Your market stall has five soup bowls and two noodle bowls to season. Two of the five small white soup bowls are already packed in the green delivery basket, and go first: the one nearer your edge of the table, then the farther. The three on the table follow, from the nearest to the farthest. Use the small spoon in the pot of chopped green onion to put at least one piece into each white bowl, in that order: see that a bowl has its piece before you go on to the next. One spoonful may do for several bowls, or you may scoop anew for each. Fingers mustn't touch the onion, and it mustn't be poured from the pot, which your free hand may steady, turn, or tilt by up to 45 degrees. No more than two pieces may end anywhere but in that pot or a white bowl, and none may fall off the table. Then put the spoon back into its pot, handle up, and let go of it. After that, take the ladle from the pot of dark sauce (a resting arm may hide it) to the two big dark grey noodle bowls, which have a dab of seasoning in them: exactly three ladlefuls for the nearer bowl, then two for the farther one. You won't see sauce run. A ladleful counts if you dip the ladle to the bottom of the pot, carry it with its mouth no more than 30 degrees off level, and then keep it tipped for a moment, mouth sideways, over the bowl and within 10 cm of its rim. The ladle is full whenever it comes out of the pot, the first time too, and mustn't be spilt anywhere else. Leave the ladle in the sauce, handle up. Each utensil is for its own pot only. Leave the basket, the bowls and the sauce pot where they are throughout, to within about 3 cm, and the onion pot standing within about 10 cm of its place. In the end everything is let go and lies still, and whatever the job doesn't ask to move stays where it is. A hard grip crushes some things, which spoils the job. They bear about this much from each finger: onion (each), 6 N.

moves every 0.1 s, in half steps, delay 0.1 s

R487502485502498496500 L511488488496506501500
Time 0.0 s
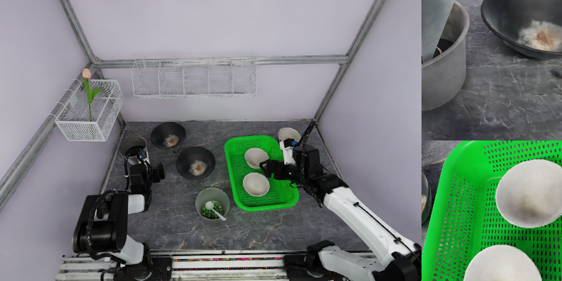C550 R558672359456560567589541522091 L431697378488543590599501513092

R476504468503494495500 L523476478493512504500
R446506430507488486486 L554448449484528506500
R427506402510486481486 L578432425477540509500
R414506384513486476482 L607442401465556511484
R423512382512492471489 L620462385455562515484
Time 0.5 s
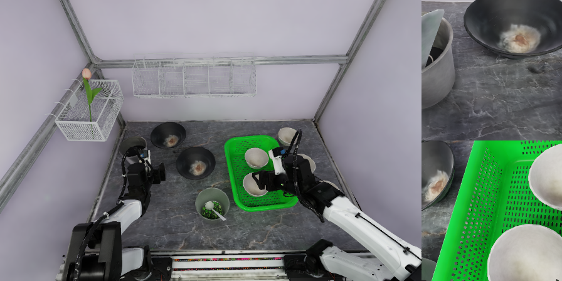C550 R543672344449560562586533539073 L440683369500545589600505498085

R433520387512498468483 L625494370442568518475
R439522394514504467489 L625512357436568520483
R441520400517506467483 L621516349437568522478
R437508404519506470489 L616512346440568522486
R444490422522508479487 L607516348444566521490
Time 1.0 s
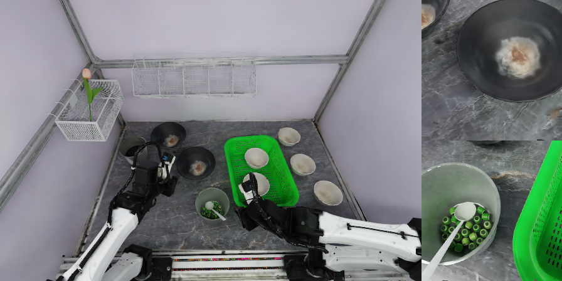C550 R523679315452567557582511556046 L467676347530568567588508452047

R453484438521510485493 L600518355447562521500
R481484474518514493500 L573522382456548519500
R499484496515514495500 L549520409466534516500
R512484511512514498500 L518510448478516508500
R510482512510510499500 L504498471487506503500
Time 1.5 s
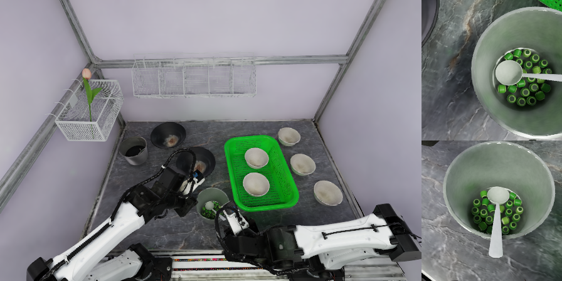C550 R515679305456566561582502557040 L483680329539584538567502426045

R508484509507508499500 L500492487494500500500
R506486508507506499500 L501490492
R505486506507506499500 L502490493
R505486506507506499500 L502490493
R504488505506504498500 L503488495
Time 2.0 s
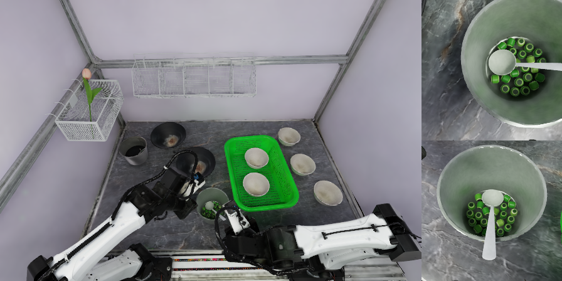C550 R516678306458565563583501555040 L482680327538586535567501425045

R505494503 L503490497
R504498502 L503494497
hold
hold
hold
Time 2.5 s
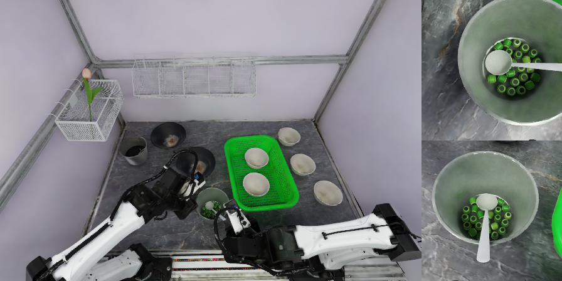C550 R517677307459564565584499554040 L483679326539586534566500425045

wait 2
R494506502500500503500 L503504510499490498500
R491512505 L508510519497480497500
R483528511504500507500 L518522540496456493500
R479542518506502508500 L528532560495434491500
R478552527509502508500 L529542575495418488500
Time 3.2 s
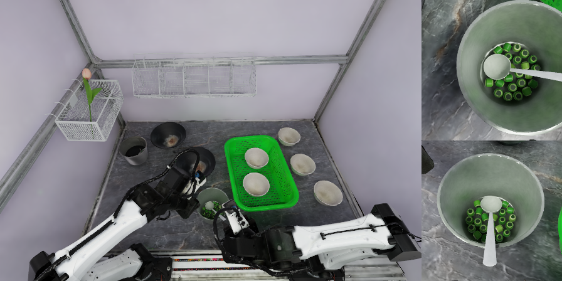C550 R514680307458563565584501554040 L486681328536586536576495435045

R476548531511502509500 L527546582495408485500
R477538535511502509500 L517546572500420487500
R477530535509500511500 L511546559504436489500
R479528534511500509500 L501550541506458492500
R482528531509500508500 L495560525507474496500
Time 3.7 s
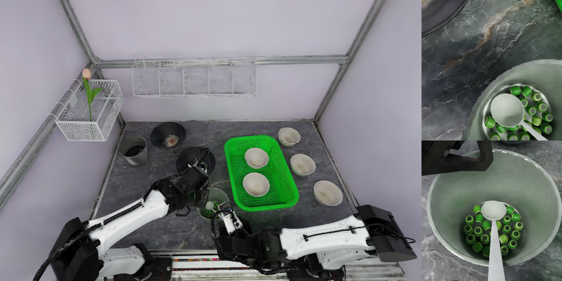C550 R511688311457559569585501553040 L491689338526586543594488468045

R485522526508498506492 L490566513506484500500
R490514522507498505492 L492560512504490502500
R496508514504500505488 L495542512505494503487
R501508510503500503492 L495528512505494503487
R505510509503500500494 L491520511505496503489
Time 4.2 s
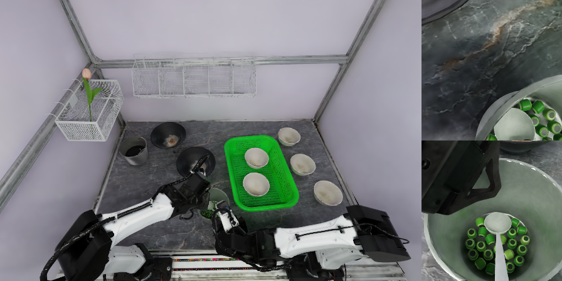C550 R508690314454555570585503553025 L491698339525585546596486475032

R506512508 L487520506504496505500
R508512509 L484522503501496507500
R509512508 L486520502501496507500
R508510506 L486520502501496507500
R504506505 L486518502501496507500
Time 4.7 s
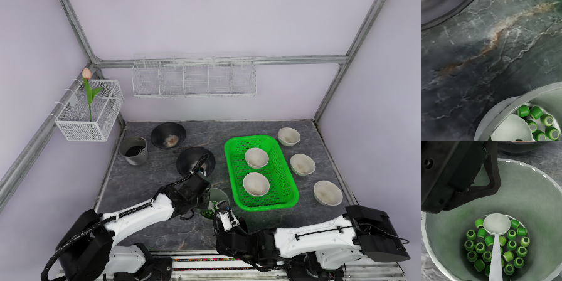C550 R509691315455554571585502553023 L492698340525585547596485475029

R500502503500500500477 L486518502501496507471
R501500502500500500477 L488512502500498506471
R500500500499500498491 L493506501500498503490
R498504494497498500491 L494506500500498503492
R498502494497498500491 L494506500500498503491
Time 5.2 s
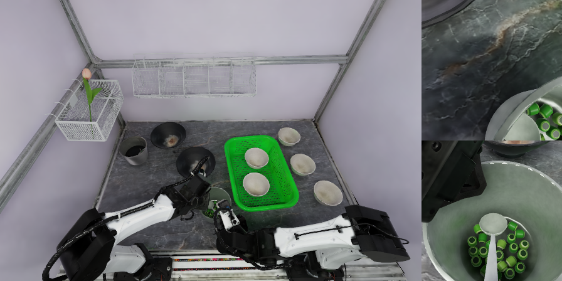C550 R509691316455553572585501552010 L491700340523585547596487475009

R499502496 L494506500500498503491
R499502496 L494506500
R499502496 L494506500
R499502496 L494506500
L494506500
L494506500
L494506500
L494506500
L496506498
L494506500
L494506500
L494506500
L496506498
L496506498
R503488500493498498491 L494500500
R504476502489500499491 L494494500
R511446507476500499491 L494488500
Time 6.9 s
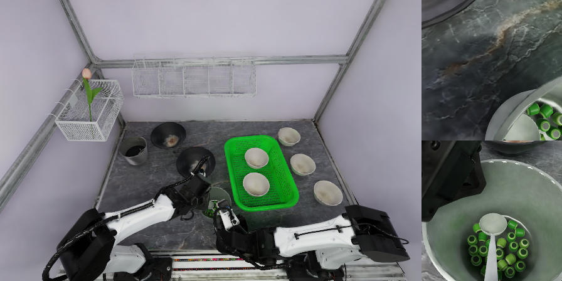C550 R509691316455556570585502553010 L491700340523585548596487476009

R516420510466502500491 L496480498
R521402519460504502491 L494476500497500503491
R522396523459506504491 L496472501496500501492
R524420525462502498491 L500470503486502496491
R522440523466498494491 L504470505477502491491
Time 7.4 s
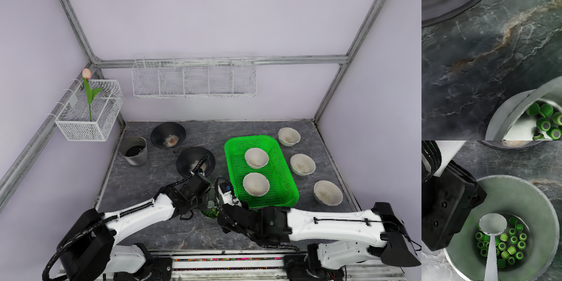C550 R510675318455569556585516550010 L489700340521586546597489478009

R516454525472494492491 L510472505468504488491
R509460532476492494491 L517472501463508481491
R500464540479490494491 L523474496461510478491
R496466545480490496491 L523476493459510477491
R493466548482490497491 L525476489458510475491
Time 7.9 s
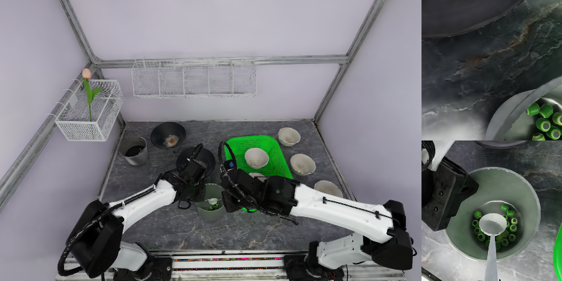C550 R512665325456581540586524545010 L486699343521593530597483485009

R492466549482488497491 L527478485458512475491
R492470552483488499491 L527478482457512474491
R491474555483488499491 L527478479455512472491
R493482548486490499491 L526478478460510474492
R494486539489490499491 L526478478464510476491
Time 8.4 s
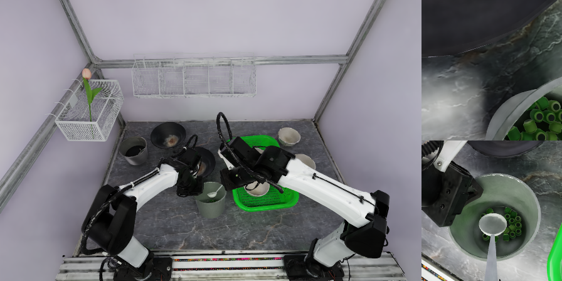C550 R511659335456586525585531543010 L486700345528596509596473492009

R495492525494492500491 L526474475475510480491
R497492518500494500491 L526472475482510481491
R498494513506496500491 L523470478489510483491
R497492515507496502491 L524470482491508484491
R498492513510498502491 L524468488500508487491
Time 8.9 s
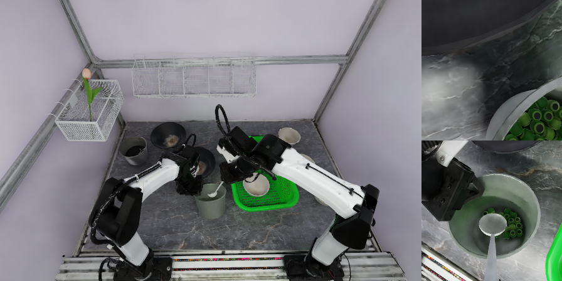C550 R511658337456588517584533543010 L487701344531595498595469494009

R498490507510498502491 L525466489508506488492
R500492494510500502491 L525464492519506492491
R504494483511500504491 L522462492532506494492
R506496474511500504491 L519462494540504498491
R505492469514502507491 L517464501544502499491
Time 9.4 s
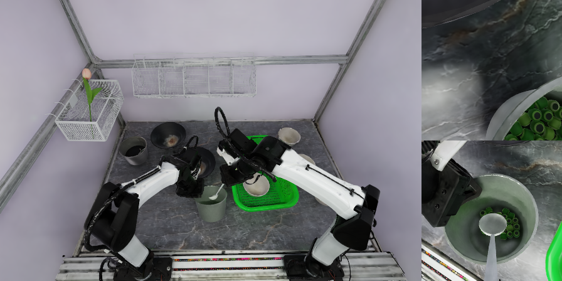C550 R512660334457589515584532544010 L487700341529596503595471488009

R503490476516504507491 L516468510545500501491
R504496480516506507491 L516470513548498501492
R503502485516506507491 L516470515550498500492
R504506486516506507491 L516468518550496500492
R501510489516506507491 L514470520548496498491
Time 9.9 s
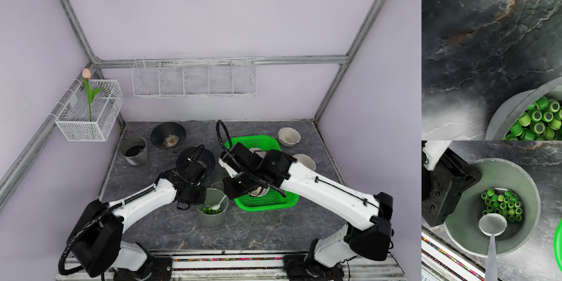C550 R514663325457589516583532546010 L488699338523594527596483478009

R498512491515506508491 L513472521547496500491
R495522497512508508491 L513476521539496496491
R493530501509508508491 L511480522530494495491
R490536506508508506491 L509484523522494495491
R487538506508506506491 L508486519516496494492
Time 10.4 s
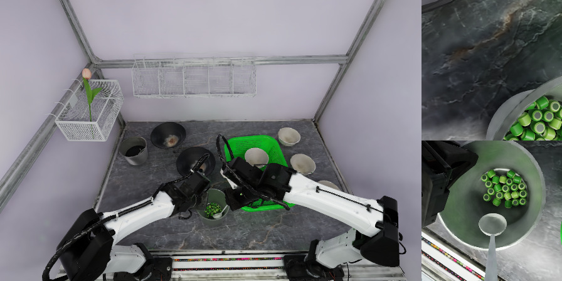C550 R515672320458589516584531545010 L489699338520588543596490475009

R488528505508504506491 L507488515513496494492
R490522503507504505491 L506490513510496494492
R493508501505502506491 L505488512509496495492
R493502501505502506491 L503488510507496496492
R496498501507500505491 L505488509507498496491
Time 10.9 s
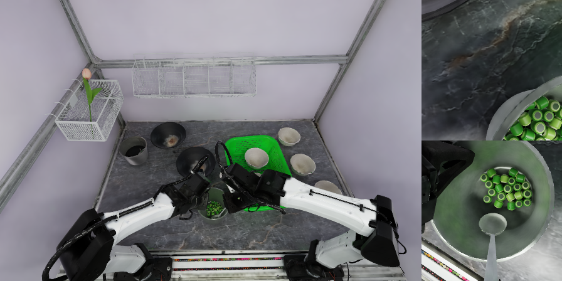C550 R514677321458589517584532543010 L489700339521587545596489475009

R496496501507500505491 L505488509507498496492
R496494501505500503491 L503488510507496496491
R497494500505500503491 L503488510507498496492
R498494501 L504488507506498495492
R500494500 L504488507505498496492
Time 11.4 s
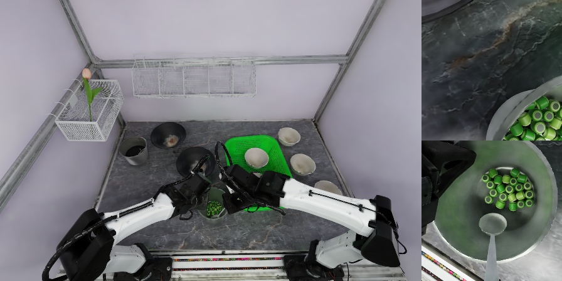C550 R514677321457589518584532544010 L489700339521587545596490476009

R501496502 L505488506
L505488506
L507488505
L508490504
L508490504
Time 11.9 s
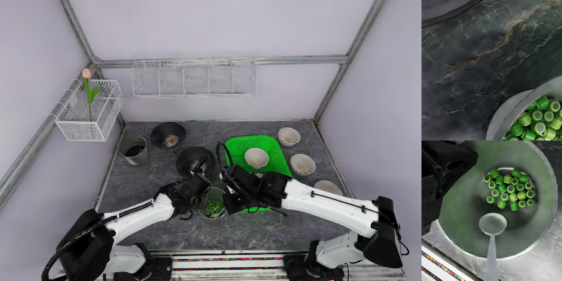C550 R514676321456588519584532544010 L489699339520586547597490477009

L508490504
L507492502
L507492502
L505492503
L505494503
L507494502
L507496502
L506496500
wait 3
R497506497498508501491
R498512494500514500491
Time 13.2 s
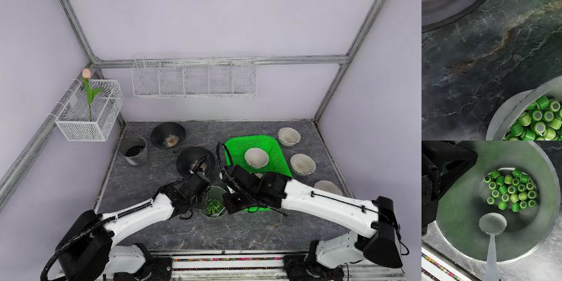C550 R514676321456588520584532544010 L490698340522586547597489477009

R494522490500526500491
R491526487500532500491
R494520492500530500491
R496516501498524501491 L497500503
R496510514498516501491 L498500504
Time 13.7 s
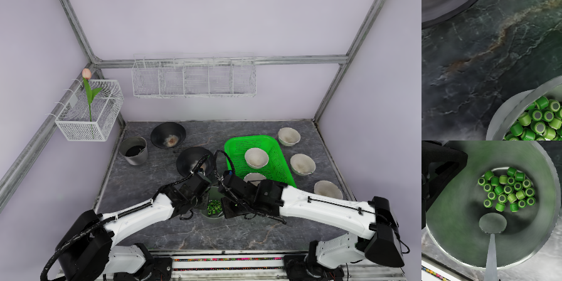C550 R513680319460588526590532531010 L490698339522586546596488476009

R497510524499508498491
R496508535
R494508542
R492504549
R490502550 L500502497
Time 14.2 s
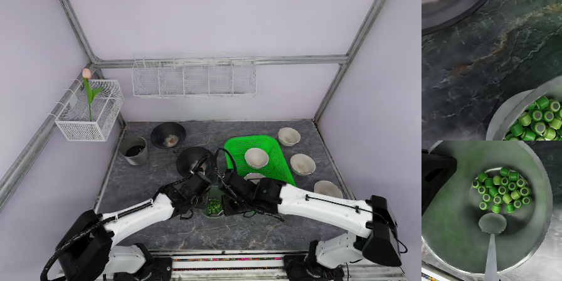C550 R513680323460588526591533527010 L490698340521585548597489477009

R493500538510498499491 L504496492504502502492
R495498525517498501491 L505490488510502502492
R500494500531498505491 L504478480524500506492
R508490485542500509491 L504470473533500508491
R512490471550502510491 L503464469541498508492
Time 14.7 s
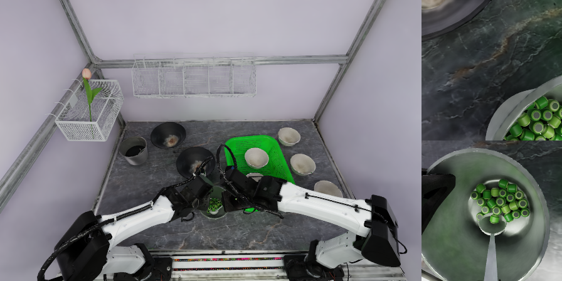C550 R513680323458585530589534531010 L491696339519582554597495474009

R512490477552508511491 L501462473545496506492
R510492484553512513491 L499462480549492508492
R511492488554514514491 L499462483551490507492
R511490491553516513491 L497464487546488505492
R509486495550520513491 L495466491543488501492
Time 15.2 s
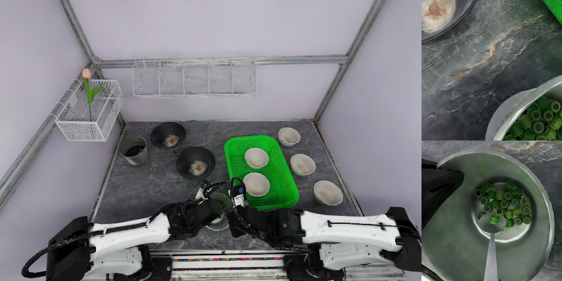C550 R517681311449570551584529545010 L494690330516566573594512469009

R503480503542522509491 L490472501531488497492
R500476506535524507491 L490478506523488496492
R493472501536530506491 L488484510515488495492
R488474489539534503491 L485494507510490499492
R487470482543534501491 L484498506507492502492
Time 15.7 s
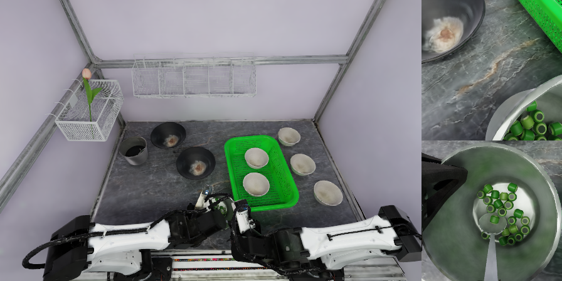C550 R516681306452559565587521545010 L495686329515558580595512473009

R492462481545532504491 L482500507504494502492
R505454488547524502491 L479504513498494501492
R513452491547514500491 L480508517491494502492
R521452497547506497491 L481516518486496502492
R520452499546500495491 L486520514480500501492
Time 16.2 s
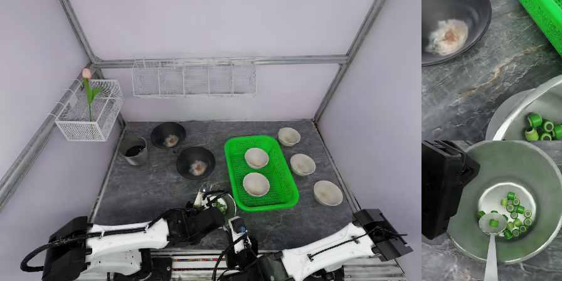C550 R515679299459546579590510541010 L493686331514558580597509476009

R520458504547492500491 L492524512474504501492
R525466511547486502491 L495526512470506499492
R530470519548480507491 L495530512467508499492
R521460522544476515491 L495534510465508499492
R508460519539478514491 L497534505469508500492
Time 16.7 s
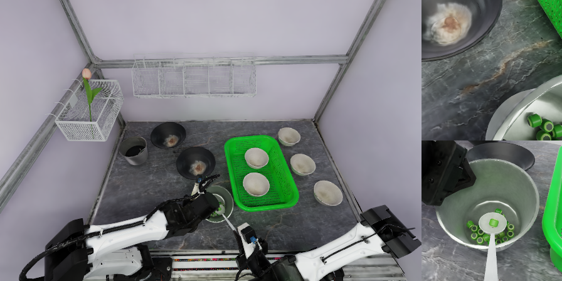C550 R523679300449527582584498554010 L491689336516569571598501478009

R496458514532482512491 L501530502473508499492
R487456509523492512491 L505522496480510501492
R484458506515498511491 L504520492484510503492
R487464503508502509491 L502518490488508505492
R491474505504504507491 L499516490491506505492
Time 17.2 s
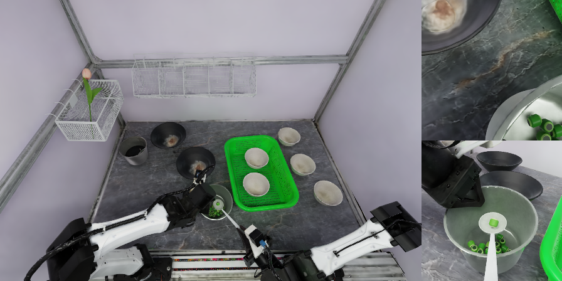C550 R523676301440515579579493561010 L491690338518574564597496477009

R497484505502504506491 L498514491491506505492
R498486507502506506491 L496514493492504506492
R500488506501504504491 L498512494494504505492
R500492506 L497508497
R501496504 L499504498
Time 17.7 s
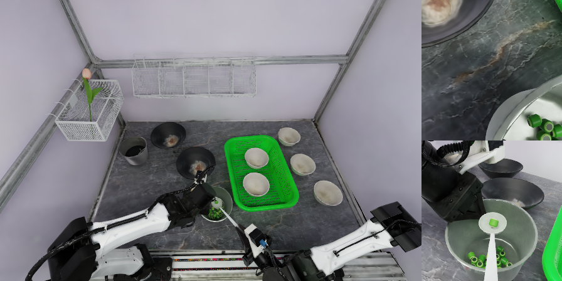C550 R522674301440513579579494561010 L491692337518577561597497474009

R500496503
hold
hold
hold
hold
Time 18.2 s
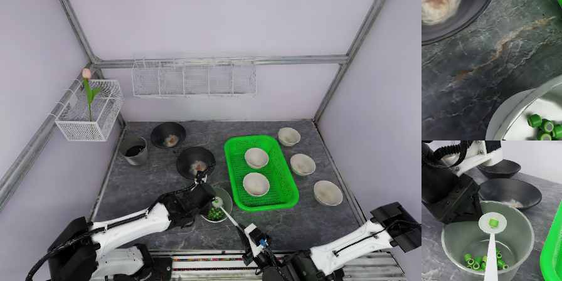C550 R522674302441512579579494560010 L491692337518577561597498474009

hold
hold
hold
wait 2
R509488513
R518476527499498498491 L498502501499500498492
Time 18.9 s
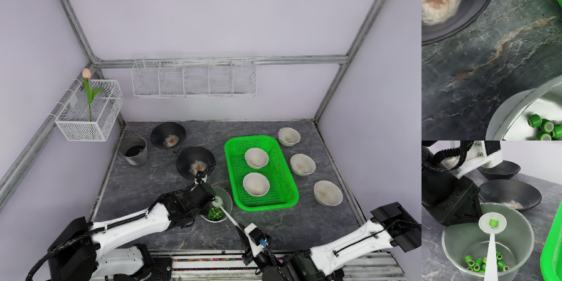C550 R522673302441512580580494560010 L491692337518577561597498474009

R545458562495494497491 L500502503496500498492
R565452586489484493491 L498504504493500498492
R590470599488476486491 L501506504490500498492
R596498591489466478491 L501504504490502498492
R592532561487454469491 L503502503489502496492
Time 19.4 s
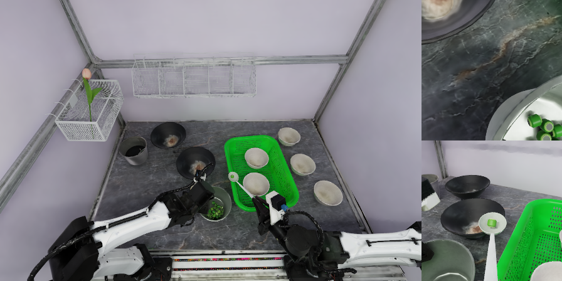C550 R543658326449510586586505550010 L490693338518579559597496476009

R578552536483444467491 L503504503489502496492
R565572508479436473491 L503506503486502496492
R570576496481436484491 L503510503483504496492
R565570487477448504491 L500510503476504494492
R551566477471456522491 L501512502469504492492
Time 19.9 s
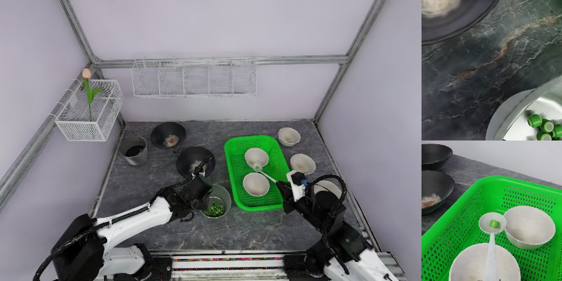C550 R563667338451527583586497552010 L490694340520582553597492477009

R514554467452482549491 L503508500465504490492
R473546462435506571491 L506508495461506488492
R439526462422526587491 L505506488458508488492
R452514478410554592491 L506508482456508488492
R486502502402582589491 L506510479453510488492
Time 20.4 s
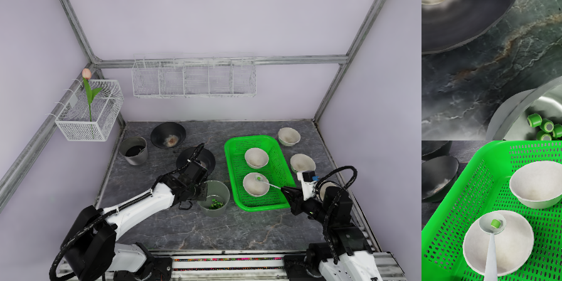C550 R564675334444540573582543539010 L489695344524590536597481483009

R503500516398598587491 L506512476453510488492
R514508522395604587491 L505512472451508486492
R516514518394604585491 L505512469451508486492
R514518514397600585491 L507512468450508485492
R511518509398596587491 L506512466450508485492
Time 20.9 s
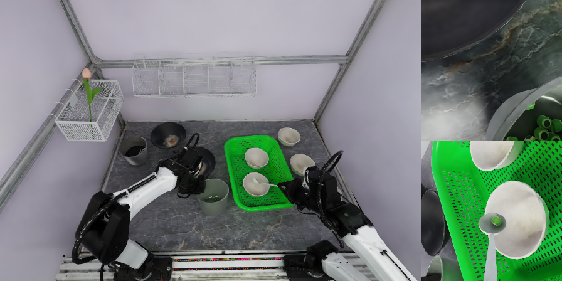C550 R564673339461561569554576464010 L489696346530594518595472487009

R508520504404588582491 L506510464454508486492
R499520496410578579491 L506506461460508487492
R488516486433554563491 L508502459470508489492
R483508480454534547491 L508500459477508491492
R479502478473514530491 L507498462482506494492
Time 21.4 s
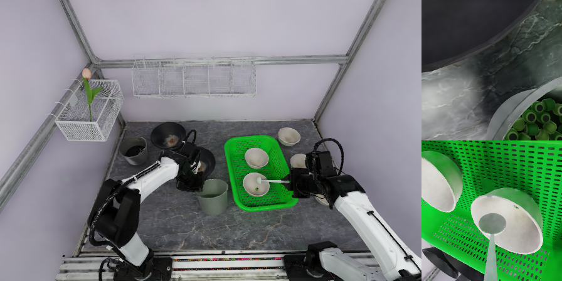C550 R569676345466578552492552415010 L489698347534594502594466492009

R480500480486504520491 L506498466485506495492
R477484485503482500491 L506496466493504498492
R476470487518462484491 L507496471503504500492
R468448488542432459491 L503494476514502504492
R463434484558408438491 L499494480522502505492
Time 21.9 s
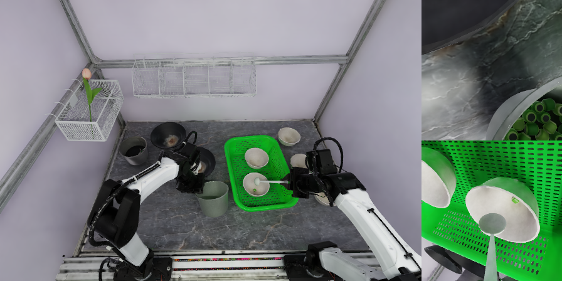C550 R567674344463579549493551414010 L490698344535594500593465490009

R463426479571392423491 L495494488528498508492
R469426479576386414491 L493496495529496509492
R462432477575390412491 L494498500532494510492
R451434473571394413491 L494498502533494511492
R416438469559406424491 L493498504535494510492
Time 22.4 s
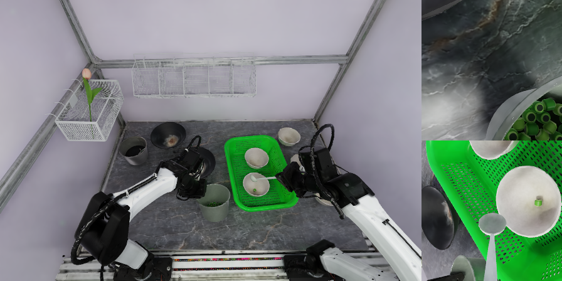C550 R556658340460571558570564469010 L490697340531594515594472482009

R391440464550420432491 L494496508535494510492
R366458454539434438491 L494496508536492509492
R363476444533446440491 L493496511538492507492
R375504430529454444491 L493496511539492509492
R391512422527458448491 L493494514541492508492
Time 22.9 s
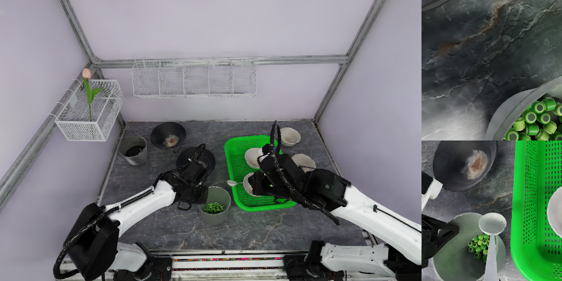C550 R526650327457572554590533527010 L490697338526592530595481476009

R425528443512466461491 L496494517536490506492
R450542466495470470491 L494494518534490503492
R482562500477478483491 L494496521527490501492
R492572509463478490491 L494498521521490500492
R494578508459480498491 L496498520517490499492
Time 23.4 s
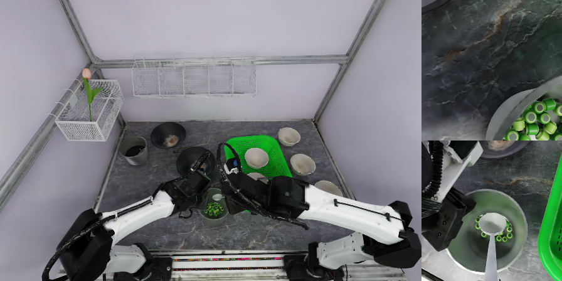C550 R515657322461579548589518542010 L490698338523588541596487474009

R486588493459478501491 L499498517514492498492
R482592481463476503491 L498500513512492498492
R479586481465476506491 L496500511512492498492
R479566484472480508491 L496500511510492499492
R479550484478484508491 L495500510510492499492
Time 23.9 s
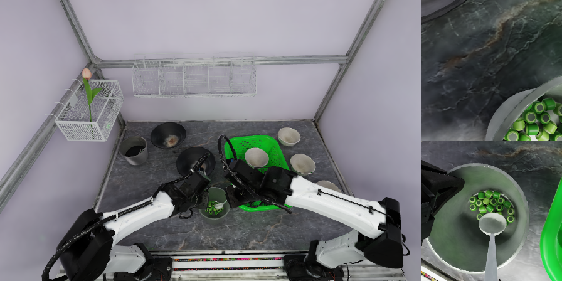C550 R517672326461588527587526543010 L490698339523587543596488474009

R480530480484486509491 L496498511510494499492
R484520482490488506491 L496498511510494499492
R491516484490490503491 L495496510507494499492
R494516484491492502491 L496494508507496499492
R497518484491494502491 L500494506
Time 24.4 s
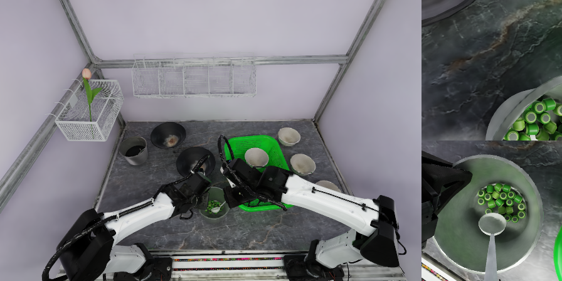C550 R515673325457587522584530545010 L490699340521586546596489476009

R497518484493494501491 L500496503
R497514487494494500491
R498506491
R498502494
R497502497
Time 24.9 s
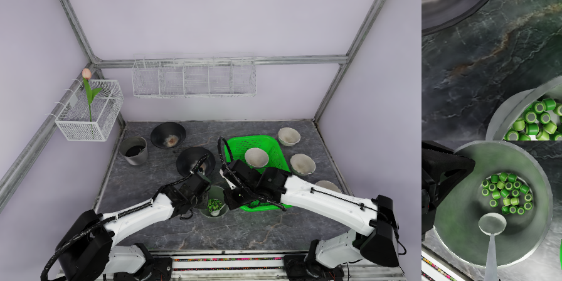C550 R514675324456588519583532546010 L490698340522585548597489476009

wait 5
R503508497499506498491
R503516495499512498491
R505526490497520500491
R504532486500526500491
R502520493501524502491
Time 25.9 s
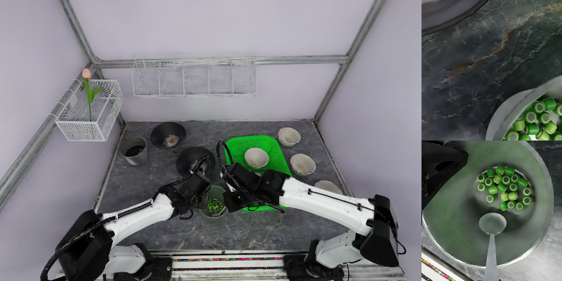C550 R515679323458589519585531542010 L490698340522585548597489476009

R502508496500520503491
R505498512501514502491 L504494505
R505496522502512499491 L507492505
R504496533502508499491 L507492505
R501496541502508499491 L507492505
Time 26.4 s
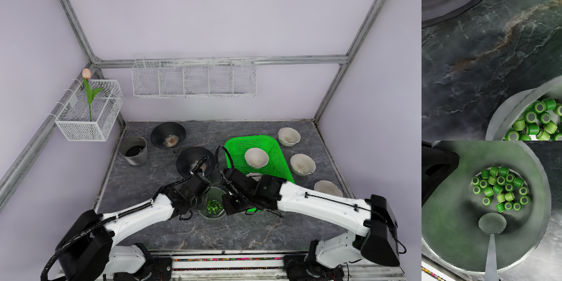C550 R514682323458588521587533536010 L489699339520586547597490476009

R500496547502506499491 L507492505
R498494544 L507494505
R501492528508500501491 L507488499506500498492
R503490516514500501491 L507482496513500500492
R509486492527500504491 L510470487524500503492
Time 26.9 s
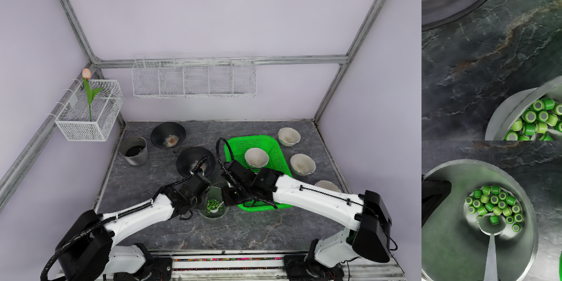C550 R513681329458588523588533534010 L489698340519585549597492476009

R518482474538502507491 L510462481535500504492
R521482463547504510491 L512458474542498506492
R521482466550508510491 L510454478546496505492
R519484473552512511491 L508452485551492504492
R519484479553514513491 L505452488552490503492
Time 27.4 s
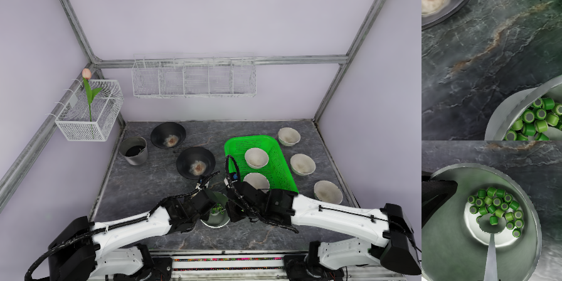C550 R516681318451578539583529547010 L492693332516574565595506469009

R520484483551518514491 L505454490550488500492
R518480487547520515491 L503454495547486497492
R513476497542522512491 L501460504536486493492
R508472501535524510491 L498466513526486491492
R505470496533530508491 L497474515518488490492
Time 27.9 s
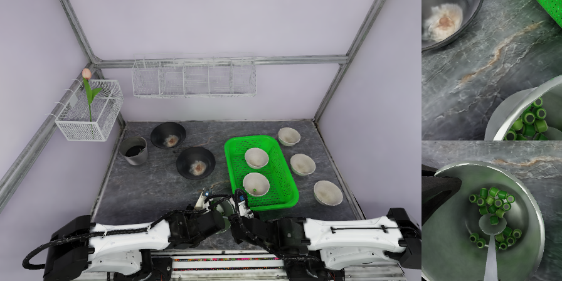C550 R517681311448565556582521553010 L493689328514561578594516470009

R500470484535532507491 L495480512513490494492
R498468476539534506491 L492488509509492498492
R501462476542534506491 L491492511506492498492
R510452481542530509491 L486498514500492500492
R517446486543526511491 L483504517493494501492
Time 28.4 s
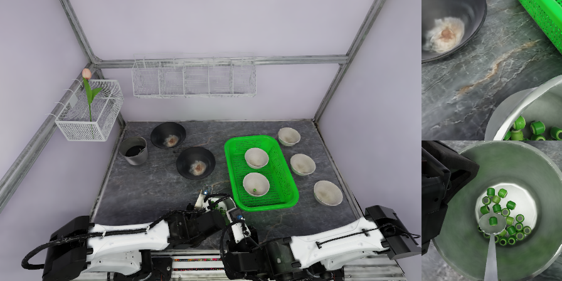C550 R514682303455554572587509548010 L495686329516557581596511473009

R523444491542518509491 L483510520486496502492
R523444491542514506491 L489514518479500500492
R528448499543502508491 L495518515473504499492
R531452508543492511491 L496522514470506499492
R537458521543484513491 L495528512466508500492
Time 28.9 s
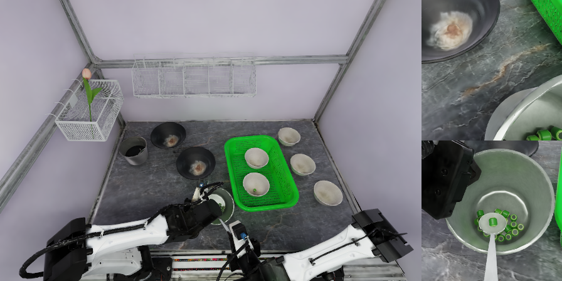C550 R516679298457538582589501546010 L492687334514562577597505478009

R534454524541478518491 L495534510463510500492
R518454519536480517491 L498532507467510502492
R506454513531482515491 L501530502472510501492
R494454508522492513491 L506524495479510503492
R492456506513498512491 L505520490483510504492
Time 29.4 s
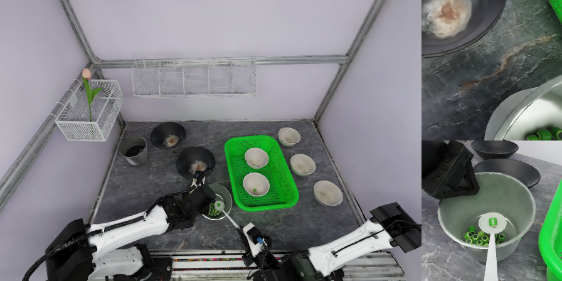C550 R523679302442519579580493560010 L491690338518573566597496478009

R493458504506502513491 L502518490487508506492
R500470506503504510491 L501516492490508506492
R504478507502504509491 L498516494491506508492
R506482508501506507491 L498514494492506506492
R506486508501506507491 L498512494492504506492
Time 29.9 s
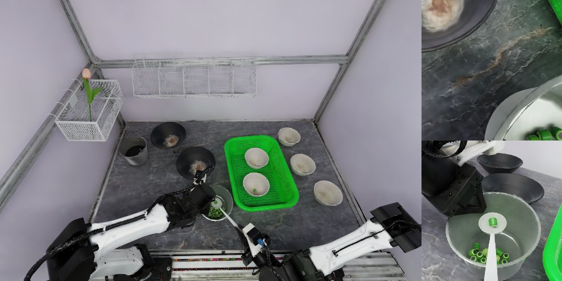C550 R522675302440515579579494561010 L491691337519575563597496476009

R507492505501504504491 L498508494495502504492
R504494505 L497504497
R504498502
hold
hold
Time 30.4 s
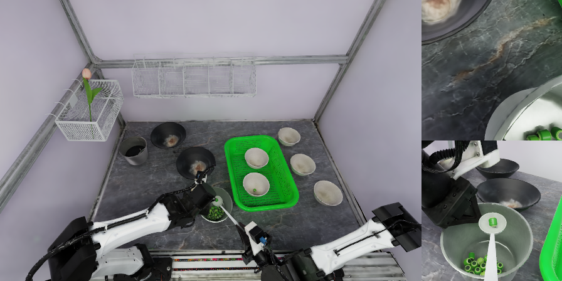C550 R522673302442513580580496559010 L491692337518577561597498474009

hold
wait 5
R508488512 L500500503
R517476523499500498491 L500502503499500498492
R539462556496500498491 L500502503496500498492
R556458578495498494491 L501504504493502498492
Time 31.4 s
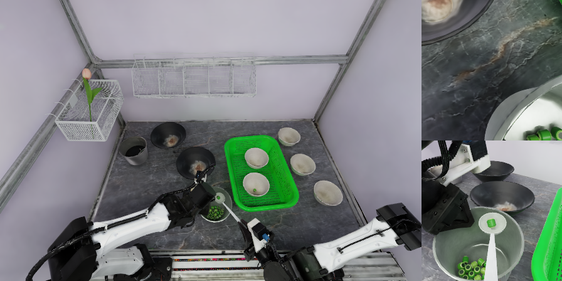C550 R525670305443512581582498557010 L491692337518577561597497475009

R572472604492494488491 L503506503490502498492
R576494608492486481491 L505506503490504498492
R572514609491480477491 L505506503489504496492
R560522601489470475491 L506506500489504496492
R542524596485460476491 L505508503486504496492
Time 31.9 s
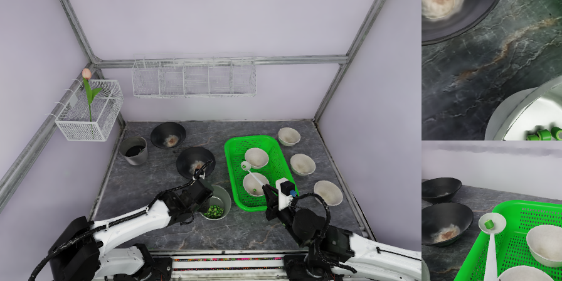C550 R552662337460516590592502540010 L490693339518580557597494477009

R531510592486454486491 L505510503483504496492
R521500590488450495491 L505514503475506495492
R517488591494450502491 L505514503469506492492
R502494577505452509491 L507512499463506490492
R494500570513458510491 L509508492460508487492
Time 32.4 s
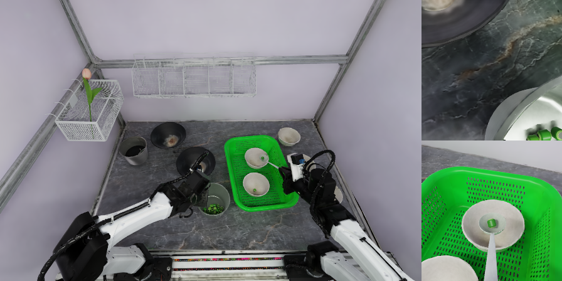C550 R569673357461537584591502541010 L489695342520585549597489480009

R487498553508478525491 L510508487457510487492
R486490546498500538491 L511510482456510488492
R482474531475528563491 L510512478453510488492
R481472524455550583491 L511514475453510488492
R483470523438568597491 L508514472451510486492
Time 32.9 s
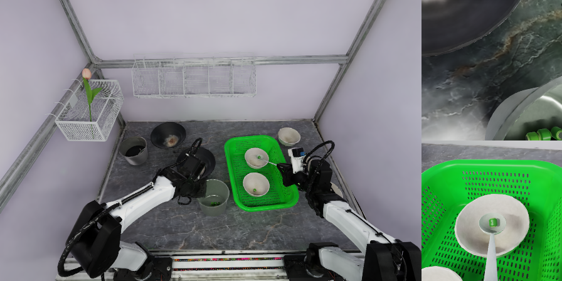C550 R570680365455539580589524538010 L489695345526592530596478485009

R491474523428578603491 L508514472450510485492
R501490523420584607491 L508514469450510485492
R506506519413586608491 L510514468450510485492
R506520513409586609491 L510512463456510485492
R506520510407586610491 L512510461461510486492
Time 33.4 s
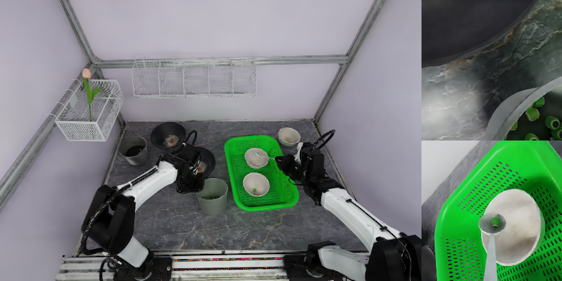C550 R569676371469553579555578470010 L488697347532594508595469491009

R506522508410584608491 L510506460470510489492
R507522505412582606491 L512502461477508491492
R503520497427566591491 L510500465484508493492
R495516494440550575491 L508500467486506493492
R485508492462530551491 L510500468495506497492
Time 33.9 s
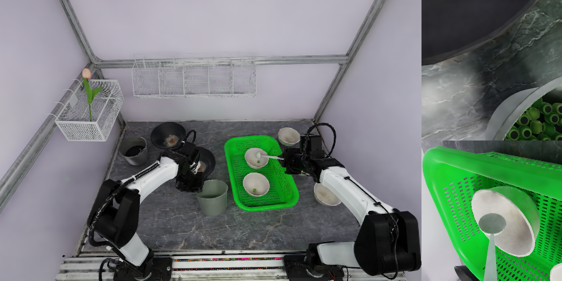C550 R573679374471569566491567426010 L488697346534594501594466492009

R483498496478514532491 L508498469503506500492
R482486497495496512491 L505498475513504502492
R481476503506484498491 L502496477521502506492
R478452505525456468491 L498494488528498508492
R473428505540432442491 L497494497531496508492
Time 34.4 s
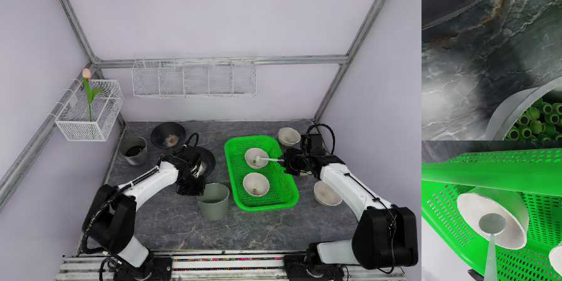C550 R572680373469573561480558421010 L490697341534594506593467486009

R464408501556410418491 L496498501532494510492
R465396496567396403491 L495498504533494508492
R464398486569394396491 L495500507535494510492
R463404479570394394491 L496498508536494509492
R443410454557406407491 L496496511536494509492
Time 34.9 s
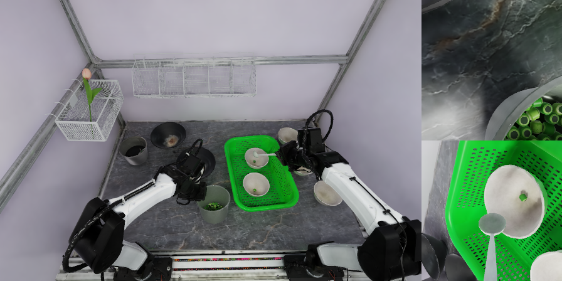C550 R565665370468567567555571456010 L490697339528593521595476479009

R426412432545418420491 L498496513538492507492
R407422406532430436491 L496494514538492507492
R401436390524442448491 L497494515539492506492
R399460378516452455491 L496494517536492506492
R401476377512460456491 L497494518534490503492
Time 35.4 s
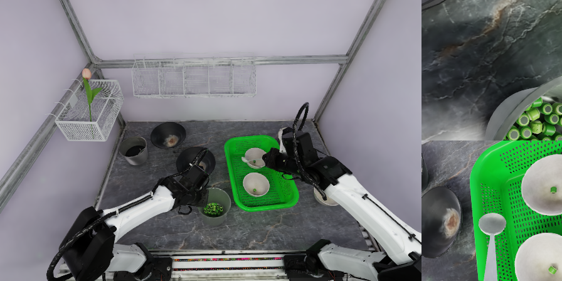C550 R544653351461566564589546507010 L490697337524590536595485474009

R403484380511464457491 L497496521527490501492
R406484386512468458491 L497498521520490499492
R410498398510474463491 L498498520516492497492
R416510404509476464491 L500498518514492498492
R438528437495482473491 L499498514513492497492
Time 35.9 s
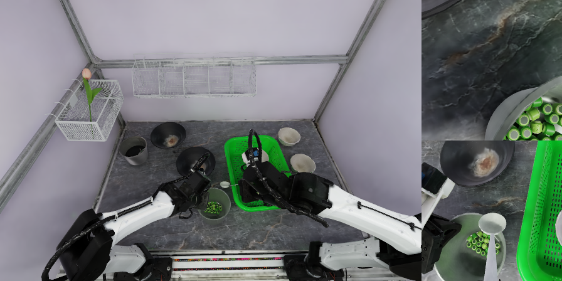C550 R521652324459572556590521539010 L490698338522588542596488474009

R456538467483484480491 L499498514512492498492
R479552503470488489491 L498500513512494498492
R485562513458486497491 L499498511510494499492
R486568512456484501491 L499498511510494499492
R479576500459480504491 L498496510509494498492
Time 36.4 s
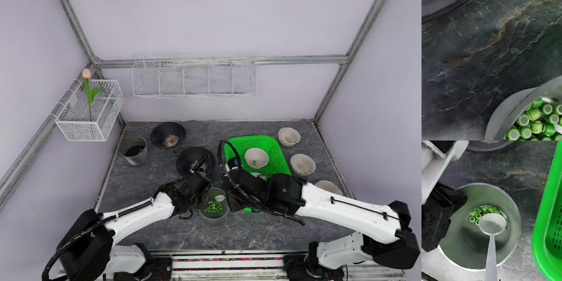C550 R518661325464583543590519540010 L490699339522587545596489475009

R474580488463478505491 L499496508506496498492
R471576488465478509491 L500496506
R472556492472482511491 L501494504
R472538495478484511491 L500494503
R472520492485488510491
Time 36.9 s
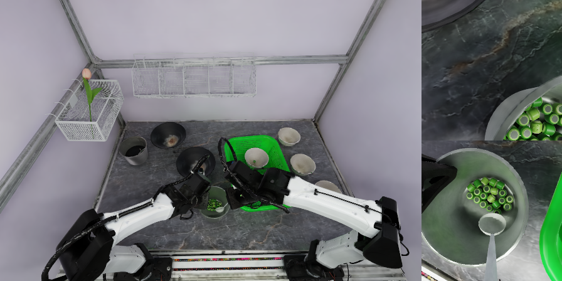C550 R517675325461589524587527542010 L490699340521585547597489476009

R477510491491490508491
R482508491494492505491
R485508492493492504491
R488506492494494502491
R488506492494494502491
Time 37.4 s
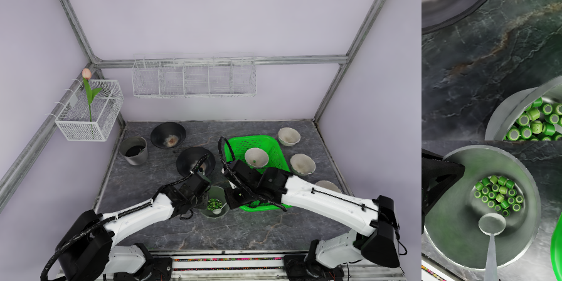C550 R516675325458588522585530543010 L490698340522585548597489476009

R490506495494496502491
R492504496
R496500498
hold
hold
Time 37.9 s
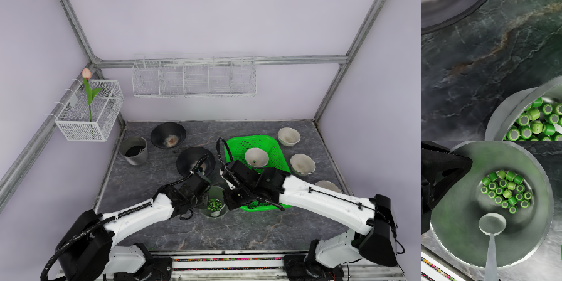C550 R514676324457588518584532544010 L490698340522585548597489476009

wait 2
R502504499503504500491
R502512496503506500491
R504524492502510499491
R507530489502516499491
R504520492503514500491
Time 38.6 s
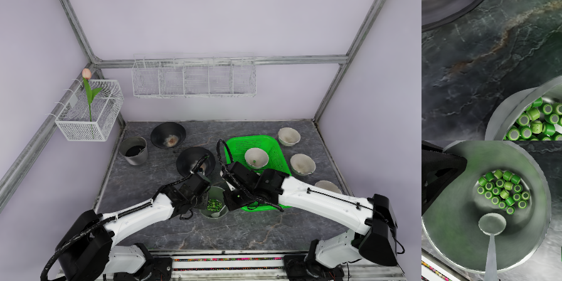C550 R515680323458589518585531541010 L490698340522586547596488476009

R500510497504512502491
R503502513504510502491 L505496503
R504500523504508499491 L507496505
R503500531504506499491 L507496505
R501500538504504499491 L504496505
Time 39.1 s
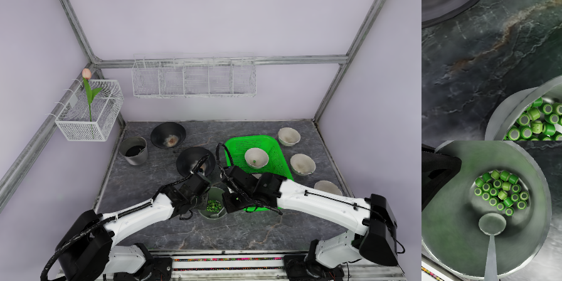C550 R514681324457588520586533539010 L489699339521586546596490476009

R498500541 L504496505
R495500541 L504496505
R498496528507500499491 L506492500507498499492
R500494516513500500491 L506486495514500501492
R506490492527500504491 L508474488525500505492
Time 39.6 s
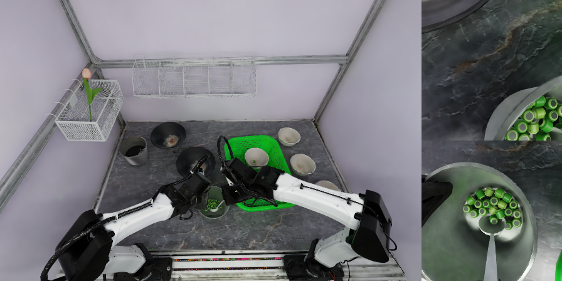C550 R513681330457588522587533538010 L489698340520585548597491477009

R512484474538502507491 L509464479536500506492
R517484462549502511491 L509458474542500506492
R516482463552506511491 L508454475546498505492
R515484471553510513491 L504454480551492504492
R516486476554514514491 L501454483554490504492
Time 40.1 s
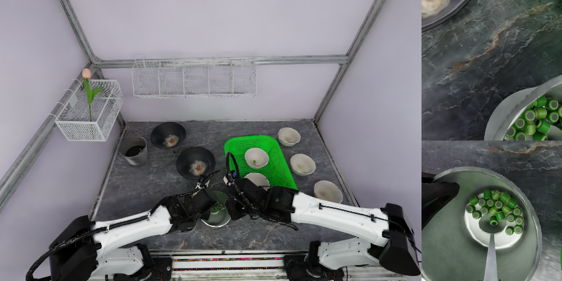C550 R516680321451579536582529549010 L492693333517576563595504470009

R517490480551516514491 L501456489551488501492
R518488484549518514491 L496456495547488500492
R515482493540522510491 L494462505536486496492
R510478497533524508491 L491468511526486494492
R508478491532528507491 L489474512520488493492
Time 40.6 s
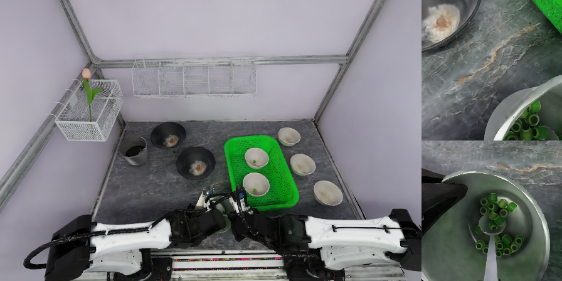C550 R517680312447563557581519556010 L495688329515561578595514471009

R506480482536532506491 L483482511514490498492
R505482472539534506491 L479490510510490502492
R508476472542536506491 L478496511507492505492
R515462477542534509491 L475500516501492504492
R519456479542530509491 L474504519495492504492
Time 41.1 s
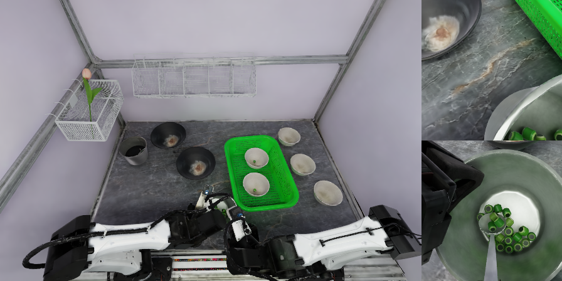C550 R514681303454552572586507550010 L496687329517558579596510473009

R527452485543524511491 L476508521488494502492
R528454487542520509491 L481510518486498502492
R536458499543506511491 L483514517480500501492
R538460507544496512491 L485518516477502501492
R542464519546486514491 L485522516473504502492
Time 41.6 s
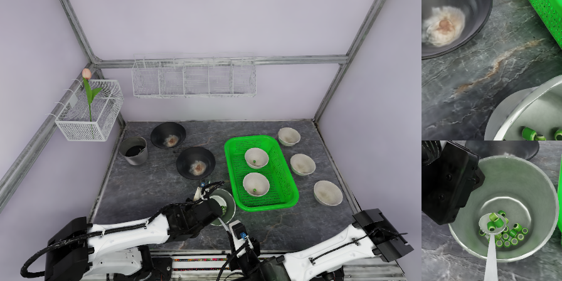C550 R517679299456536582588501547010 L493688334516565574597502476009

R537458521543478516491 L486528514470506502492
R521454519537480519491 L487530509471506503492
R509454513533482517491 L488530505475506505492
R498456507524492513491 L492524496484506506492
R497460505515498511491 L494520492491506508492
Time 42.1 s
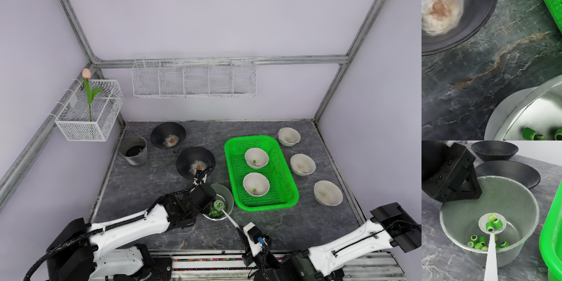C550 R523678302442518579580494560010 L492690338520575564597494476009

R497464503508502512491 L491516492494504508492
R504476505505504509491 L488514495495502510492
R508482506504506507491 L486514496496502511492
R509488508502506506491 L486514496496500511492
R511492507501506504491 L487512498498500510492
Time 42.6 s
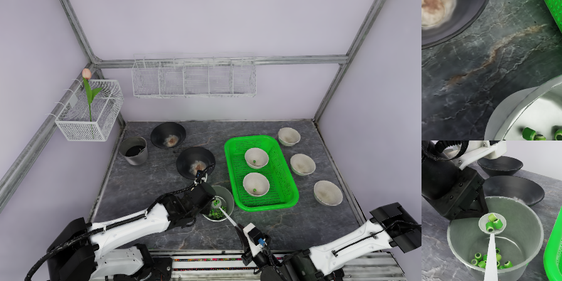C550 R522675302440514579579495561010 L492691337521576562597494474009

R510496505 L490508501498500507492
R507500505 L493502501
R504502502 L496500501
hold
hold
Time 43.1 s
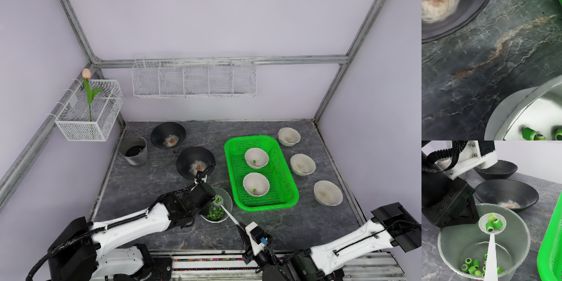C550 R523674303442512581581496559010 L491693337518578560597497474009

hold
hold
hold
hold
hold
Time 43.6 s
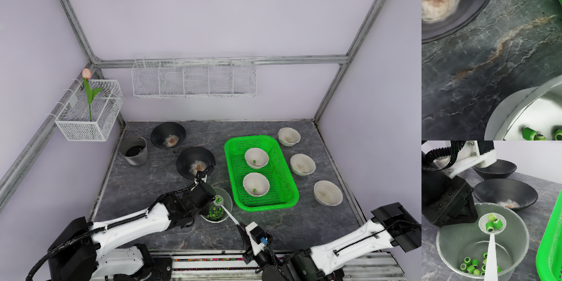C550 R523674303442512581581495559010 L491692337518578560597497474009

hold
hold
R504486507498502501491 L500500503
R511474517498506501491
R531458539497518503491 L501502504496500498492
R544446557496528501491 L500504506493500498492
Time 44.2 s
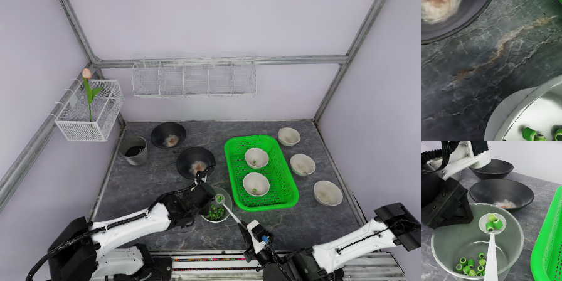C550 R525671305445513582583497556010 L491692337518577561597498474009

R562458573494536500491 L500506506492500496492
R576478580495542497491 L500510503489502496492
R587498578495546494491 L502512499486504496492
R590502575495548494491 L503512497485504495492
R595494569493550495491 L504514499482504494492
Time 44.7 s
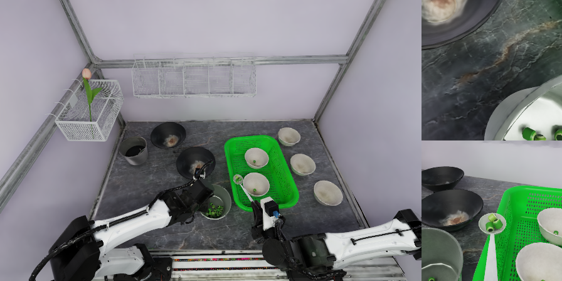C550 R537666320467515593594501533010 L490693339518579559597496477009

R601490564493552498491 L504516499479504494492
R607488551493554501491 L503518500471506491492
R613490543493556501491 L504518499464506489492
R617492529493556498491 L505516493460506487492
R622492520493556498491 L508514488457508487492
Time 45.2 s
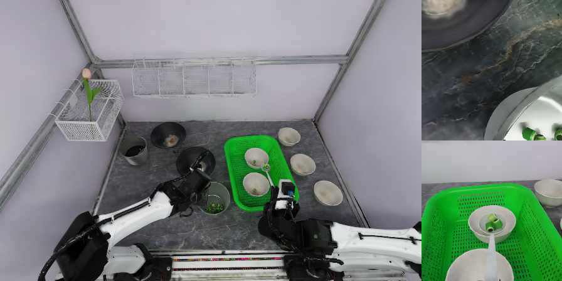C550 R559664333505521598600504494010 L489694343520586548597488480009

R625492504493556495491 L507514481453510485492
R628492496493554495491 L507514478451510486492
R628492483495552494491 L508516475450510485492
R631490475495552494491 L509516471449510483492
R620504469495546494491 L507518468447510484492
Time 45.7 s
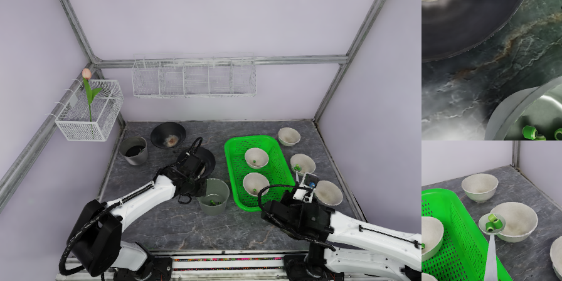C550 R579663334536526590592505462010 L489694346525592530596479484009

R612518465494544492491 L507518465446510483492
R599542463491534492491 L509516464448510482492
R593566461487530490491 L508516459448508482492
R572562468476510481491 L509512458455508484492
R551552477464492473491 L509508455461508486492
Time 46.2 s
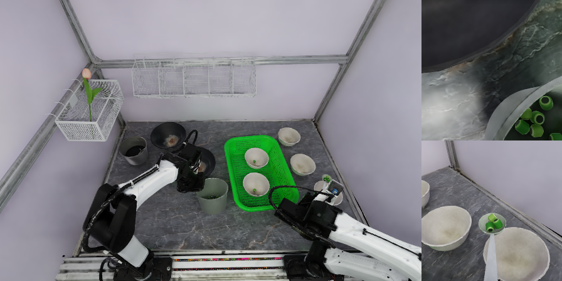C550 R600669328559528576578504438010 L488697348531595509595470490009

R526530491447466459491 L509506455470508486492
R511516501431448443491 L509504458474506488492
R496510511419434432491 L509502461481504490492
R492512515408424423491 L509502464486504493492
R490510519404416421491 L509500464495504494492
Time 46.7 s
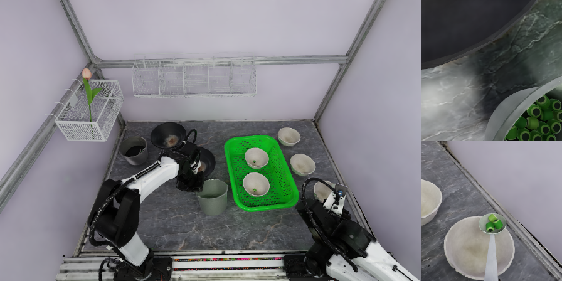C550 R608673324556536575583478449010 L488697346533594502594467491009

R485508523402406418491 L507498465503504497492
R478504529400398420491 L506496466511502501492
R472496535401392424491 L504494471518502503492
R466488540405388428491 L503494479524500503492
R461492544405388431491 L500498484525498505492
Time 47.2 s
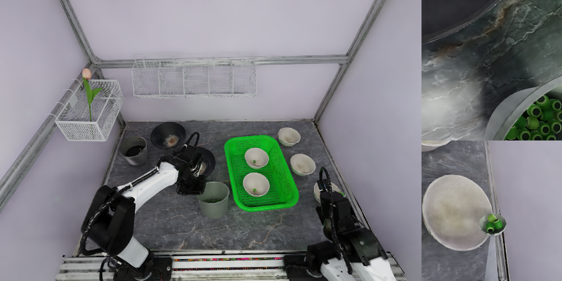C550 R612676323549556567575434500010 L489696343532594509594469486009

R458500543409392436491 L498500488526498506492
R460504537417400442491 L498500491526496506492
R466508529422410445491 L499502493528496505492
R473508521425418446491 L499500493529496504492
R475510516432426450491 L499502496531496505492
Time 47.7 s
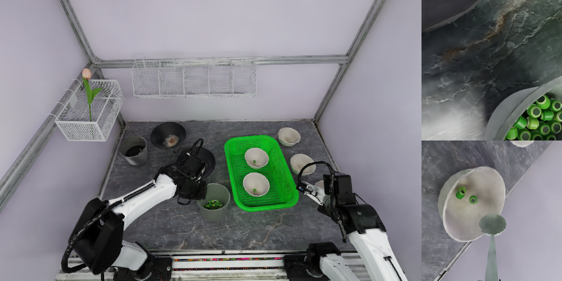C550 R609675330540576551525437574010 L490696341526593526596479479009

R479510513437434454491 L499500498531496505492
R491506505455452465491 L501500502532496504492
R496500501469466476491 L500500503531494503492
R497490500488488492491 L498502504527494501492
R496480501504504505491 L498502507521494500492
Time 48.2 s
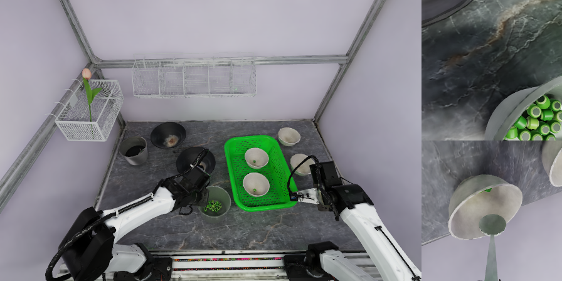C550 R607677332543581540493459591010 L490697339522589541596488475009

R495456504529538531491 L499504508516494497492
R495442504548566551491 L500506506510496497492
R496424501567590572491 L500506503507496496492
R496422498577604587491 L500504500505496496492
R486426496576606593491 L500504500505498496492
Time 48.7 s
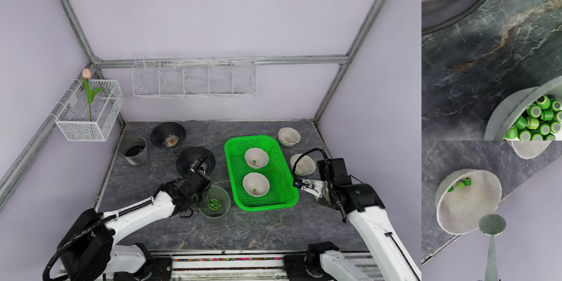C550 R608666332539577550538437568010 L490698340521586546596490476009

R477430498575602594491 L500504500503498495492
R445434510554576582491 L499506498
R416434522537552571491 L499504498
R387444531520526557491
R377464534506514547491
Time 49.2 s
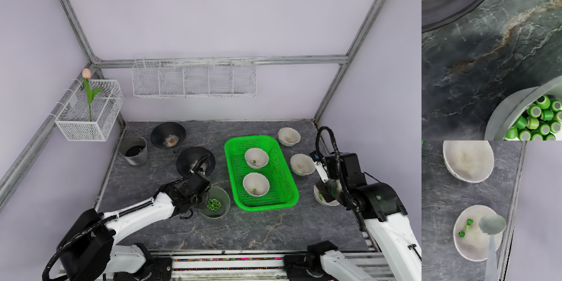C550 R595650335525573563585452522010 L489699340521586546596489476009

R370486524498508541491 L504496502
R368490515497504537491
R368492505497500537491
R367490498500498537491
R366492488500496537491
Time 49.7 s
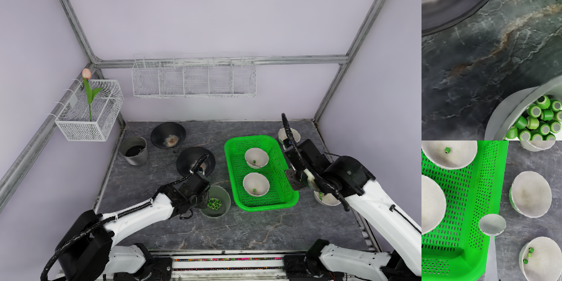C550 R567649338505578562592472528010 L490698340522585548596488477009

R363496480498494538491
R359498470497494539491
R355496466498494541491
R352498453498492541491
R353498444497492542491
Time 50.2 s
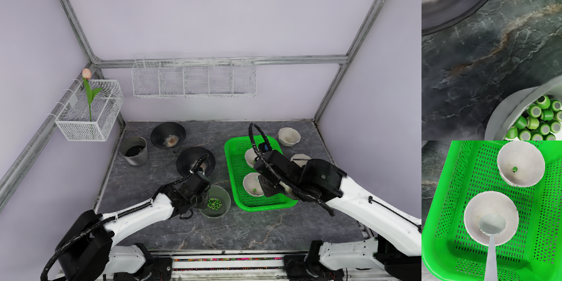C550 R541649331485578561593490536010 L490698340522585548596488476009

R362508439497492539491
R369514438497494539491
R393530457486494533491
R415550478475494524491
R443570504462492514491
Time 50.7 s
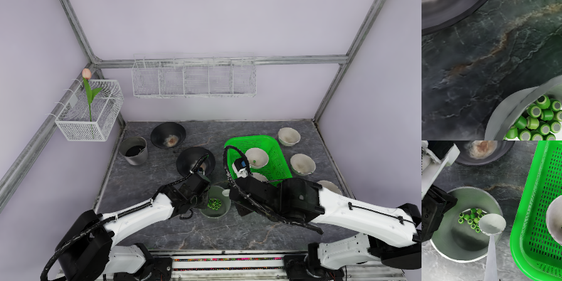C550 R520653320465576555590510543010 L490698340522585548596488476009

R458580515454488510491
R468584514454484508491
R466584503460478508491
R465582493465474509491
R465578493468476509491
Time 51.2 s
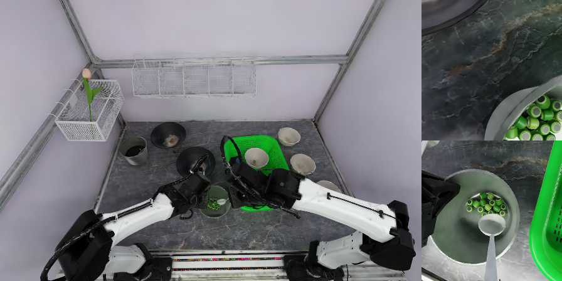C550 R519666325463585537590522539010 L490698340522585548596488476009

R468562493474480509491
R469546495479482510491
R472528492487484509491
R476516494492486506491
R481512493495488504491
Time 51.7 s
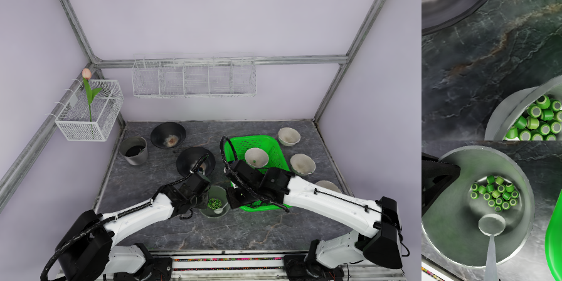C550 R517674325458588523586530541010 L490698340522585548596488476009

R485512495494490502491
R486514493496492501491
R488514495496492501491
R489512496496494501491
R493508498
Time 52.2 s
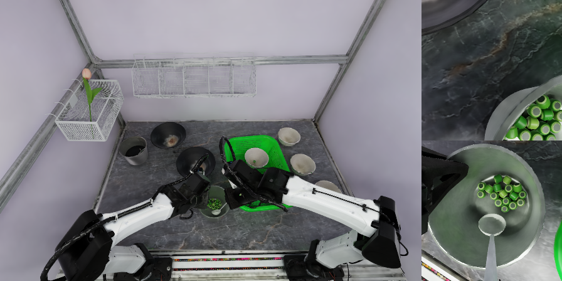C550 R515675324457588521585532543010 L490698340522585547596488476009

R497504500
hold
hold
hold
hold
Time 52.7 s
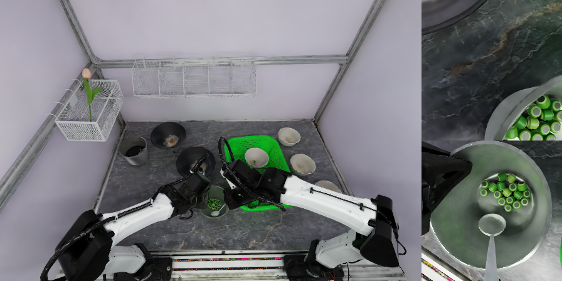C550 R514676324456588519584532544010 L490698340522585547596488476009

R503506497502504499491
R506512495502508499491
R511522491500512497491
R513522491502518499491
R507512496504516502491
R507502499504514502491
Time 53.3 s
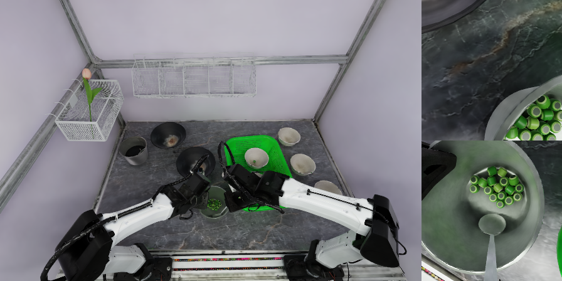C550 R515681323458589520586532539010 L489699339521586547597489476009

R507496515504510499491 L504494505
R505494525504508499491 L507494505
R503494534504506499491 L507494505
R497494542504506499491 L507494505
R494494545 L505494503
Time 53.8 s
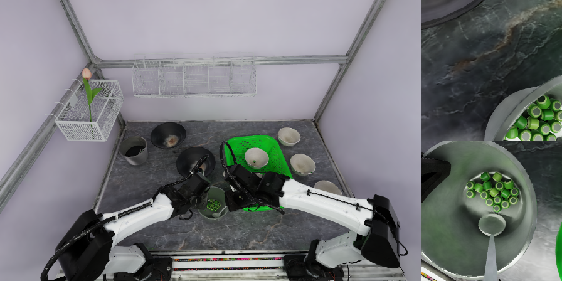C550 R516681326458588522587533536010 L489699340521586547597489477009

R491494542 L505494503
R494494534506500498491 L504490502504500499492
R496492529512500498491 L506488498508500501492
R503486503523500502491 L507476489521500503492
R510480484536500506491 L509464482532500507492
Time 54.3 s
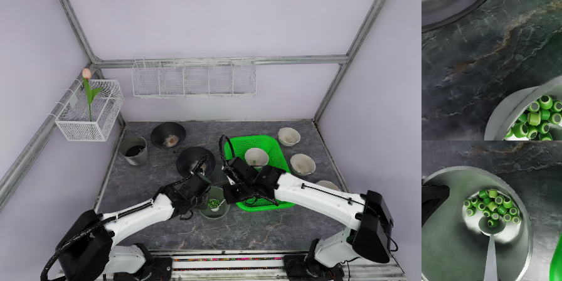C550 R514681331457587523587534536010 L490698340521585549597490476009

R518480466546502508491 L503458476542498509492
R523480459552506508491 L503454476547496510492
R520480468553510510491 L500450482552492508492
R519480473553514513491 L497448487555488509492
R519482476550516513491 L495450491552488506492
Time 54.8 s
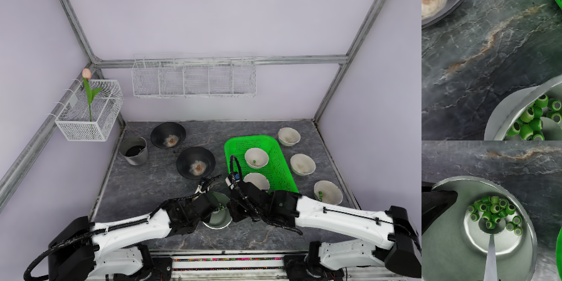C550 R517680320450576540582528549010 L493693332518574565595504469009

R519482479549518514491 L495450494551486504492
R514480488543520511491 L491458502540486500492
R510474494536522509491 L491462511529486497492
R506470492535528507491 L489468518522486495492
R503470485536532506491 L487474516517486496492
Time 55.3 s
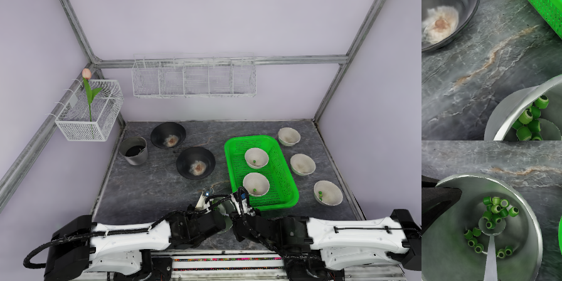C550 R518679312448561560583518554010 L495689328516560579595513471009

R501472473539534506491 L482480513513488500492
R502468472543536508491 L481484511508490501492
R506454474544534512491 L480490517501492502492
R512448477544530512491 L481498518493494501492
R517446480543524513491 L484506519484496500492
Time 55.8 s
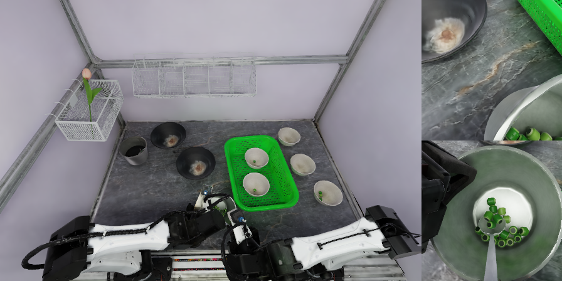C550 R515681303455551574587506548010 L494686330515557581596511475009

R520446480543520511491 L492512515479502500492
R528450492543508511491 L500514513473506496492
R533452501543496513491 L506516513469508495492
R540456516544486515491 L508520512467510492492
R537456521544478518491 L509524511464512491492
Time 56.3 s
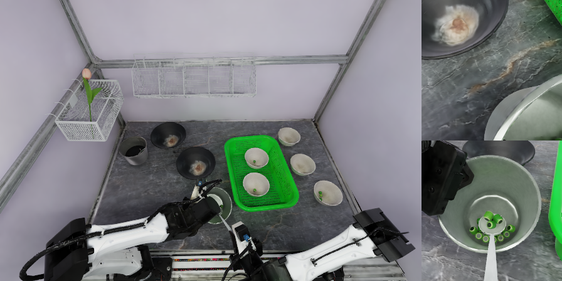C550 R519679299456534583588500547010 L490688335512565575598506479009

R521452519538478520491 L511526507466512494492
R506450513534482518491 L513524502469512495492
R492448506523492515491 L517514496479512497492
R490450503514498514491 L516510491485512497492
R493456501508502512491 L516508491489510499492
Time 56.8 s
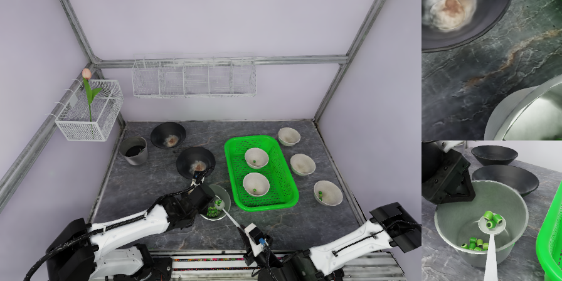C550 R524678302442517580580494560010 L489691338515574565598499479009

R500470503503504510491 L513506494492510499492
R504478505502504509491 L512504495492508499492
R507482505501506507491 L512504495492508499492
R507486505501506507491 L510502497494506500492
R507492505501506504491 L506502498
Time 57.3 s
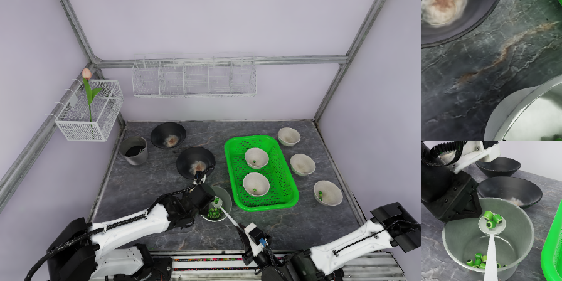C550 R522674302441513580580495560010 L491692337518576563597497476009

R504494502 L503502497
R503496500 L499502498
hold
hold
hold
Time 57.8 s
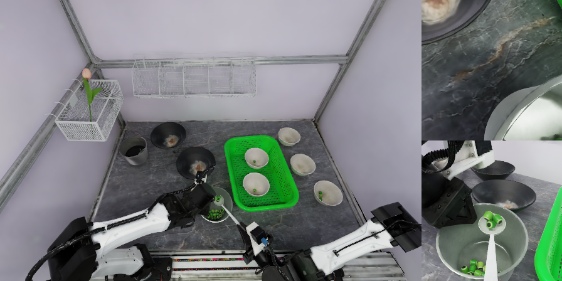C550 R523673303443512581581496558010 L491692337519577561597497474009

hold
hold
R505486512
R511474522499502498491 L500500503497500500492
R531460549497508500491 L498502504494500500492
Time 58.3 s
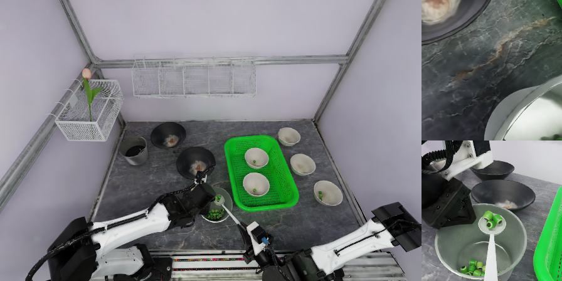C550 R525672304444511582583498556010 L491692337519577561597497474009

R544456570496510495491 L498504504493500498492
R560472586495512491491 L503504503490500498492
R565488589494510487491 L504506502490502498492
R568506586494508484491 L504506502489502496492
R570514582493504482491 L504508502489502496492
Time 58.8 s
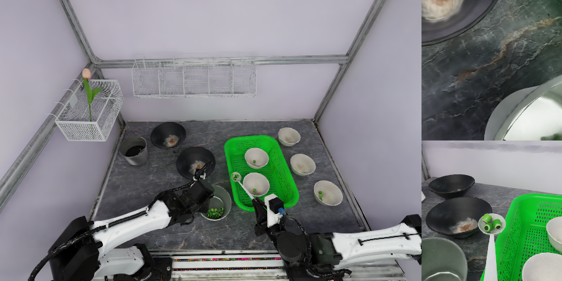C550 R541662324461511591592505539010 L490693338519579558597495476009

R572520575492502481491 L503510503486504496492
R571526568489500481491 L504512505483504496492
R572526560487498482491 L504514505475504492492
R568526555486494483491 L505514503468504490492
R571518547487494488491 L507510499463506490492
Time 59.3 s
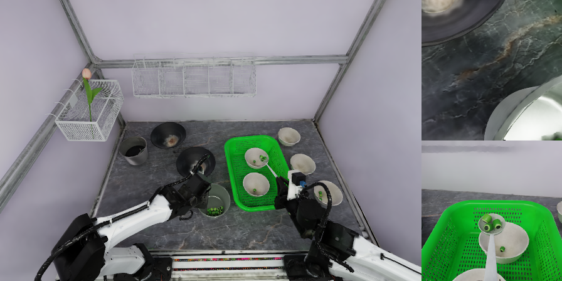C550 R562662340479516597598504520010 L489694341520584551597490478009

R570508543489492493491 L509508492460506487492
R571494537492490496491 L510508487457508487492
R574484534494490500491 L510512481454508486492
R570490530496488498491 L509514479453508488492
R566502528496486498491 L508516475453510488492
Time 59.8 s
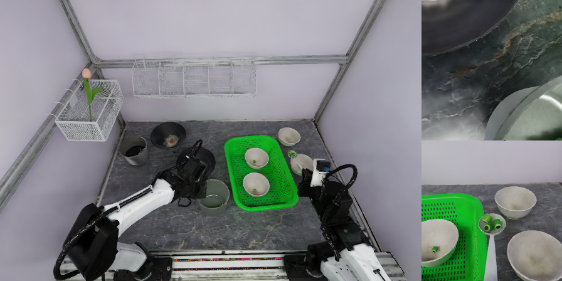C550 R592664350501526597600502499010 L489695345525591531596479484009

R553528523499482498491 L508514472451510486492
R547538521503482497491 L507514471451510486492
R530542519506490513491 L508514469450508485492
R518544519505500530491 L508514467450508485492
R503522519505518564491 L509512464456508485492
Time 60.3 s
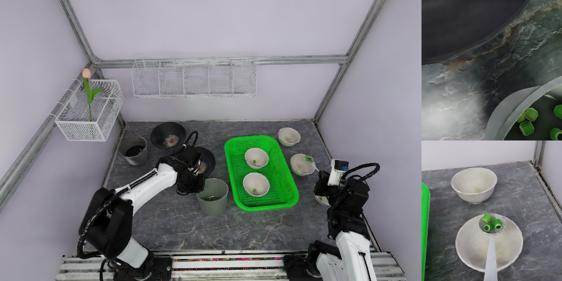C550 R607674352506533594599506492010 L488696347531594513595470489009

R497504518505538593491 L510510463463508487492
R499496517502556614491 L510506460470508489492
R501492517498566628491 L510504463477506491492
R510494515495574636491 L509502464484506493492
R515504511493578640491 L508502467488504495492
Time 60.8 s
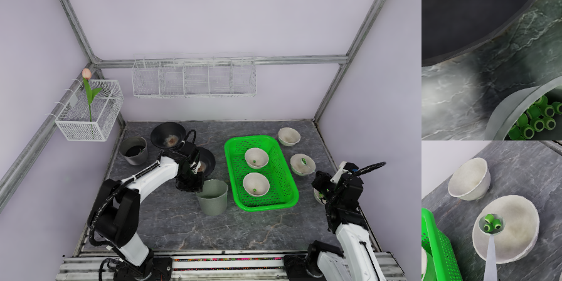C550 R607676354510541591574558466010 L489697346534594501594466491009

R512520505488576644491 L507500468496504498492
R510528502487576645491 L505500469504504502492
R508528501487572639491 L504498471514502504492
R501524502491566634491 L502496475521502506492
R491520502494548605491 L499496483524500506492
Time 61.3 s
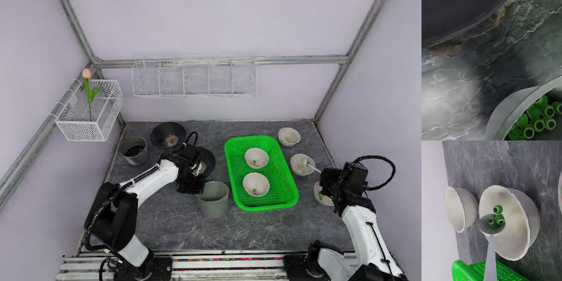C550 R613679356514558580486581443010 L489697344534594504594467488009

R483514501496532579491 L499498490526498506492
R480504504500514550491 L496500493528496508492
R484498506502504530491 L498500494529496509492
R484484509503486500491 L497500497531496508492
R482470510502472475491 L499500498531494508492
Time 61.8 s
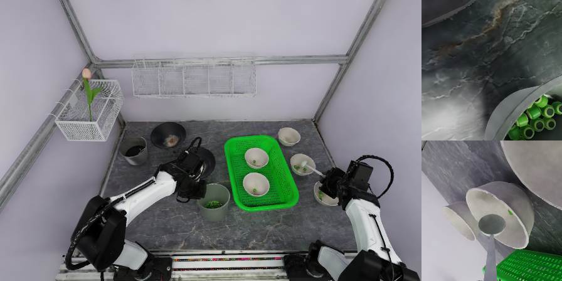C550 R613681355508565576445566449010 L490696341529593521595475480009

R478444514502444435491 L497500500532494507492
R472422513501422402491 L498500501533494508492
R468408512500408377491 L498498504535494507492
R468406506498402362491 L498498507535494507492
R452418499496406369491 L498498510529494504492
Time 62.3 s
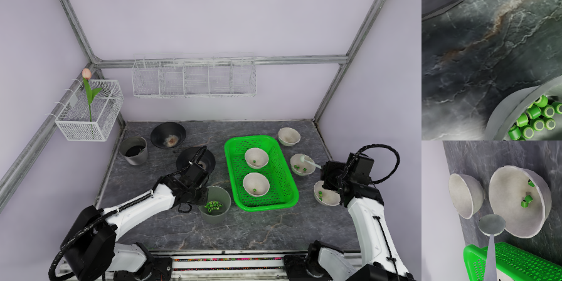C550 R609669357508560580498580440010 L490697339525590535596483476009

R438426492496410378491 L496500511527492504492
R405438484496420406491 L498502513521492500492
R381444478496430427491 L498504510514494498492
R363462469494438447491 L498504510512494498492
R361478463494444456491 L499502508510494497492
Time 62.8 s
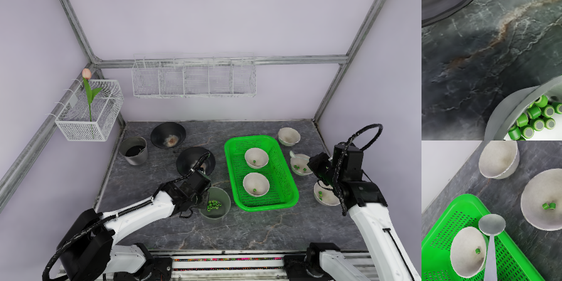C550 R586654354495556583575557466010 L490698339522587544596489475009

R366492454493452461491 L500502506509494498492
R369496451495454463491 L498502504506496498492
R372496449494458465491 L498500504506496498492
R375494449496460467491 L500500503506496498492
R377494442497460469491 L498500501506496498492
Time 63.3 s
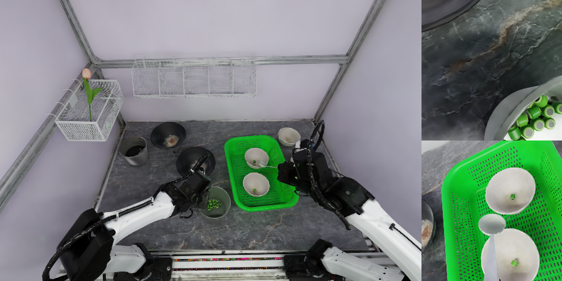C550 R558652344478561576592539496010 L490698340522587545596489475009

R376494437498460470491 L498500501504496499492
R377496429498460470491 L500496503
R378498425498458470491 L501496504
R387506426497460471491 L501496502
R398516427495462473491
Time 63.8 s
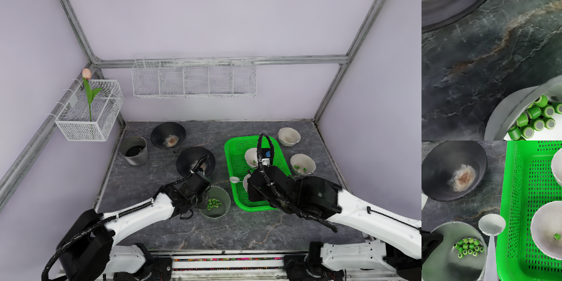C550 R527650327464568564593521530010 L490698340521585547597489477009

R423536450485468479491
R443552470474472482491
R465568496461476488491
R475578508452476493491
R478582508453476498491
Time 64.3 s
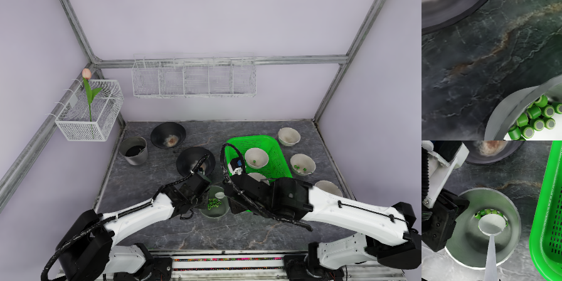C550 R518656323463578551590517539010 L490698340521585548597489477009

R475586498457474502491
R471590488461472504491
R471590488465474506491
R474572491474478506491
R474554491480482507491
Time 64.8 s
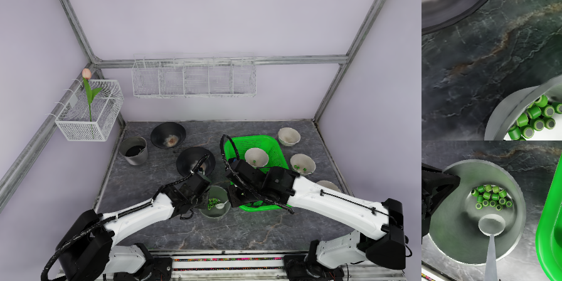C550 R518671326461588528588526540010 L490698340521585548597489477009

R475534489485484507491
R479522491490486506491
R484520490491488502491
R487520490493490501491
R489522491493492501491
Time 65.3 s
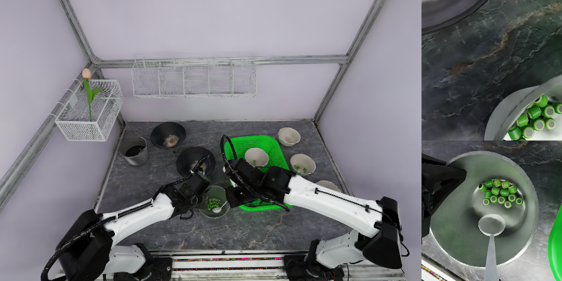C550 R516673326457587524586530542010 L490698340521585548597489477009

R491520492494492500491
R492518494494494500491
R495512497496496498491
R496506498
R500502500
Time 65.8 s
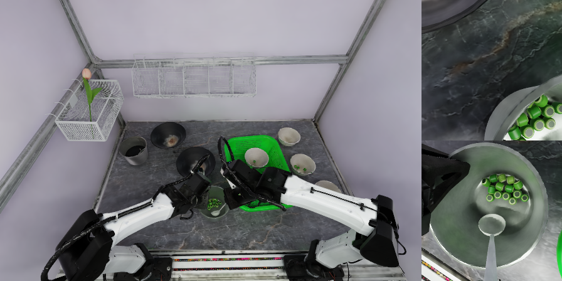C550 R515676324457588520584531544010 L490698340521586547597489477009

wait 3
R501506504
R502514509500504500491
R503526513500506500491
R501534517500508500491
R497526518500508500491
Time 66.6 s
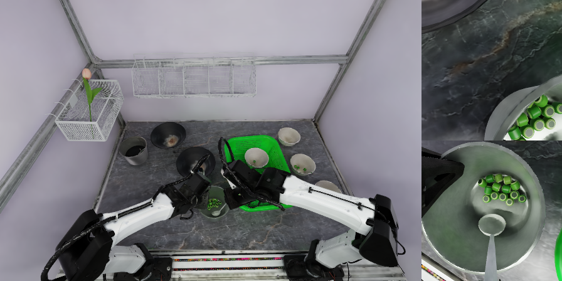C550 R516679326458588520585531543010 L490698340521586547597489477009

R494514518500506503491
R494504524
R493502529
R492502533
R491500536 L504498502
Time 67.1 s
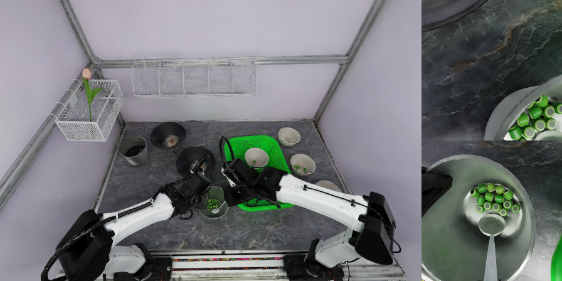C550 R515681329457588521586533540010 L489699340520586547597490477009

R493498532506500498491 L507494502505502496492
R497496524509500498491 L507490499509502498492
R503488500523500502491 L508478491523502502492
R509482482535502504491 L510466481534502506492
R518480466546504508491 L509460477542500506492
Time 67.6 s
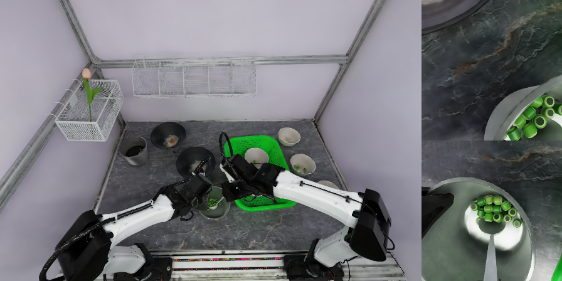C550 R513680331453585524583534543010 L490697338518583553597495475009

R523480462551506507491 L509456477545498506492
R522480471553512510491 L504452483552492506492
R522480473554514511491 L501450489555488506492
R520482478553516513491 L499452493554486502492
R520482480550518513491 L498454494550486500492
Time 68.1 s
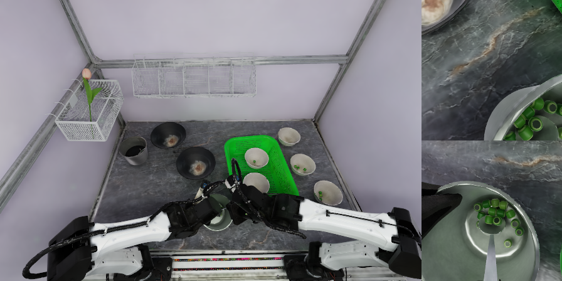C550 R517679318446572544579525556010 L493692330516569571594511468009

R515480490543520511491 L494460502539486496492
R510476497536522509491 L492464512530486493492
R508472494535528507491 L491470518521486490492
R506474482538532507491 L490476516516488491492
R505478469541534508491 L486486512512490495492
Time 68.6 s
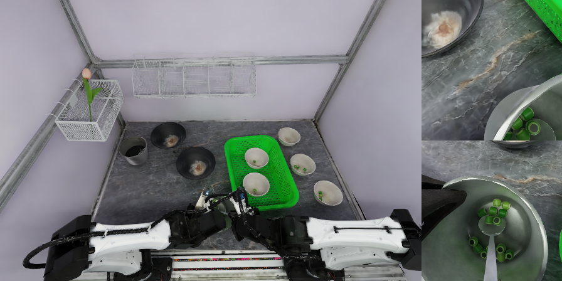C550 R517678313447560559581515557010 L495688329515559579595514471009

R508478467543538508491 L483492511508490501492
R517472470542538509491 L480500514501492502492
R519462473542536512491 L482508516493494501492
R520448478541530518491 L483512517484496500492
R522446479541526518491 L489518515477500498492
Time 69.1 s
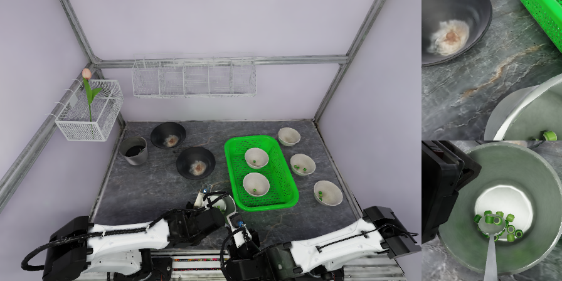C550 R515680301456546577587502549010 L493686332513557581597511477009

R529452491541512518491 L496522514472504495492
R535456501543500516491 L502522512469508495492
R541458518544488518491 L506520513465510493492
R538456520542480519491 L510520512464512491492
R521448519537480521491 L514520507467512492492
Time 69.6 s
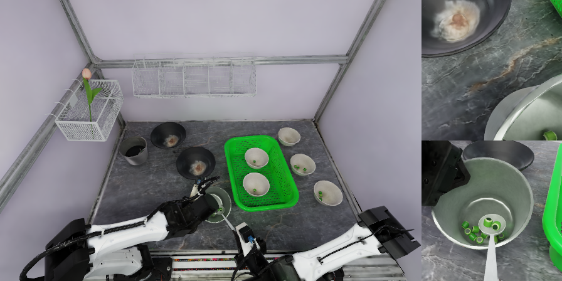C550 R523680301450528582585497553010 L489690336513569572598503479009

R506450513531484518491 L515520503471512493492
R495450507523492515491 L517516496478512495492
R493454504514498514491 L516510491483512499492
R494460502508502512491 L515506493489512499492
R501470504503504510491 L513502494490510501492
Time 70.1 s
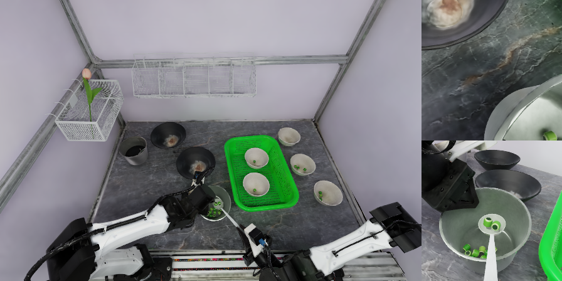C550 R523676302441515579579494561010 L490692337516575565597498478009

R505480506502506509491 L512502495492508499492
R507484505501506507491 L510500497492506499492
R507486505502506506491 L510502497494506500492
R507492505501504504491 L506502498496504501492
R505494503 L502504496
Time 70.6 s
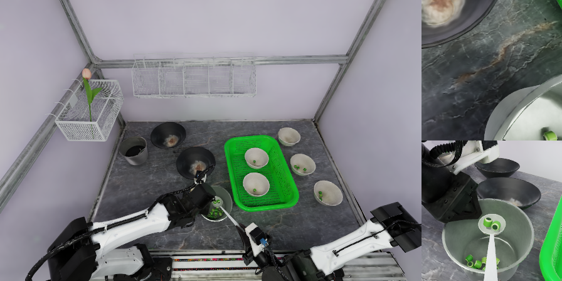C550 R523674302441512580580496559010 L491692337518577562597497475009

hold
hold
R500504500
R500504500
R499504498
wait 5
R505490509500502497491 L500498503
R513476521 L500500503499500498492
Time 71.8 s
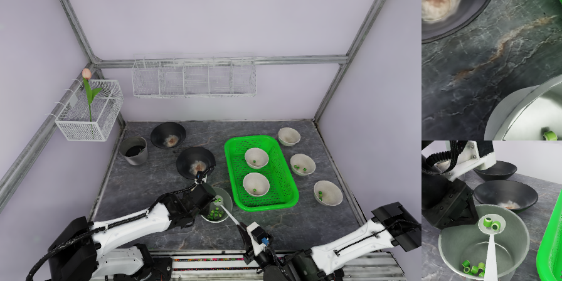C550 R523673303442512581581496559010 L491693337518577561597498474009

R530458553497508500491 L500500506496500498492
R544444576496508501491 L500502506493500498492
R555456595494508500491 L500506506492500496492
R556474600495504494491 L501510502489502496492
R553492599495500491491 L500514500487502498492
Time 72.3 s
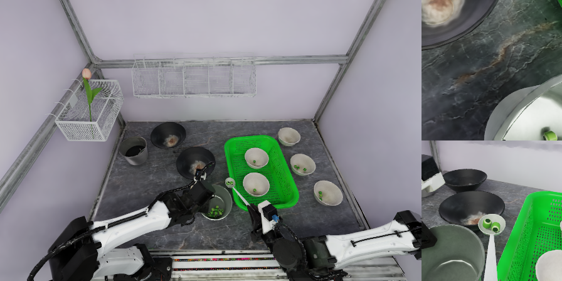C550 R534665318454511588588501547010 L491692338518578560597496476009

R550506596494496487491 L500514500487504498492
R548510590492492488491 L503514500485504497492
R544504589492490491491 L503514500485504497492
R541500586493488495491 L503518500483504496492
R540490587494486500491 L502522499482504494492
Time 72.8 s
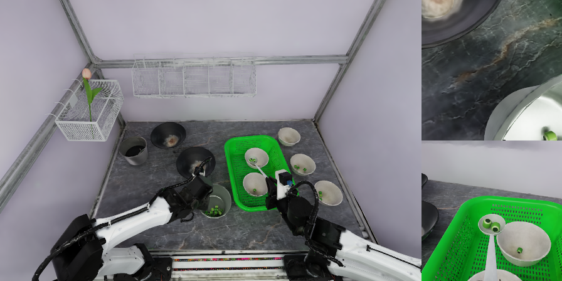C550 R556666345472519594596499528010 L490693340519582555597492477009

R538478588497484503491 L500524497483504496492
R537456592504484507491 L505522496486504496492
R536442595509486511491 L508516494489506496492
R540434597513488510491 L508512494492504496492
R549434598515490508491 L506510495495504497492
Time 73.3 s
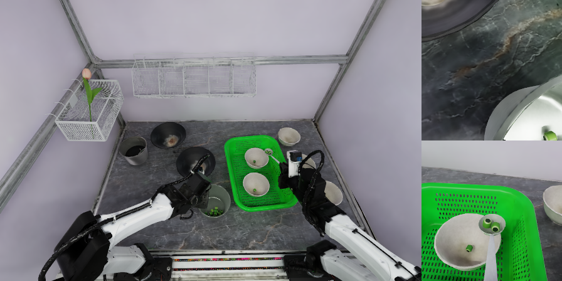C550 R574672365482532593598500519010 L490697340520585549597490477009

R557430601518492506491 L505512496
R563434602517494504491 L505512496
R566436602515496503491 L505514496
R566454596516496500491 L505514496
R564470590516496500491 L503516495
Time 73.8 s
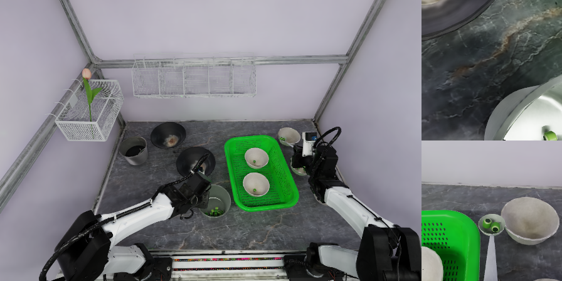C550 R593669384489533594599503510010 L490697340521585549597489477009

R556502578513498502491 L502514496
R548522569512500505491 L502514493
R534514558510510531491 L500516494
R524498550510522555491 L499516493
R514470541509540587491 L499514493
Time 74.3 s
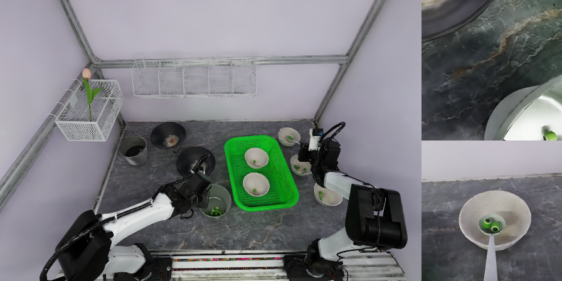C550 R604682393494538592599510502010 L490697341522584549597489477009

R511460535505554611491 L498514491
R512468527497562629491 L498510494
R510488518490566640491 L497506497
R508508512484566645491
R506522508479568649491
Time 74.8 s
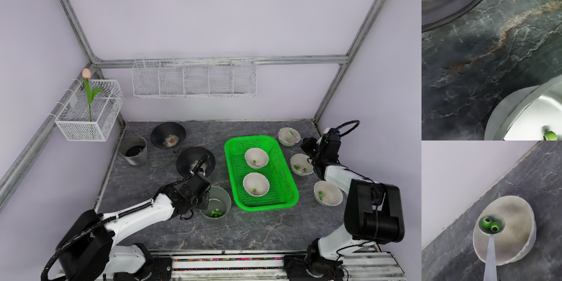C550 R607678398502539592567568470010 L490699340522585547596488476009

R508528506478568650491
R507528505478568650491
R505522503482558631491
R497518503487548611491
R488508505492528577491
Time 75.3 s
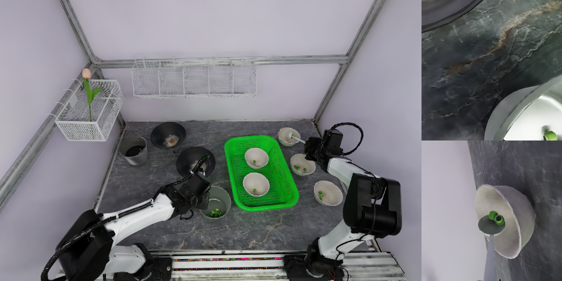C550 R611683399503553585481583448010 L490699340522585547596488476009

R485496507497514549491
R488482510501500520491
R490472513504492502491
R488448513509472464491
R483426514511452430491
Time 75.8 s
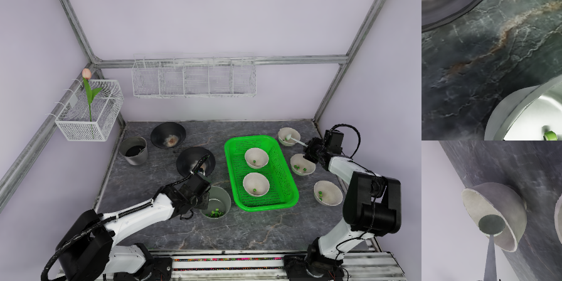C550 R610685398500557582459574448010 L490699340522585547596488476009

R476398512514430393491
R469372510518418369491
R456360504520412360491
R449364493520412360491
R428386464515424385491
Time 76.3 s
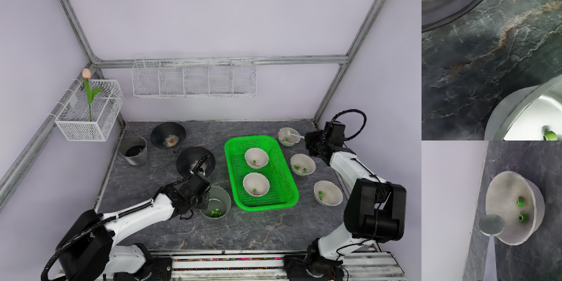C550 R606672399499553585530581449010 L490699340522585547596488476009

R408400442510434407491
R386420416508444433491
R375440399505450451491
R372470386502456462491
R375488383497460466491
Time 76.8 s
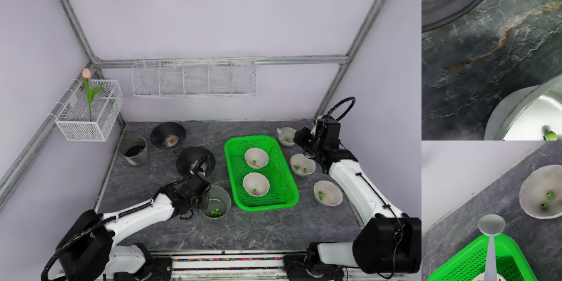C550 R582655383488549586582554480010 L490699340522585547596488476009

R376496382498462467491
R382494383500464469491
R388492380501466470491
R393490381501468470491
R398492380501470470491
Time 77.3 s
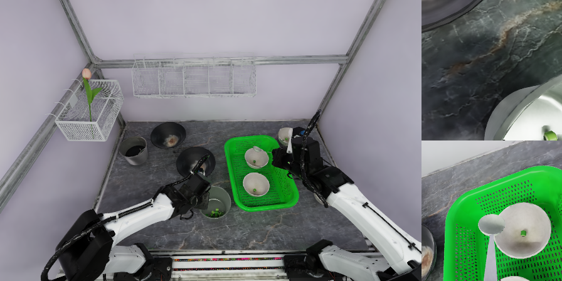C550 R557654361474553581592540504010 L490699340522585547596488476009

R403494380499474472491
R407484382501476473491
R407472385503478476491
R410476391505480478491
R414488389505482478491
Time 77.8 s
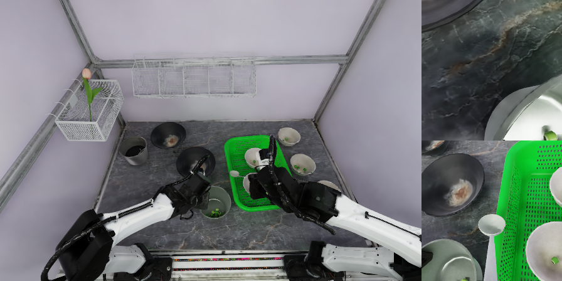C550 R529654331461560570592520534010 L490699340522585547596488476009

R429510408503486479491
R438524424501490483491
R456548461498500488491
R464564483496506493491
R472574501497508497491
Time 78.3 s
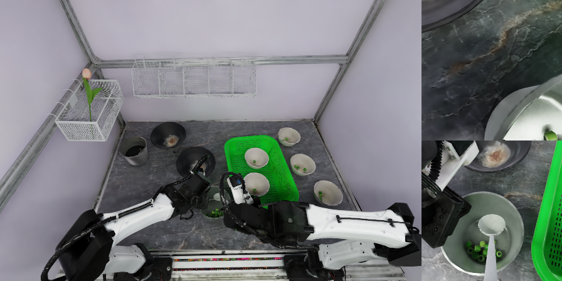C550 R516662316463567565590508544010 L490699340522585547596488476009

R473584505499508498491
R470580502507508502491
R467570502514508507491
R467562499521508509491
R466556497525508511491
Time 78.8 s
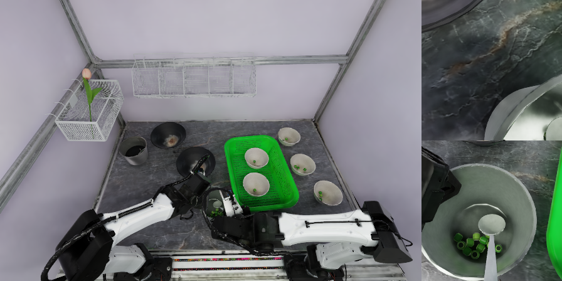C550 R513680316469568567591502541010 L490699340522585547596488476009

R470538499522508510491
R476524502519506510491
R484508503513504510491
R490504501508504506491
R495500497
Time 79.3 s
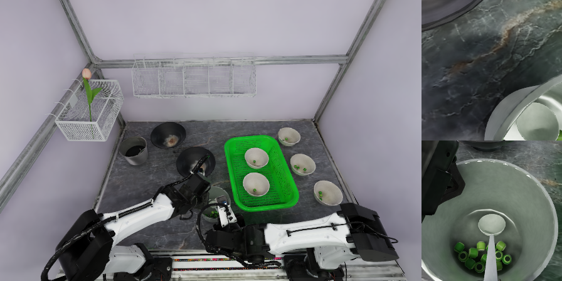C550 R509688317469559574592500538010 L490699340522585547596489476009

R496500495
R497500497
R497500497
hold
hold
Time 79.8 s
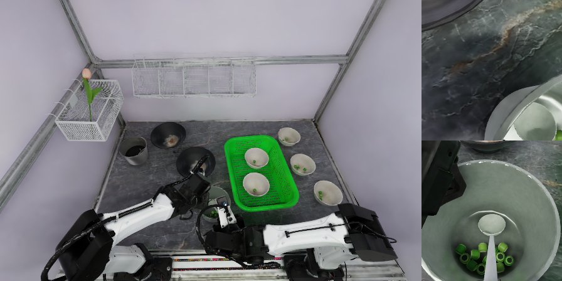C550 R509688316469558575593500538010 L490699340522585547596489476009

hold
hold
hold
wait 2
R500498500500500500527 L503498500500500500530
R500498500500500500527 L503498500500500500530
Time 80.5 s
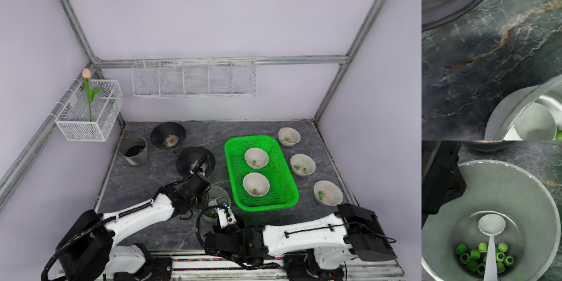C550 R509688316469558576593500537013 L490699340522585547596489476012

R500498500500498500521 L502498499500500500523
L497502497
L496504495
L496504495
R502492493 L496494495
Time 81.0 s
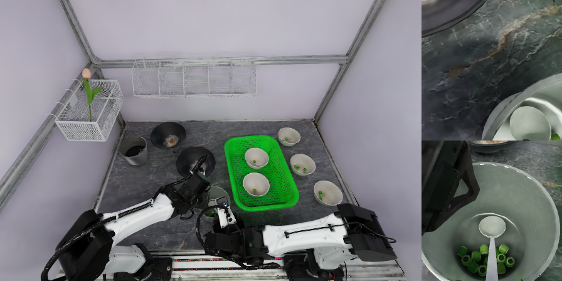C550 R508688316469558576593501537036 L490698340523585548596488476037

R505482488 L496484495
R511460472 L496462498
R516436463 L495446497
R533414464498506504500 L492434494
R552408474498512504500 L488434489495500504500
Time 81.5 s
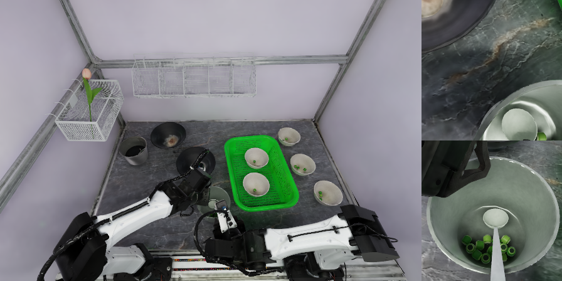C550 R509684311468559574592499540036 L492690342524583550596486476037

R602418503496522501500 L474440494494494508500
R641426524495530497500 L459446501495488512500
R678438543492536494500 L432452519497472515500
R694448555491540492500 L405456533501460517500
R705468559488542489500 L383466547506448519500
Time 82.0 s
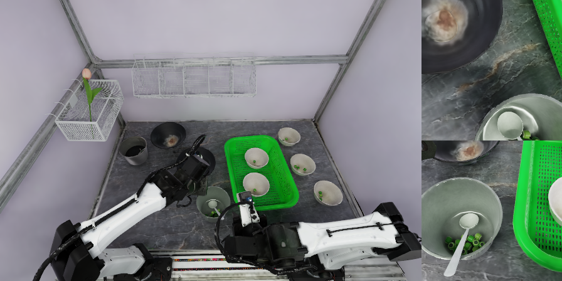C550 R526667312473559576596507528036 L488675345521582553598487483038

R706486553486540486500 L375472554508444519500
R702498546483536486500 L373478558510440521500
R694502540480532486500 L374480562511438519500
R687502535477528485500 L374484565513438521500
R673502531476520487500 L375488567510438521500
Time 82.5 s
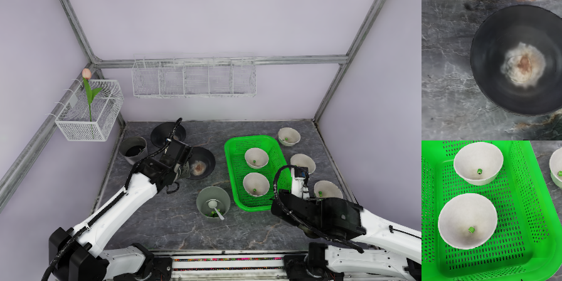C550 R567660326499562578599509493036 L466666357494578562598493519038

R658508531474512488500 L375490567510436521500
R636510539475502492500 L377488568514436520500
R610510549480490498500 L377496565514438520500
R596506560487482503500 L378500564514438520500
R555498561495474504500 L402500555511450517500
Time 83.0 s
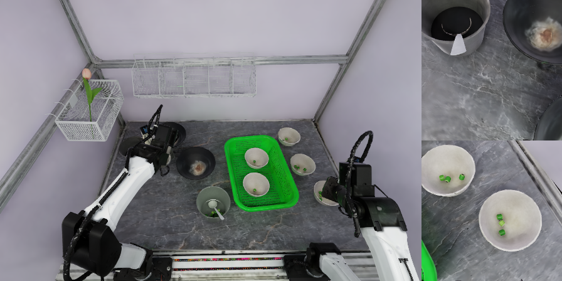C550 R608661330530574561590500456036 L443664370462572558583499555038

R528484558505472503500 L426500542512460514500
R498472544513472502500 L456500522506476510500
R491466529517480501500 L475502511504486507500
R488468520515486503500 L484504506501490507500
R489474518514490504500 L487508503498492507500
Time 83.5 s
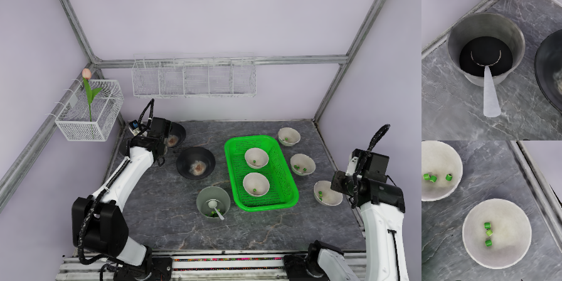C550 R615664337524578557593498463036 L433663376449566554572499570038

R490474513513492502500 L488510502498494507500
R492474512513492502500 L488510502497496505500
R493478511510494502500 L490510501497496505500
R495486507507496502500 L493508498
R495494504 L496506498
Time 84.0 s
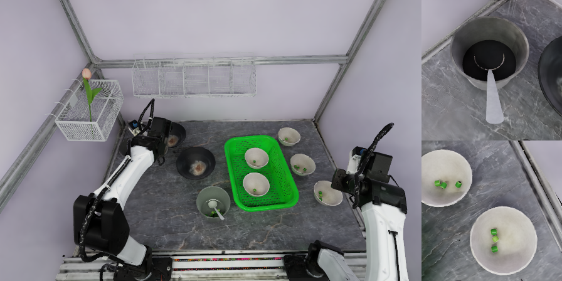C550 R615661338522576561594501466036 L432664377446565553570500571038

L497504497
L499504498
L500504497
L500504497
L500504497
L500504497
L500504497
L500504497
hold
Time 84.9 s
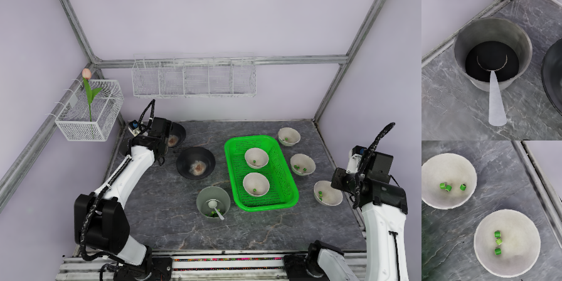C550 R614661338521575563594502467036 L432664376445565552569501572038

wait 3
L498504504
L495508510503498500500
L490520519504496502500
L485530529507494505500
L480536532508494506500
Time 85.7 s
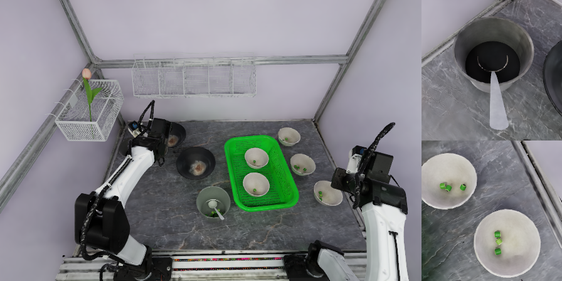C550 R614661338521575563594502467036 L430667378444564552568501573038

L480534532508496506500
L479526531509498508500
L480522532509500508500
L482520528509500508500
L484522527509502508500
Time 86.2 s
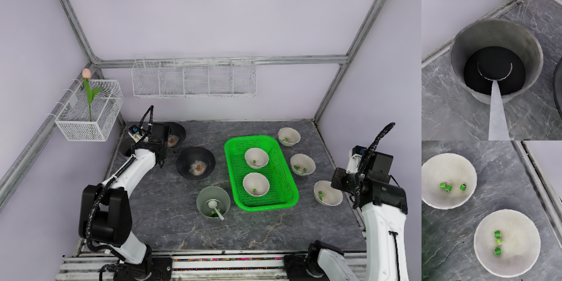C550 R614661338521575563594502467036 L427674381441561552566500575038

L488514523506502508494
L491508521505502506494
L496498517504502505490
L496498511503502503494
L498500507
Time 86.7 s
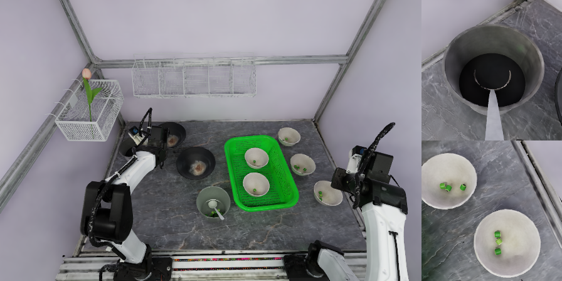C550 R614661338521575563594502467036 L425676384439558554566499575028

L498502504
L500502503
L500502503
L500502503
hold
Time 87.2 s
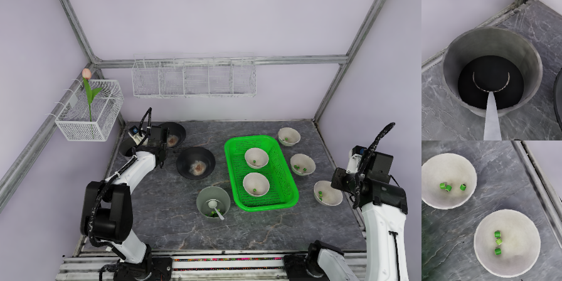C550 R614661338521575563594502467036 L425676384439557555567499575027

hold
hold
hold
L500500500500500500473
L500500500500500500473
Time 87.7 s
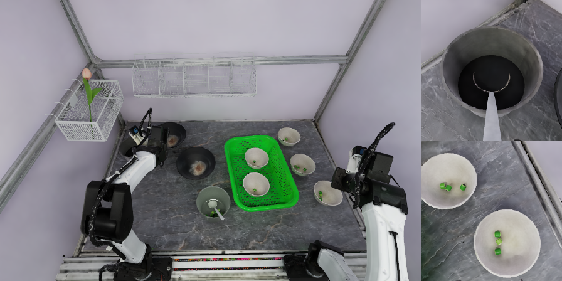C550 R614661338521575563594502467036 L425676385439557555567500574020

L500500500500500500487
L500500500500500500487
L500500500500500500487
L498486501499500498490
L498472501497500497490
L498436501495500497490
L503402503
L510376499503502500490
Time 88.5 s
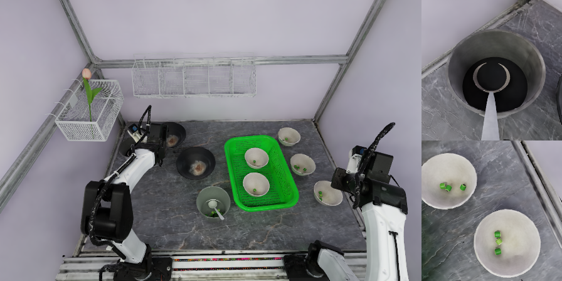C550 R614661338521575563594502467036 L424670385439558553566502575014

L514374488504504505490
L513400478502502506490
L512412474504502507490
L507434478505500506490
L502450480505500503490
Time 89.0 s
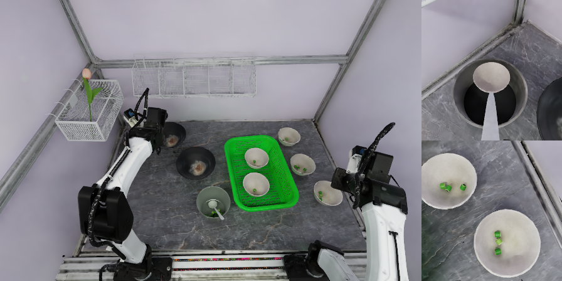C550 R614661338521575563594502467036 L426656385438557554567502574014

L501458486507500502490
L501460489507500502490
L501458492508500501490
L502458493510500499490
L502460493510500499490
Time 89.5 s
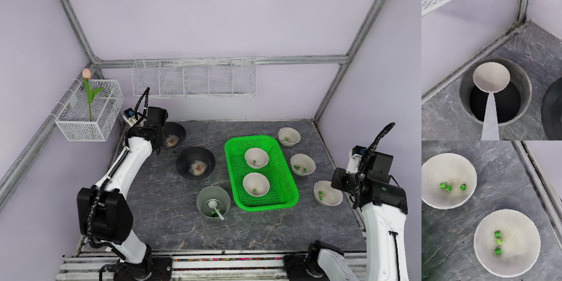C550 R614661338521575563594502467036 L426653384437556554567504574014

L502472496507500499490
L502490499
L501504502
L501510502
L501508502
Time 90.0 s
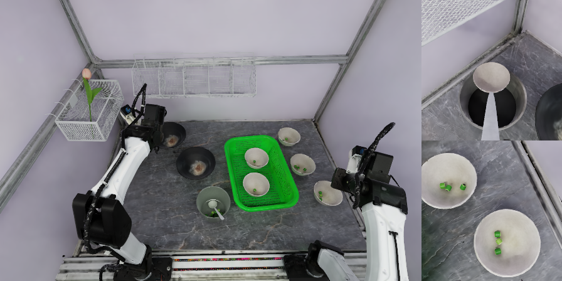C550 R614661338520575563594502467036 L426649383437554556567501574014

L503508503
L503508503
L501508504
L500508503
L500508503
L500506503
L500508503
L500506503
L500504503
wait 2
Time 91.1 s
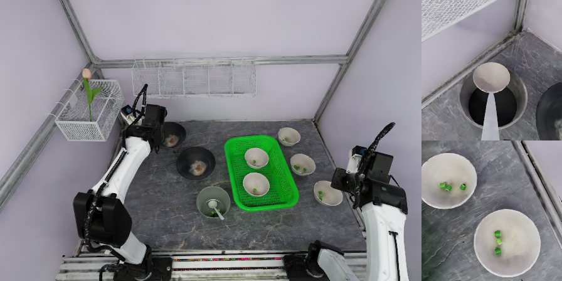C550 R614661338520575563594502467036 L426650383437555556567501574014

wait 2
L515492487501510502490
L529486475503518500490
L560478441503542500490
L586462416507562499490
L603460402510580499490
L610468407512590498490
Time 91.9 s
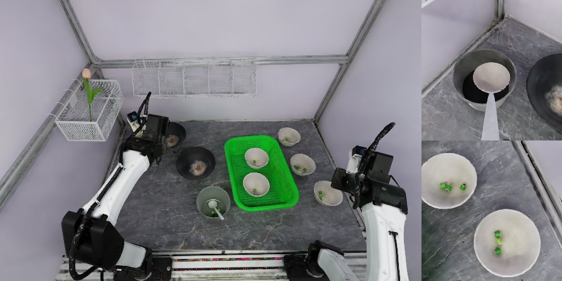C550 R614661338520575563594502467036 L435649374450555567581502559014

L611488421508596501490
L616502433507600502490
L613520448507598502490
L614530458508596501490
L605544469510592512490
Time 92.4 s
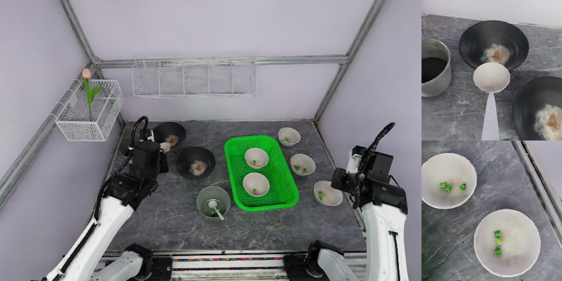C550 R614661338520575563594502467036 L452650357494553585600499508014

L598548477514588522490
L584532484524588553490
L572510486536588580490
L561494485547590602490
L547490484553588615490
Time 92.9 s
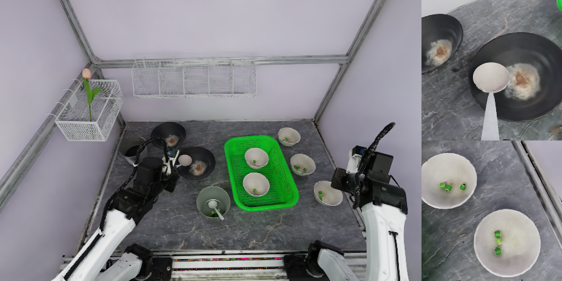C550 R614661338520575563594502467036 L467662352524554581582533454014

L531500484555586624490
L520508486556582628490
L510514487556582631490
L504516486556582631490
L498508491552572613490
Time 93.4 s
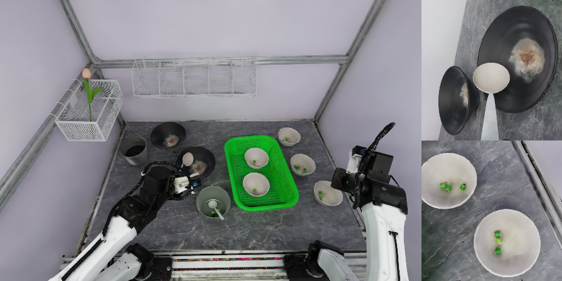C550 R614661338520575563594502467036 L472667348527553580513580442014

L498504494546564597490
L502494499534544565490
L504488502525530539490
L507484502518518519490
L504484502514510507490
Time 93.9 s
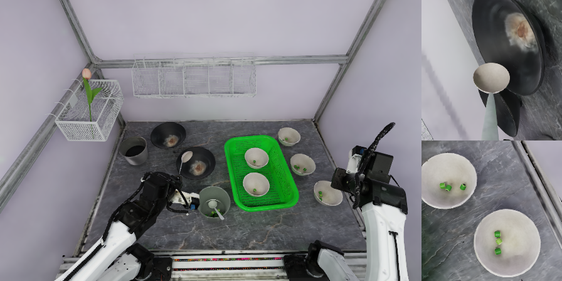C550 R614661338520575563594502467036 L471671346526552581454581463014

L506486500510506502490
L506486500509504498490
L505478503500492479490
L504470507492480460490
L499450514478460424490
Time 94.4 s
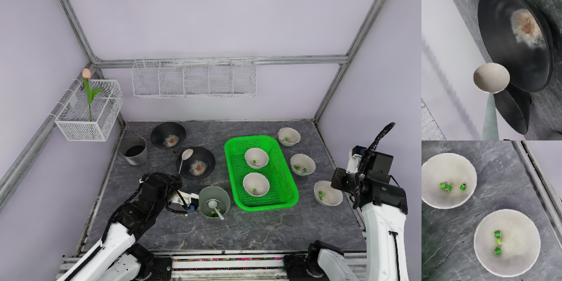C550 R614661338520575563594502467036 L471669346527550582457583464014

L496426520466442395490
L487410524459428372490
L483416523455424360490
L464440520461418365490
L452456517468412375490
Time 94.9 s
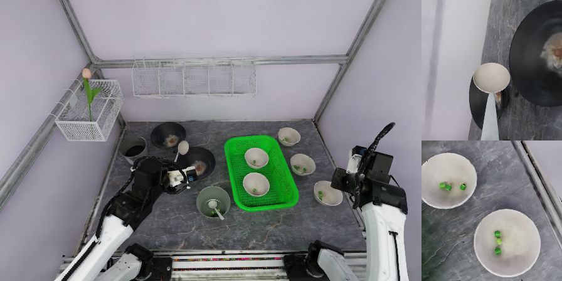C550 R614661338520575562594502467036 L467654352524546586535578448014

L434468527482402392490
L416474540492390410490
L395476558499378422490
L381474573504370428490
L368468586508366433490
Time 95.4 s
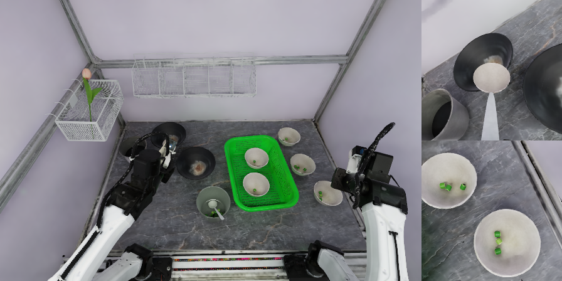C550 R614661338520575562594502467036 L456651360497546589588544480014

L361466592511366436490
L358474589513374441490
L363490583511382446490
L389532555505408456490
L417564532498432467490
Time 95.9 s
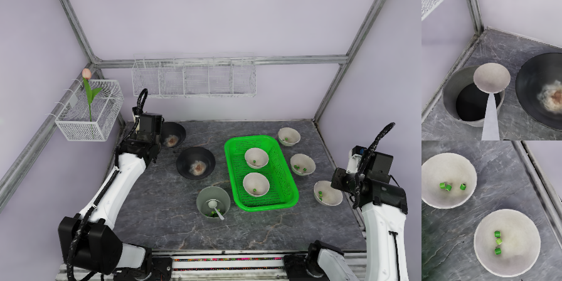C550 R614661338520575562594502467036 L432647382452553570585509551014

L450590503492460478490
L467596499490476485490
L480590496492486491490
L489590499494492492490
L496578501496494495490
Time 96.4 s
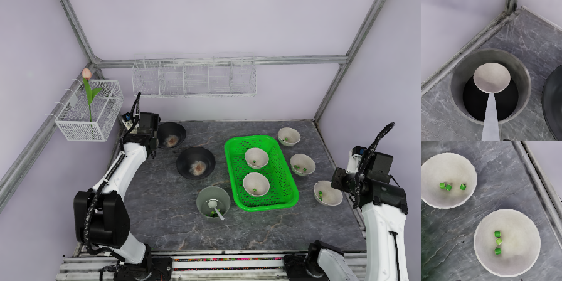C550 R614661338520575562594502467036 L423663385445561557573503568014

L498566501499496496490
L498548501
L498538501
L497524500
L497518500
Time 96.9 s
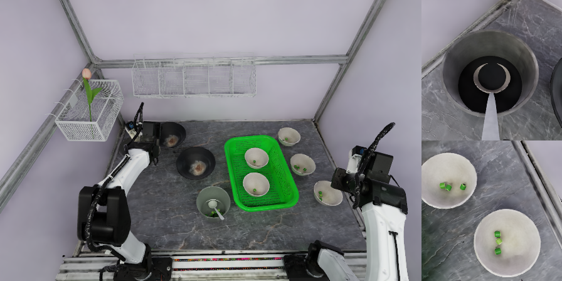C550 R614661338520575562594502467036 L423673385446562557573501568014

L497516497
L496518495496496498490
L498518494494496500490
L498518494494496500490
L496518493494496500490
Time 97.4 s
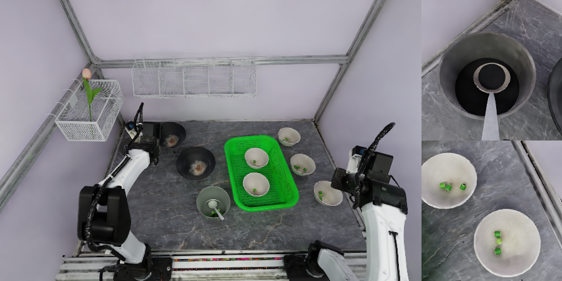C550 R614661338520575562594502467036 L423673386446562557572500569014

L496514493494498500490
L496508493
L498504494
L496504495
L496502495
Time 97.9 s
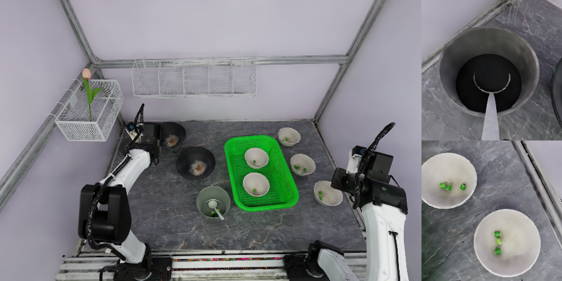C550 R614661338520575562594502467036 L423674385446563556572500569014

L496502495
L497502497
L499502496
L499502496
L499502496
L499502496
L499502496
L499502496
hold
L500490497
L500480494500500503490
L504450492501500504490
L507422489505500506490
L514386488512502508490
L516352491523502512490
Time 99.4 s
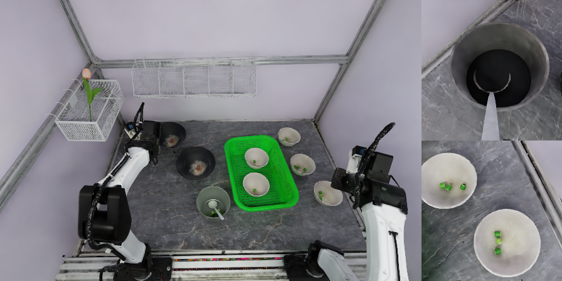C550 R614661338520575562594502467036 L422672383444565552571506570014

L537342476528514511490
L554348462529526509490
L579384435524548506490
L596414421521564503490
L610454420517580501490
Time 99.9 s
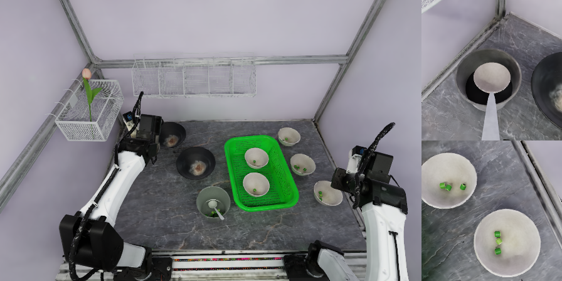C550 R614661338520575562594502467036 L432648371453556568583502556014

L621476429516588500490
L625484446516594497490
L630482458517596496490
L626494472522592495490
L625508480523590493490
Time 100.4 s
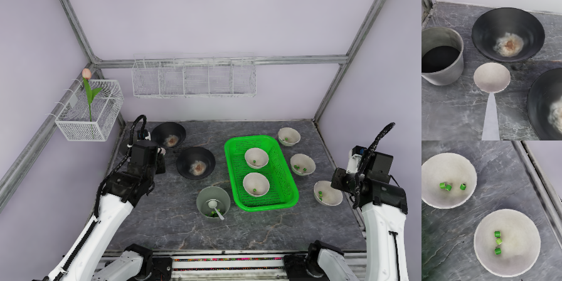C550 R614661338520575562594502467036 L450652355493558581600502507014

L614518489526586509490
L605512497531586524490
L593488502542588556490
L579472501550590581490
L567464498559592600490
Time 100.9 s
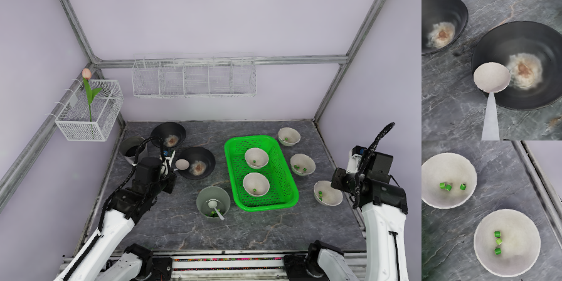C550 R614661338520575562594502467036 L463665350519560578591520463014

L552464500565592610490
L538474499567590616490
L530482498567588619490
L521484500567586619490
L517484501567586616490
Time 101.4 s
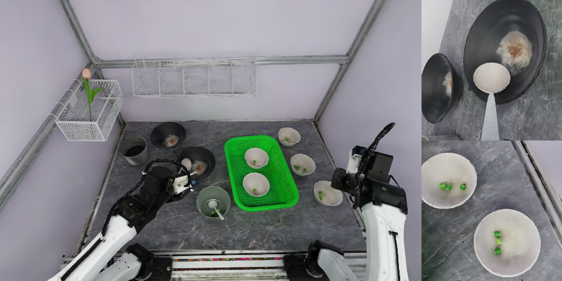C550 R614661338520575562594502467036 L470670346524559577522574436014

L514476507560574596490
L513470510553564578490
L519458513543544547490
L521454516535528523490
L523452517528518505490
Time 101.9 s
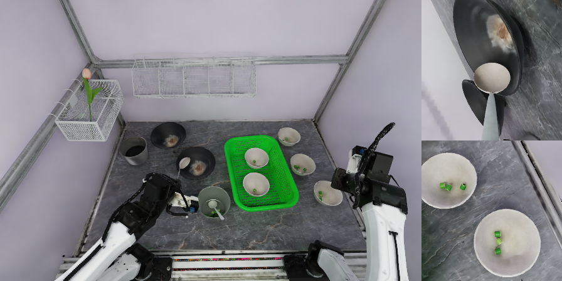C550 R614661338520575562594502467036 L469674344523558578453577457014

L521454516525510495490
L521456516522508489490
L523456515520506486490
L520444517513492466490
L517436520502478446490
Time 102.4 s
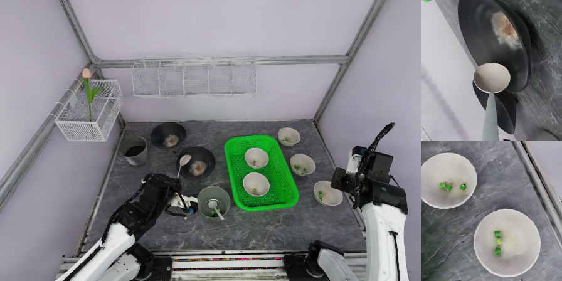C550 R614661338520575562594502467036 L470673344524555580451578461014

L509418526486454412490
L506396532475438384490
L491390536468424364490
L480404532462420356490
L461426528470414366490
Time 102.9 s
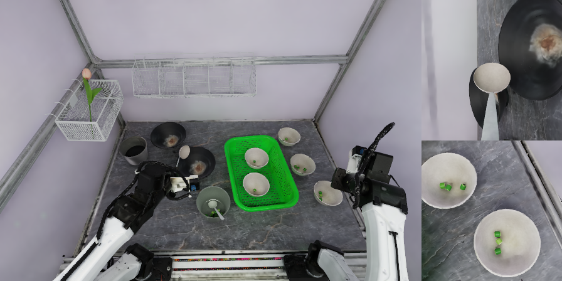C550 R614661338520575562594502467036 L468658350525550583520582446014

L450438527480410378490
L433452536494400397490
L414460550501388412490
L394460569509376424490
L381458583513370429490
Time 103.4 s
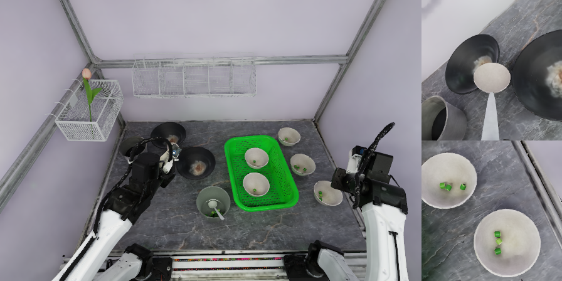C550 R614661338520575562594502467036 L458652356505548587581549468014

L369454596517366433490
L361452599519366436490
L360460595522374442490
L365478588520382446490
L393522559512410458490
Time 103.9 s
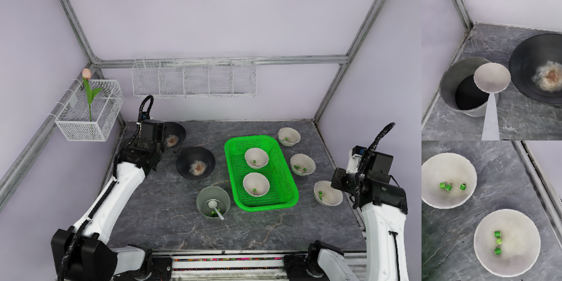C550 R614661338520575562594502467036 L436648377457554573590517540014

L420554536507436468490
L452580512500462479490
L468586509500476484490
L481588508499486490490
L489582512501492492490
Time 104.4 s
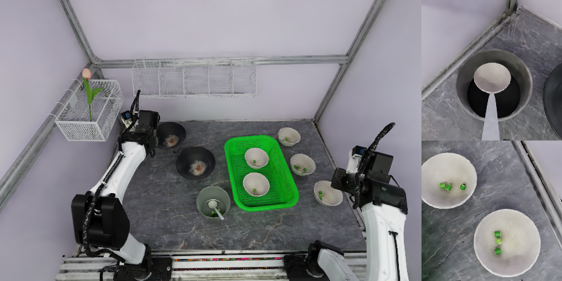C550 R614661338520575562594502467036 L423660383445562556574505567014

L495564512506494495490
L498550513509496495490
L498534513510496497490
L498524513509496498490
L496512514509496498490
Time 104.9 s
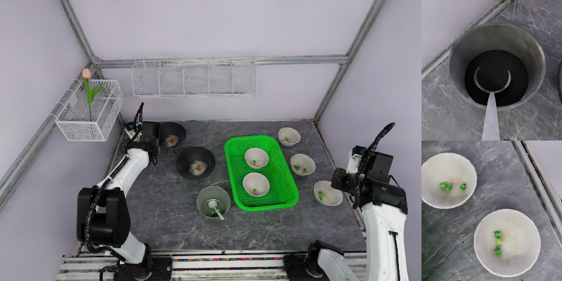C550 R614661338520575562594502467036 L423673383446564554573504568014

L496508511506496498490
L496506508504496499490
L495506507
L495508507
L494508505
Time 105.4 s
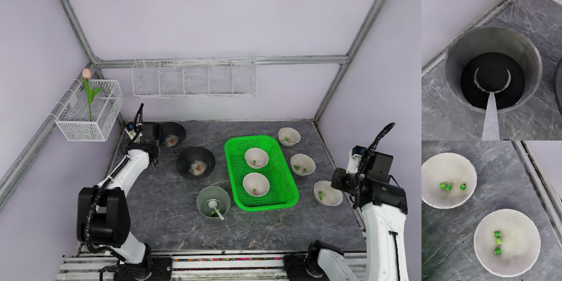C550 R614661338520575562594502467036 L423673384446563556573502568014

L495508504
L496504501
L496500501
L496500498
L496500498
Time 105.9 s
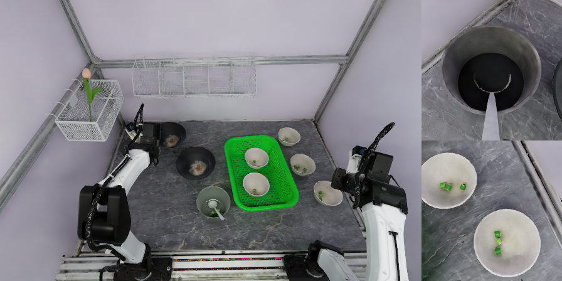C550 R614661338520575562594502467036 L423674384446563556572501569014

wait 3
L499490498
L500480497
L503450495503498503490
L508420494505498506490
L512384490512500508490
L517360483515502511490
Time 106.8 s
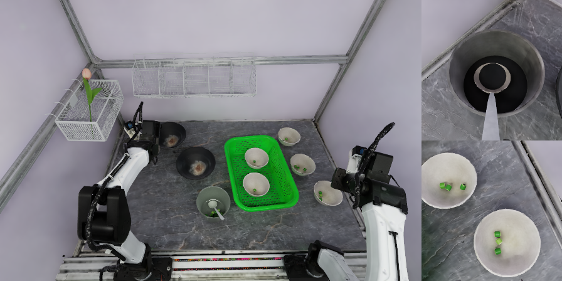C550 R614661338520575562594502467036 L422668384444562555571503570014

L537358460516516510490
L551362443515526508490
L576398417511548507490
L594430404508566506490
L610470401502582506490
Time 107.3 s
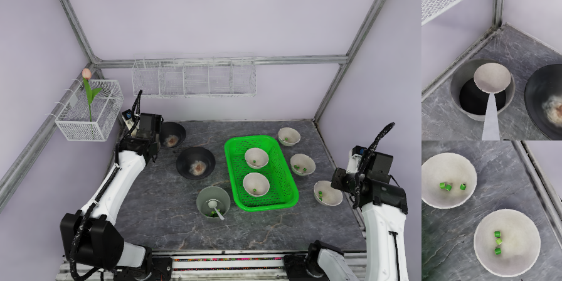C550 R614661338520575562594502467036 L431648376450553568580498560014

L621490410501592504490
L625498431504596502490
L628500441506598500490
L624514455508594501490
L621528463510592499490
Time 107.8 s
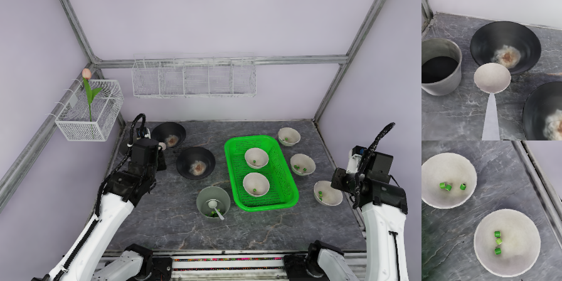C550 R614661338520575562594502467036 L449649358488553584599500514014

L610538472513588515490
L601534477519588531490
L589510482529590562490
L576490485540590587490
L564480485550592605490
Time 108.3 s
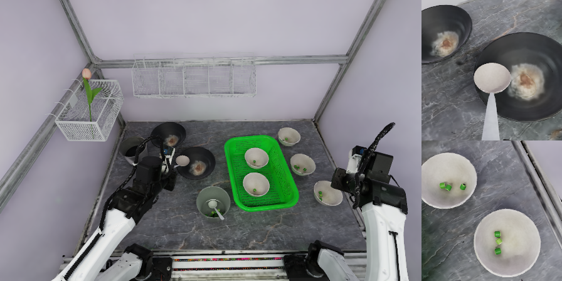C550 R614661338520575562594502467036 L465663352520556581589525461014

L551484483554592616490
L534494481555588624490
L524500482556588628490
L515502484556586628490
L510504484555586626490
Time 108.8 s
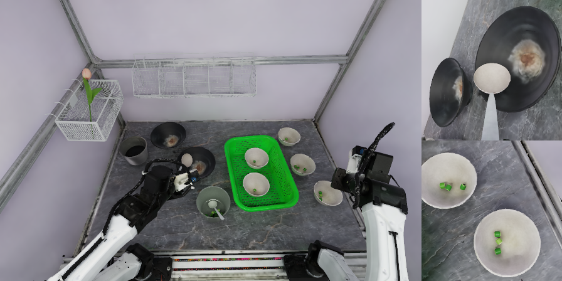C550 R614661338520575562594502467036 L471668348524554581517580442014

L508498488548574606490
L509492492543564587490
L512482498531546555490
L514476501523530530490
L517472501518520511490
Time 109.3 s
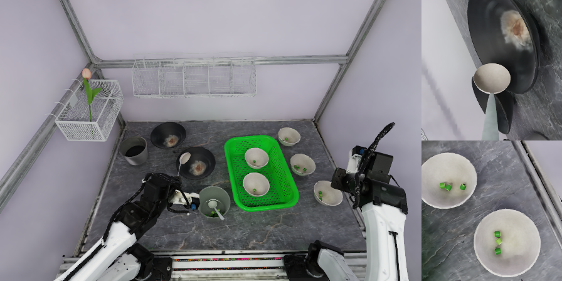C550 R614661338520575562594502467036 L470672346524553581458581459014

L517474499513514502490
L516474500510510497490
L516474500508508494490
L513464502499494472490
L511456507491480452490
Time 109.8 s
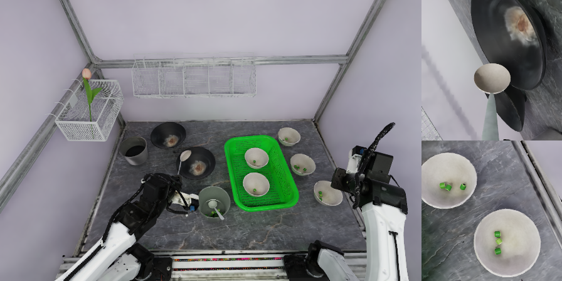C550 R614661338520575562594502467036 L470671346525551582453581464014

L507432515478460416490
L503412521469442387490
L489406525461430368490
L481416521456426359490
L464436520465420367490
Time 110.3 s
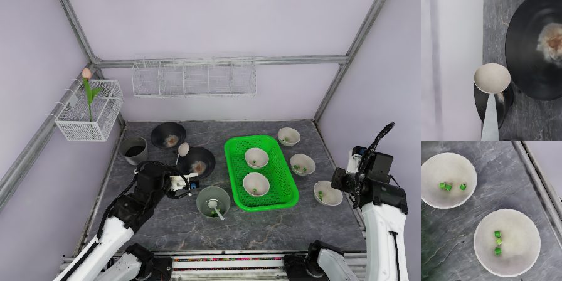C550 R614661338520575562594502467036 L469658351524547585511585449014

L452450517474414377490
L434464527488402397490
L414470541496390412490
L396470563503380424490
L385470574509374430490
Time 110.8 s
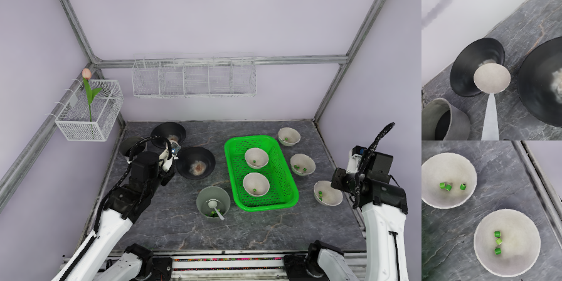C550 R614661338520575562594502467036 L456651358500546589586546476014

L371464586511370433490
L365462591514370436490
L362468588515378440490
L369486580513386447490
L397530551505414459490
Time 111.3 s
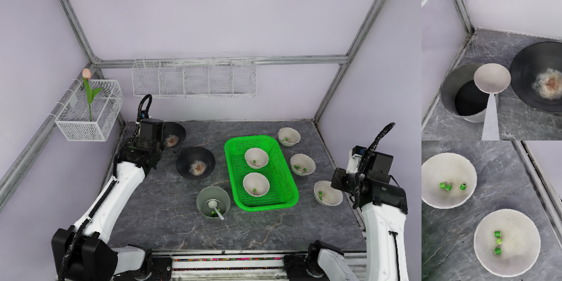C550 R614661338520575562594502467036 L432647381453552571587512548014

L425562529500438469490
L456588504495464478490
L473592499493480485490
L486590499494490490490
L494586502495494491490
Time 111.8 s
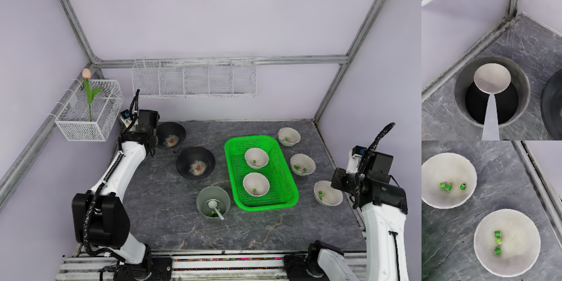C550 R614661338520575562594502467036 L422661384444561556572503569014

L500572506499498493490
L501560504
L501544504
L501530504
L501516504
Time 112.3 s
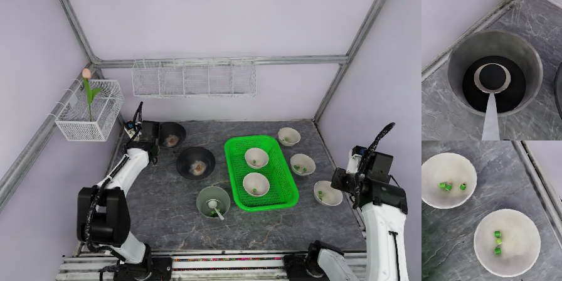C550 R614661338520575562594502467036 L422672384445563556573502569014

L500512503
L500512500
L499514498
L500514497
L499516496496498498490
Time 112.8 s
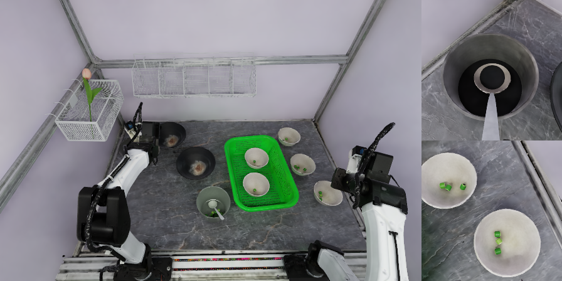C550 R614661338520575562594502467036 L422672385445562557572500569014

L499514496
L499512496
L500506497
L500504497
hold
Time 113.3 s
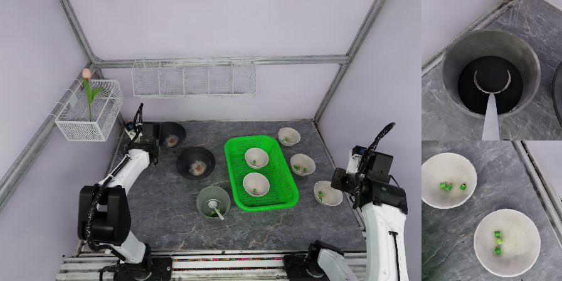C550 R614661338520575562594502467036 L422673385446562556572500569014

hold
hold
hold
hold
hold
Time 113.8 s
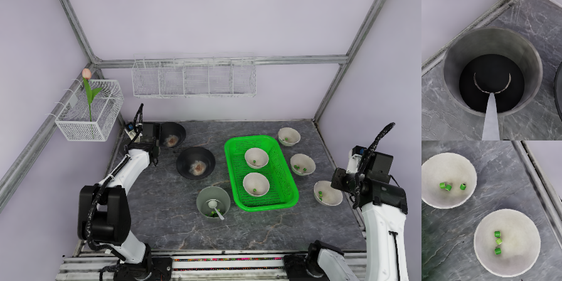C550 R614661338520575562594502467036 L422674384445563555572501570014

hold
L500488500
L502478499
L505450493501500504490
L508422491504500507490
L511386488512500511490
L514358486517500514490
L520352483520512514490
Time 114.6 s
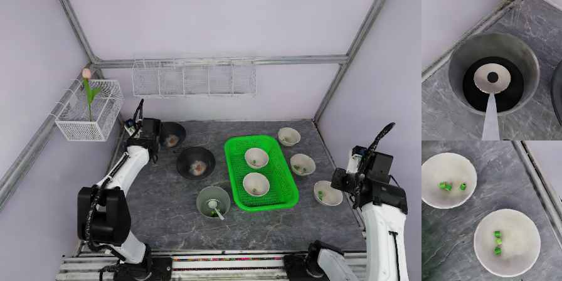C550 R614661338520575562594502467036 L424667384445563555572503569014

L524360485520522514490
L533396493515542511490
L545424506511558509490
L556458523512572505490
L560486533512578505490
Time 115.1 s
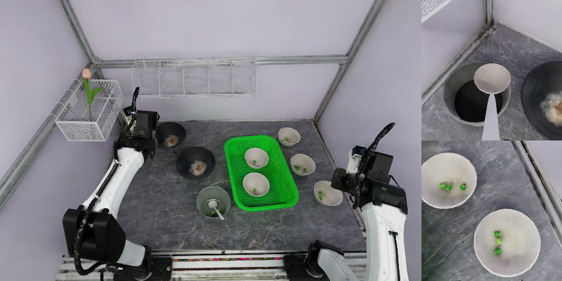C550 R614661338520575562594502467036 L430649383458555572587501550014

L554512538514576504490
L553518547518572503490
L556510547519572516490
L557496546521574527490
L559480539518580561490
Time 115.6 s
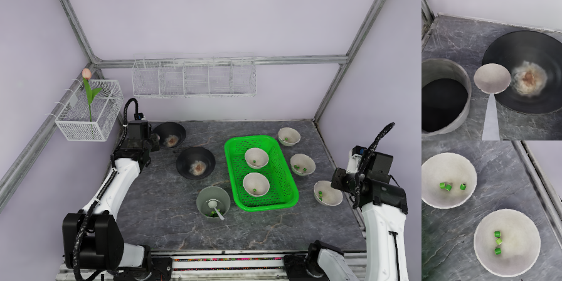C550 R614661338520575562594502467036 L436661387486557581599506513014

L559480529515584589490
L554486517511586614490
L552490508509588628490
L544498502509590637490
L534502497510588641490
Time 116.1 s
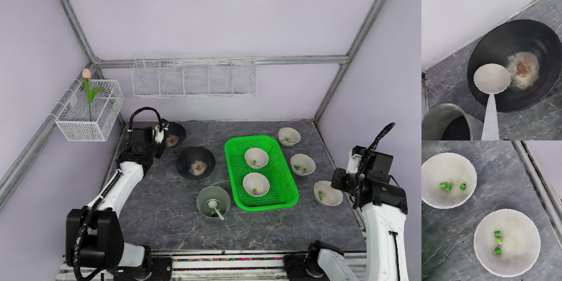C550 R614661338520575562594502467036 L444665389496555584578554469014

L522502495510588641490
L515496493513588641490
L507484496517576622490
L506476498518566605490
L507462505520546570490
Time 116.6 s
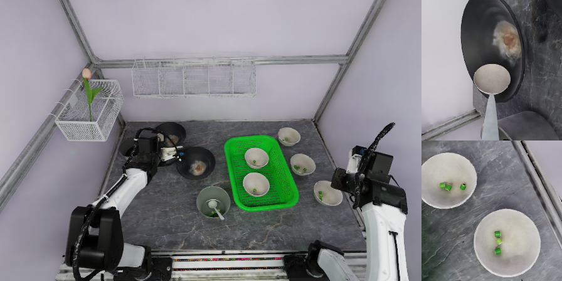C550 R614661338520575562594502467036 L447675385497558582496582442014

L508452509521530543490
L509450511521518522490
L508452509518512511490
L508456506517506504490
L508456506517504501490
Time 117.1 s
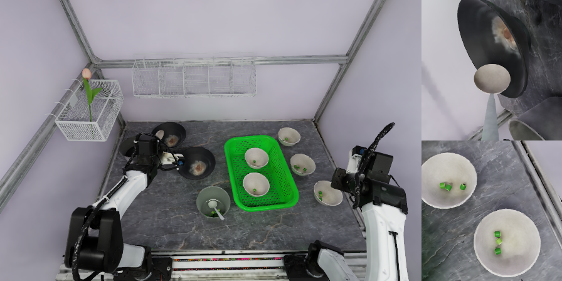C550 R614661338520575562594502467036 L447674385497555583467578447014

L505448509514492480490
L505450509510480460490
L496440511506458421490
L492424515505440388490
L480412514505428364490
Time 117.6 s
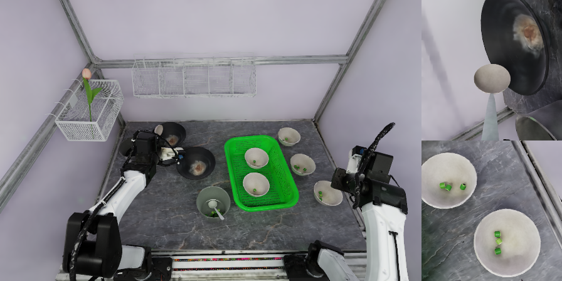C550 R614661338520575562594502467036 L447666387498550587489586450014

L471414509503420353490
L462434493507412357490
L462450480509406366490
L458464470514394383490
L447468469517382399490
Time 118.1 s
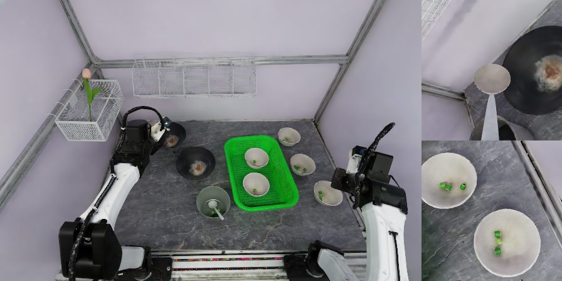C550 R614661338520575562594502467036 L440651387488547588578559479014

L438470474520376412490
L424476478519372421490
L412502483514376430490
L412528483508384435490
L423562481500410450490
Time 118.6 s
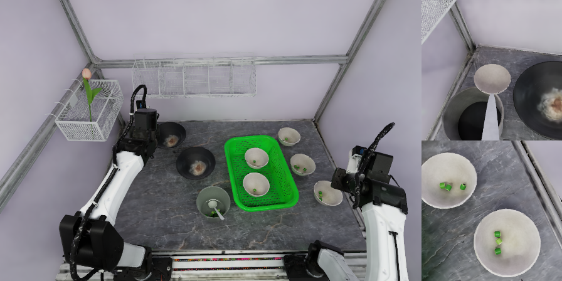C550 R614661338520575562594502467036 L432644386457549576590518539014

L435582482495430463490
L450602485491454477490
L464608491490472485490
L476608494489482491490
L483600499489488493490
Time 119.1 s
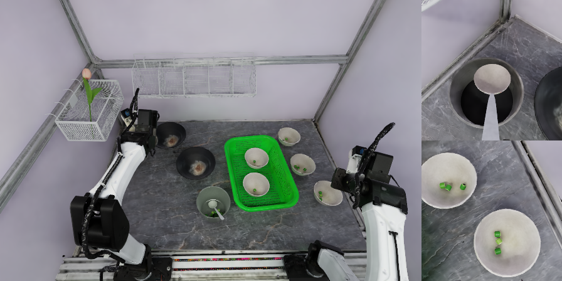C550 R614661338520575562594502467036 L424658385446560559575502567014

L493582504495492497490
L497572503497494497490
L496558501
L496546501
L497532503
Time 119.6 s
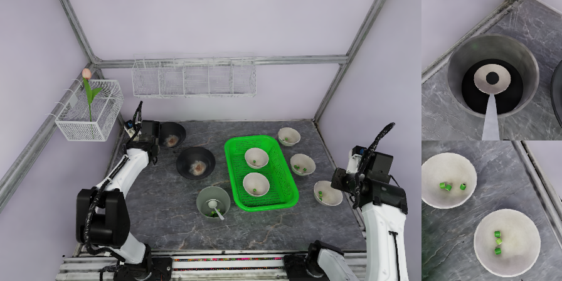C550 R614661338520575562594502467036 L423671384445562557573502568014

L496526501
L496524498494496500490
L496524495493496501490
L496526495492496499490
L495528494492496499490
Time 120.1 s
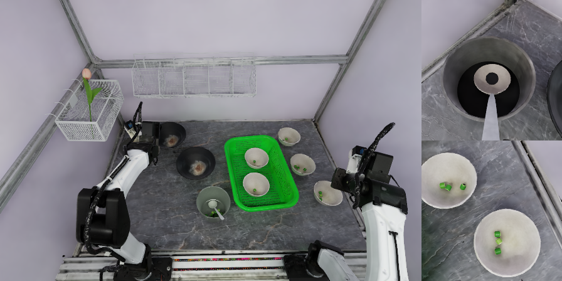C550 R614661338520575562594502467036 L423671385445561558573500569014

L495524494492498499490
L496518493493498501490
L496508493
L496504495
L496502495
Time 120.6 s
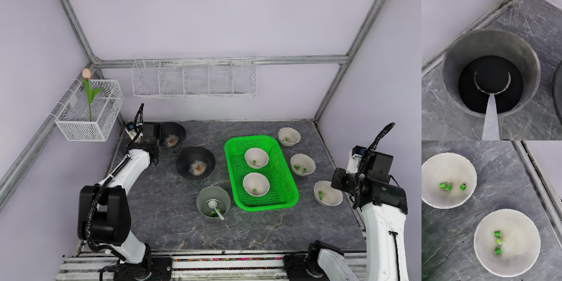C550 R614661338520575562594502467036 L423673385445562556572501569014

L497502497
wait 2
L499490498
L500480497
L503450495503500503490
L506418492505500506490
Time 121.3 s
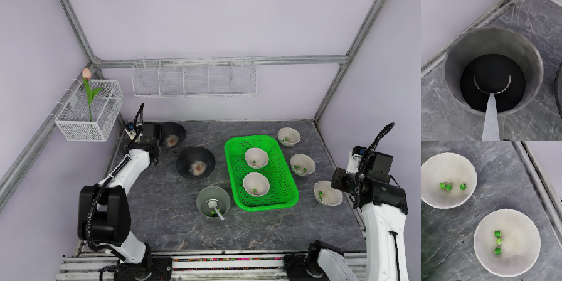C550 R614661338520575562594502467036 L422674384445563555572503569014

L512382490513500510490
L514354488520500512490
L527350488522514510490
L532360488520524512490
L541398496516544510490
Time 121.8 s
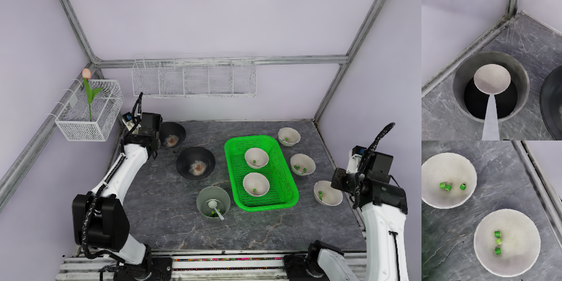C550 R614661338520575562594502467036 L425657383444558559573502568014

L552426508512562508490
L560460525511574504490
L567484535513582502490
L560510543514578501490
L561518548517576501490
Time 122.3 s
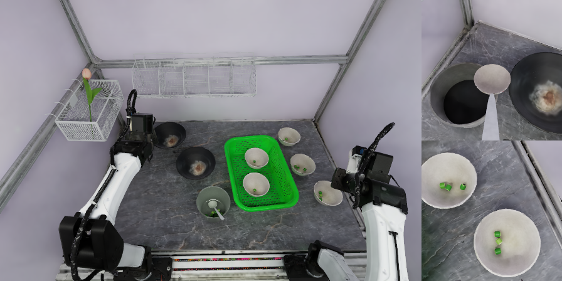C550 R614661338520575562594502467036 L431654384468557576593503537014

L564510548519576513490
L564496548521578527490
L566484538516584560490
L566478531514588588490
L564482519512590613490
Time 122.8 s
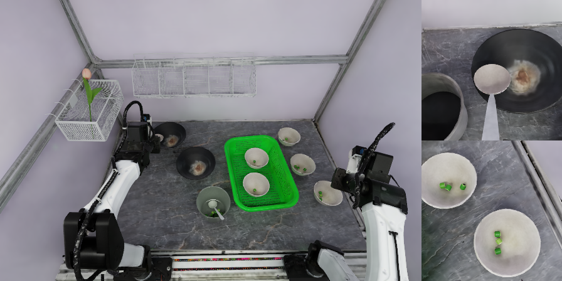C550 R614661338520575562594502467036 L438662388491556583597522496014

L560488512511592627490
L554496504509592634490
L541498499510592638490
L529498497511590640490
L522496495513590641490
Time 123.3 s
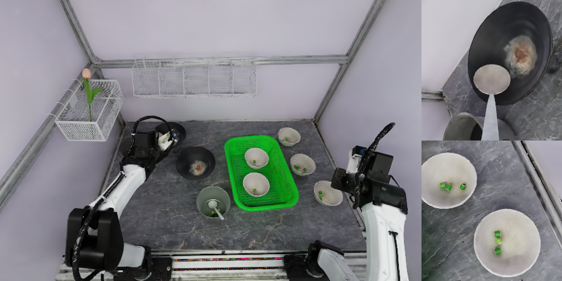C550 R614661338520575562594502467036 L446669387496556583549573453014

L516484497516580620490
L513472500519570602490
L514458507521550568490
L513452510521534543490
L516448513521520522490
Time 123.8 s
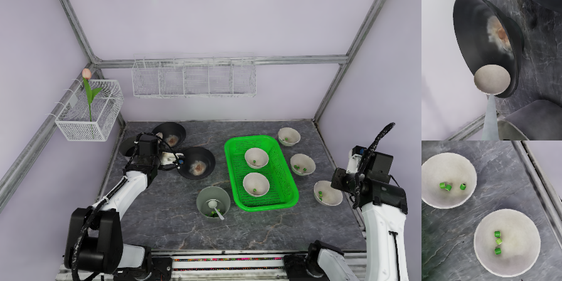C550 R614661338520575562594502467036 L446676384496557582473579444014

L515450511519514510490
L515452511518510503490
L515452508517508499490
L513446510516494479490
L512446511512482458490
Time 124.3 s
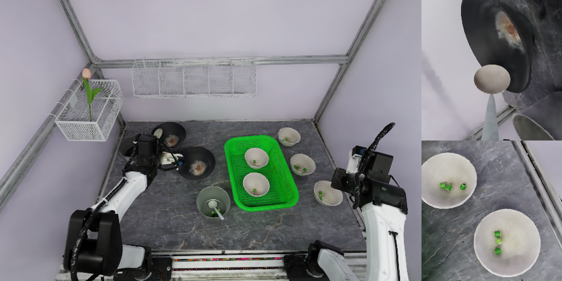C550 R614661338520575562594502467036 L446672385496553585467579449014

L503434513509460418490
L494418518506442387490
L483410514505430364490
L472414511503422353490
L462438493507414357490
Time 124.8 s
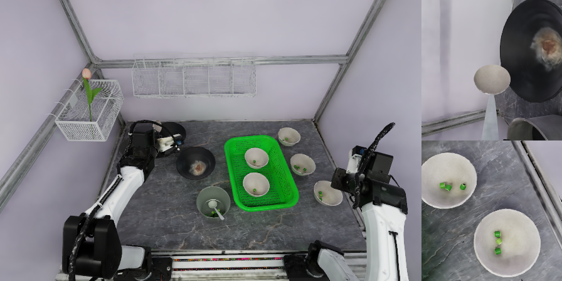C550 R614661338520575562594502467036 L445658388497547588524586455014

L461454478508406364490
L456468469514394383490
L446468470517382399490
L437470475520376412490
L424478478519372421490
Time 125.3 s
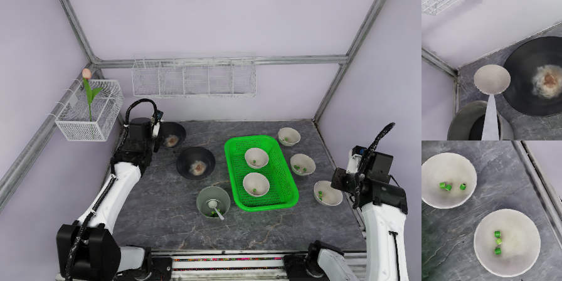C550 R614661338520575562594502467036 L439646385475546585591541504014

L410504484514378430490
L410530484508384435490
L423564481500408450490
L435582482496430461490
L449602483491454477490
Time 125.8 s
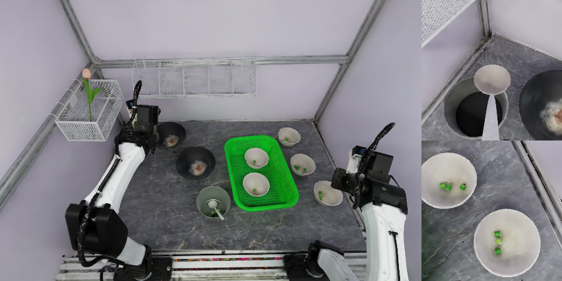C550 R614661338520575562594502467036 L427648386448555566580504560014

L463610490488472486490
L475614492488482492490
L483606499490488495490
L490586503496492498490
L493572504500494500490
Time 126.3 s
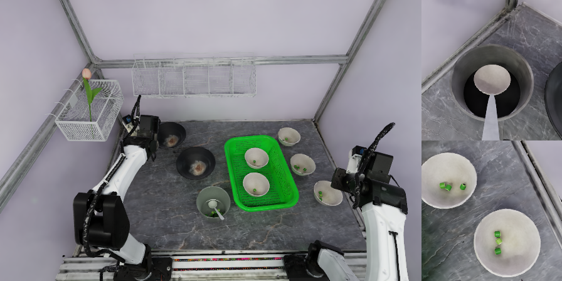C550 R614661338520575562594502467036 L423666384445561557573503568014

L494556502
L494544502
L494530502
L494524502
L494524500496494501490
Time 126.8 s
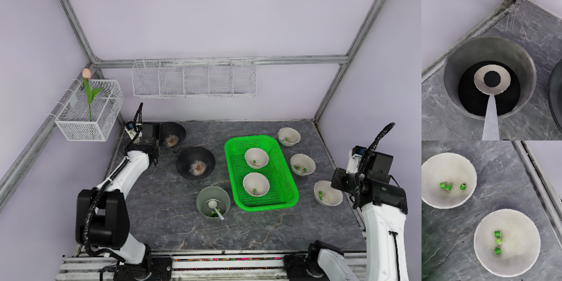C550 R614661338520575562594502467036 L423671385445560559573500568014

L493526495493494501490
L493526495493494501490
L494528492491494502490
L494524492491496502490
L494516492494496502490
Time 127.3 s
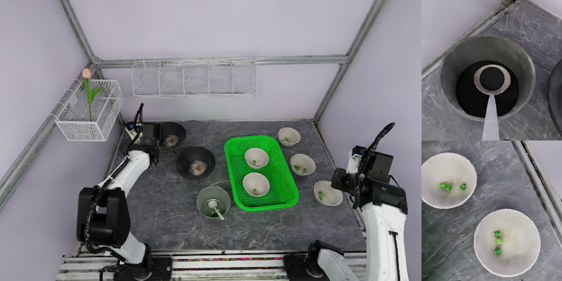C550 R614661338520575562594502467036 L423673385445561558573500569014

L494506492
L495502494
L496502495
L497502497
hold
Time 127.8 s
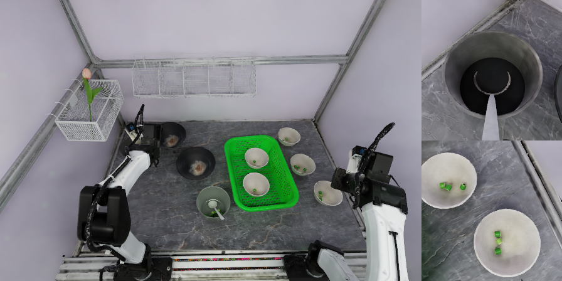C550 R614661338520575562594502467036 L422674384444561556572502570014

hold
hold
hold
L500500500500500500527
L500500500500500500527
L500500500500500500521
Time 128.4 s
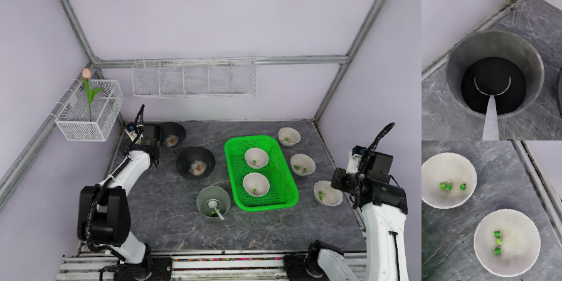C550 R614661338520575562594502467036 L422674384443561556571502570039

hold
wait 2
L506492495
L511482491
L523458478
L532432467
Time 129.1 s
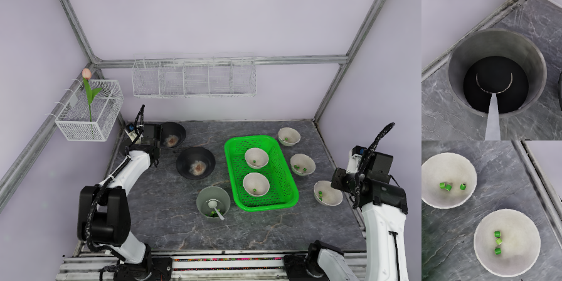C550 R614661338520575562594502467036 L422674383443562554571504570039

L541404462
L540390458507500499500
L529410460
L520438462
L508466469
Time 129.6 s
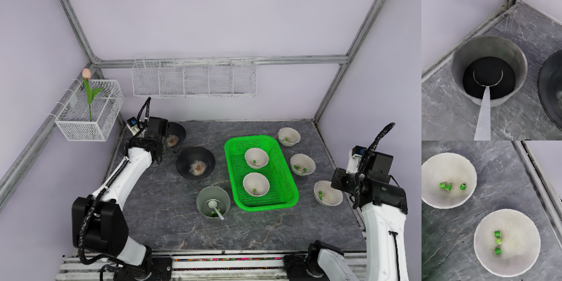C550 R614661338520575562594502467036 L430660378444560557572502569039

L503478479
L501478486
L501474492
L503472495506500498500
L503472495507500499500
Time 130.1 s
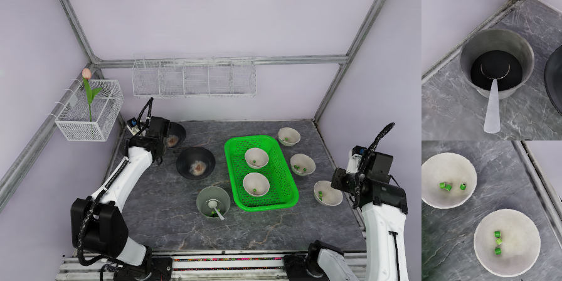C550 R614661338520575562594502467036 L430660376443562554571505570039

L503474497507500499500
L503482497
L502492499
hold
hold
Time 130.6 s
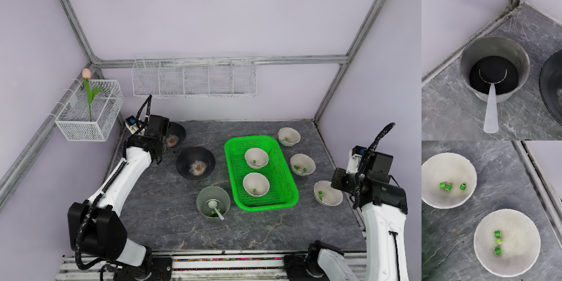C550 R614661338520575562594502467036 L430656376443561556571502570039

hold
hold
hold
hold
hold
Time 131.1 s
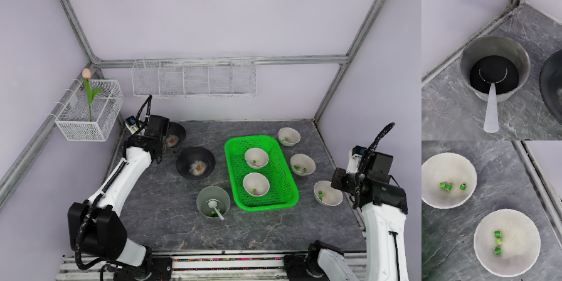C550 R614661338520575562594502467036 L431657375443561556571502570039

hold
hold
hold
hold
hold
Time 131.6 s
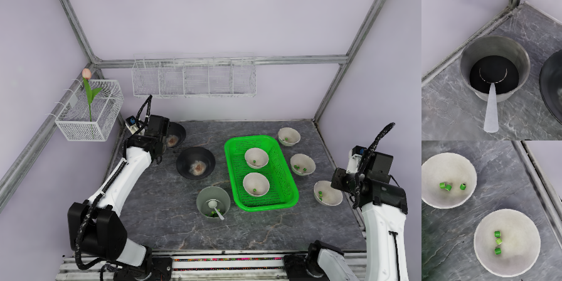C550 R614661338520575562594502467036 L431657375443561556571502570039

hold
hold
hold
hold
hold
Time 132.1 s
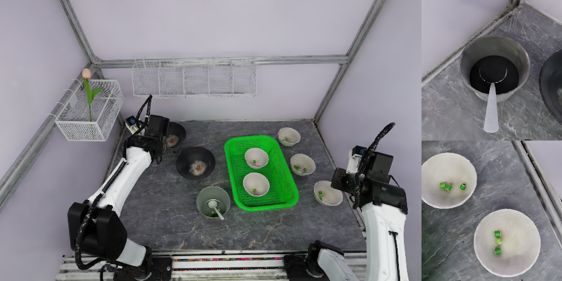C550 R614661338520575562594502467036 L431657375443561556571502570039

done
